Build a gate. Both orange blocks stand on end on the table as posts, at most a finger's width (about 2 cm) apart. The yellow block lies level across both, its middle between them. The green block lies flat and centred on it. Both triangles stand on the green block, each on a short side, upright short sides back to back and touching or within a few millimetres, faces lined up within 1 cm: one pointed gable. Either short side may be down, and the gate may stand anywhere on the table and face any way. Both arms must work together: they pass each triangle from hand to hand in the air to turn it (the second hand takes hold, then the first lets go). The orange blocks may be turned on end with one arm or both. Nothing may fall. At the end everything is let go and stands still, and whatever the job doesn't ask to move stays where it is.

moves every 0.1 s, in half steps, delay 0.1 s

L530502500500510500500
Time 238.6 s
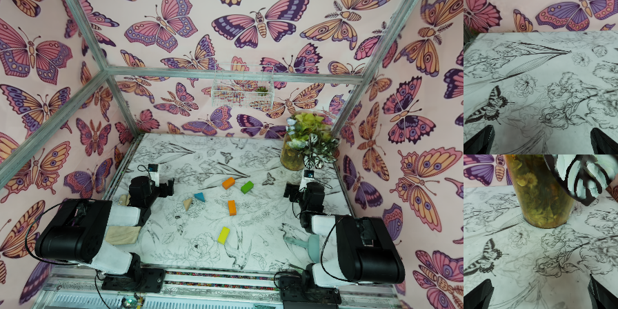C549 R576686370510543590599504487096 L425686375509542590599502489096

L562504500500522500500
L564504500500522500500
L572498502502524500493
L577488507504526500493
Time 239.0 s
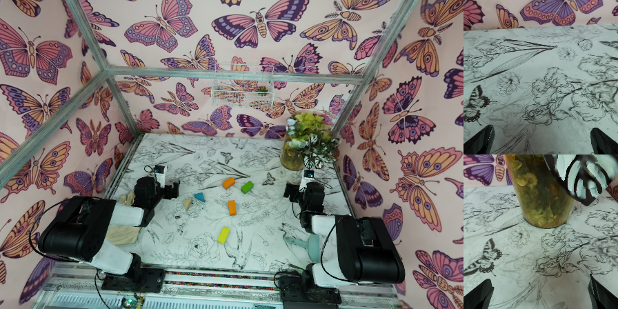C549 R576686370510543590599504487096 L433688373517544588598502480094

L589486509506530500500
L597482512506530498491
L597484510506530498491
L595482510506530498495
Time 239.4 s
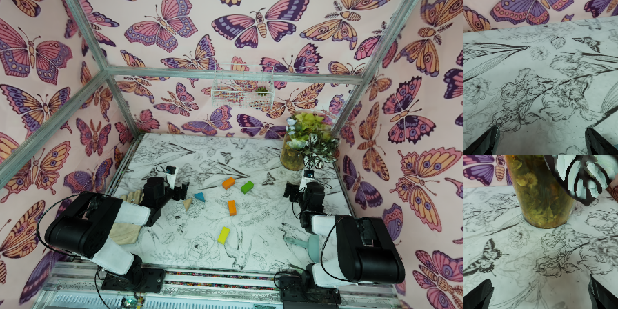C549 R576686370510543590599504487096 L446689373530545584594501466083

L595484510506528498492
L595486510506528500492
L597490508504530500500
L597492506504530500500
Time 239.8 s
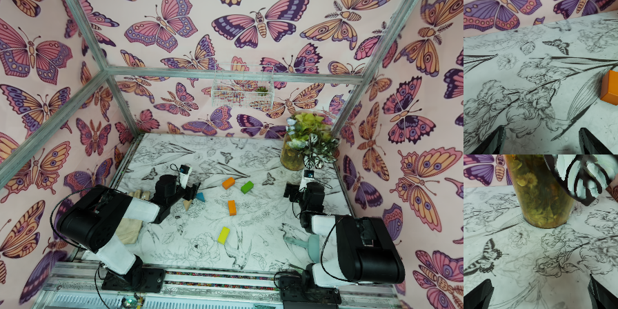C549 R576686370510543590599504487096 L461689373542544579588501453073

L597494506504530498500
L596498502502532500500
L592502502502532500500
L582502503504530500500
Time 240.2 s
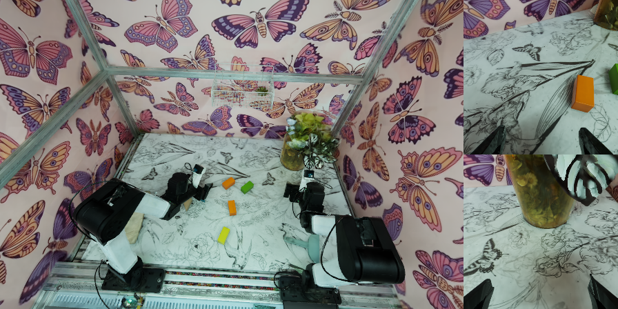C549 R576686370510543590599504487096 L475689374554544572580500440073

L570504502502528500500
L558504499502524500500
L544498499504518498500
L540500500504518498500
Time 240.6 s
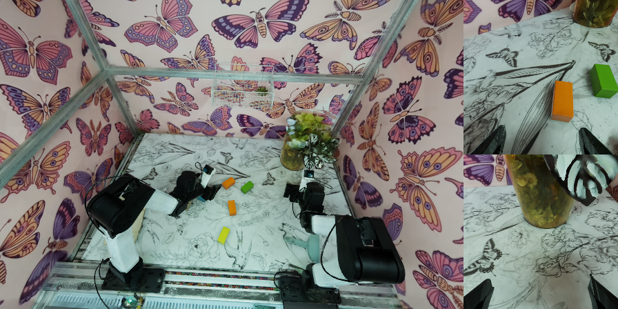C549 R576686370510543590599504487096 L485691374562544565572500431073

L536500502504516498500
L534496504504516498500
L532492504506514498500
L532492504506514498500
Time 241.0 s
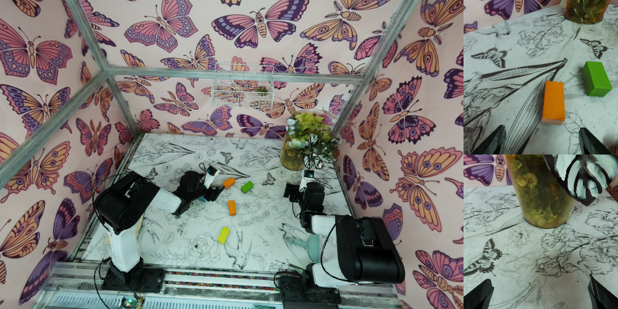C549 R576686370510543590599504487096 L488693373565545561568499427073

L530496502506514498500
L530496502506514498500
L524492503506512498500
L520488505506510498500
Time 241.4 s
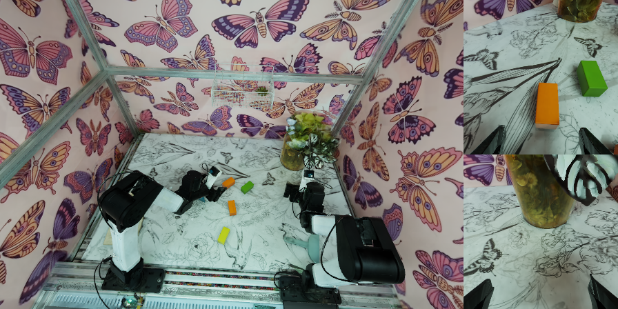C549 R576686370510543590599504487096 L491695373568545558565499424073

L518484505506508496500
L514486505506506498500
L512488505506504498500
L512490505506504498500
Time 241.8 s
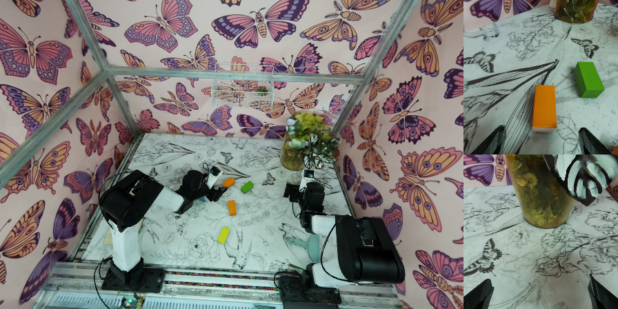C549 R576686370510543590599504487096 L492694373569544557564499423073

L510490503504504498500
L508492502
L504494502
L502496502
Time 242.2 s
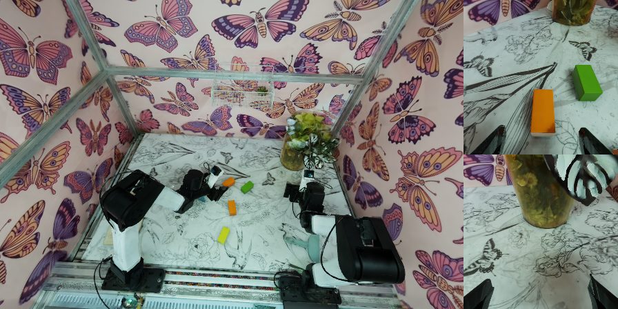C549 R576686370510543590599504487096 L493694374570543556563500422073

hold
hold
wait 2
L508510508
L515520513
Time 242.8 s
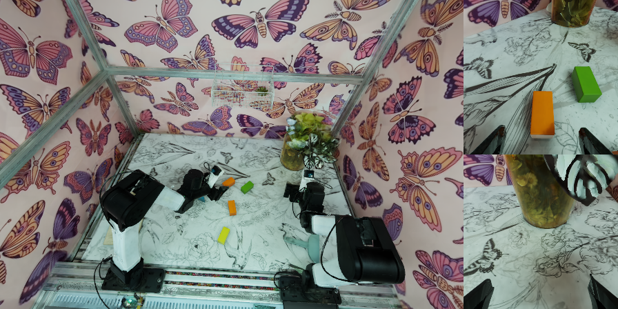C549 R576686370510543590599504487096 L493693374571543556562500422073

L521530519
L521534519
L519538517
L515542517
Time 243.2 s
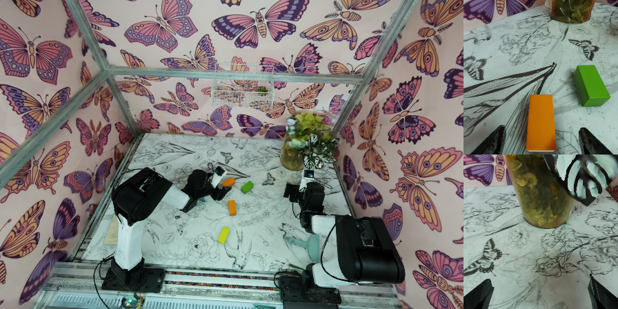C549 R576686370510543590599504487096 L497698376571543555561500421073

L509536513502496498478
L503528512502496498478
L499508510502494498488
L499496510502494498500
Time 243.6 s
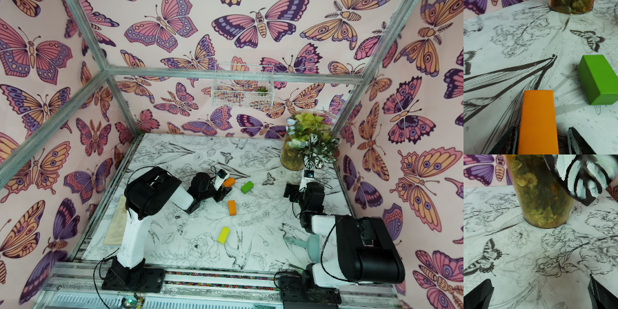C549 R576686370510543590599504487096 L499705377572544554560500420052

L498494508
L496498506
L496500504
L494500504
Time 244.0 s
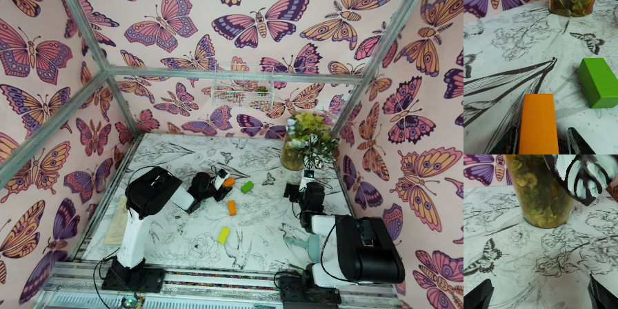C549 R576686370510543590599504487096 L499704378572542555560501420051

L496500502
L496500502
L498500500500498500468
L498502500500500500468
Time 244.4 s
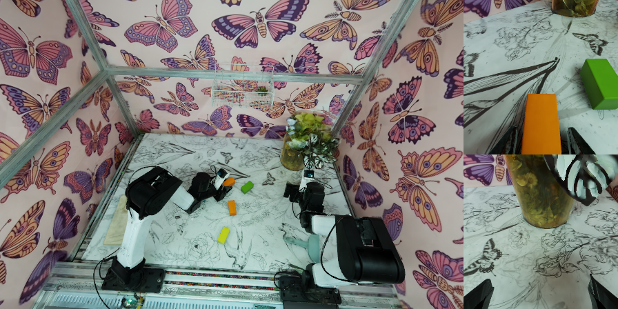C549 R576686370510543590599504487096 L499704378571542556562500421051

L498498498500500500483
L500498498500500500490
L500488498500500500472
L500476498500502500472
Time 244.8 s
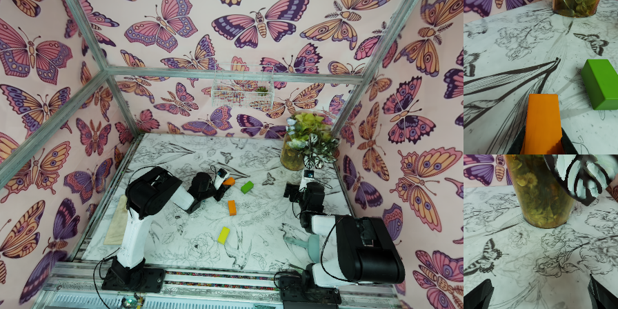C549 R576686370510543590599504487096 L499704379571542556562500422029

L500454498500502500472
L500430498
L496426492488492503490
L491436487476484503490
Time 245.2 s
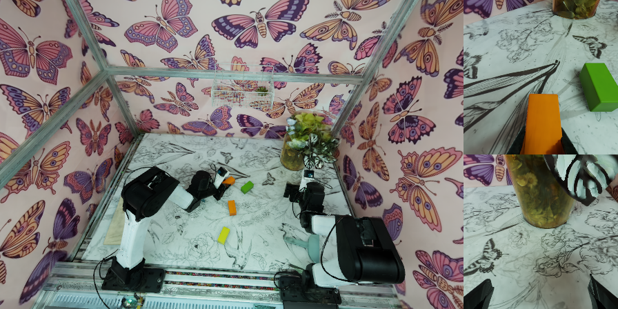C549 R576686370510543590599504487096 L499700378570543556562500422029

L488458475462478508490
L482478469455474511490
L476488463449470513490
L470490460449468513490
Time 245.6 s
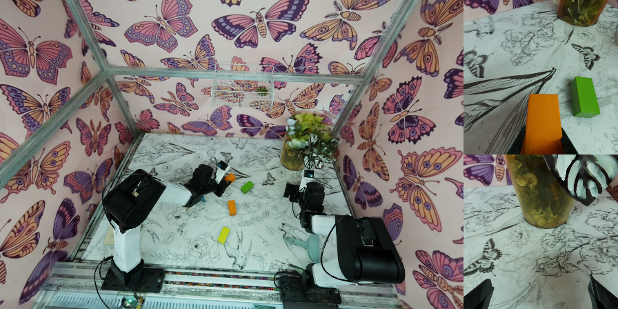C549 R576686370510543590599504487096 L499692375565553555569490429029

L467490454447468513490
L465490450449468513490
L463492444449468513490
L460492442449466513490
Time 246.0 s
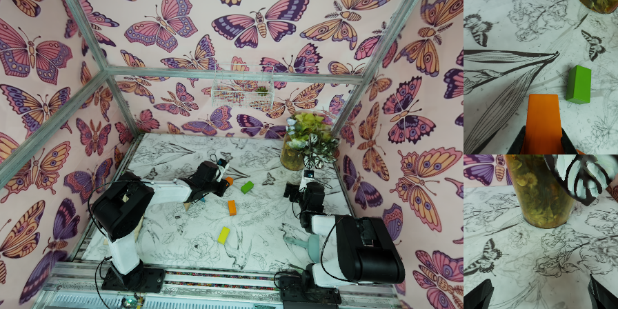C549 R576686370510543590599504487096 L497691371555566550578480441029

L458492438449466513490
L458488436449466513490
L456488433449468513490
L456488429449468513490
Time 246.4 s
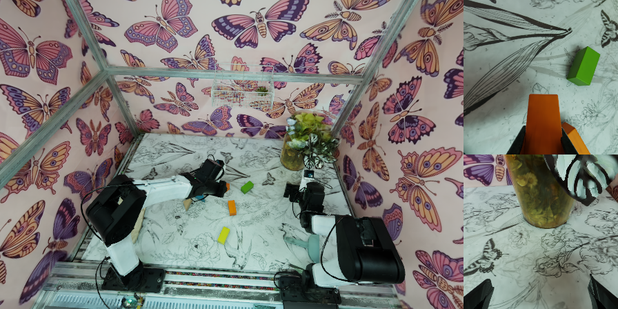C549 R576686370510543590599504487096 L493690363543581539588471462029

L456490427449468513490
L457490422449468513490
L457488422447470511490
L459488420447470511490
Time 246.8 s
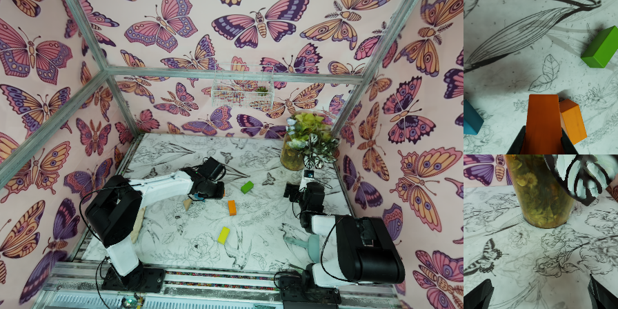C549 R576686370510543590599504487096 L489690355533591526594471483029

L459492420445470511490
L457496418445468511490
L457502418443468511490
L457508418441470514490
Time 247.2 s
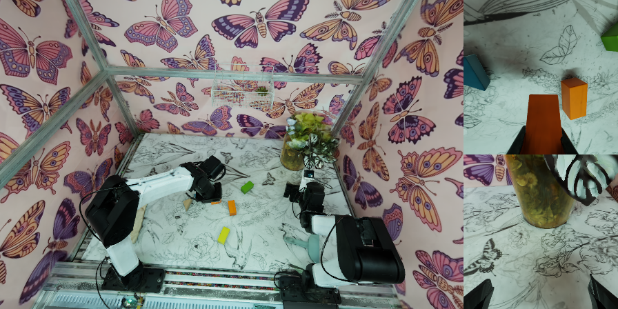C549 R576686370510543590599504487096 L486688347528596510596472503029

L459510422439468514490
L459512426441468514490
L464510438453476513490
L466506440455478511490
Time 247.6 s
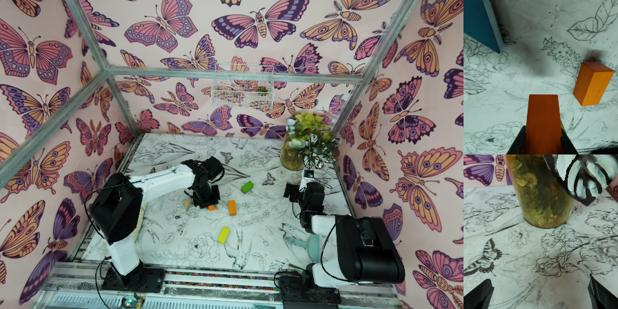C549 R576686370510543590599504487096 L483689340524597493595478522029

L471504446457480511490
L471504450457480511490
L473502456463484510490
L475500455465486510490
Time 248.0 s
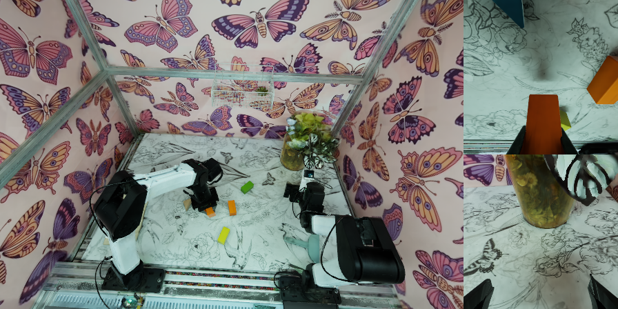C549 R576686370510543590599504487096 L482691337523596483593483532029

L475498457465486510490
L475500455463484510490
L473500456461482510490
L473498458465486510490
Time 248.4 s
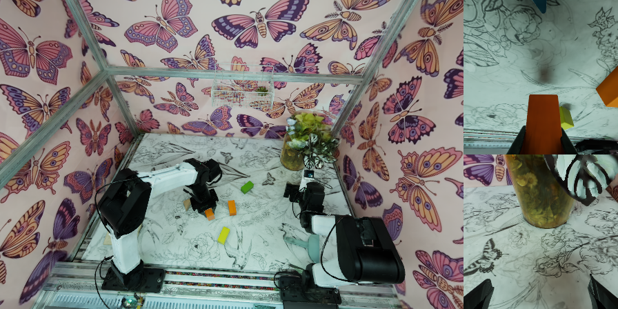C549 R576686370510543590599504487096 L481692334523594475592488538029

L476494463472490508490
L480490467478494507490
L480490469480494507490
L480490469480496507490
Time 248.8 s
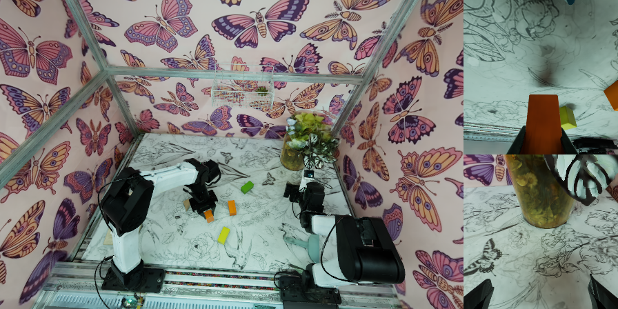C549 R576686370510543590599504487096 L480693333523593470590492543029

L480490469480496507490
L482490473482496507490
L485492479486498505490
L489496483490498505490
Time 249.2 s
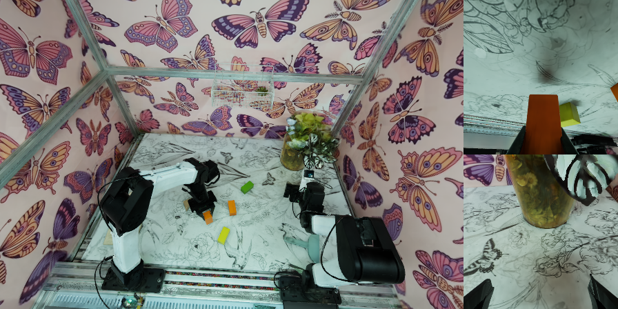C549 R576686370510543590599504487096 L479692331522591466589495545029

L491500489494500502490
L496500494
L498502496
hold
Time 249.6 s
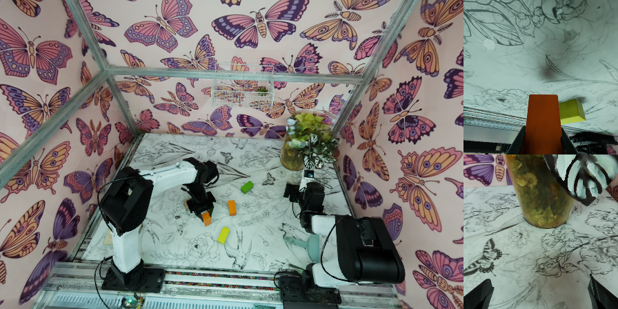C549 R576686370510543590599504487096 L478691329521590463589498546029

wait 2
L500514500
L500526500
L500534500
L500538502
L502530504
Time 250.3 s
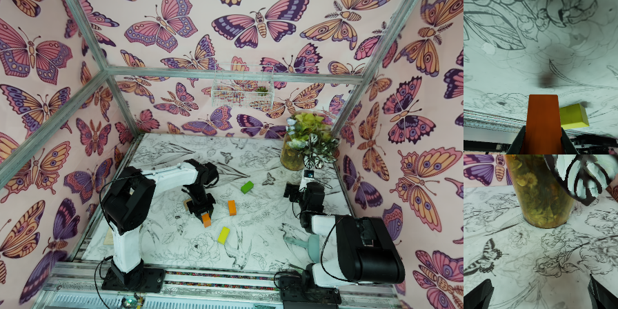C549 R576686370510543590599504487096 L478694329521590462589499546029

L502524506
L502516504
L502514504
L500510504
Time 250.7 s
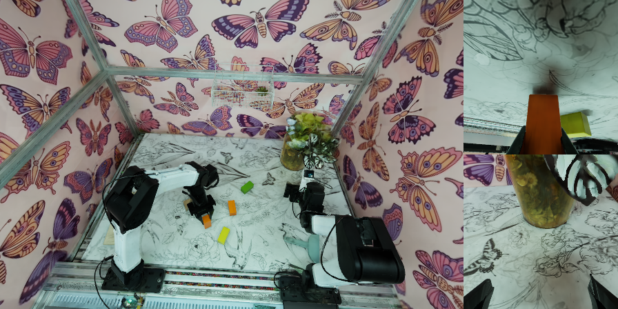C549 R576686370510543590599504487096 L478697329521590462589499546029

L500508502
L500508502
L500508500
L500506500
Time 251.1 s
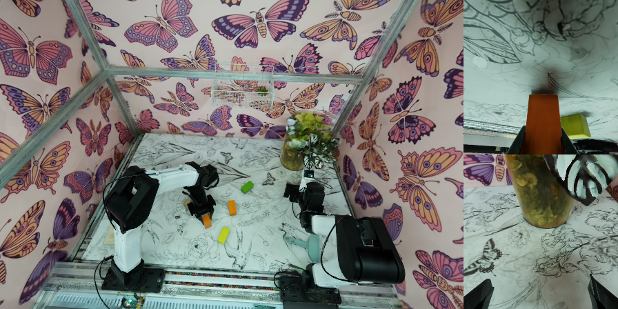C549 R576686370510543590599504487096 L478697329521590463589498546029

hold
R472504496484496499500
R445506491470494500500
R421504487458492499500 L500500500502500502517
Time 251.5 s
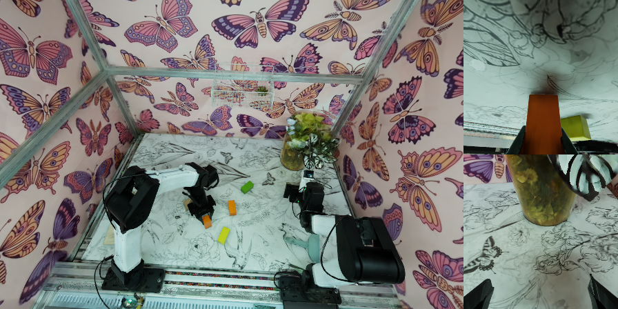C549 R574687369509546588599503488096 L478698329521590463589498546029

R417500481454494499500 L500500500500500502517
R450512475460500496500 L498500500500500502515
R456526465456504495492 L498500500500500502520
R450528461452504495492 L498500500500500502520
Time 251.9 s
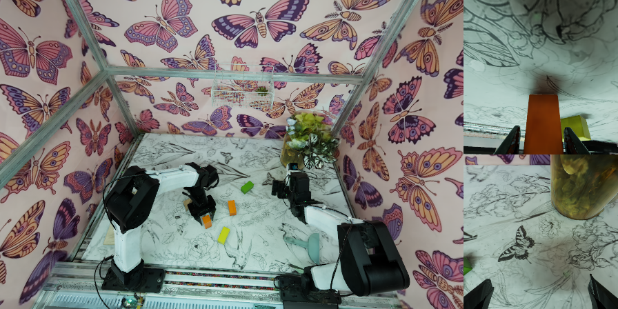C549 R560685370502558581600502496096 L478698329522590463589497546044

R454514473462504496495 L500500500500500502511
R446514473460502496494 L496488504
R446524465453502493494 L494478506
R452524467457502493500 L494474508
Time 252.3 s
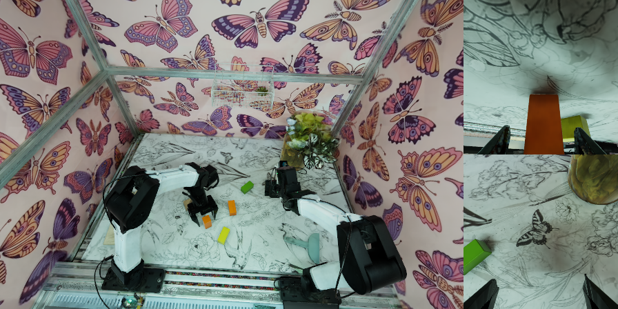C549 R551686367501571570600501497086 L478698329521590463589498546064

R442520463457500493494 L493450518
R443520459455500493494 L489430525
R450516465459500492500 L489430523
R446516463457500493494 L486440507510510499500
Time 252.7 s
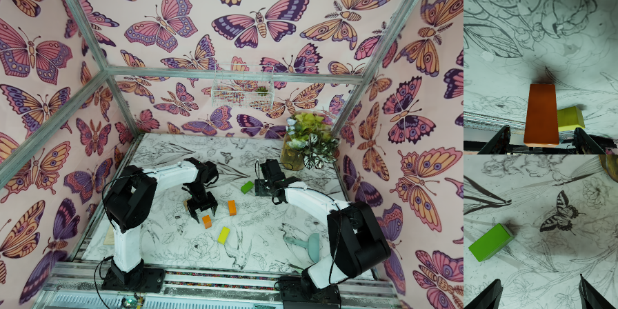C549 R538687365500584554600500501077 L478693332521590462589498546064

R441516459453500493495 L485452487518520501500
R448516461457498493500 L487458485520522501500
R441518455453496493500 L487460479526526498500
R441520449449496493500 L486466475528528500500
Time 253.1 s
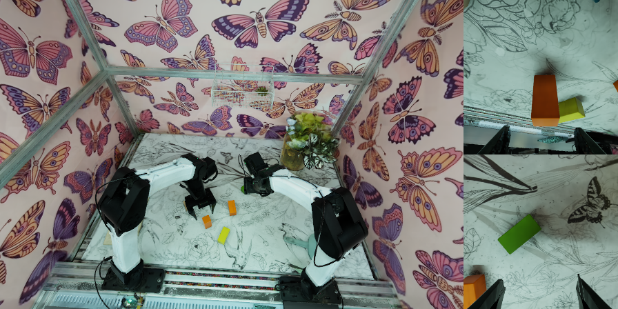C549 R528688364500591542600499503072 L476688332519592466591497542064

R451516457457498493500 L487474481524524501500
R447518451453496493500 L491474483530526498500
R451518447449496491500 L491478485532526496500
R461516454455496493500 L491480485528522496500
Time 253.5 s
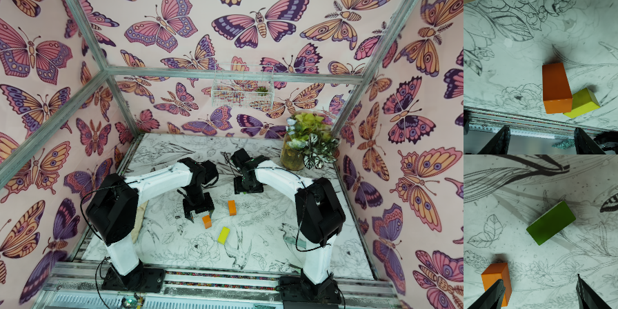C549 R516690361499597523600499507072 L474686326513595472596495529064

R465520452455494493500 L495480490530522494500
R477518445455494491500 L498484496530520494500
R471514454457496491500 L496488494528520496500
R479514455463496490500 L500486498524518495500
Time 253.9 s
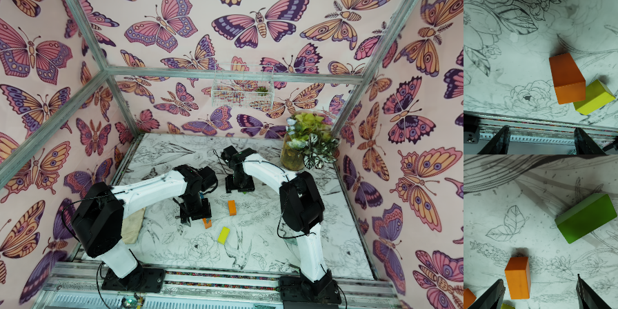C549 R508692360498600508600501509072 L472685322511597480598493518064

R487514453465496490500 L502486504524516495500
R495512454467496490500 L502488504522514495500
R496510460469496490500 L502488504522514495500
R496510462471496490500 L504488504522514495500
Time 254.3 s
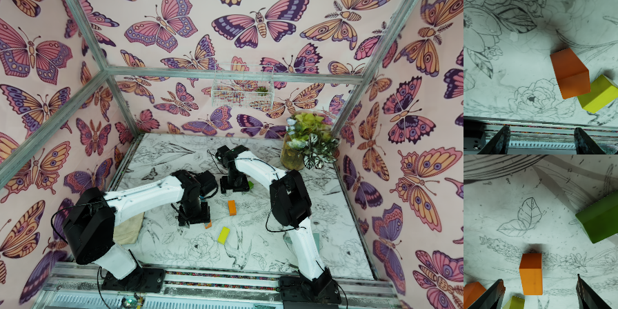C549 R503693358499600497599502511072 L471685320509599486599492511064

R498510460471496490500 L504488506520512495500
R497510458471496490500 L504488506520512495500
R500508460473496492500 L504488508520510493500
R506506462477496491500 L504486508518508493500
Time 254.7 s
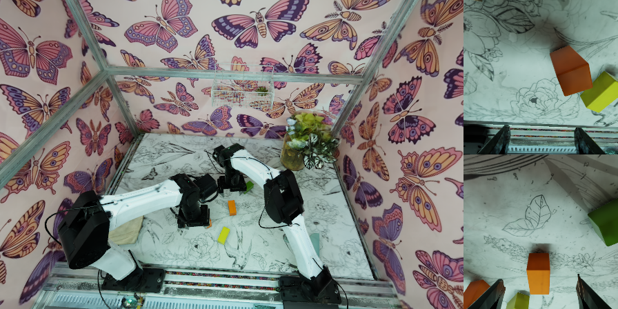C549 R500694357500600490599502512072 L471685318508599490600492505064

R510504463481496491500 L507486510514506493500
R512502467483496491500 L507486512512504493500
R510502471485496491500 L507486512512504493500
R510502473485496491500 L507486512512504493500
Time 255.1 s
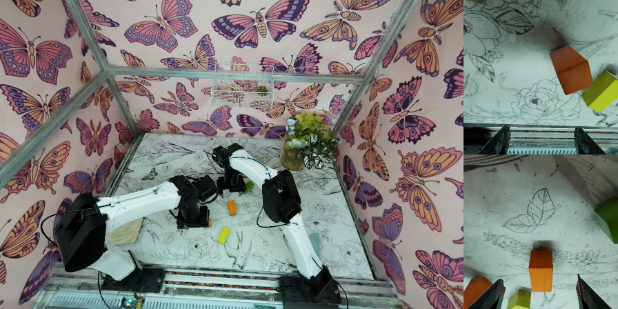C549 R500695356500599487599502512072 L470685318509599492600492503064

R510504473487496491500 L504488508510502495500
R511504475488496493500 L504492506506502498500
R509502479492496494500
R507500488494498496500
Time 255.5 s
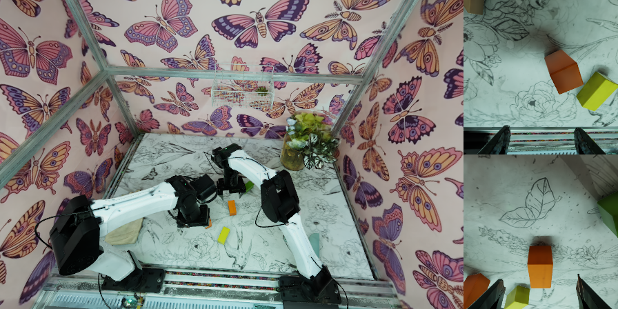C549 R501695353503598483599500513072 L471684319511599496599489502064

R504500496
hold
hold
hold
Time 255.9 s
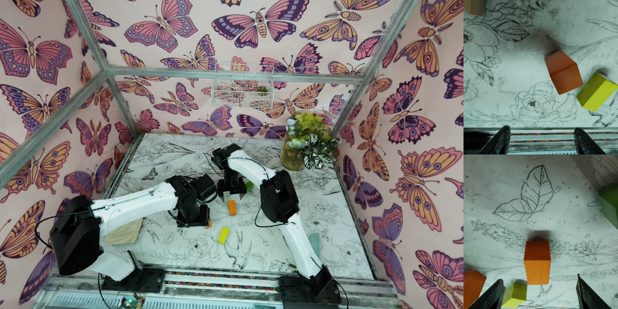C549 R502695352504598480599498514072 L471684320511599496599489501064

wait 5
R498520496502500502500
R497540490
R497554490
R492550498506500506500
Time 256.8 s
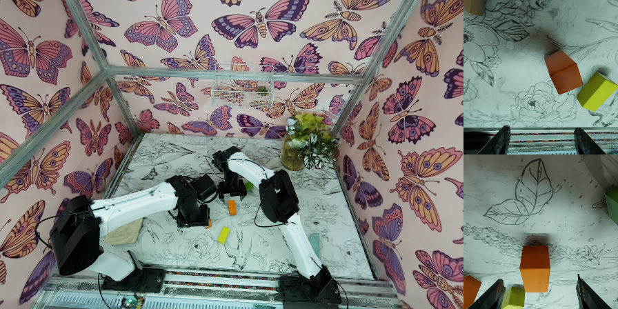C549 R503700350506597478599497514072 L471684320511599496599489501064

R487532509510500507479
R487522509508500508479
R489506511508500508489
R490502507506500506500
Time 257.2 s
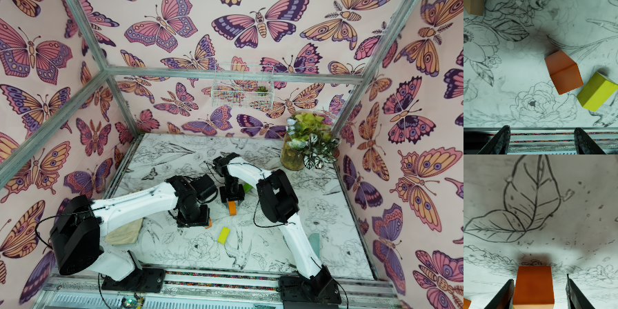C549 R502705350505598479599498514052 L471684320511599496599489501064

R494500502
R496498500
R496496500
R498496500
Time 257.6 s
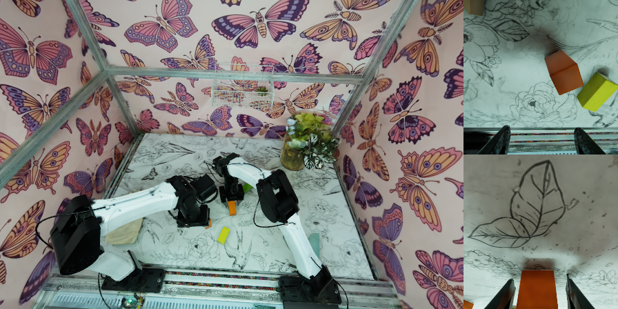C549 R502706351504598480599499514052 L471684320511599496599489501064

R496494500
R496492500
R496490502504500502467
R496490502502500502467
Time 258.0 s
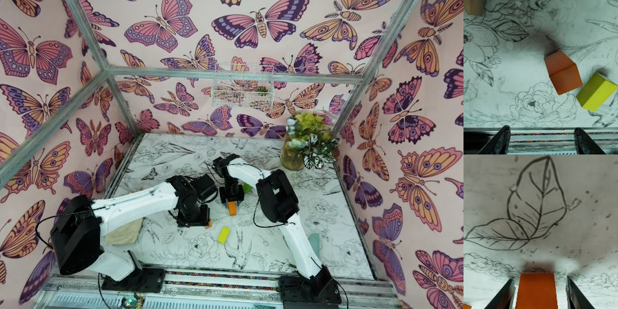C549 R502707350504598480599499514044 L471684320511599496599489501064

R498490502502502502483
R500488504502502500491
R502476504502502500472
R502468504502502500472
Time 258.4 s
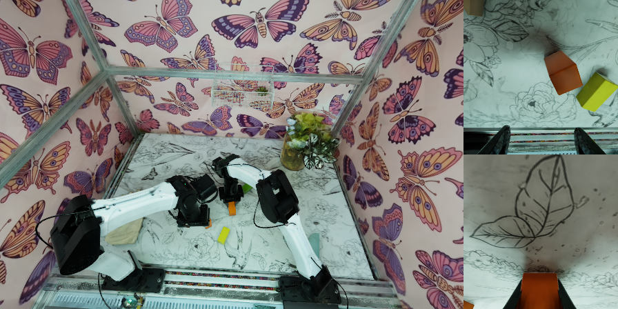C549 R501707350503598480599500514029 L471684320511599496599489501064

R502448502502502500472
R502430500
R504438500505492510490
R506454498509482519490
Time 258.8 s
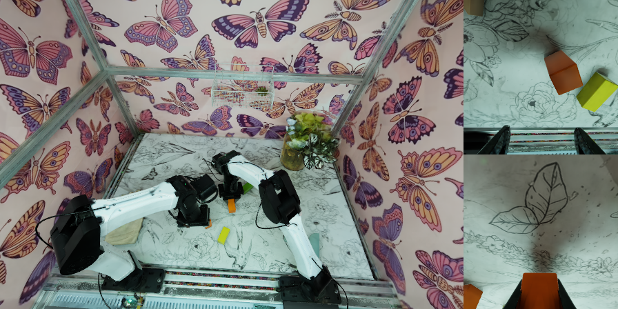C549 R500700351501598483599502514029 L471684320511599496599489501064

R506474494512474527490
R494488498516468533490
R485496509518466537490
R479496513522464541490
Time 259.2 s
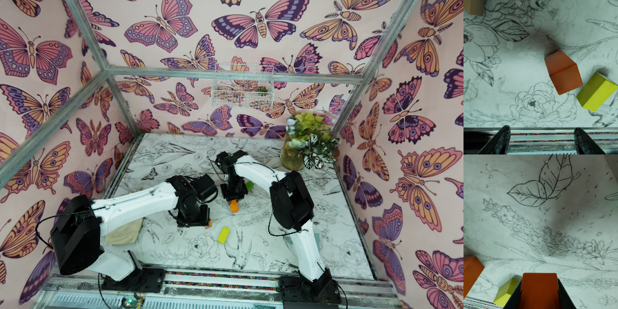C549 R502695347492599487596511526029 L471684320511599496599489501064

R477494513523464543490
R475490514525464545490
R471488516525462545490
R469488514525462545490
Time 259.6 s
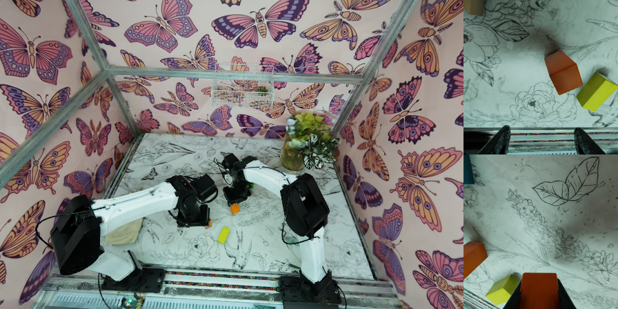C549 R501694346476597493587524542029 L471684320511599496599489501064

R469490512525462545490
R471490510525462545490
R471488510525462547490
R469484510525462547490
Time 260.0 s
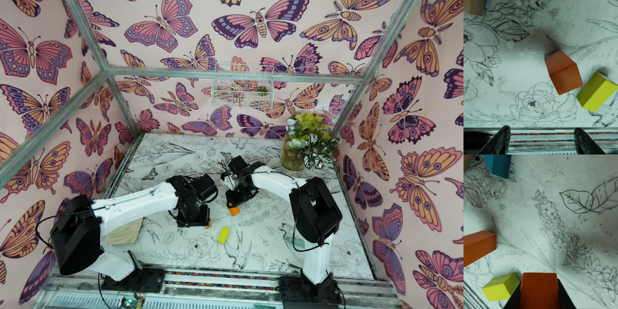C549 R500693344460592496574534558029 L471684320511599496599489501064

R466482508527462546490
R466482504527460548490
R468482502527460548490
R470482504527460548490
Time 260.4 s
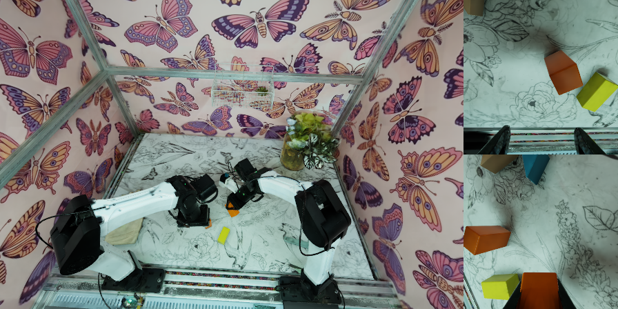C549 R498693342445583496556541573029 L471684320511599496599489501064

R470480504527460548490
R470478502527460548490
R470478498527460548490
R472480496525460549490
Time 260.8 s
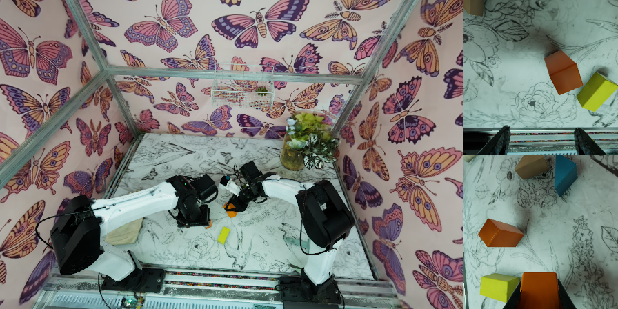C549 R496692341431572492534542584029 L471684320511599496599489501064

R474482496525460549490
R476486493523460549490
R479496491521460549490
R481506487519460547490
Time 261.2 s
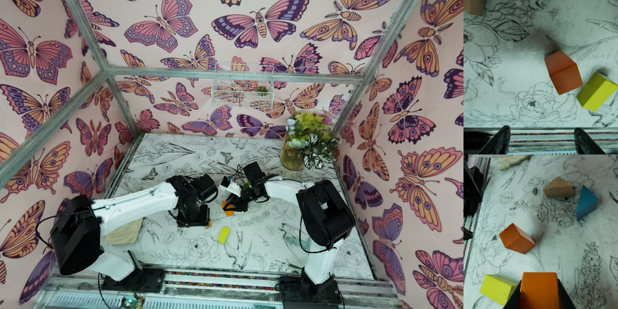C549 R494688340420558487511535593029 L471684320511599496599489501064

R485510485517460545490
R485508485517462545490
R487504485519462547490
R487500489519462549490
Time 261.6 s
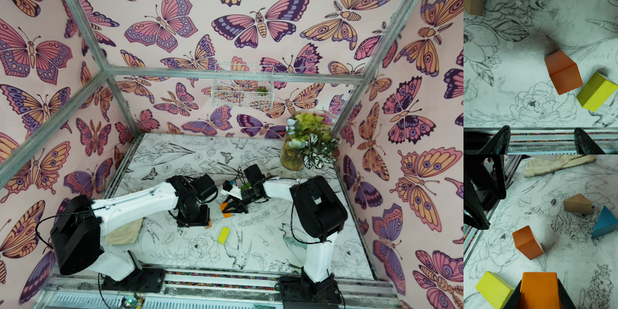C549 R492690337414545477488527596029 L471684320511599496599489501064

R488496495519462549490
R490496493517462549490
R495500488513466545490
R499502482509468544490
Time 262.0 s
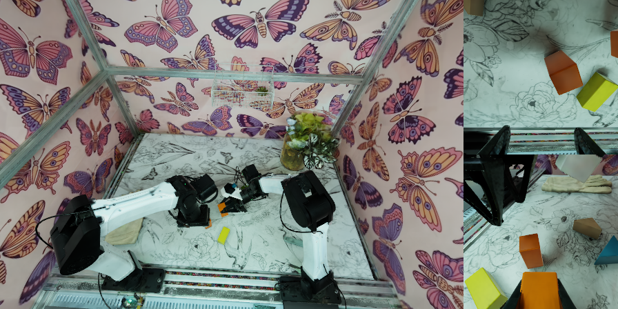C549 R490689337412531465467510594029 L471684320511599496599489501064

R505504482500478532490
R507502486495488522490
R509500485489496513490
R506500494489500509490
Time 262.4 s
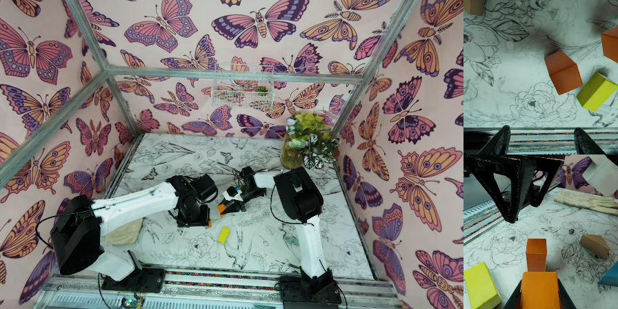C549 R490690335413523456454498589029 L471684320511599496599489501064

R504504500486502507490
R502504502486502505490
R502506502486502505490
R502506500490502503490
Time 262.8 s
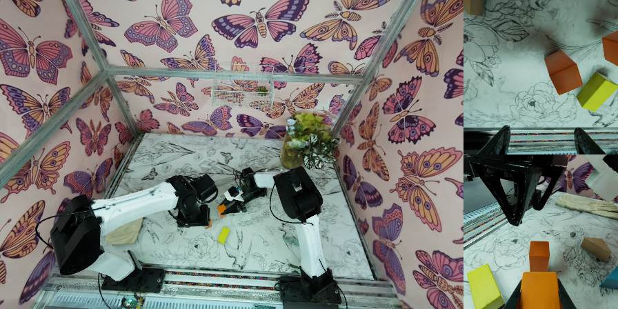C549 R490689335413520455454499589029 L471684320511599496599489501064

R502504498494502500490
hold
hold
hold
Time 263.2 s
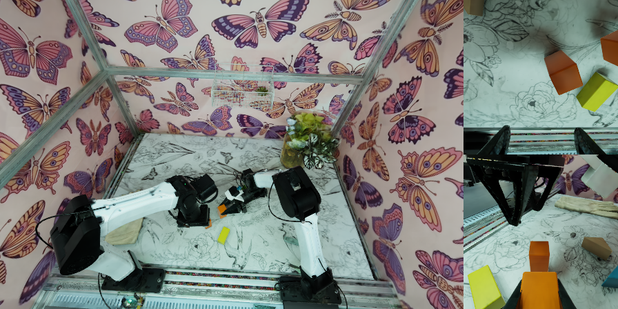C549 R490689335412517455455501589029 L471684320511599496599489501064

hold
hold
hold
hold
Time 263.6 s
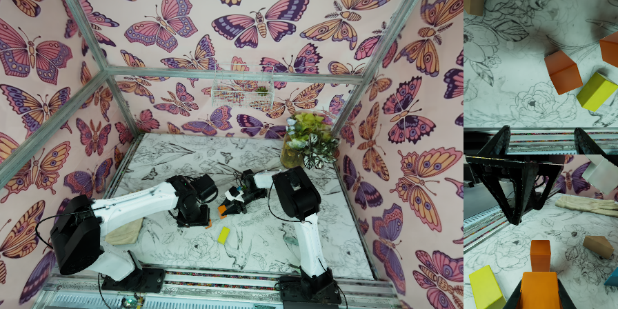C549 R491690335412517455455502589029 L471684320511599496599489501064

hold
R490504495502498498490
R481510489
R475514485504498496490
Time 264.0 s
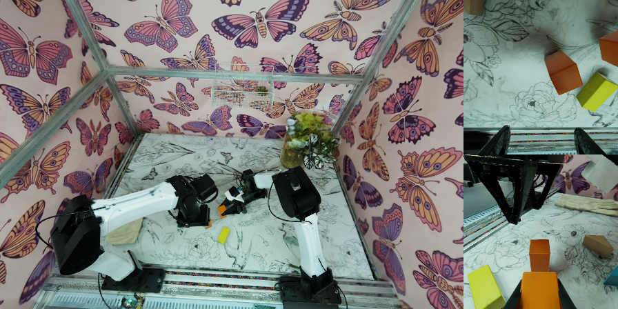C549 R490690335412517456455502589029 L471684320511599496599489501064

R469516484506496496490
R465512488510496497490
R463512492512498499490
R474512498512500499490
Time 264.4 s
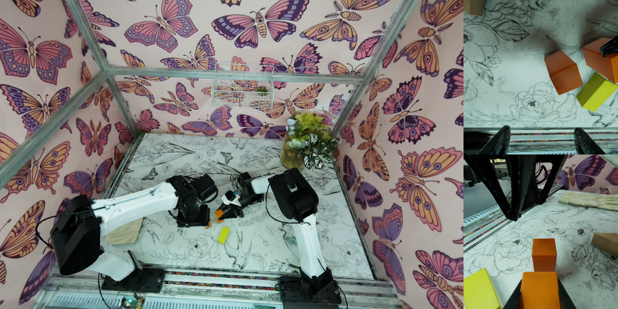C549 R487695331413518454454505589029 L471684320511599496599489501064

R482508505512500499490
R487500511512500501490
R490502509510500499490
R492502506508500500490
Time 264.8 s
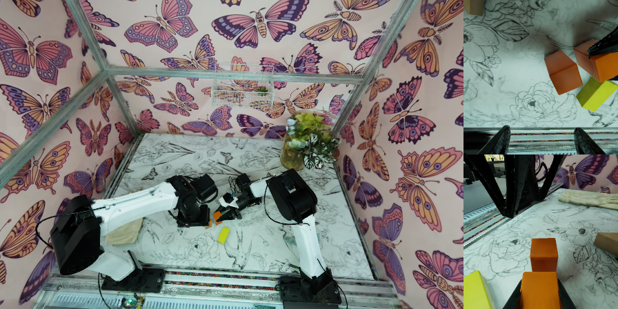C549 R485696331413518455455504589029 L471684320511599496599489501064

R492502504508500498490
R494502502508500498490
R494502500506500498490
R494502500506498498490
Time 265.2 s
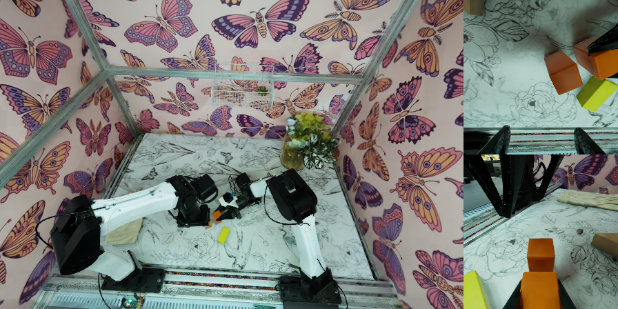C549 R485696332412518455455503589029 L471684320511599496599489501064

R496502500506498498490
R496500500506498498490
hold
R498500500504500498518
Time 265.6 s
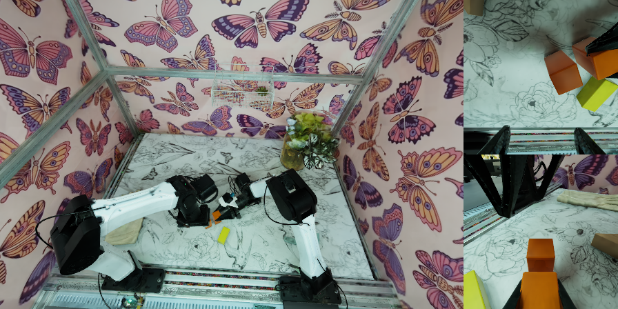C549 R485696331412518455455502589029 L471684320511599496599489501064

R498500502502500498518
R500500502502500498535
R500496502500500502520
R506490506500500502510
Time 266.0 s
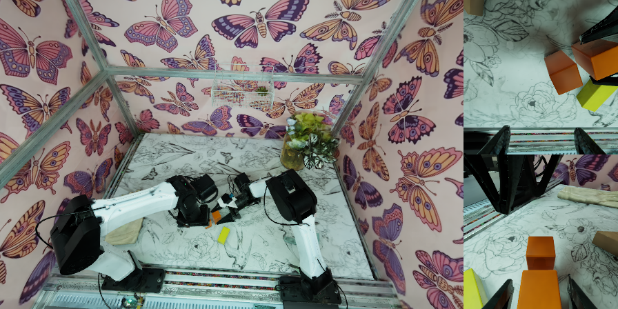C549 R484697331413522455455502589060 L471684320511599496599489501064

R515486511
R523480517498502504500
R531478516
R543476517494502502500
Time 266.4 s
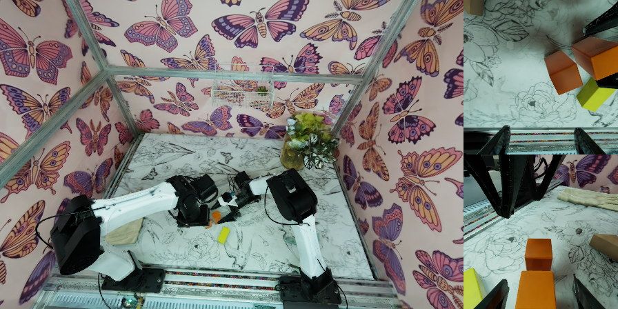C549 R485696333413522455454500589065 L471684320511599496599489501064

R547472515494502500500
R545478517491512490500
R545490513487522481500
R543492517486532473500
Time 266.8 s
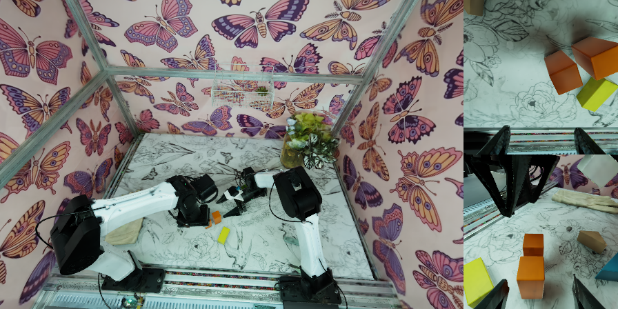C549 R491692337412523458457500590065 L471684320511599496599489501064

R538488534490538471500
R535492548492540468507
R535500554490542467507
R537506554488544467509
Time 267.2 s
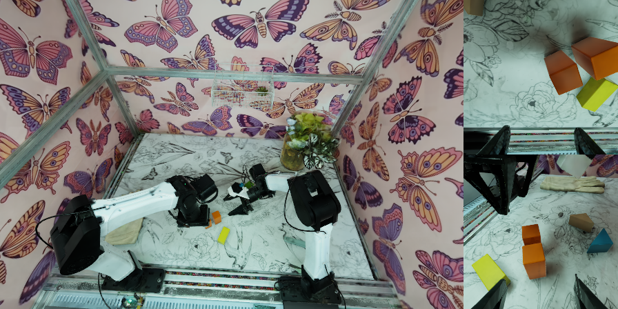C549 R497688339411533470470507595068 L471684320511599496599489501064

R539508552488544465505
R539508554490544467508
R541506554490544467506
R543510553490546467508
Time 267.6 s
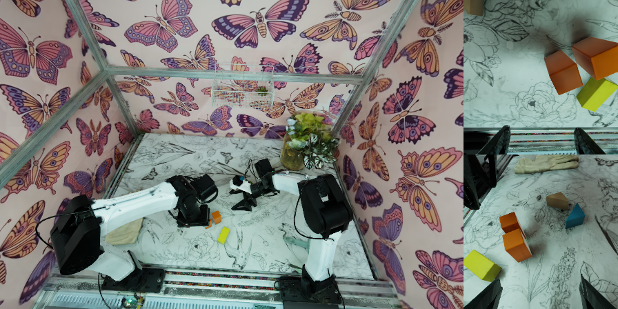C549 R502687347414549487494515599080 L471684320511599496599489501064

R543510553490546467505
R543510553492546466508
R543510555492546466506
R542506558494546466508 L524496495510510499500
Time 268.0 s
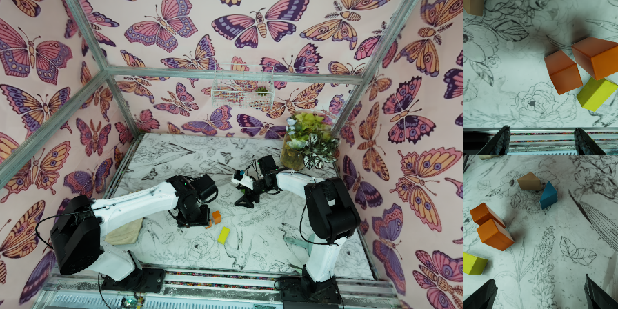C549 R507689353423564501516519597090 L471684320511599496599489501064

R540504558494546466505 L547490489520520499500
R539504556494546466500 L566490490528528500500
R539506554494546466500 L572492500536528500500
R539508552494546466500 L569506508538526500500
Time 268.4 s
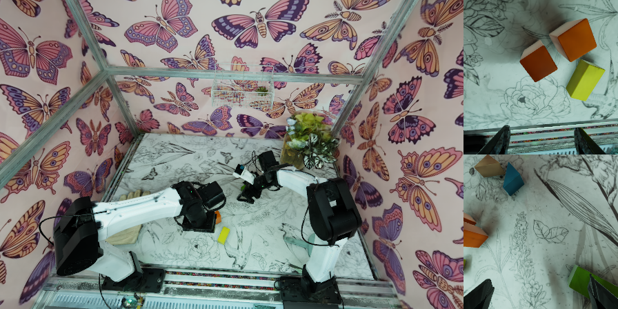C549 R513690360437576513539517591095 L478683315511599501599489487064

R537512548494546466500 L565516510540526500500
R533520542494544468500 L557524515538522500500
R528526536494538472500 L547528519536520498500
R526532529493534476500 L535530520532516500500
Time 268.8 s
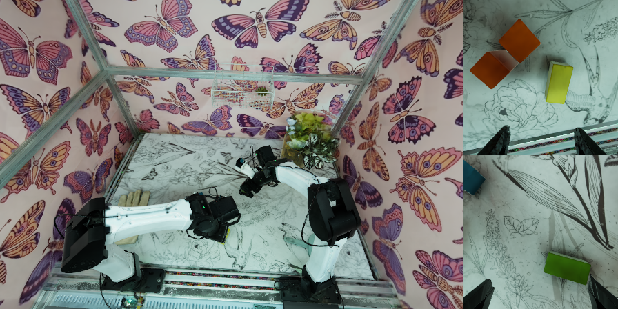C549 R517689366451584522556511582095 L487685313512598513596492472064

R519534523493526482500 L521528519526512500500
R517532521493524484500 L515528517522510501500
R513528519495520486500 L509526515518508501500
R509526521497518488500 L505526514516508501500
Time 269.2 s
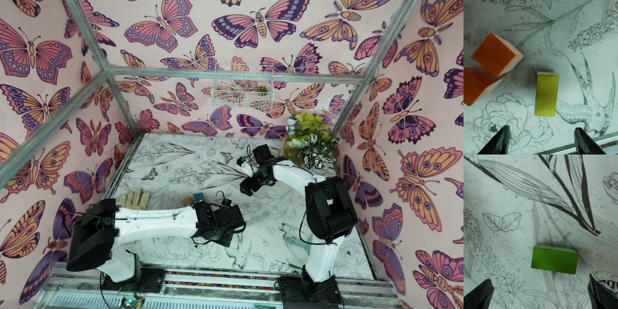C549 R520691368463589525567506574095 L492688313514597522593495464064

R509526519497516488500 L505526512514506501500
R507526520497516488500 L505526510514506503500
R507526518495516490500 L505526510514506503500
R505526516498514492500 L503524510514506503500
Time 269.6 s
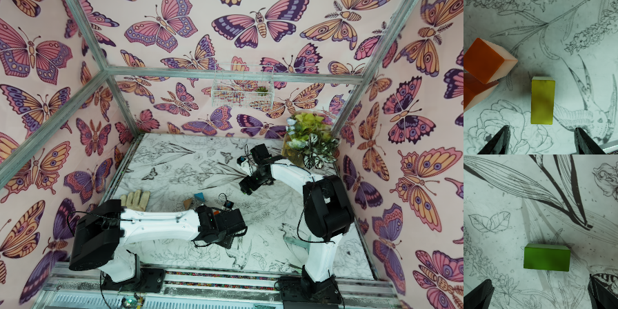C549 R521692370471592527572502569095 L494691313515595526592496460064

R505524514498512494500 L497518510512504501500
R503522512498508496500 L495512512510502501500
R501522512498506498500 L495510510508502502500
R499520512 L495508510508500502500
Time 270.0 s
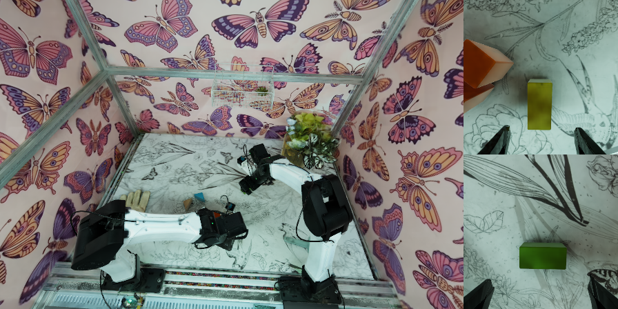C549 R522692370475593527575501566095 L495693313516595528591497458064

R497520512 L493508510506500504500
R497516512 L492506508506500504500
R497508510 L494504506
R497498510 L496504502
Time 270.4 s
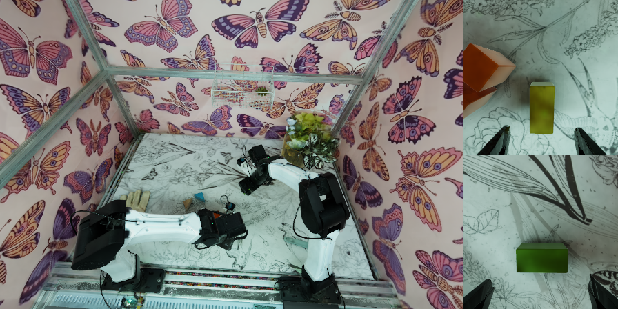C549 R523695370476594525576501565095 L495693314516594530591498458064

R496494508
R498496506
R498498504
hold
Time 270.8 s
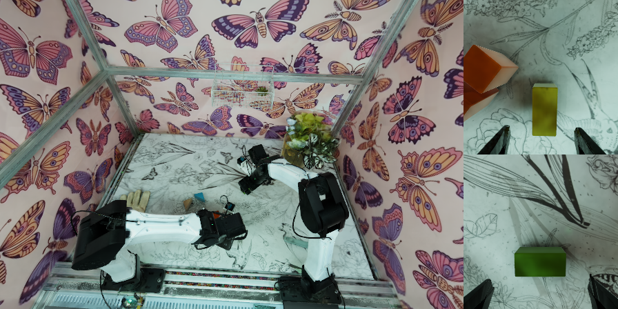C549 R522695372476593527576501565095 L494694315515594531591500458064

hold
hold
hold
L504520508
L507542518
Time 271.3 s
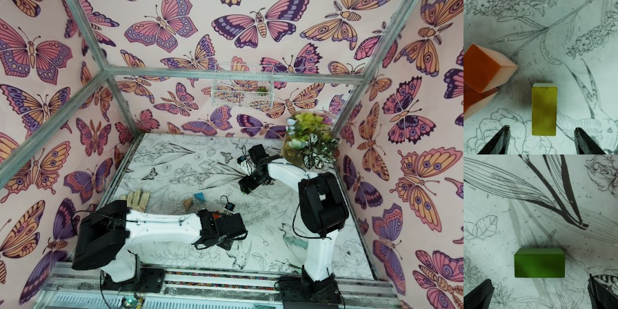C549 R522695372476593527576501565095 L494694315515594531591500458064

L507556520
L507558518
L509538515500500494486
L513522511500500492486
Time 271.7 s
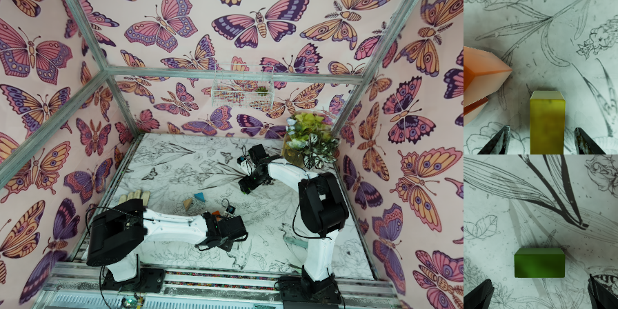C549 R522695372476593527576501565095 L494703316512594531590502457062

L513508509500500492492
L508502508500498492500
L504502506
L500502504
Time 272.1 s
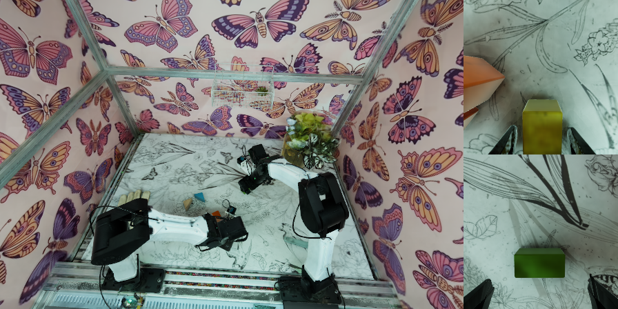C549 R522695372476593527576501565095 L495705317515594532590500457051

hold
hold
hold
hold
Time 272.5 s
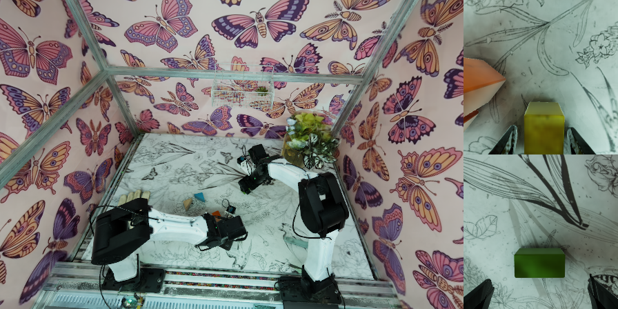C549 R522695372476593527576501565095 L495705317515594532591500458051

L502500498496500500468
L502500498498500500468
L502496498498500500483
L502494500500500500491
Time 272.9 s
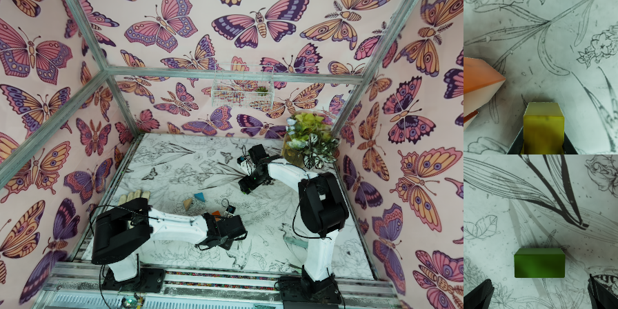C549 R522695372476593527576501565095 L495705317516594531591499458029

L502484500500500500472
L502474500500500500472
L502450500500500500472
L504426500
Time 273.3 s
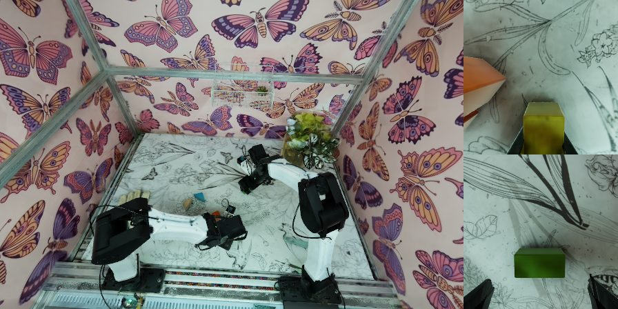C549 R522695372476593527576501565095 L495705317514594530591500458029

L502402506502510496490
L501390510502518494490
L485390515502530496490
L473396518502540500490
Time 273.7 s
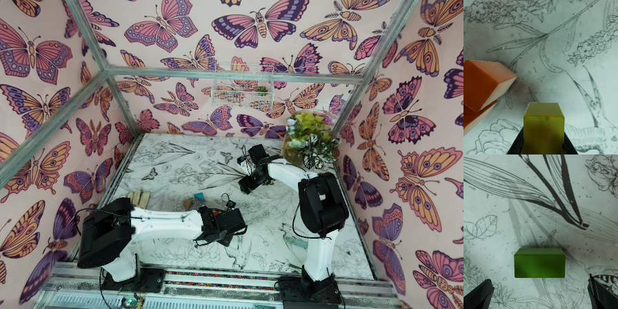C549 R522695372476593527576501565095 L495696317516594530589499455029

L463416522500548502490
L461430522500552502490
L461454524502554500490
L463468520502556500490
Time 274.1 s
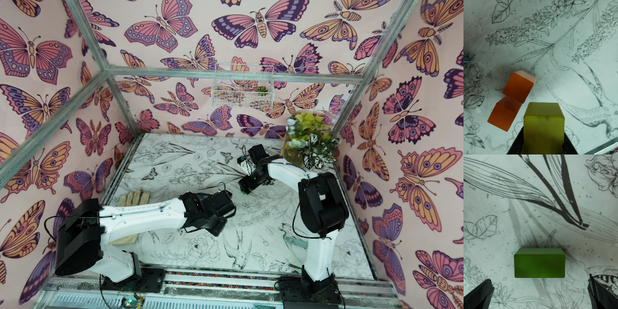C549 R522695372476593527576501565095 L488683323521594525579499439029

L479478509502544498490
L480492505502542500490
L484498503502540498490
L482498507502536496490
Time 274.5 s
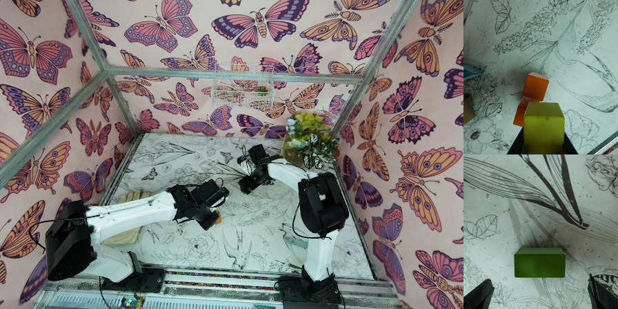C549 R522695372476593527576501565095 L482682326524595520566499425029

L490492507504530494490
L502488506504528492490
L504490506506526492490
L502492508504524492490
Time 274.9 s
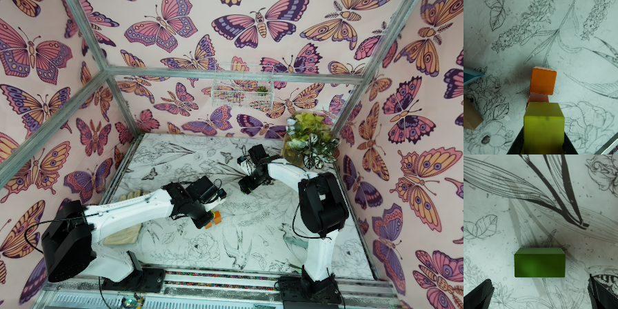C549 R522695372476593527576501565095 L478684328525595516556499417029

L498496508504524492490
L500494508504524492490
L504494504504520492490
L508490502504514492490
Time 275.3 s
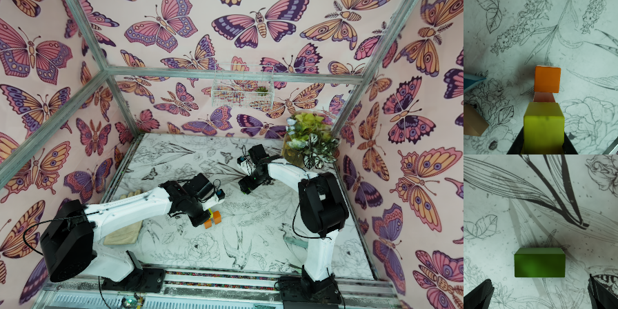C549 R522695372476593527576501565095 L476685329527595513549498413029

L512488499504510492490
L512488499504506494490
L510488501504504494490
L510488501504504494490
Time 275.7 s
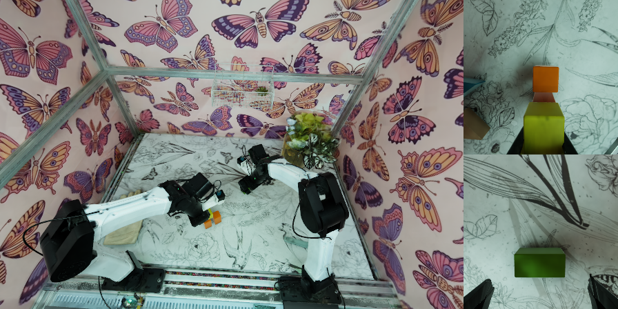C549 R522695372476593527576501565095 L476685329528595512545498411029

L510488501504504494490
L508488500504502494490
L504490500
L502496500
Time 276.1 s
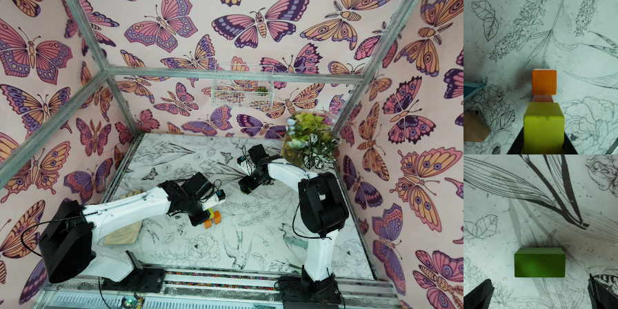C549 R522695372476593527576501565095 L477684329530594513544498410029

hold
hold
hold
L512514503
L527524508498502502490
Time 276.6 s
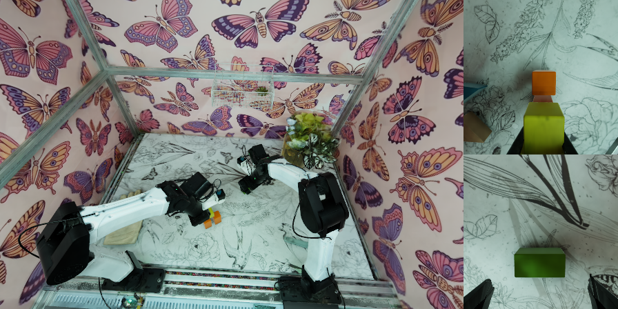C549 R522695372476593527576501565095 L477683329532594514544498410029

L531534514
L531538514
R496520504 L525524517
R491542511 L519512515
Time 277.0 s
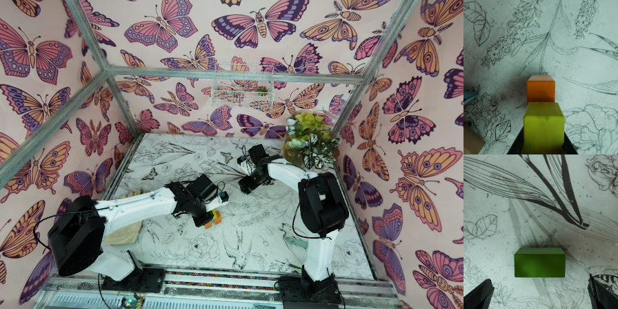C549 R522695372476593527576501565095 L480688330530595511542498409029

R489556513 L515506511
R489560513 L508508508
R490544509504500502487 L506510504
R490528509506500502487 L504512504
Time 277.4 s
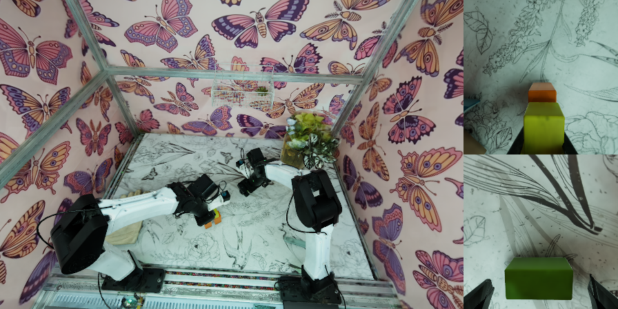C549 R521703373477594525576502565092 L482689331532594513542499409029

R492512508506500502492 L502512502
R492506508 L502512502
R496506504 L500510502
R498506502 L500510502
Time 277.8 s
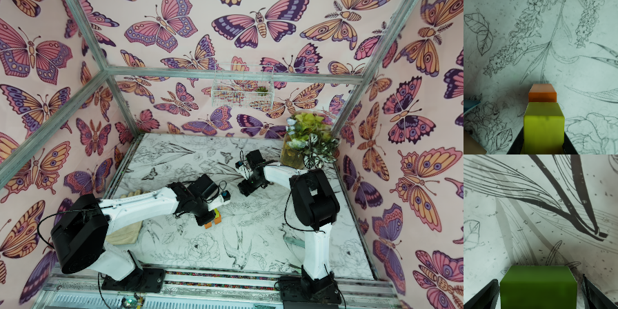C549 R521705374476593526576501565082 L482689331532594513542499409029

R498506500 L500508502
R498506500
R498506498 L502500502500498500518
R500506498 L500500502500498502518
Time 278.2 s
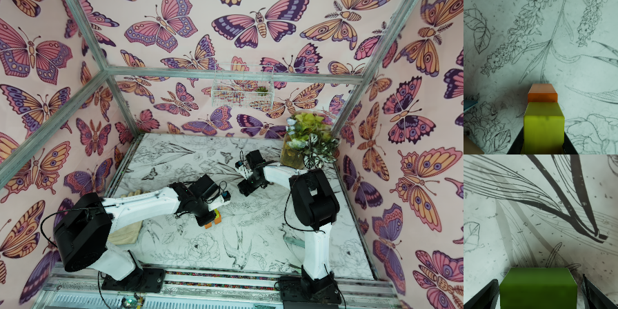C549 R520705374475593527576501565082 L482690331531594513543498410029

R500504500500500500468 L500500502500498502535
R502502502500500500468 L500498502502500500520
R502498502500500500483 L496482502502500500510
R502496500500500500491 L492468500
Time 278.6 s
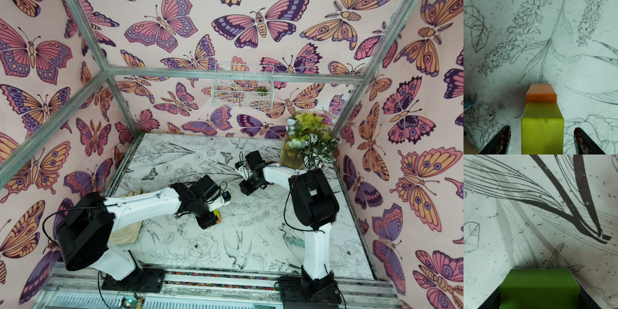C549 R520706374475593527576501565060 L482691331531594512543497410064

R502486500500500500460 L486440497
R502478500500500500460 L480414493
R502476500500500500460 L482422493
R502452500 L462436500498488504500
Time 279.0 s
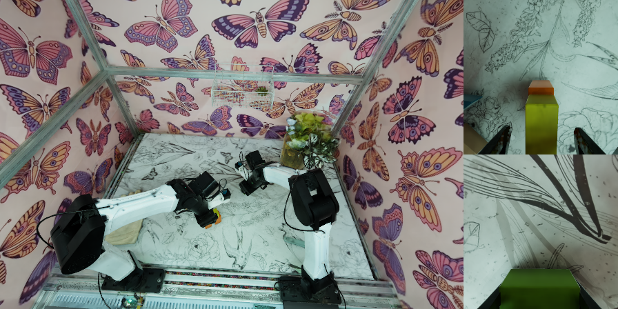C549 R520706374475593527576501565060 L482686331530595512543497410064

R502428500 L440460506489476513500
R489406489502504500490 L419474513483466517500
R479388477504508502490 L411478519483462517500
R478398475506506502490 L427488512487470515500
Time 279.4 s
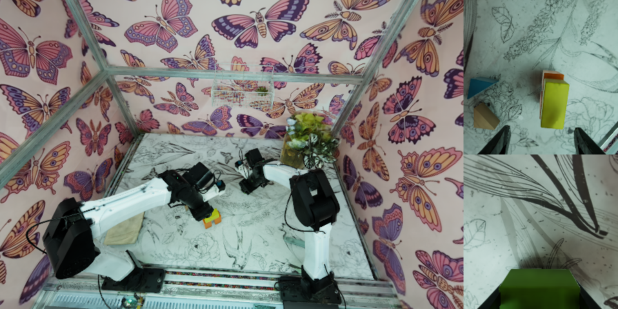C549 R520702372477594525576502565060 L476677333527596512553496415064

R472402468506508502490 L432496510487474513500
R472410460504512502490 L435500512487476513500
R467412450504514502490 L431502518487474513500
R461410444504514502490 L429508522487472513500
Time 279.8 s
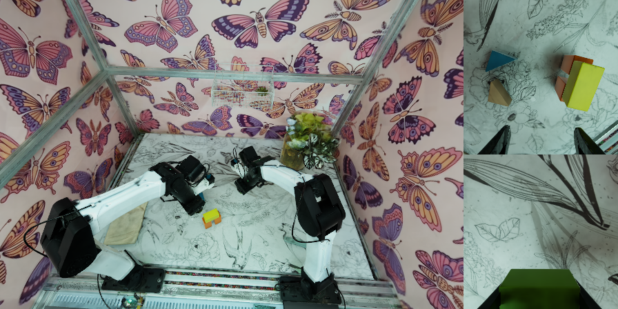C549 R514693366478594526578501563060 L466676337520598510565494424064

R458410442506514502490 L429514520487474515500
R462418442504516502490 L429518520487474515500
R460424440504516502490 L433520520487474515500
R460426440506518504490 L435522520487474513500
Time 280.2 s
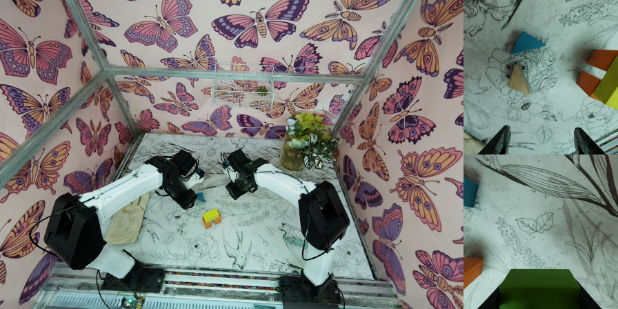C549 R505685356479594526580501560060 L457678342513599507576494435064

R460428440506518504490 L437522518487474513500
R460432438506518504490 L445522515489476513500
R458438440506518504490 L453522511489476513500
R458442440506520504490 L458522509489478511500
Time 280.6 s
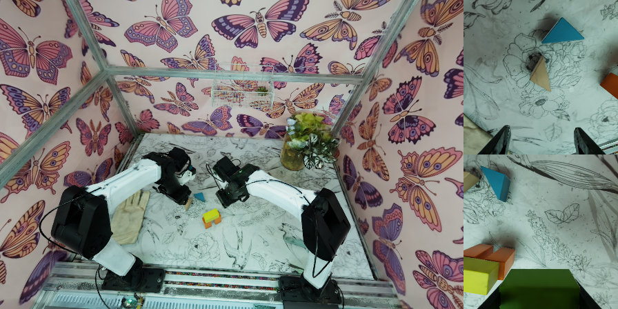C549 R496681345481595526582501557060 L449682345507600502584495446064

R461450444506520504490 L468514504490484509500
R467456452508520506490 L476506499494490506500
R476462461508518504490 L486498495496494504500
R482464473508516504490 L488498493496496504500
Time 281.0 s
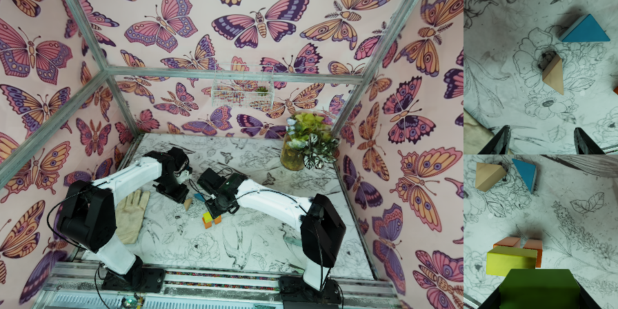C549 R488679334482595527585501553060 L446684347504600500588496452064

R491466485506514504490 L488498493
R494468492506512504490 L488498493
R494474494506512504490 L490498495
R494476494506510504490 L492498496
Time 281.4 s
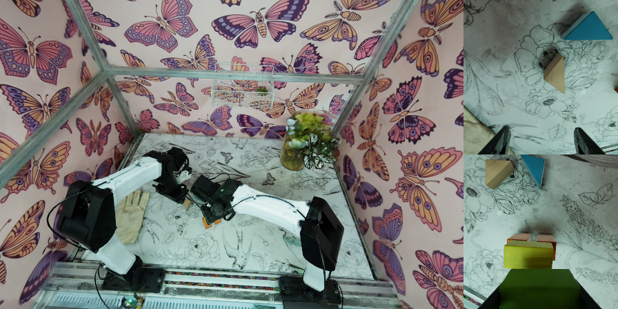C549 R485679330483594528587501548060 L445684347503600499588497453064

R492480492506508502490 L496498498
R494482494506506502490 L498500498
R494486496506506502490
R494488496506506502490
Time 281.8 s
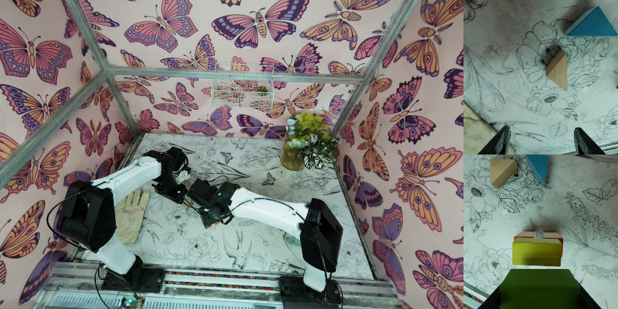C549 R483679327483594529589501546060 L444684346502600498588497453064

R496488502506506500490
R498488504506504500490
R500488508506504500490
R501486510506502500490
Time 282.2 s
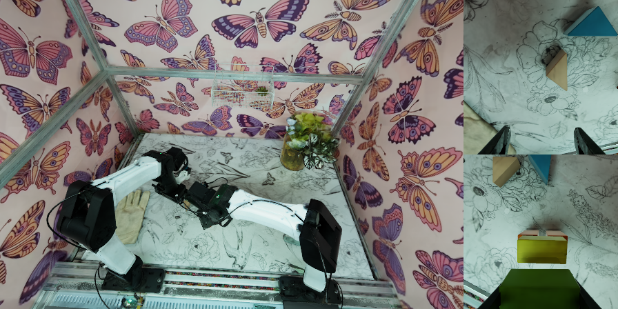C549 R483679326484594529589501545060 L444684346502600498588497453064

R501484510506502500490
R500486508
R500486508
R500488506
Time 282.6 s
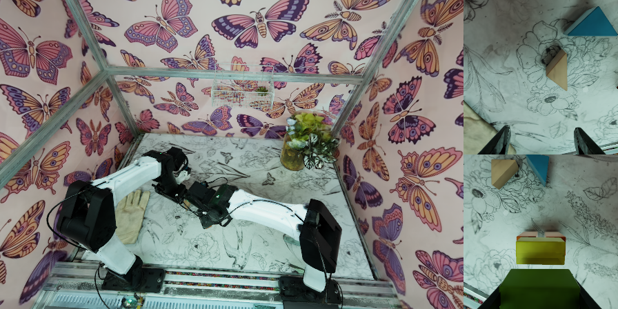C549 R483679327484594531590501544060 L444684346502600498588497453064

R500490502
R502494500
R502498498
hold
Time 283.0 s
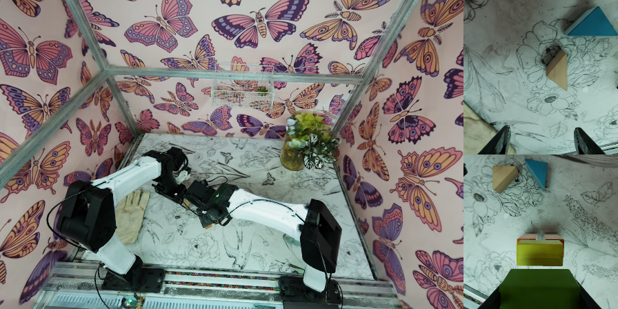C549 R482678327484593532590500544060 L444684346502600498588497453064

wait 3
R495508514
R490516529500502502490
R486524533
R484532535
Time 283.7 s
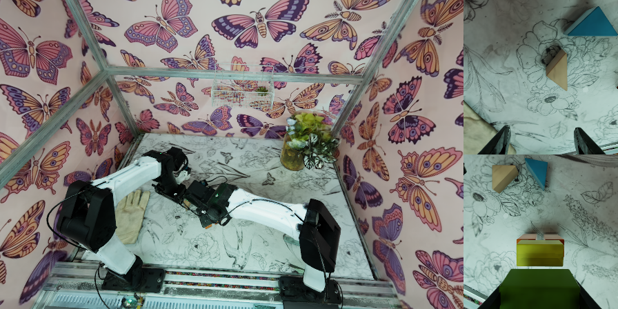C549 R482678328485593532590500544060 L444684346502600498588497453064

R488528527
R487522519
R489514511
R492514508
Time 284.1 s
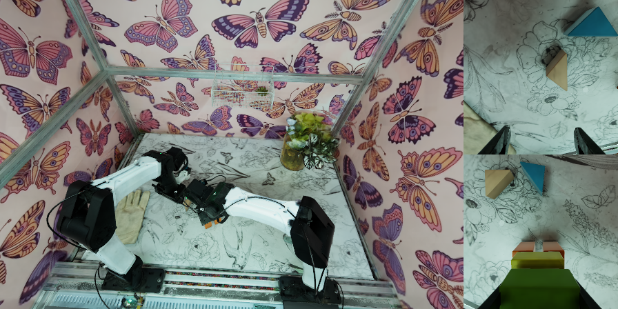C549 R481681331485593533590500543060 L444684346502600498588497453064

R496516506
R498516506
R498518504
R500518504
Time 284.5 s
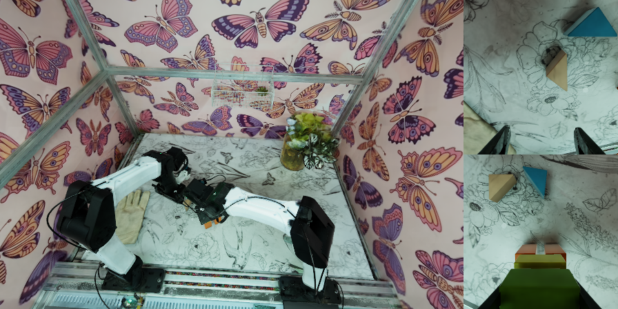C549 R480681332484593533590500543060 L444684346502600498588497453064

R502518502
R502514500
R500506498
hold
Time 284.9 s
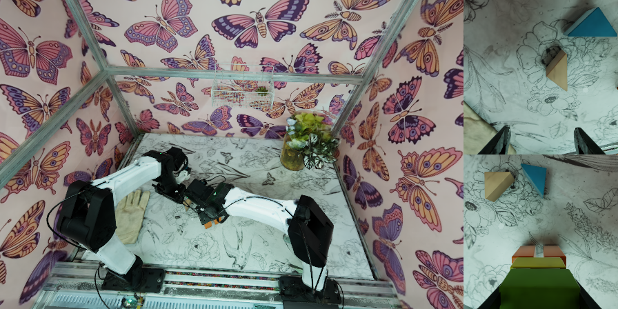C549 R481683332484593533590500543060 L444684346502600498588497453064

R498500498498500500518
R500500500498500500518
R500500500500500500535
R500498500500500500520
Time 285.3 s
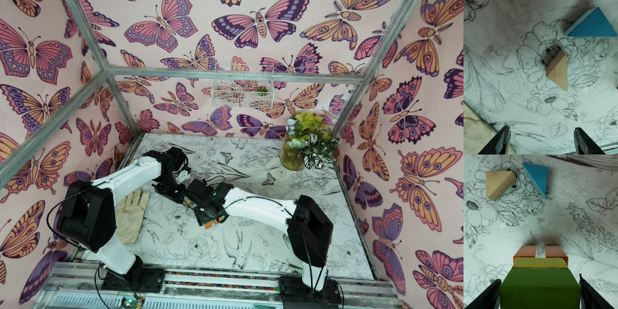C549 R480683332484593532590501544081 L444684346502600498588497453064

R502484496500500500510
R501472490
R505444484
R509414479
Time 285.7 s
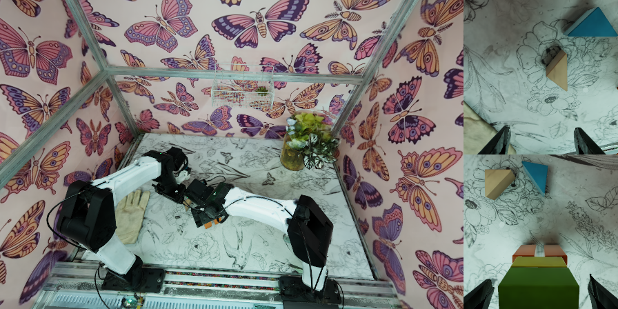C549 R481683332484594531590500544095 L444684346502600498588497453064

R507418482
R515424487509490511500
R524430495513482519500
R528432502518472527500
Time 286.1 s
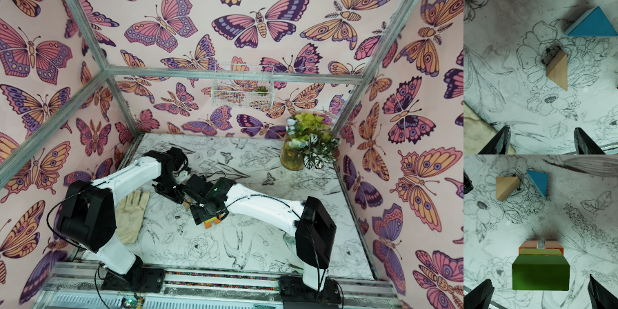C549 R481676331483593532590501544095 L444684346502600498588497453064

R521428513522468535500
R513428521526464538492
R505428522526462538492
R501428524528460540488
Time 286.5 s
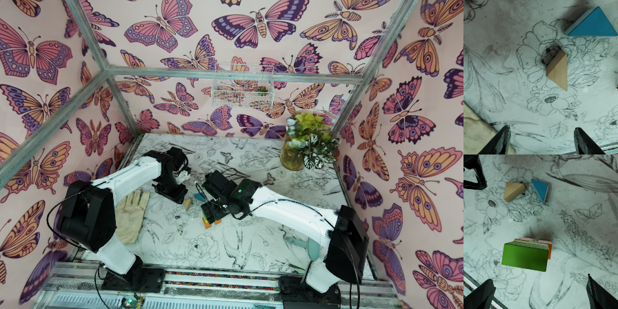C549 R488669331467588535582508557090 L444684346502600498588497453064

R501426524528458540492
R505428524528458540489
R505426524531456542493
R505428522531454542490
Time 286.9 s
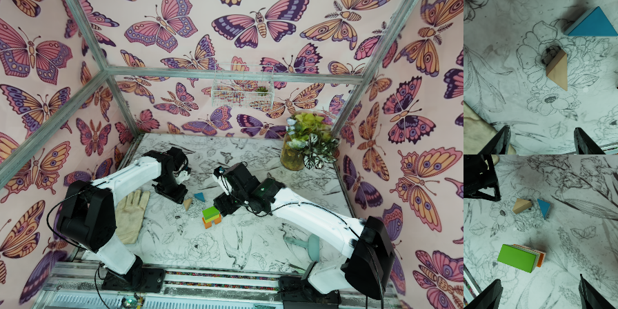C549 R492663336451579537572513568077 L444684346502600498588497453064

R505428520531454542493
R505428518533452542490
R505430516533452542493
R507432512535452542495 L523508511
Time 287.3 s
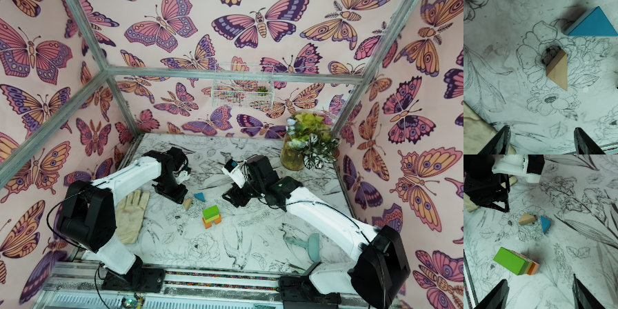C549 R498658342431564534556517581063 L444684346502600498588497453064

R507434510535452542500 L545514521
R504438504534452540500 L568520536500502500523
R502444502532454538500 L583518547504502500523
R496456496526460530500 L571510546506498498512
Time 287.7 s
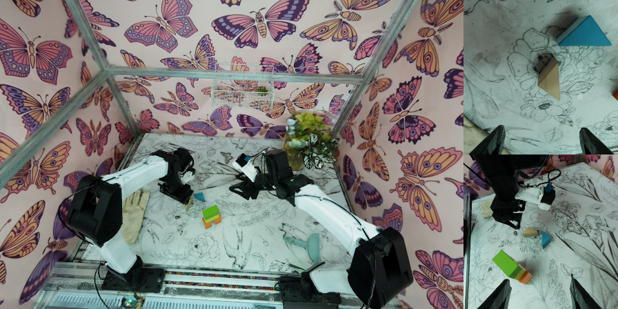C549 R502652347417548528539514591060 L450687348501600496588497453080

R498470494522462527500 L561508540506496498509
R498474492520466525500 L550508533504496498509
R500474494517470523500 L548510531502498500505
R500476492515474521500 L544510525
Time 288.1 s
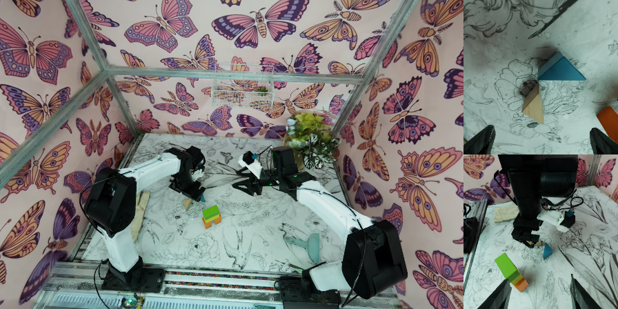C549 R504650349409536520525510596060 L458689353502600498588497453094

R497478490513478517500 L533506518
R499478490513480517500 L527508514
R500482492513482515500 L523508515
R502484494511482515500 L525510517
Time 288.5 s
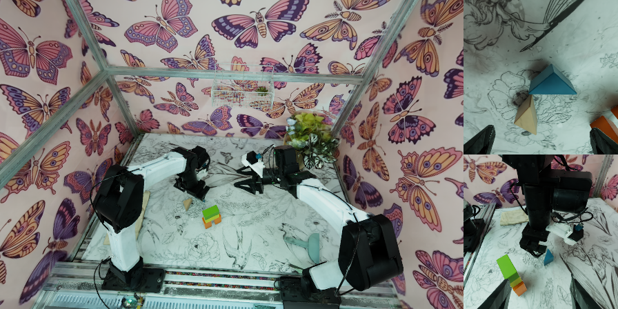C549 R504649349405529514517507598060 L461691355502600497588497453094

R502486494511482515500 L527512516
R502488492511480515500 L525510517
R502486492511482515500 L525510517
R499484490509484511500 L521506513
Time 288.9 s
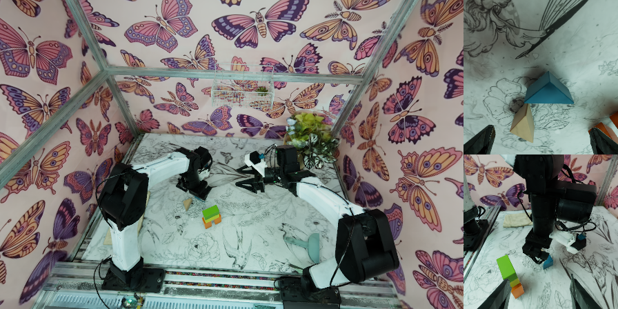C549 R505649350403524509511504599060 L463693356501600497589497454094

R497482490507488510500 L519502511
R497482490504492508500 L517500509
R498482492504494506500 L515500509
R498484492504494506500 L515500509
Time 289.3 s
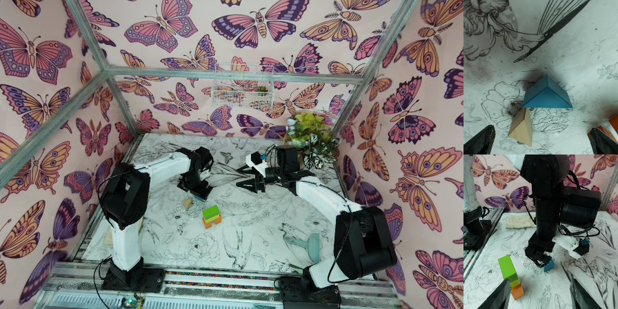C549 R506649350402521506507502600060 L464693357502600497589497454094

R500488494502496504500 L515500509
R500490496 L512500507
R500492498 L506500504
R500492500
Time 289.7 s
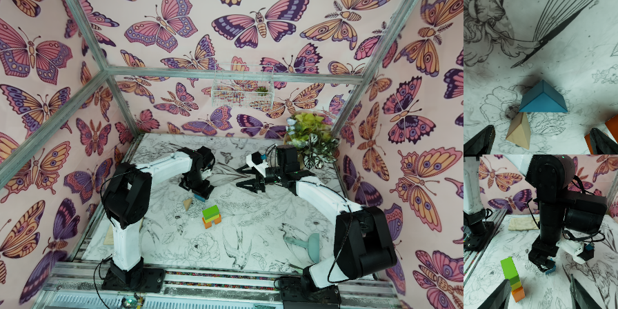C549 R505648349402519504505502600060 L466693358502600498588497453094

R500494500
R500494500
R500494500
R500494500
R500494500
R500494500
R500494500
R500496500
hold
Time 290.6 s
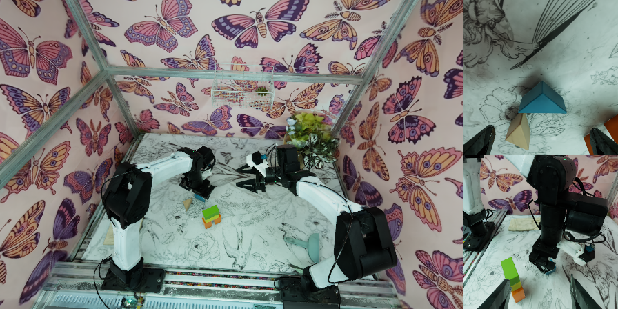C549 R505647349402519504505502600060 L466693358502600498588497453094

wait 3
L498522500502498500500
L498542500
L498558500
L498568496
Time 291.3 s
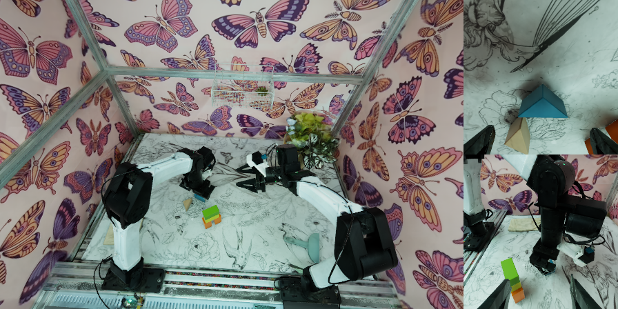C549 R505647349402519504505501600060 L466695358502600499589498454094

L498554498500500500484
L500538500502500498484
L500522502502500498492
L500514500
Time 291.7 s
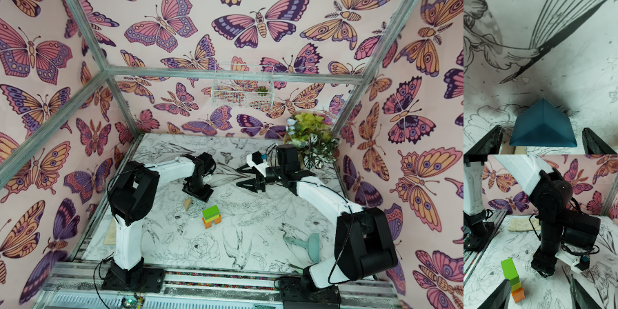C549 R505647349402519505505501600060 L466703358502600499589498454079

L498512496
L498512494
L496510494
L496510494
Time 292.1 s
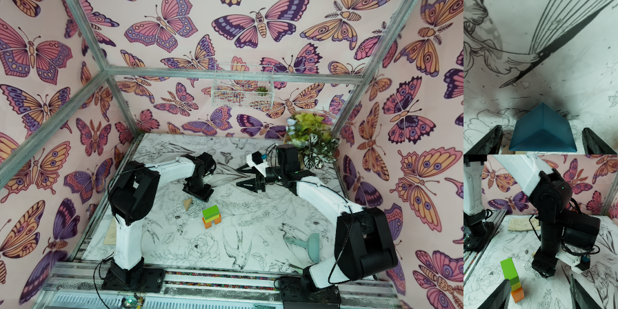C549 R505647349402519505505501600060 L466703359502600500589498454079

L496510492
L498508494
L500504496500500500468
L502502500500500500468
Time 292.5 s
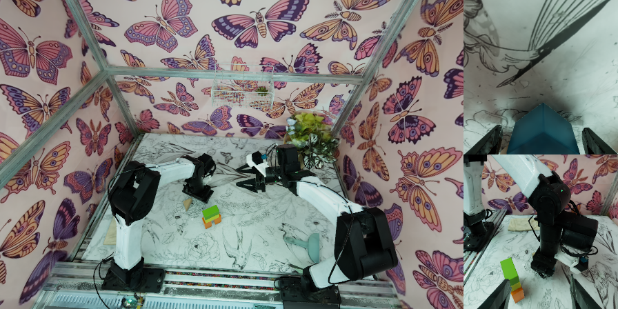C549 R505647349402519505505501600060 L466704358502600499589498454072

L500498498500500500483
L500496500500500500488
L500486500500500500460
L500476498500500500460
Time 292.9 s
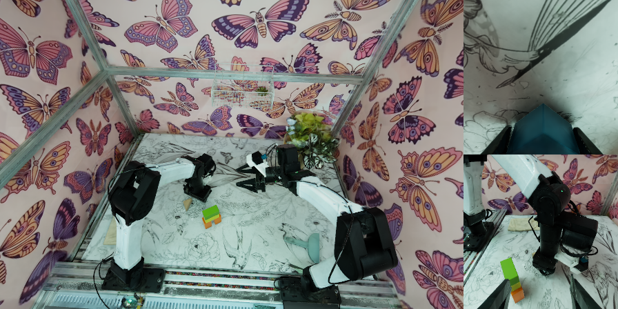C549 R505647349402519505505501600060 L466704358502600499589498454060

L500452498500500500460
L500428498
L504420504507488488490
L510418507515478475490
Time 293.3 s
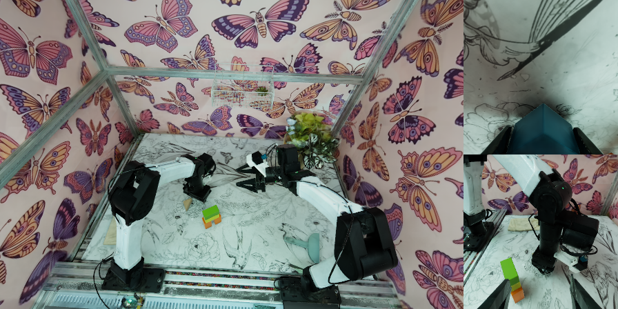C549 R505647349402519505505501600060 L465702357501600497589498454060

L516420505520468465490
L518426503520464461490
L524434507521462457490
L531434512521462455490
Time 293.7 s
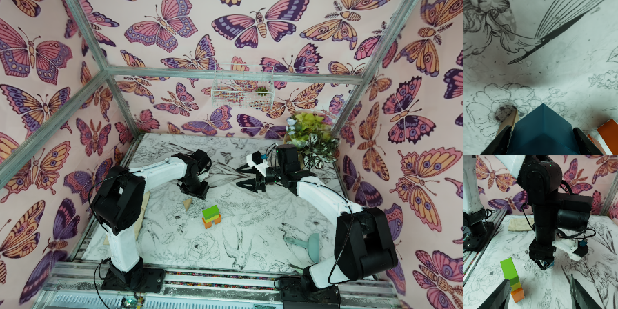C549 R505647349402519505505501600060 L466694356512599504593490465060

L539432512523462455490
L543428515525462452490
L543426515525460452490
L545424515525462452490
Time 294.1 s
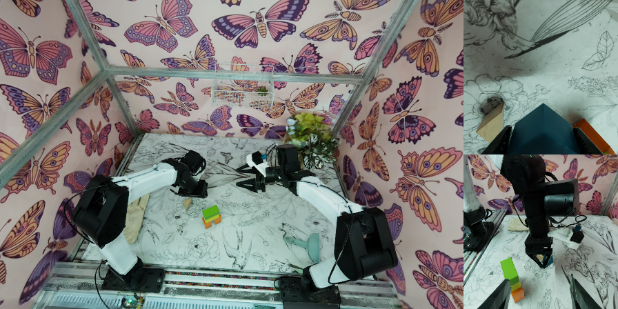C549 R505647349402519505505501600060 L469689354527595515595476482060

L545420515527462452490
L549418515527462450490
L549416513527462450490
L547414517527462450490
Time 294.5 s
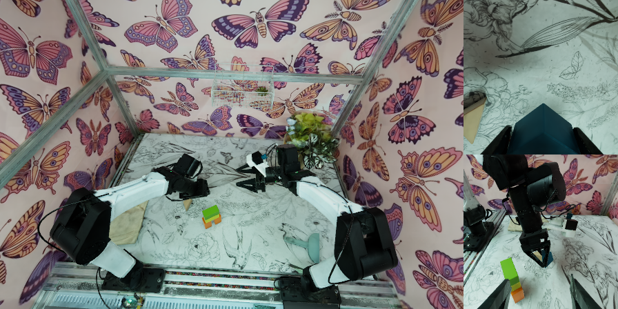C549 R505647349402519505505501600060 L473683354539587529592461497060

L547414519529460450490
L543414519529460450490
L541412520529458452490
L537408522531456450490
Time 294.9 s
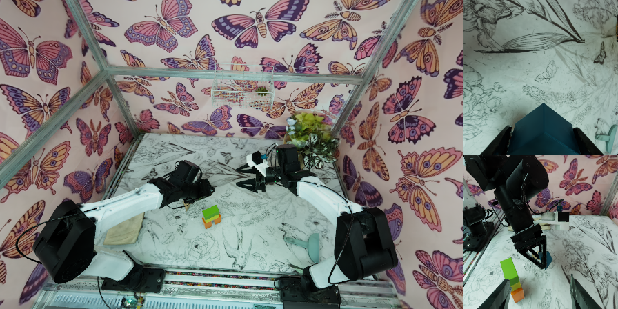C549 R505647349402519505505501600060 L479677352548577543582444508060

L536406524531456450490
L534406524531456450490
L532404524531454450490
L529404522531454448490
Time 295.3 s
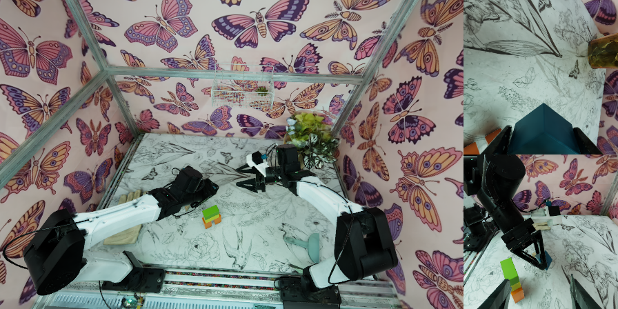C549 R505647349402519505505501600060 L485672351551564558570430517060

L525402521533454448490
L523402519533452446490
L521402519533452446490
L519404519531452444490
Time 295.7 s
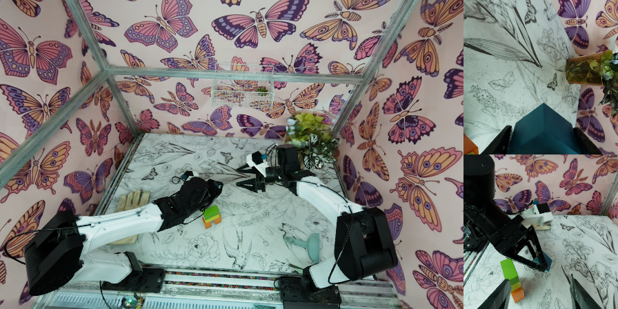C549 R505647349402519505505501600060 L489667351549551570556419520060

L513412519529452446490
L511424517527452448490
L509432513525452448490
L509432510525452448490
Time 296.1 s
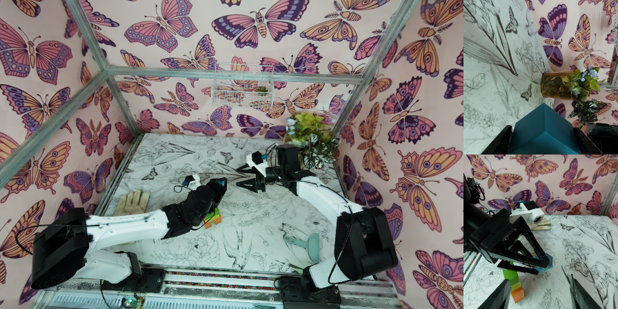C549 R505647349402519505505501600060 L495659351542532585533407519060

L505432510525452446490
L505430510527452444490
L503426510527454444490
L505424510527456444490
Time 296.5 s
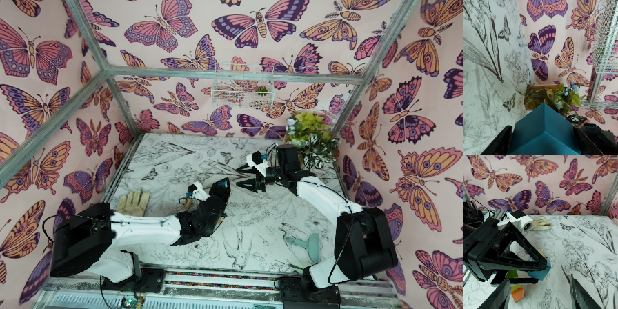C549 R505647349402519505505501600060 L497658351530521593517403516060

L500424508523464451490
L500430506523464451490
L502436504523462449490
L502446502517470457490
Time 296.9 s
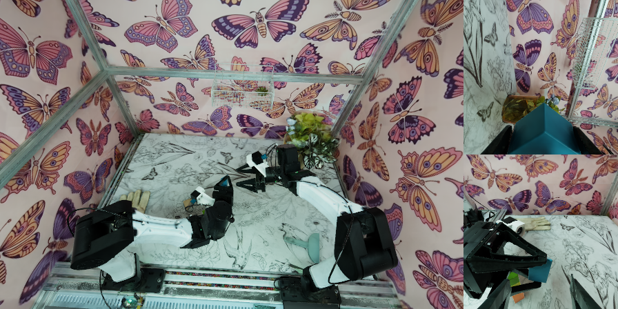C549 R505647349402519505505501600060 L499654351515506599497400507060

L498452502512480467490
L490452503508488473490
L494456502507492480490
L498460502507496484490
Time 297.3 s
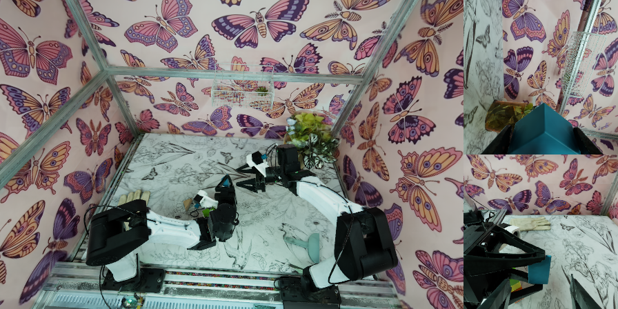C549 R505647349402519505505501600060 L500652351507501600488401502060

L500462502505496484490
L502466502505498488490
L500476500504500492490
L498486500
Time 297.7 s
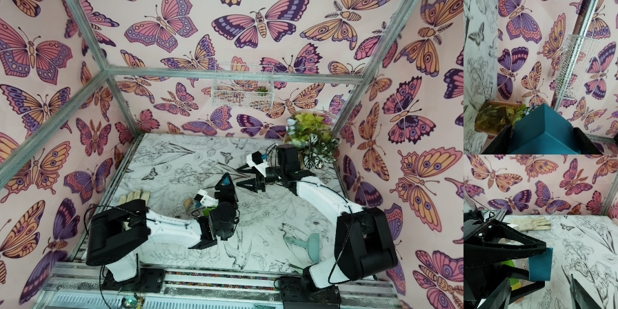C549 R505647349402519505505501600060 L500649352504499600482402499060

L498490498
L498494498
L498496498
hold
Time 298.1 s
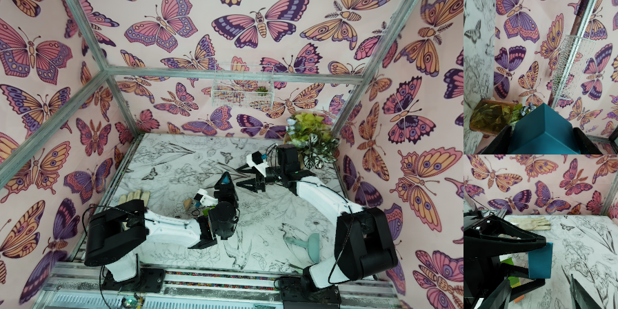C549 R505647349402519505505501600060 L499647352504498600479402499060

hold
L500504500
L502504500
L500504500
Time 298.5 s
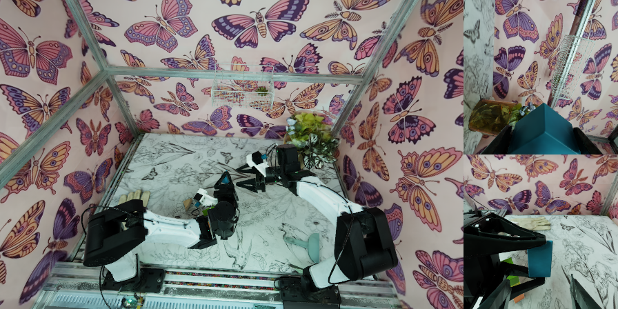C549 R505647349402519505505501600060 L499647352504497600480402498060

L500504500
L500504500
L500504500
L500504500
R482504499500498500500 L500504500
R468508498498496498500 L500504500
R460510500 L500504500
R460512504 L500504500
R467510510 L500504500
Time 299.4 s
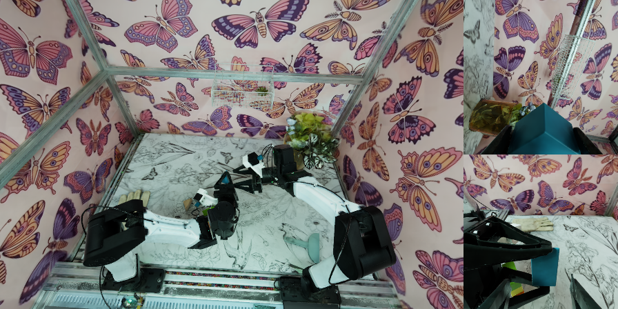C549 R501648347402519502503502600060 L499647352504498600480402498060

R473506512
R477506511
R483506509
R483508509
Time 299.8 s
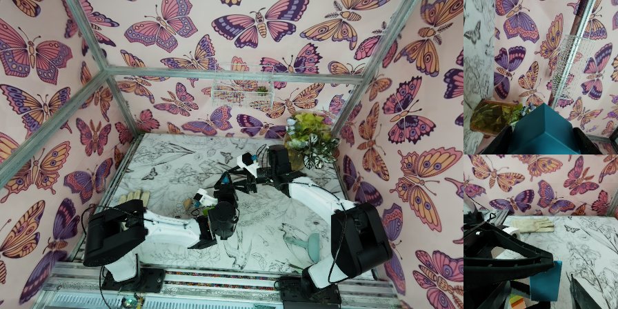C549 R498648348402520502503502600060 L499647352504498600480402499060

R480508507
R480510507
R484510507
R490508509
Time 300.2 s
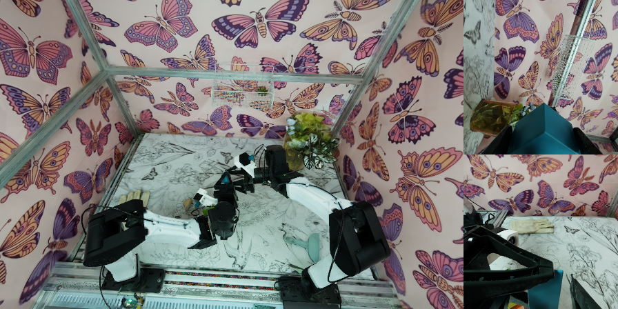C549 R495648348402520503503502600060 L499647352504498600480402499060

R494506506
R494506506
R494506504
R494506504
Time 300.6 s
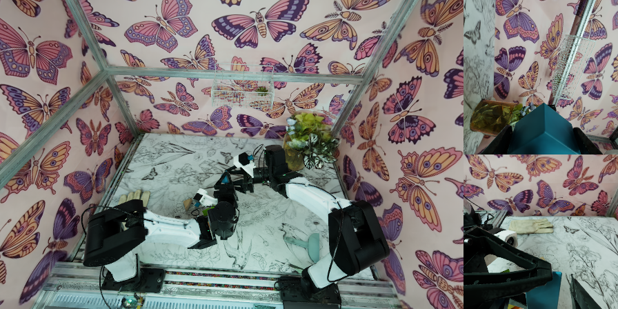C549 R495649348402520503504502600060 L499647352504498600480402499060

R496506504500500500489
R496502502500500500489
R498500502502500500464
R498498500502500500470
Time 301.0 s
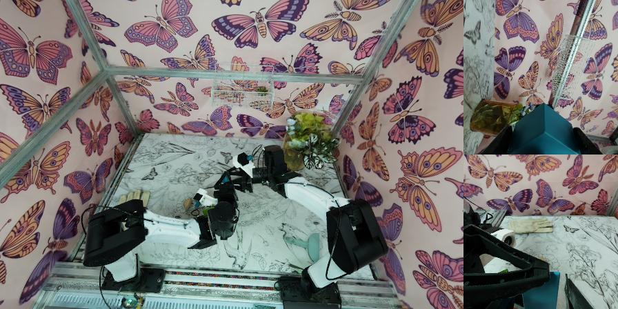C549 R494650349402520503504502600042 L499647352504498600480402499060

R500498500502500500466
R500498500502500500472
R500498500502500500473
R500498500500500500473
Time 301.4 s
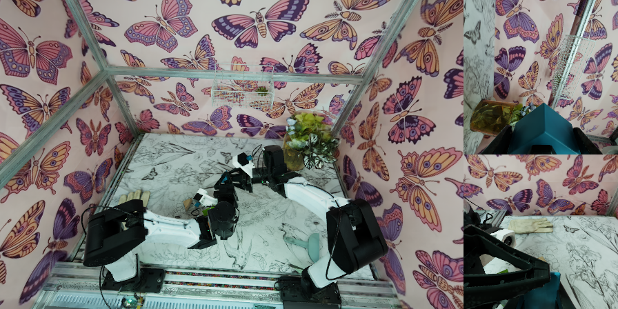C549 R494650349402520503504502600029 L499647352504498600480402499060

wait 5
L500500500500500500514
L500500500500500500508
L500500498500500500524
L500500498500500500515
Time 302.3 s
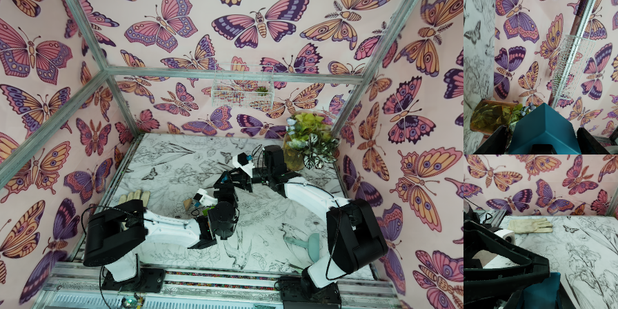C549 R494650349402520503504502600029 L499647352504498600480402499070

L499502486500498500510
L498502474
R506500502 L497502448
R512498503 L492498428
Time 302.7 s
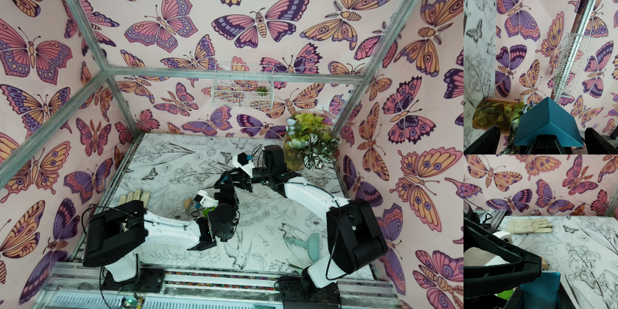C549 R494649349402520503504502600029 L500648349506498600481402499085

R512498501 L473490425505500512500
R508500498 L456478435507502524500
R499514484501490490490 L439468448512502533500
R492528472505480480490 L435462454512504537500
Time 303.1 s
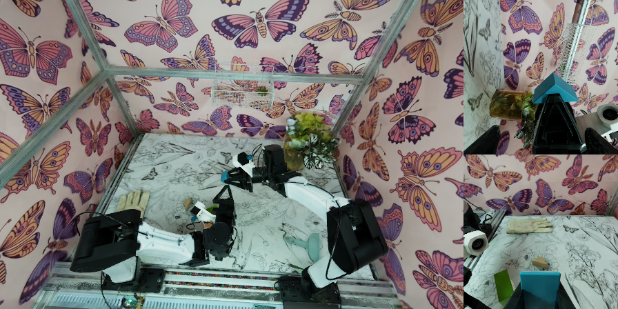C549 R495649349402521503504502600029 L499650337512498599492400499085

R488540463506472470490 L433462456515506541500
R487558455504470464490 L433464456513508543500
R491572446501468458490 L431466460513508545500
R497574444499470456490 L432470464513510547500
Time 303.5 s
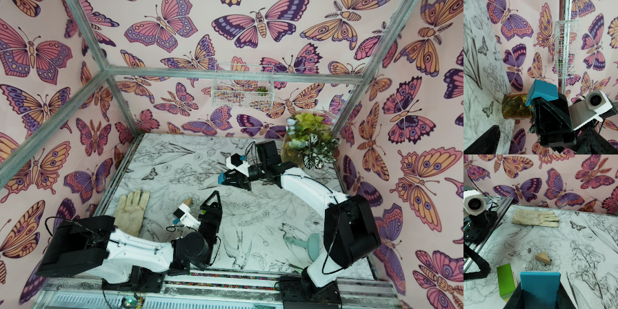C549 R492651347405532494492495600029 L488646329519494598511401492085

R499570446501468456490 L432480466513510551500
R503564448501470458490 L438490470513510555500
R507552457498478466490 L461498480511506547500
R512550461496480468490 L469506484509506546500
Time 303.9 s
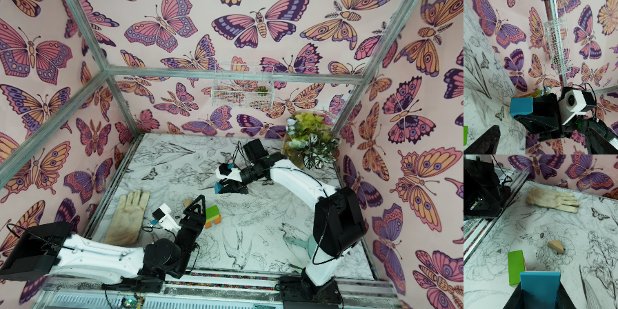C549 R489658341415549482477494597029 L476641324525492596528405485085

R512546467496480470490 L475512485509506546500
R508542471498480472490 L473512484509508542500
R508538471497484478490 L479510487506506534500
R510536471495486478490 L487514489506506532500
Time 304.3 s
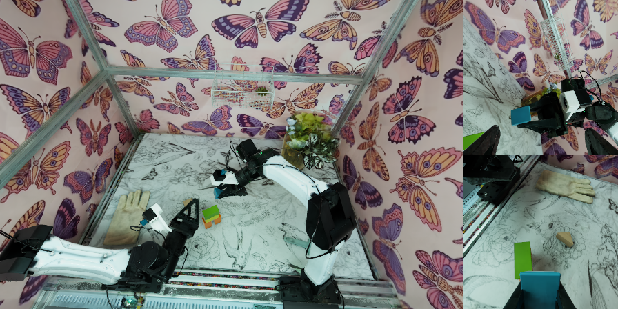C549 R489662339423560477467494594029 L471641322529493595542411480085

R511532475495488480490 L491518490506506532500
R509532479495488482490 L489520491506506530500
R509532477495488482490 L489516491506506528500
R509532477493488482490 L489514489506506526500
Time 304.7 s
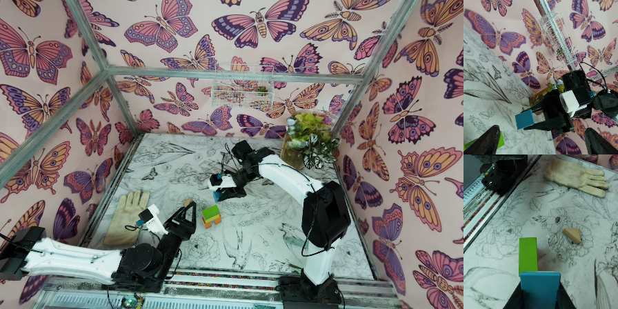C549 R489665337428565474463495593029 L469643320532494594550416478085

R507528478493488482490 L491514490503506524500
R509524479493492486490 L496512494503504520500
R511518481491494490490 L500510498503502516500
R513516483492496492490 L504508498503502512500
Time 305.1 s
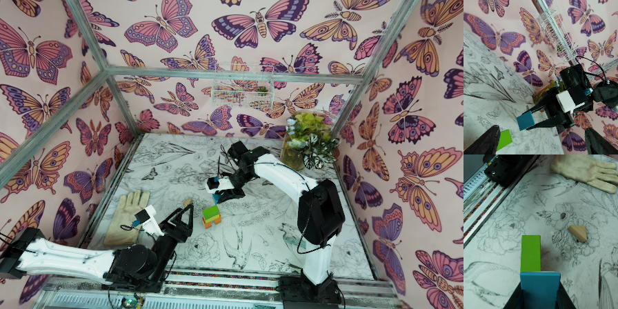C549 R489667336434570472458496591029 L467643319535495593556421475085

R511514483492498494490 L504508498500502508500
R509512485492498494490 L504506498500502508500
R509512485492498494490 L502504498
R509512485492498494490
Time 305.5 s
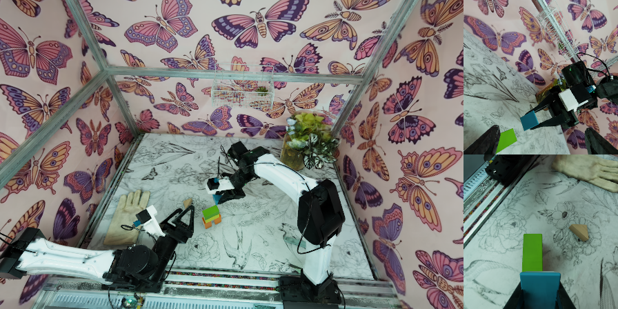C549 R489668336435570472457497590029 L467644319536496593559423474085

R507510490492498496490
R504508492494500498490 L500496500
R502506496 L500494500
L500494500
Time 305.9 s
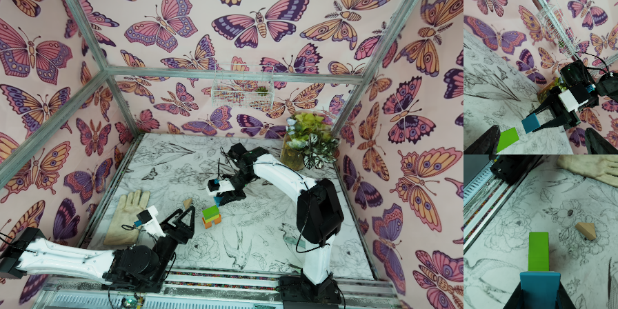C549 R490669335437571469456500590029 L467645319536497593560425474085

L500494500
L500494500
L500494500
L500496500
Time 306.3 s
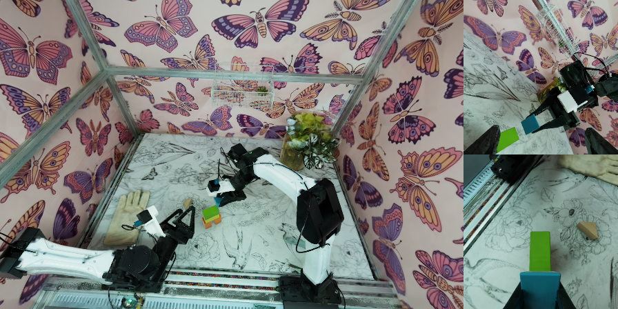C549 R490669334437571469456501590029 L467645319536497593560425474085

R498496500 L500494500
R498496500 L500496500
R498496500 L498496500
R498496500 L500496500
R498496500 L498496500
R498496502
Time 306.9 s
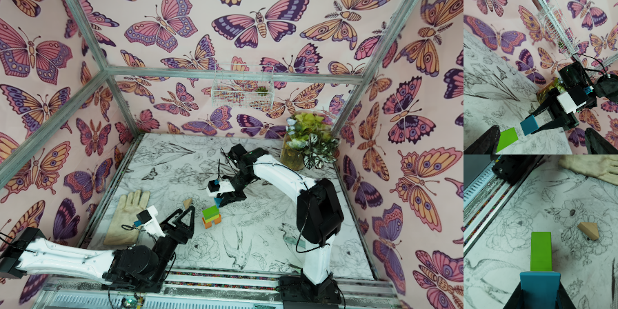C549 R490670334437570468456502590029 L467645319537497593560424474085

R498496502
R500496502
hold
R488506495
R475514487502498500490
R473522488
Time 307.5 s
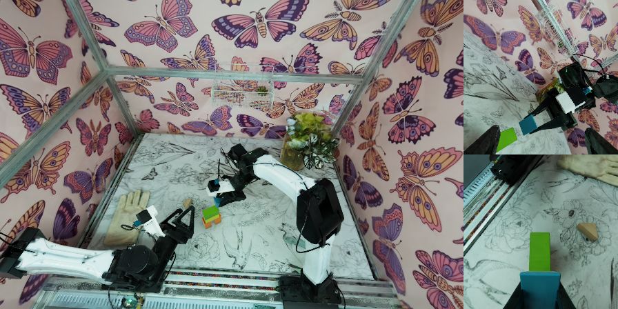C549 R490670334436570468457501590029 L467644319537496593559424474085

R471526488
R482524495
R490524503
R496520504
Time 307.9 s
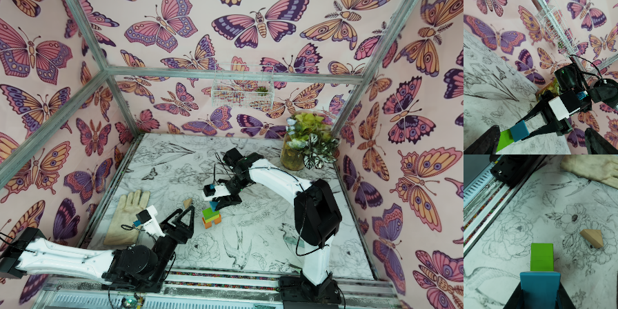C549 R486672332436570468455501590029 L467644319537496593559424474085

R498516504
R498514502
R500512502
R500512500
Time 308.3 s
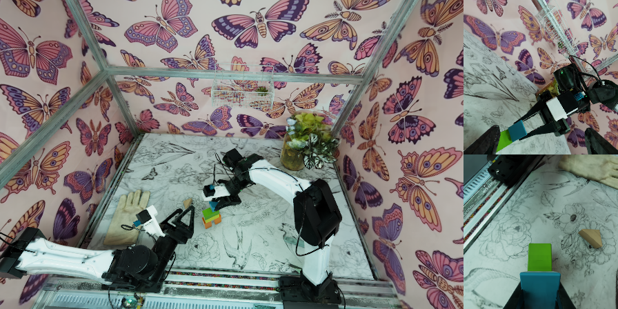C549 R486673332435570468456500590029 L467644319537496593559424474085

R500512500
R500512500
R500510500
R502508500
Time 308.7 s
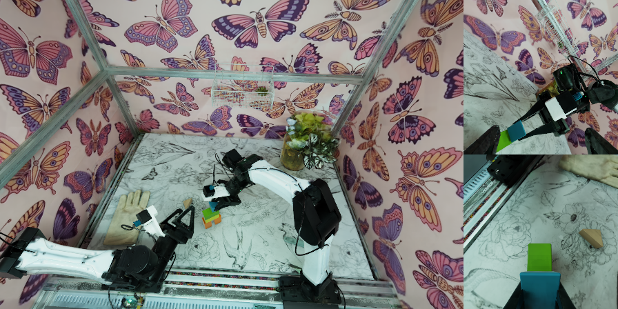C549 R486674332436570468456500590029 L467645319537496593559424474085

R502504502
R502502502500500498519
R500500502500500500519
R500500502500500500535
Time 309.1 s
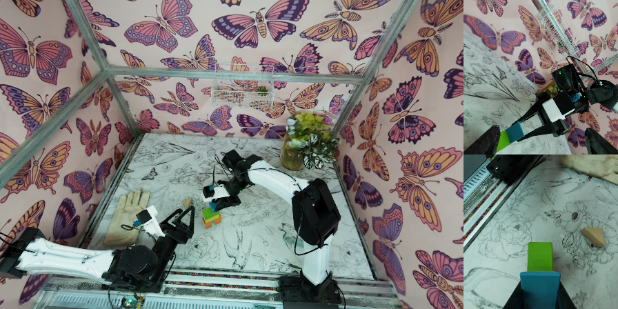C549 R486675332436570468456501590038 L467645319537496593559424474085

R500498500500500500520
R508486506500500500510
R517476511
R529450516
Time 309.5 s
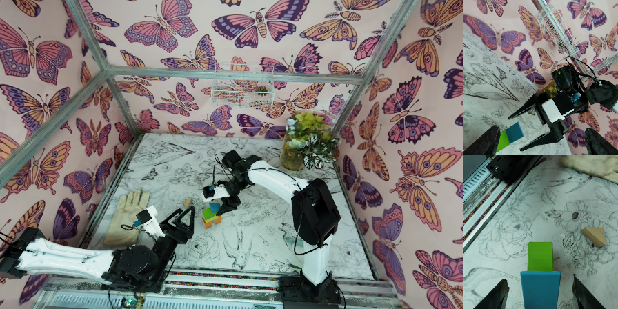C549 R486675332437570468456501590065 L467645319537496593559424474085

R541430522
R527420522502512494500
R511418513499522488500
R487434509499532480508
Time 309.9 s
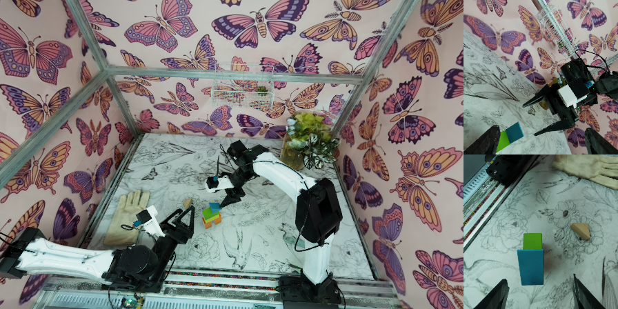C549 R489667336436571471458500591065 L467645319537496593559424474085

R469442510499538478508
R455464517499544476513
R447484525499548476509
R442520534496552474514
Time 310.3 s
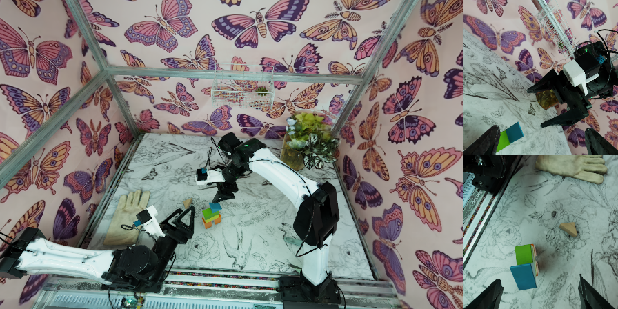C549 R484658338439577480471502596076 L467645319537496593559424474085

R438544538496552474509
R454538535501542482505
R452536539505538486506
R450532541507538490506
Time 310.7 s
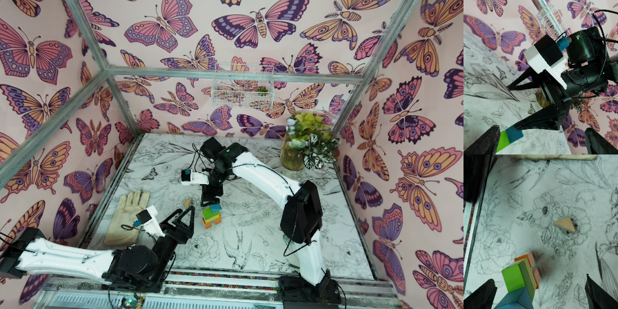C549 R474666340449585489494509599091 L467645319537496593559424474085

R445532543510536491500
R444548537508534492500
R446554535509534489500
R450552537510534491500
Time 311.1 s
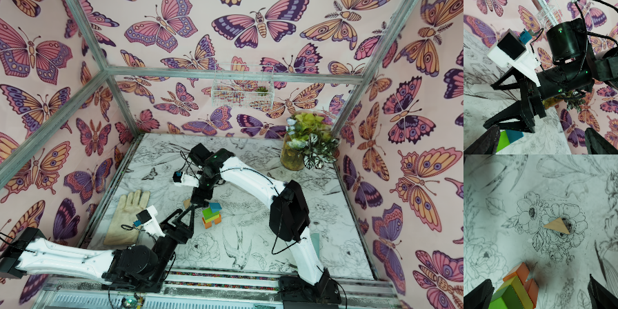C549 R467674343456590497509508599095 L467645319537496593559424474085

R454550537510532493500
R460542534510528495500
R466532534510524497500
R470524532510520499500
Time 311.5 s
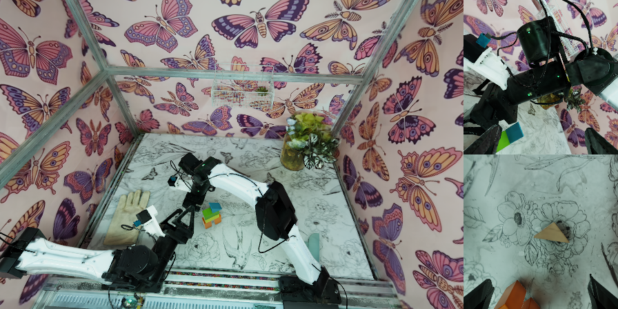C549 R462685344462593502521506598095 L467645319537496593559424474085

R475510526510516501500
R479506523510512503500
R479504521508510504500
R479506521508510504500
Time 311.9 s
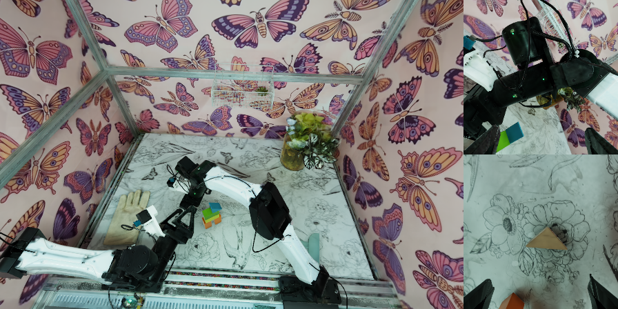C549 R459690346466594507529504596095 L467645319537496593559424474085

R481510519508508504500
R481508517508508504500
R481506515508506504500
R483510515506506502500
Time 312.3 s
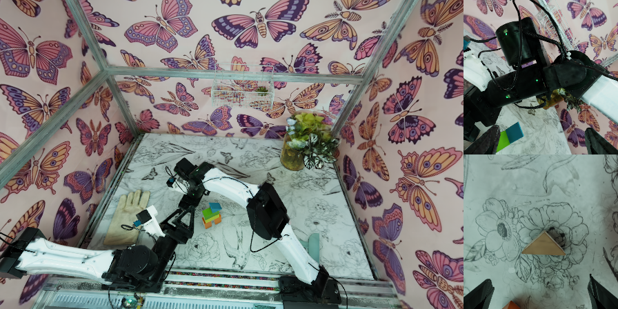C549 R458692347467594509532502595095 L467645319537496593559424474085

R485508513506506502500
R487500515506504504500
R487490515506502506500
R487488515506502506500
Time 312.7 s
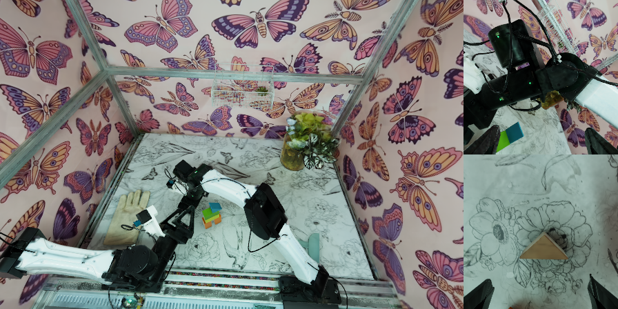C549 R458695347469595509534502594095 L467645319537496593559424474085

R487488515506502506500
R487488515506502506500
R489490513506502506500
R492494508
R496498504
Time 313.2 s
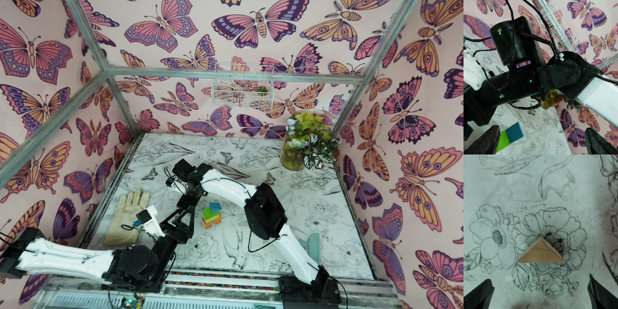C549 R456694349467594511535501594095 L467645319537496593559424474085

hold
hold
hold
hold
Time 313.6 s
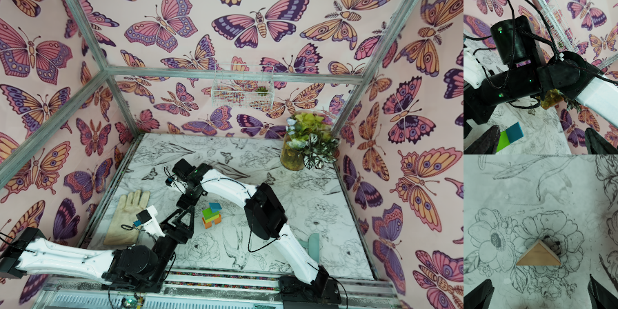C549 R456694349466593513535500594095 L467645319537496593559424474085

R492522500
R484542503
R482558503
R484564503
R488546503500498500485
R494530502502498502485
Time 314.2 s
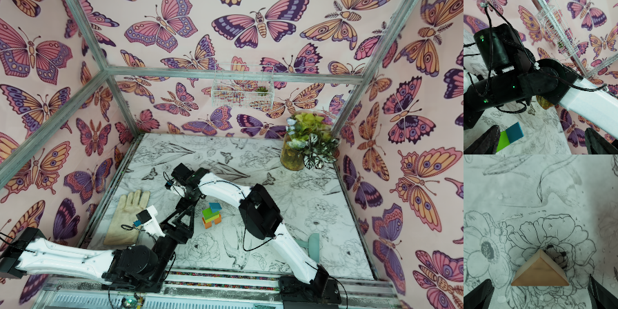C549 R454701350467593512535500594092 L467645319537496593559424474085

R498520502500500500491
R502516500
R500508500
R500508500
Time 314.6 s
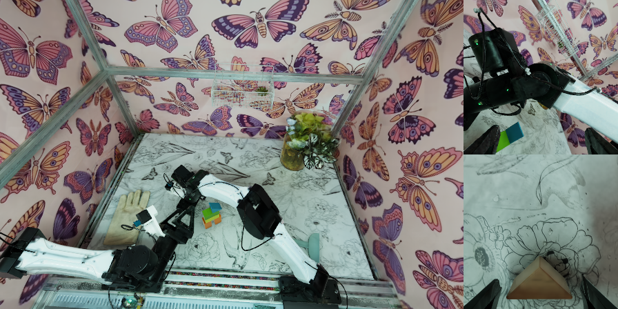C549 R453704350466593512535500594080 L467645319537496593559424474085

R500508500
R500506500
R500504500
hold
R500498500500500500468
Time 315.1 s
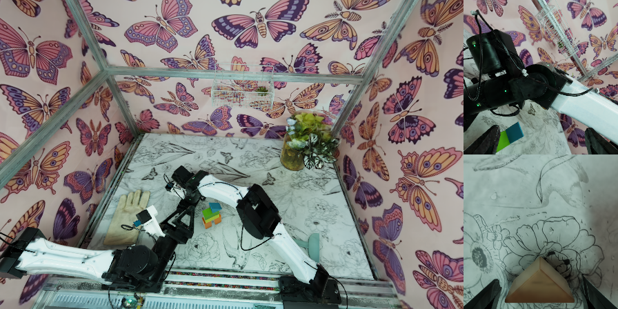C549 R453705350467594512535500594080 L467645319537496593559424474085

R500498500502500500468
R500496500500500500483
R500494500500500500489
R500484500500498502460
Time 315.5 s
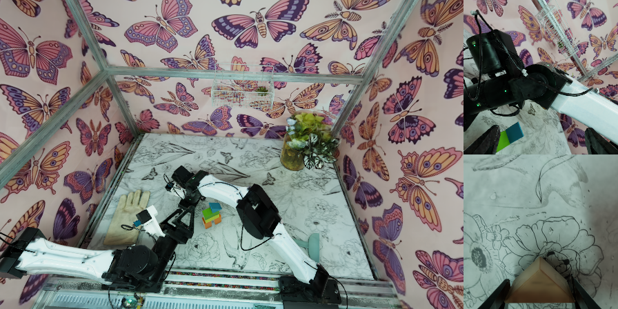C549 R453705350467594512535500594060 L467644319537496593559424474085

R500476498500498500460
R502454498500498500460
R504432498
R514430497493510510490
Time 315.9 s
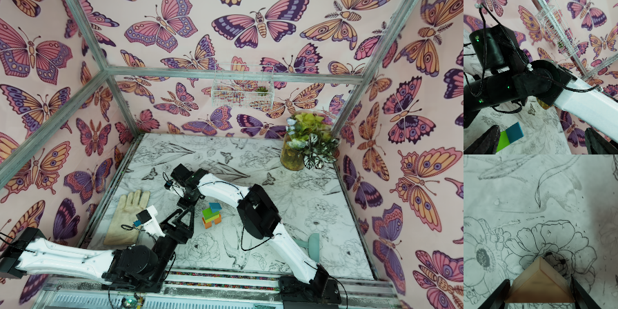C549 R452701351466593513535500594060 L467644319537496593559424474085

R524434495487520519490
R532432492482528529490
R524410501482534541490
R515392511487536549490
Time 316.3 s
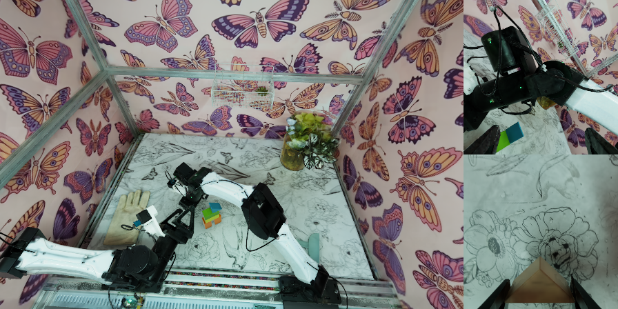C549 R455699348465593510541506591060 L467644319537496593559424474085

R507388512489536553490
R506394508489534553490
R510402503487534553490
R514404505485534553490
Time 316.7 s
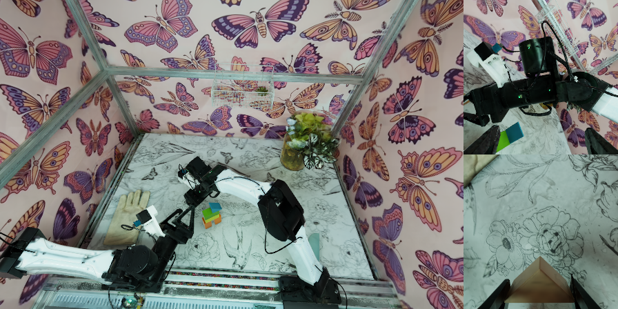C549 R460688349449585511556523579060 L467644319537496593559424474085

R516402507487534553490
R517398509487534553490
R518398507489534553490
R522398505489534553490
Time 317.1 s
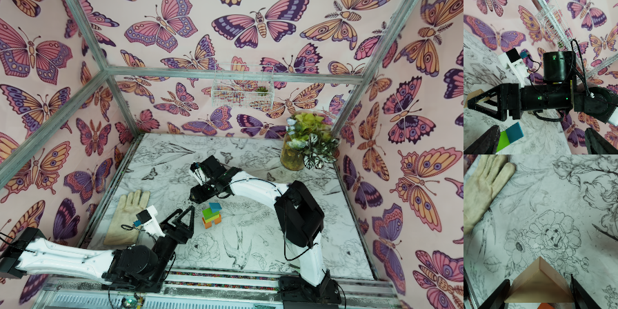C549 R464680349437576515564541565060 L467644319537496593559424474085

R524402505489534553490
R526402506489534553490
R529404508491534553490
R531404508491534553490
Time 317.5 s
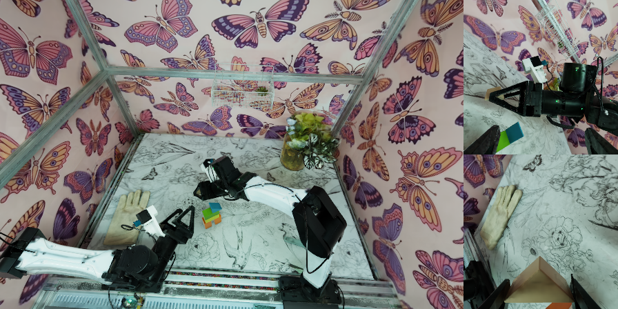C549 R468673349428566522566556550060 L467644319537496593559424474085

R533406508491534553490
R533406508491534553490
R534408506491534553490
R536412506493534553490
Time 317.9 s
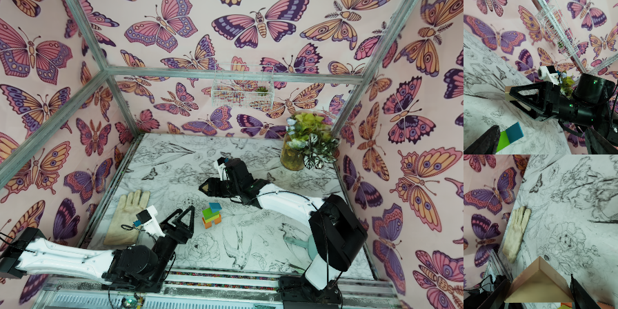C549 R475665350421552532561573530060 L467644319537496593559424474085

R539414508493536551490
R541418510493538551490 L506500508503504514500
R543418511493538551490 L511498515508508530500
R545424511495538550490 L519496523511512543492
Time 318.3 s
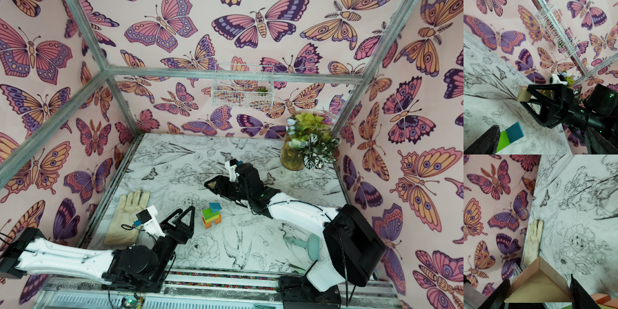C549 R480659349418540542549586514060 L467644319537497593561425473085

R545426509495540550490 L530498526513516551492
R545430509495540550490 L544502529513520557488
R545432509493540551490 L554504531512524559492
R545434511493540551490 L562506534512526561488
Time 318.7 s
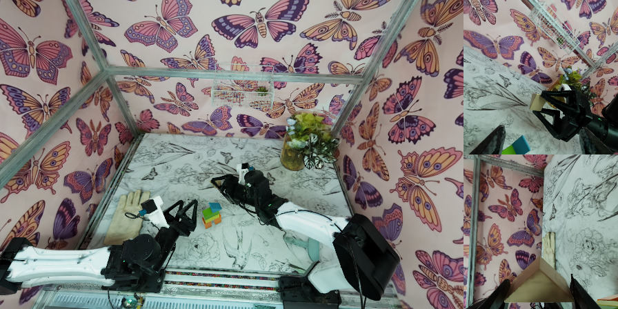C549 R486654350421529554534594498060 L469642325539500592574440468072

R543438507495540550490 L568506536512528559491
R540444504495540548490 L573508540511528557492
R540450504493540549490 L577510543511528557500
R540452506495538546490 L573508542511526551500
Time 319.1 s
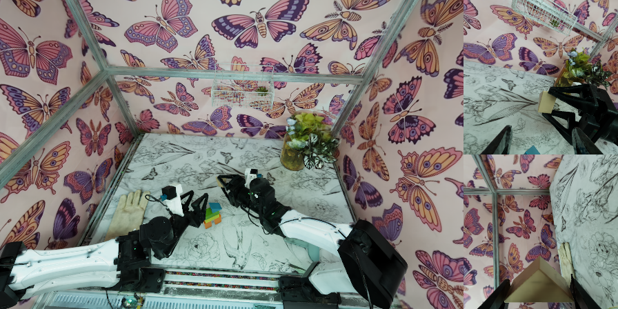C549 R490652351427522565517598487060 L476643331545507589584462461060

R538456506497536542490 L564508536511524543500
R534458504500530538490 L552504529512520533500
R530460502504524532490 L539502522510516525500
R526460502505518524490 L531502518509512517500
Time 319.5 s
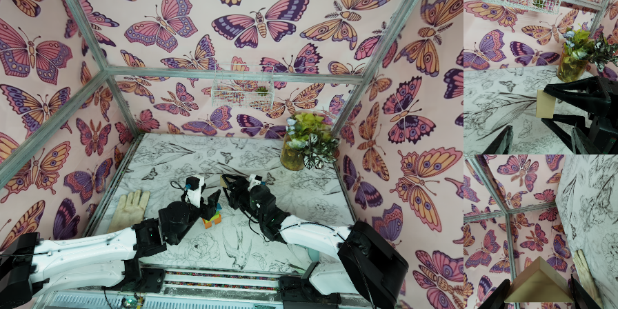C549 R494651352436515575498598478060 L487646338551518584586486451059

R520462501507512518490 L527496518509510513500
R516466497509506511490 L523496519507506510500
R514468495511504509490 L521494519506506508500
R512468495511504509490 L519492517506504506500
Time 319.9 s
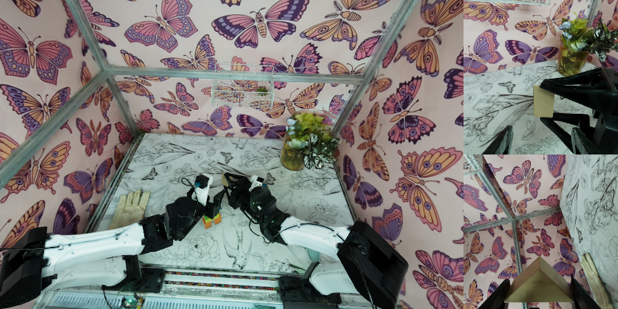C549 R495650353439513579491597477060 L490648340553521582585495447059

R510472495508502508490 L517492517506504506500
R506480498506502506490 L517492519506504506500
R504492498 L513492517506504502500
L509490511
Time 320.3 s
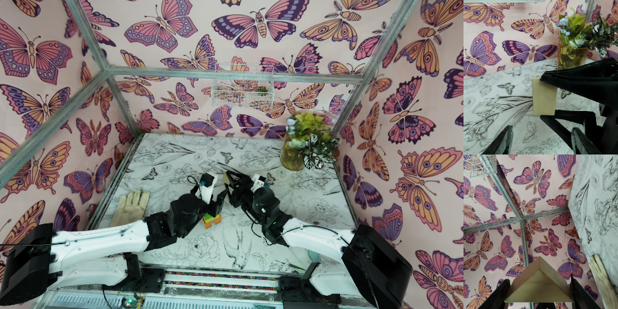C549 R497645353440507580487597482060 L492648342554523581583500445059

R500506498 L506490508
R498504500 L506488508
L504490508
L504490508
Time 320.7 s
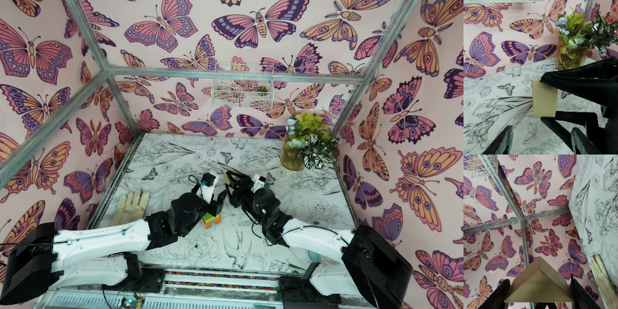C549 R497646352440507580487597482060 L493649342554523581583501444059

L502490506
L502492504
L502494502
hold
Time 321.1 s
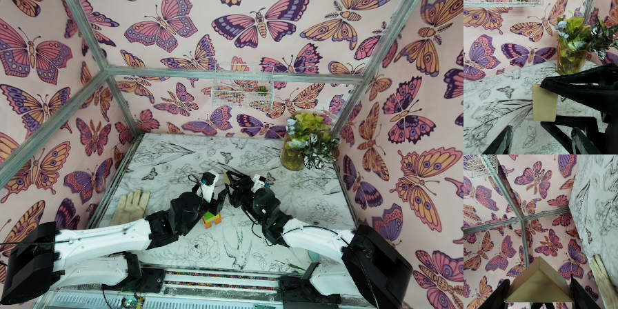C549 R497646352440507580487597482060 L493647343555521581583501444059

hold
hold
hold
L509504515
L518506527500502502500
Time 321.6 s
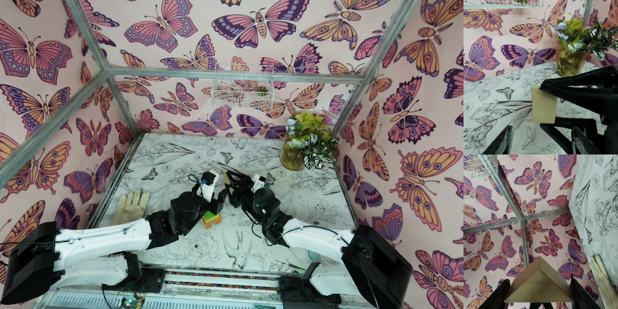C549 R497646352440507580487597482060 L493647343555520581583500444059

L522506531
L519504523
L519500517
L517498515
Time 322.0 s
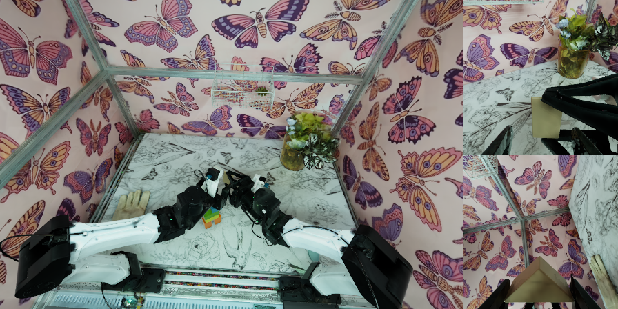C549 R497646352440507580487597482060 L496649348554522581583501444059

L515500515
L509500510
L509500510
L509500510
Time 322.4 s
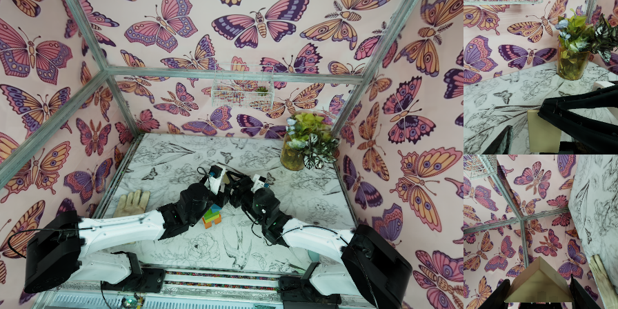C549 R497646352440507580487597482060 L498649350555521581583501444059

L511500511
L508500508
L504500504
hold
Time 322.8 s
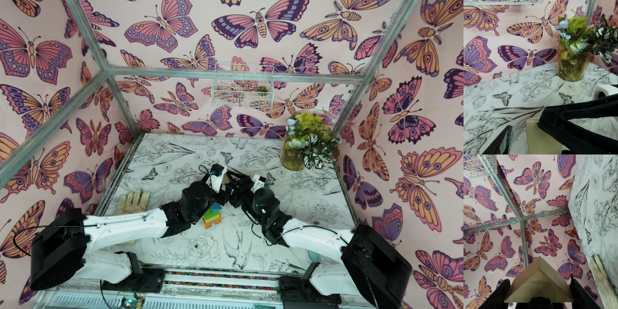C549 R497646352440507580487598482060 L499649352555521581583501444059

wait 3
L502502500500502500490
L502502500500502500490
L502502500500502500465
L500502500500500500469
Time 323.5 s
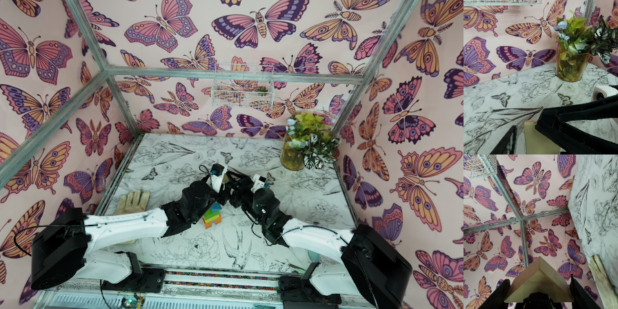C549 R497646352440507580487598482060 L500649352556520580582501443042

L498502500500500500465
L498502500500500500472
L498502500500500500472
L498502500498500500472
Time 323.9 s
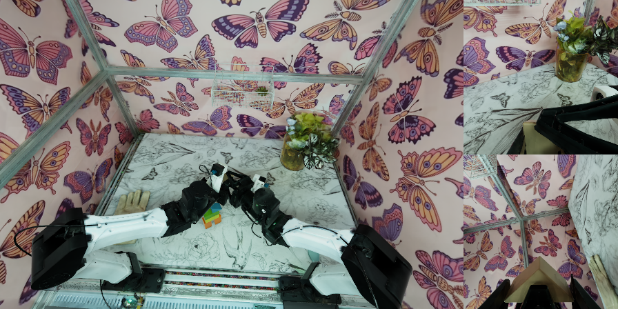C549 R497646353441507580487598482060 L500649352556520580582501443029

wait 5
R502500498500500500514
R502500498500500500509
R502500498500500500526
R502500498500500500516
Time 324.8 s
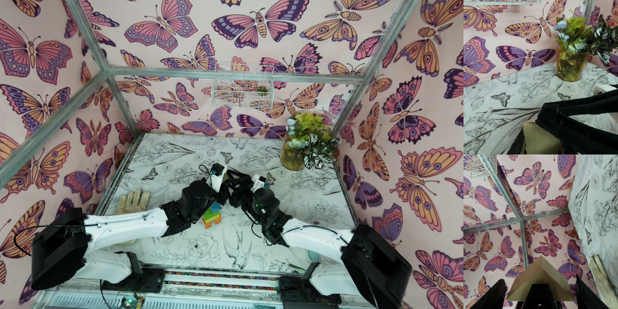C549 R497646353441507580487598482070 L499649352556521580582501443029

R509500487500500500509
R517498479 L502496498
R533498456 L500494494
R548502437 L499494488
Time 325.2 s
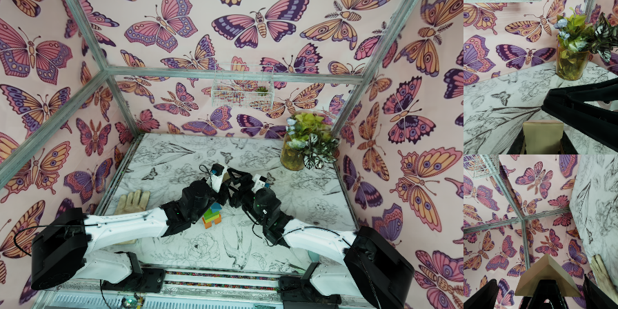C549 R498644351440506580487598483085 L499650352556522580582501443029

R548506439 L478504469496506504490
R545506453496502494500 L455512453493512510490
R530516472494502492500 L453516453493512510490
R525528478489502491500 L451530447487518517490
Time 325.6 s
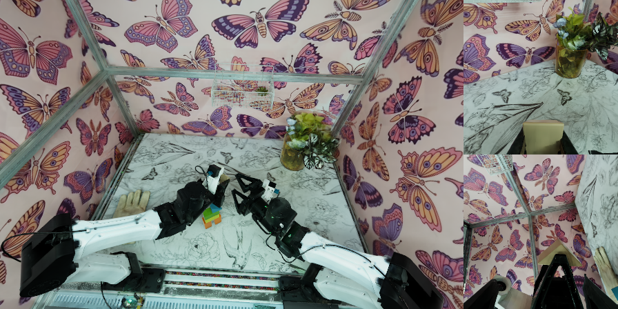C549 R504640343439502579484598486085 L497649350557523579581501442029

R521534481489502491500 L447548447483520523490
R523532479491502490500 L440560441480522529490
R517530485492502492500 L438562434478528533490
R511528491494502494500 L440566429474532538490
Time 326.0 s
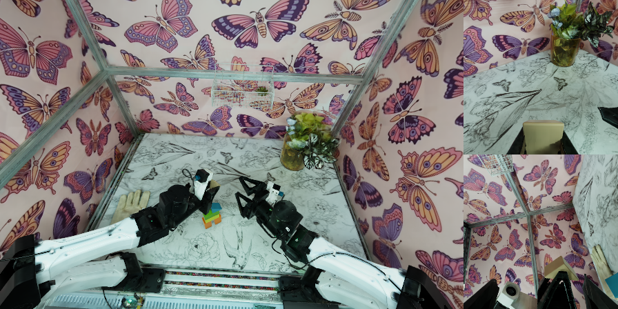C549 R507639339439504579485598484085 L487649342562530572576501435029

R508532496494502494500 L452568441476528534490
R506530498494502494500 L458576440474532536490
R506528498494502494500 L464576442472534538490
R506524498496502496500 L471562452478528531490
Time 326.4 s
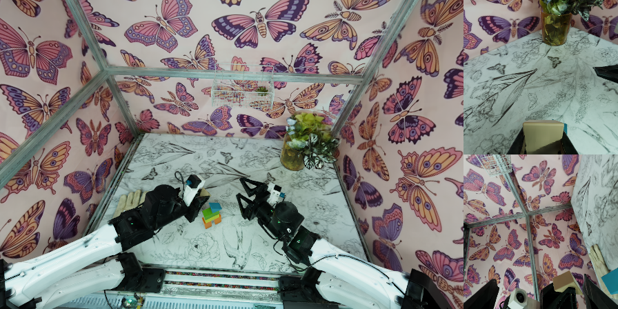C549 R508640339439505579486598483085 L479654334565545561567503426029

R506520498 L479550457480530529490
R504512498 L488536465481532523490
L488528475483530521490
R500496500 L497530478485528519490
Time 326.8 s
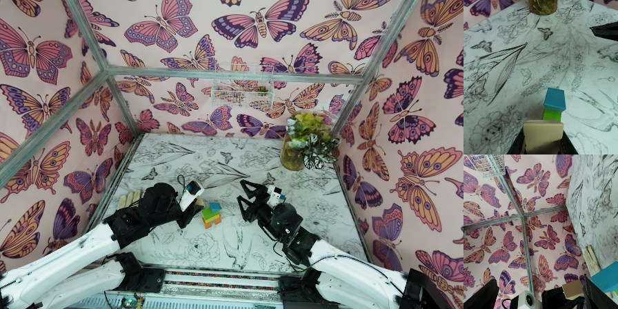C549 R508643339440508579488598481085 L474661330564559549559502420029

R500496500 L503530480487524517490
L507526486491522515490
L506520492493520512490
L506518496493518510490
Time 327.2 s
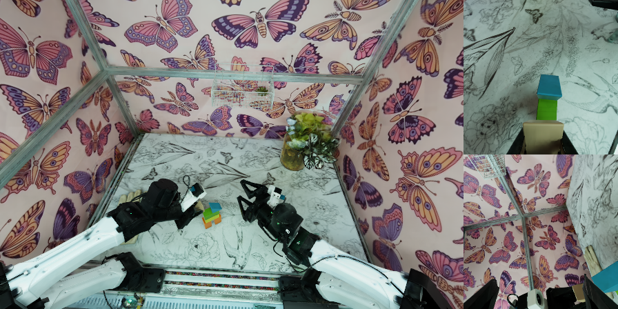C549 R508643339440508580488598482085 L473666328563568537550500414029

L506516496492516508490
L506510494496514506490
L504504494498510504490
L504500494500508502490
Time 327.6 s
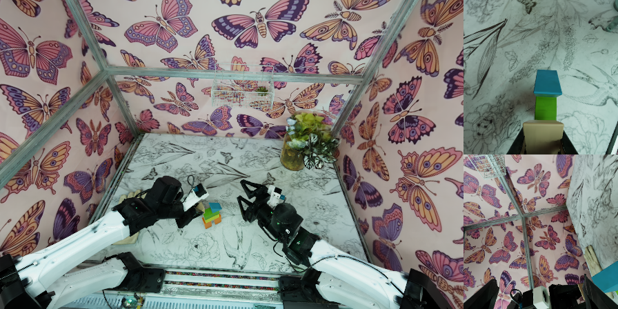C549 R508643339440508580488598482085 L474668328562572531546499411029

L504498496500506500490
L504498498
L504498498
hold
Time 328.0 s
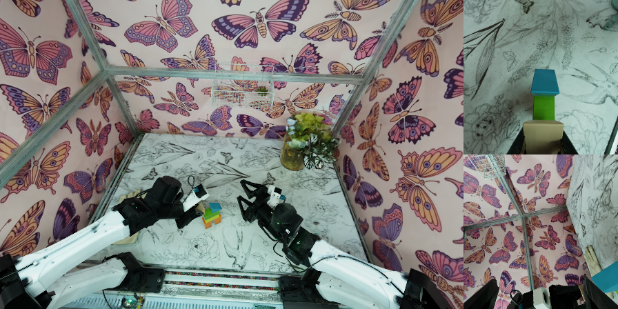C549 R508643339440508580488598482085 L474668327562572530545499411029

hold
hold
hold
hold
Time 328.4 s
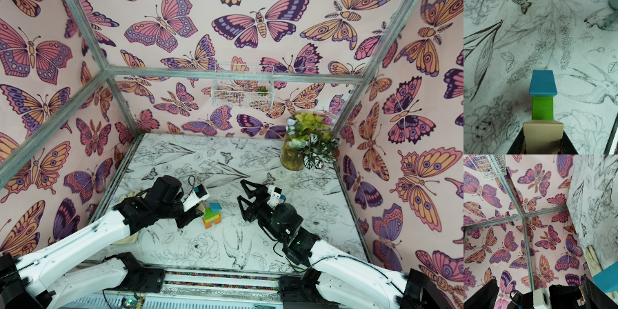C549 R508643339440507580488598482085 L474668327563572529543499410029

hold
L510514503
L521528509500502502490
L525532511
L523532509
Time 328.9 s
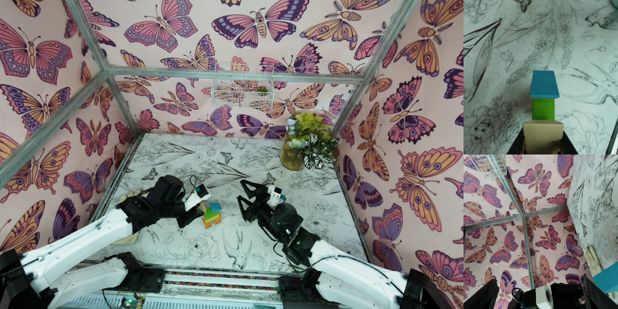C549 R508643339440507580488598482085 L475669328562573528543499410029

L514522505
L508522504
L502520502
L500520500
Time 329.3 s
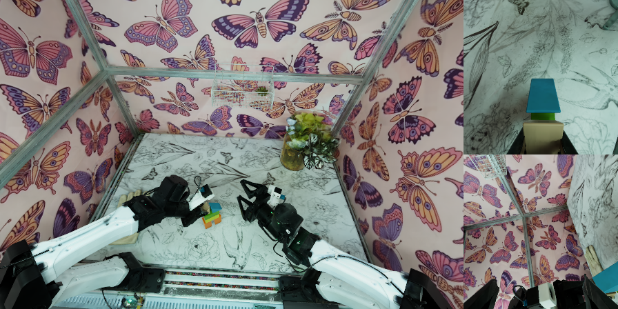C549 R508643339440507580488598482085 L478671329563572528541499409029

L498520498
L496520496
L496520496
L496522496
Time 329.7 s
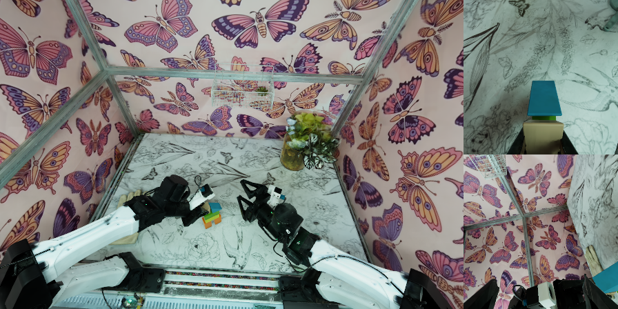C549 R508643339440507580488598482085 L478672330563572528541499409029

L500518498
L506510504
L508504506
L508502508
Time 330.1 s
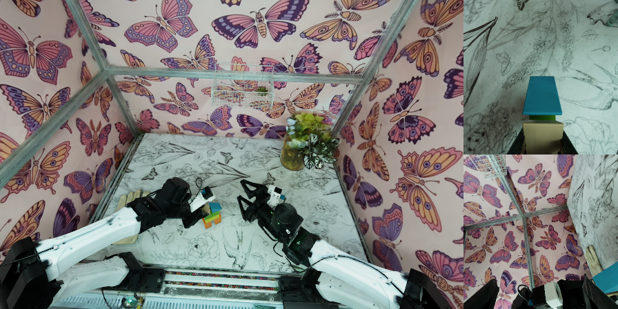C549 R508643339440507580488598482085 L478674329562573528542499409029

L504502504
L502502502
L500502500
hold
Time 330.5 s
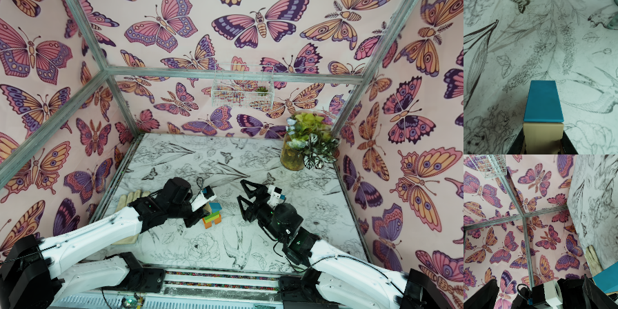C549 R508643339440507580488598482085 L479674330563572529542500409029

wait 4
L500502500500500502518
L500502500500500502518
L500500500498500502535
L500496500500500500520
L494480498502500498510
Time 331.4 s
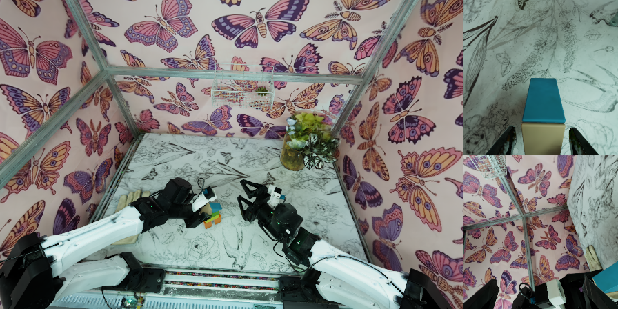C549 R508643339440507580488598482085 L479675330561574529543500410059

L488468499
L473442492
L465418486504500496500
L463404482504500496531
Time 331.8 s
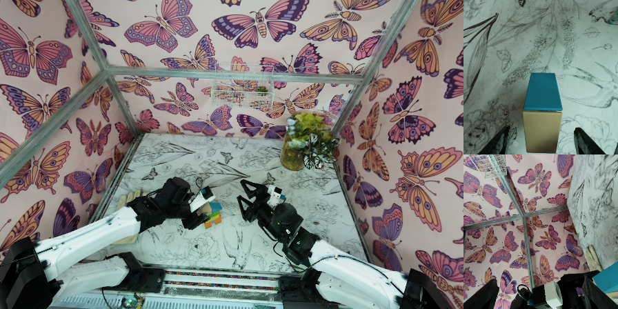C549 R508643339440507580488598482085 L477672329560574529544500410064

L464408476500504498531
L470432474496506500516
L472452476494506502500
L472470470494506502500
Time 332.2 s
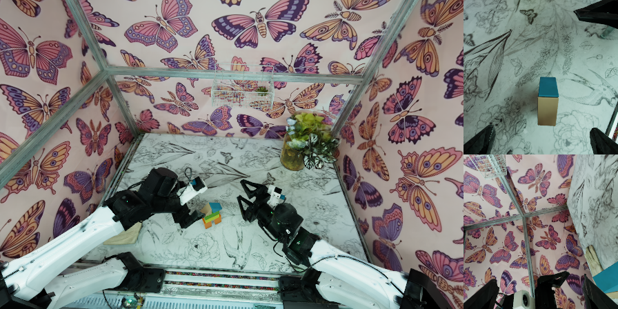C549 R508643339440507580488598482085 L473658328562572532545501411094

L474476470496506500500
L476476469
L480476475
L485480479502504496500
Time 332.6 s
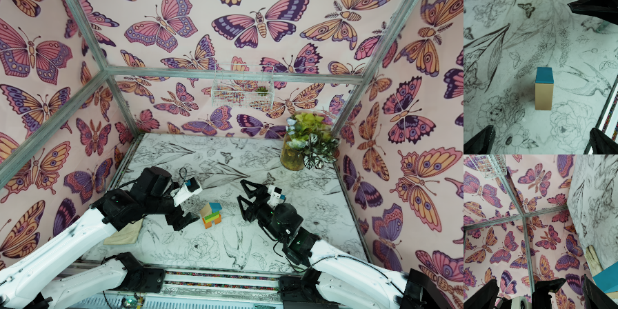C549 R508643339440507580488598482085 L469655325560574530545500410094

L487482483502504496500
L489486483502504496500
L487488483502504496500
L489488483502504496500
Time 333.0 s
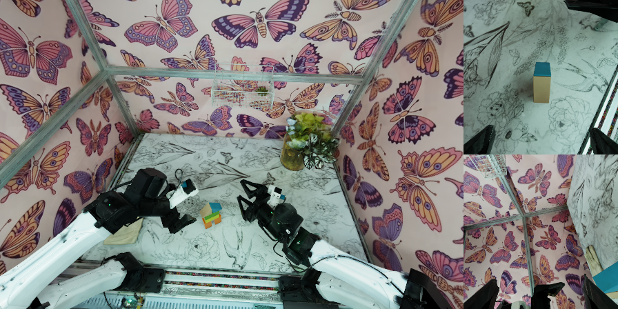C549 R508643339440507580488598482085 L466654322560574530545499411094

L493490486502504496500
L497492490502506496500
L500494494
L500494494
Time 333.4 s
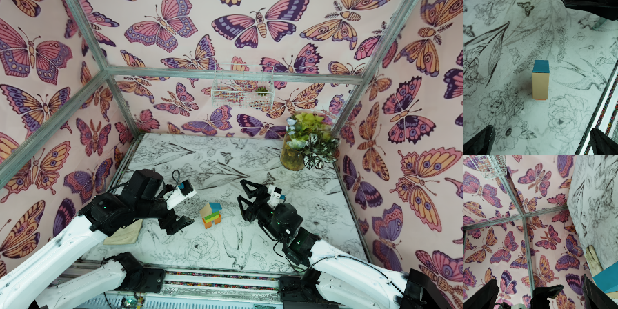C549 R508643339440507580488598482085 L465653321560574530545500410094

L500494494
L500494494
L502496496
L502498496
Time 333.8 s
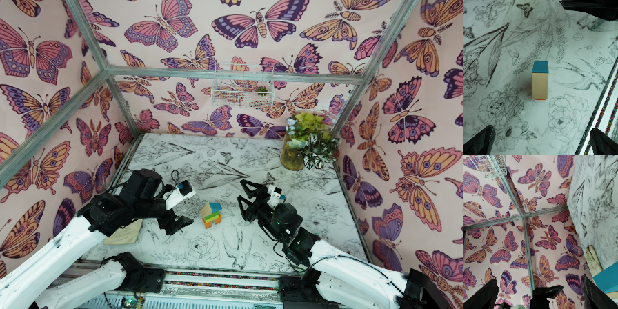C549 R508643339440507580488598482085 L465653321562573529543500410094

hold
hold
hold
hold
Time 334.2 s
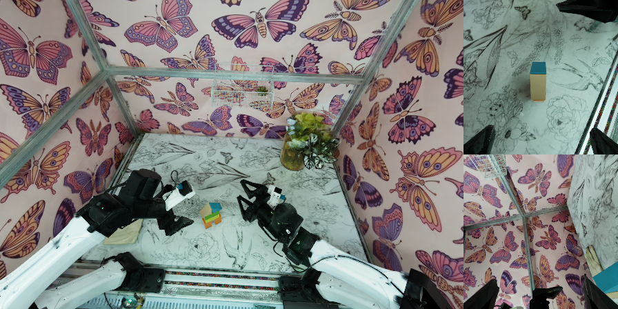C549 R508643339440507580488598482085 L465652321563572529542500409094

hold
hold
hold
hold
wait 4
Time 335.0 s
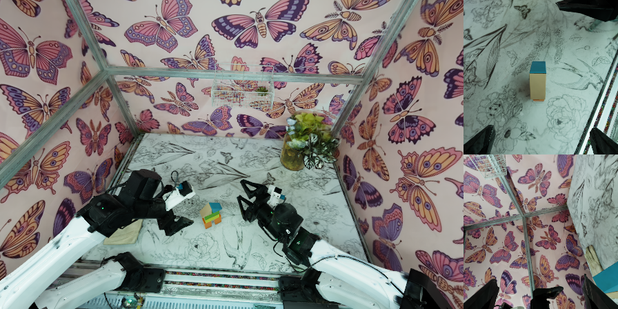C549 R508643339440507580488598482085 L465653320562573529542499409094

hold
hold
hold
hold
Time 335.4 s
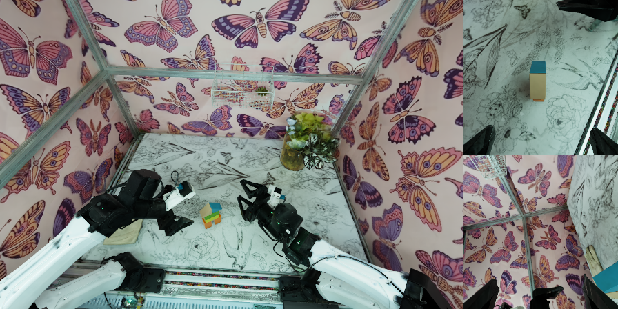C549 R508643339440507580488598482085 L465653320562573529542499409094

done
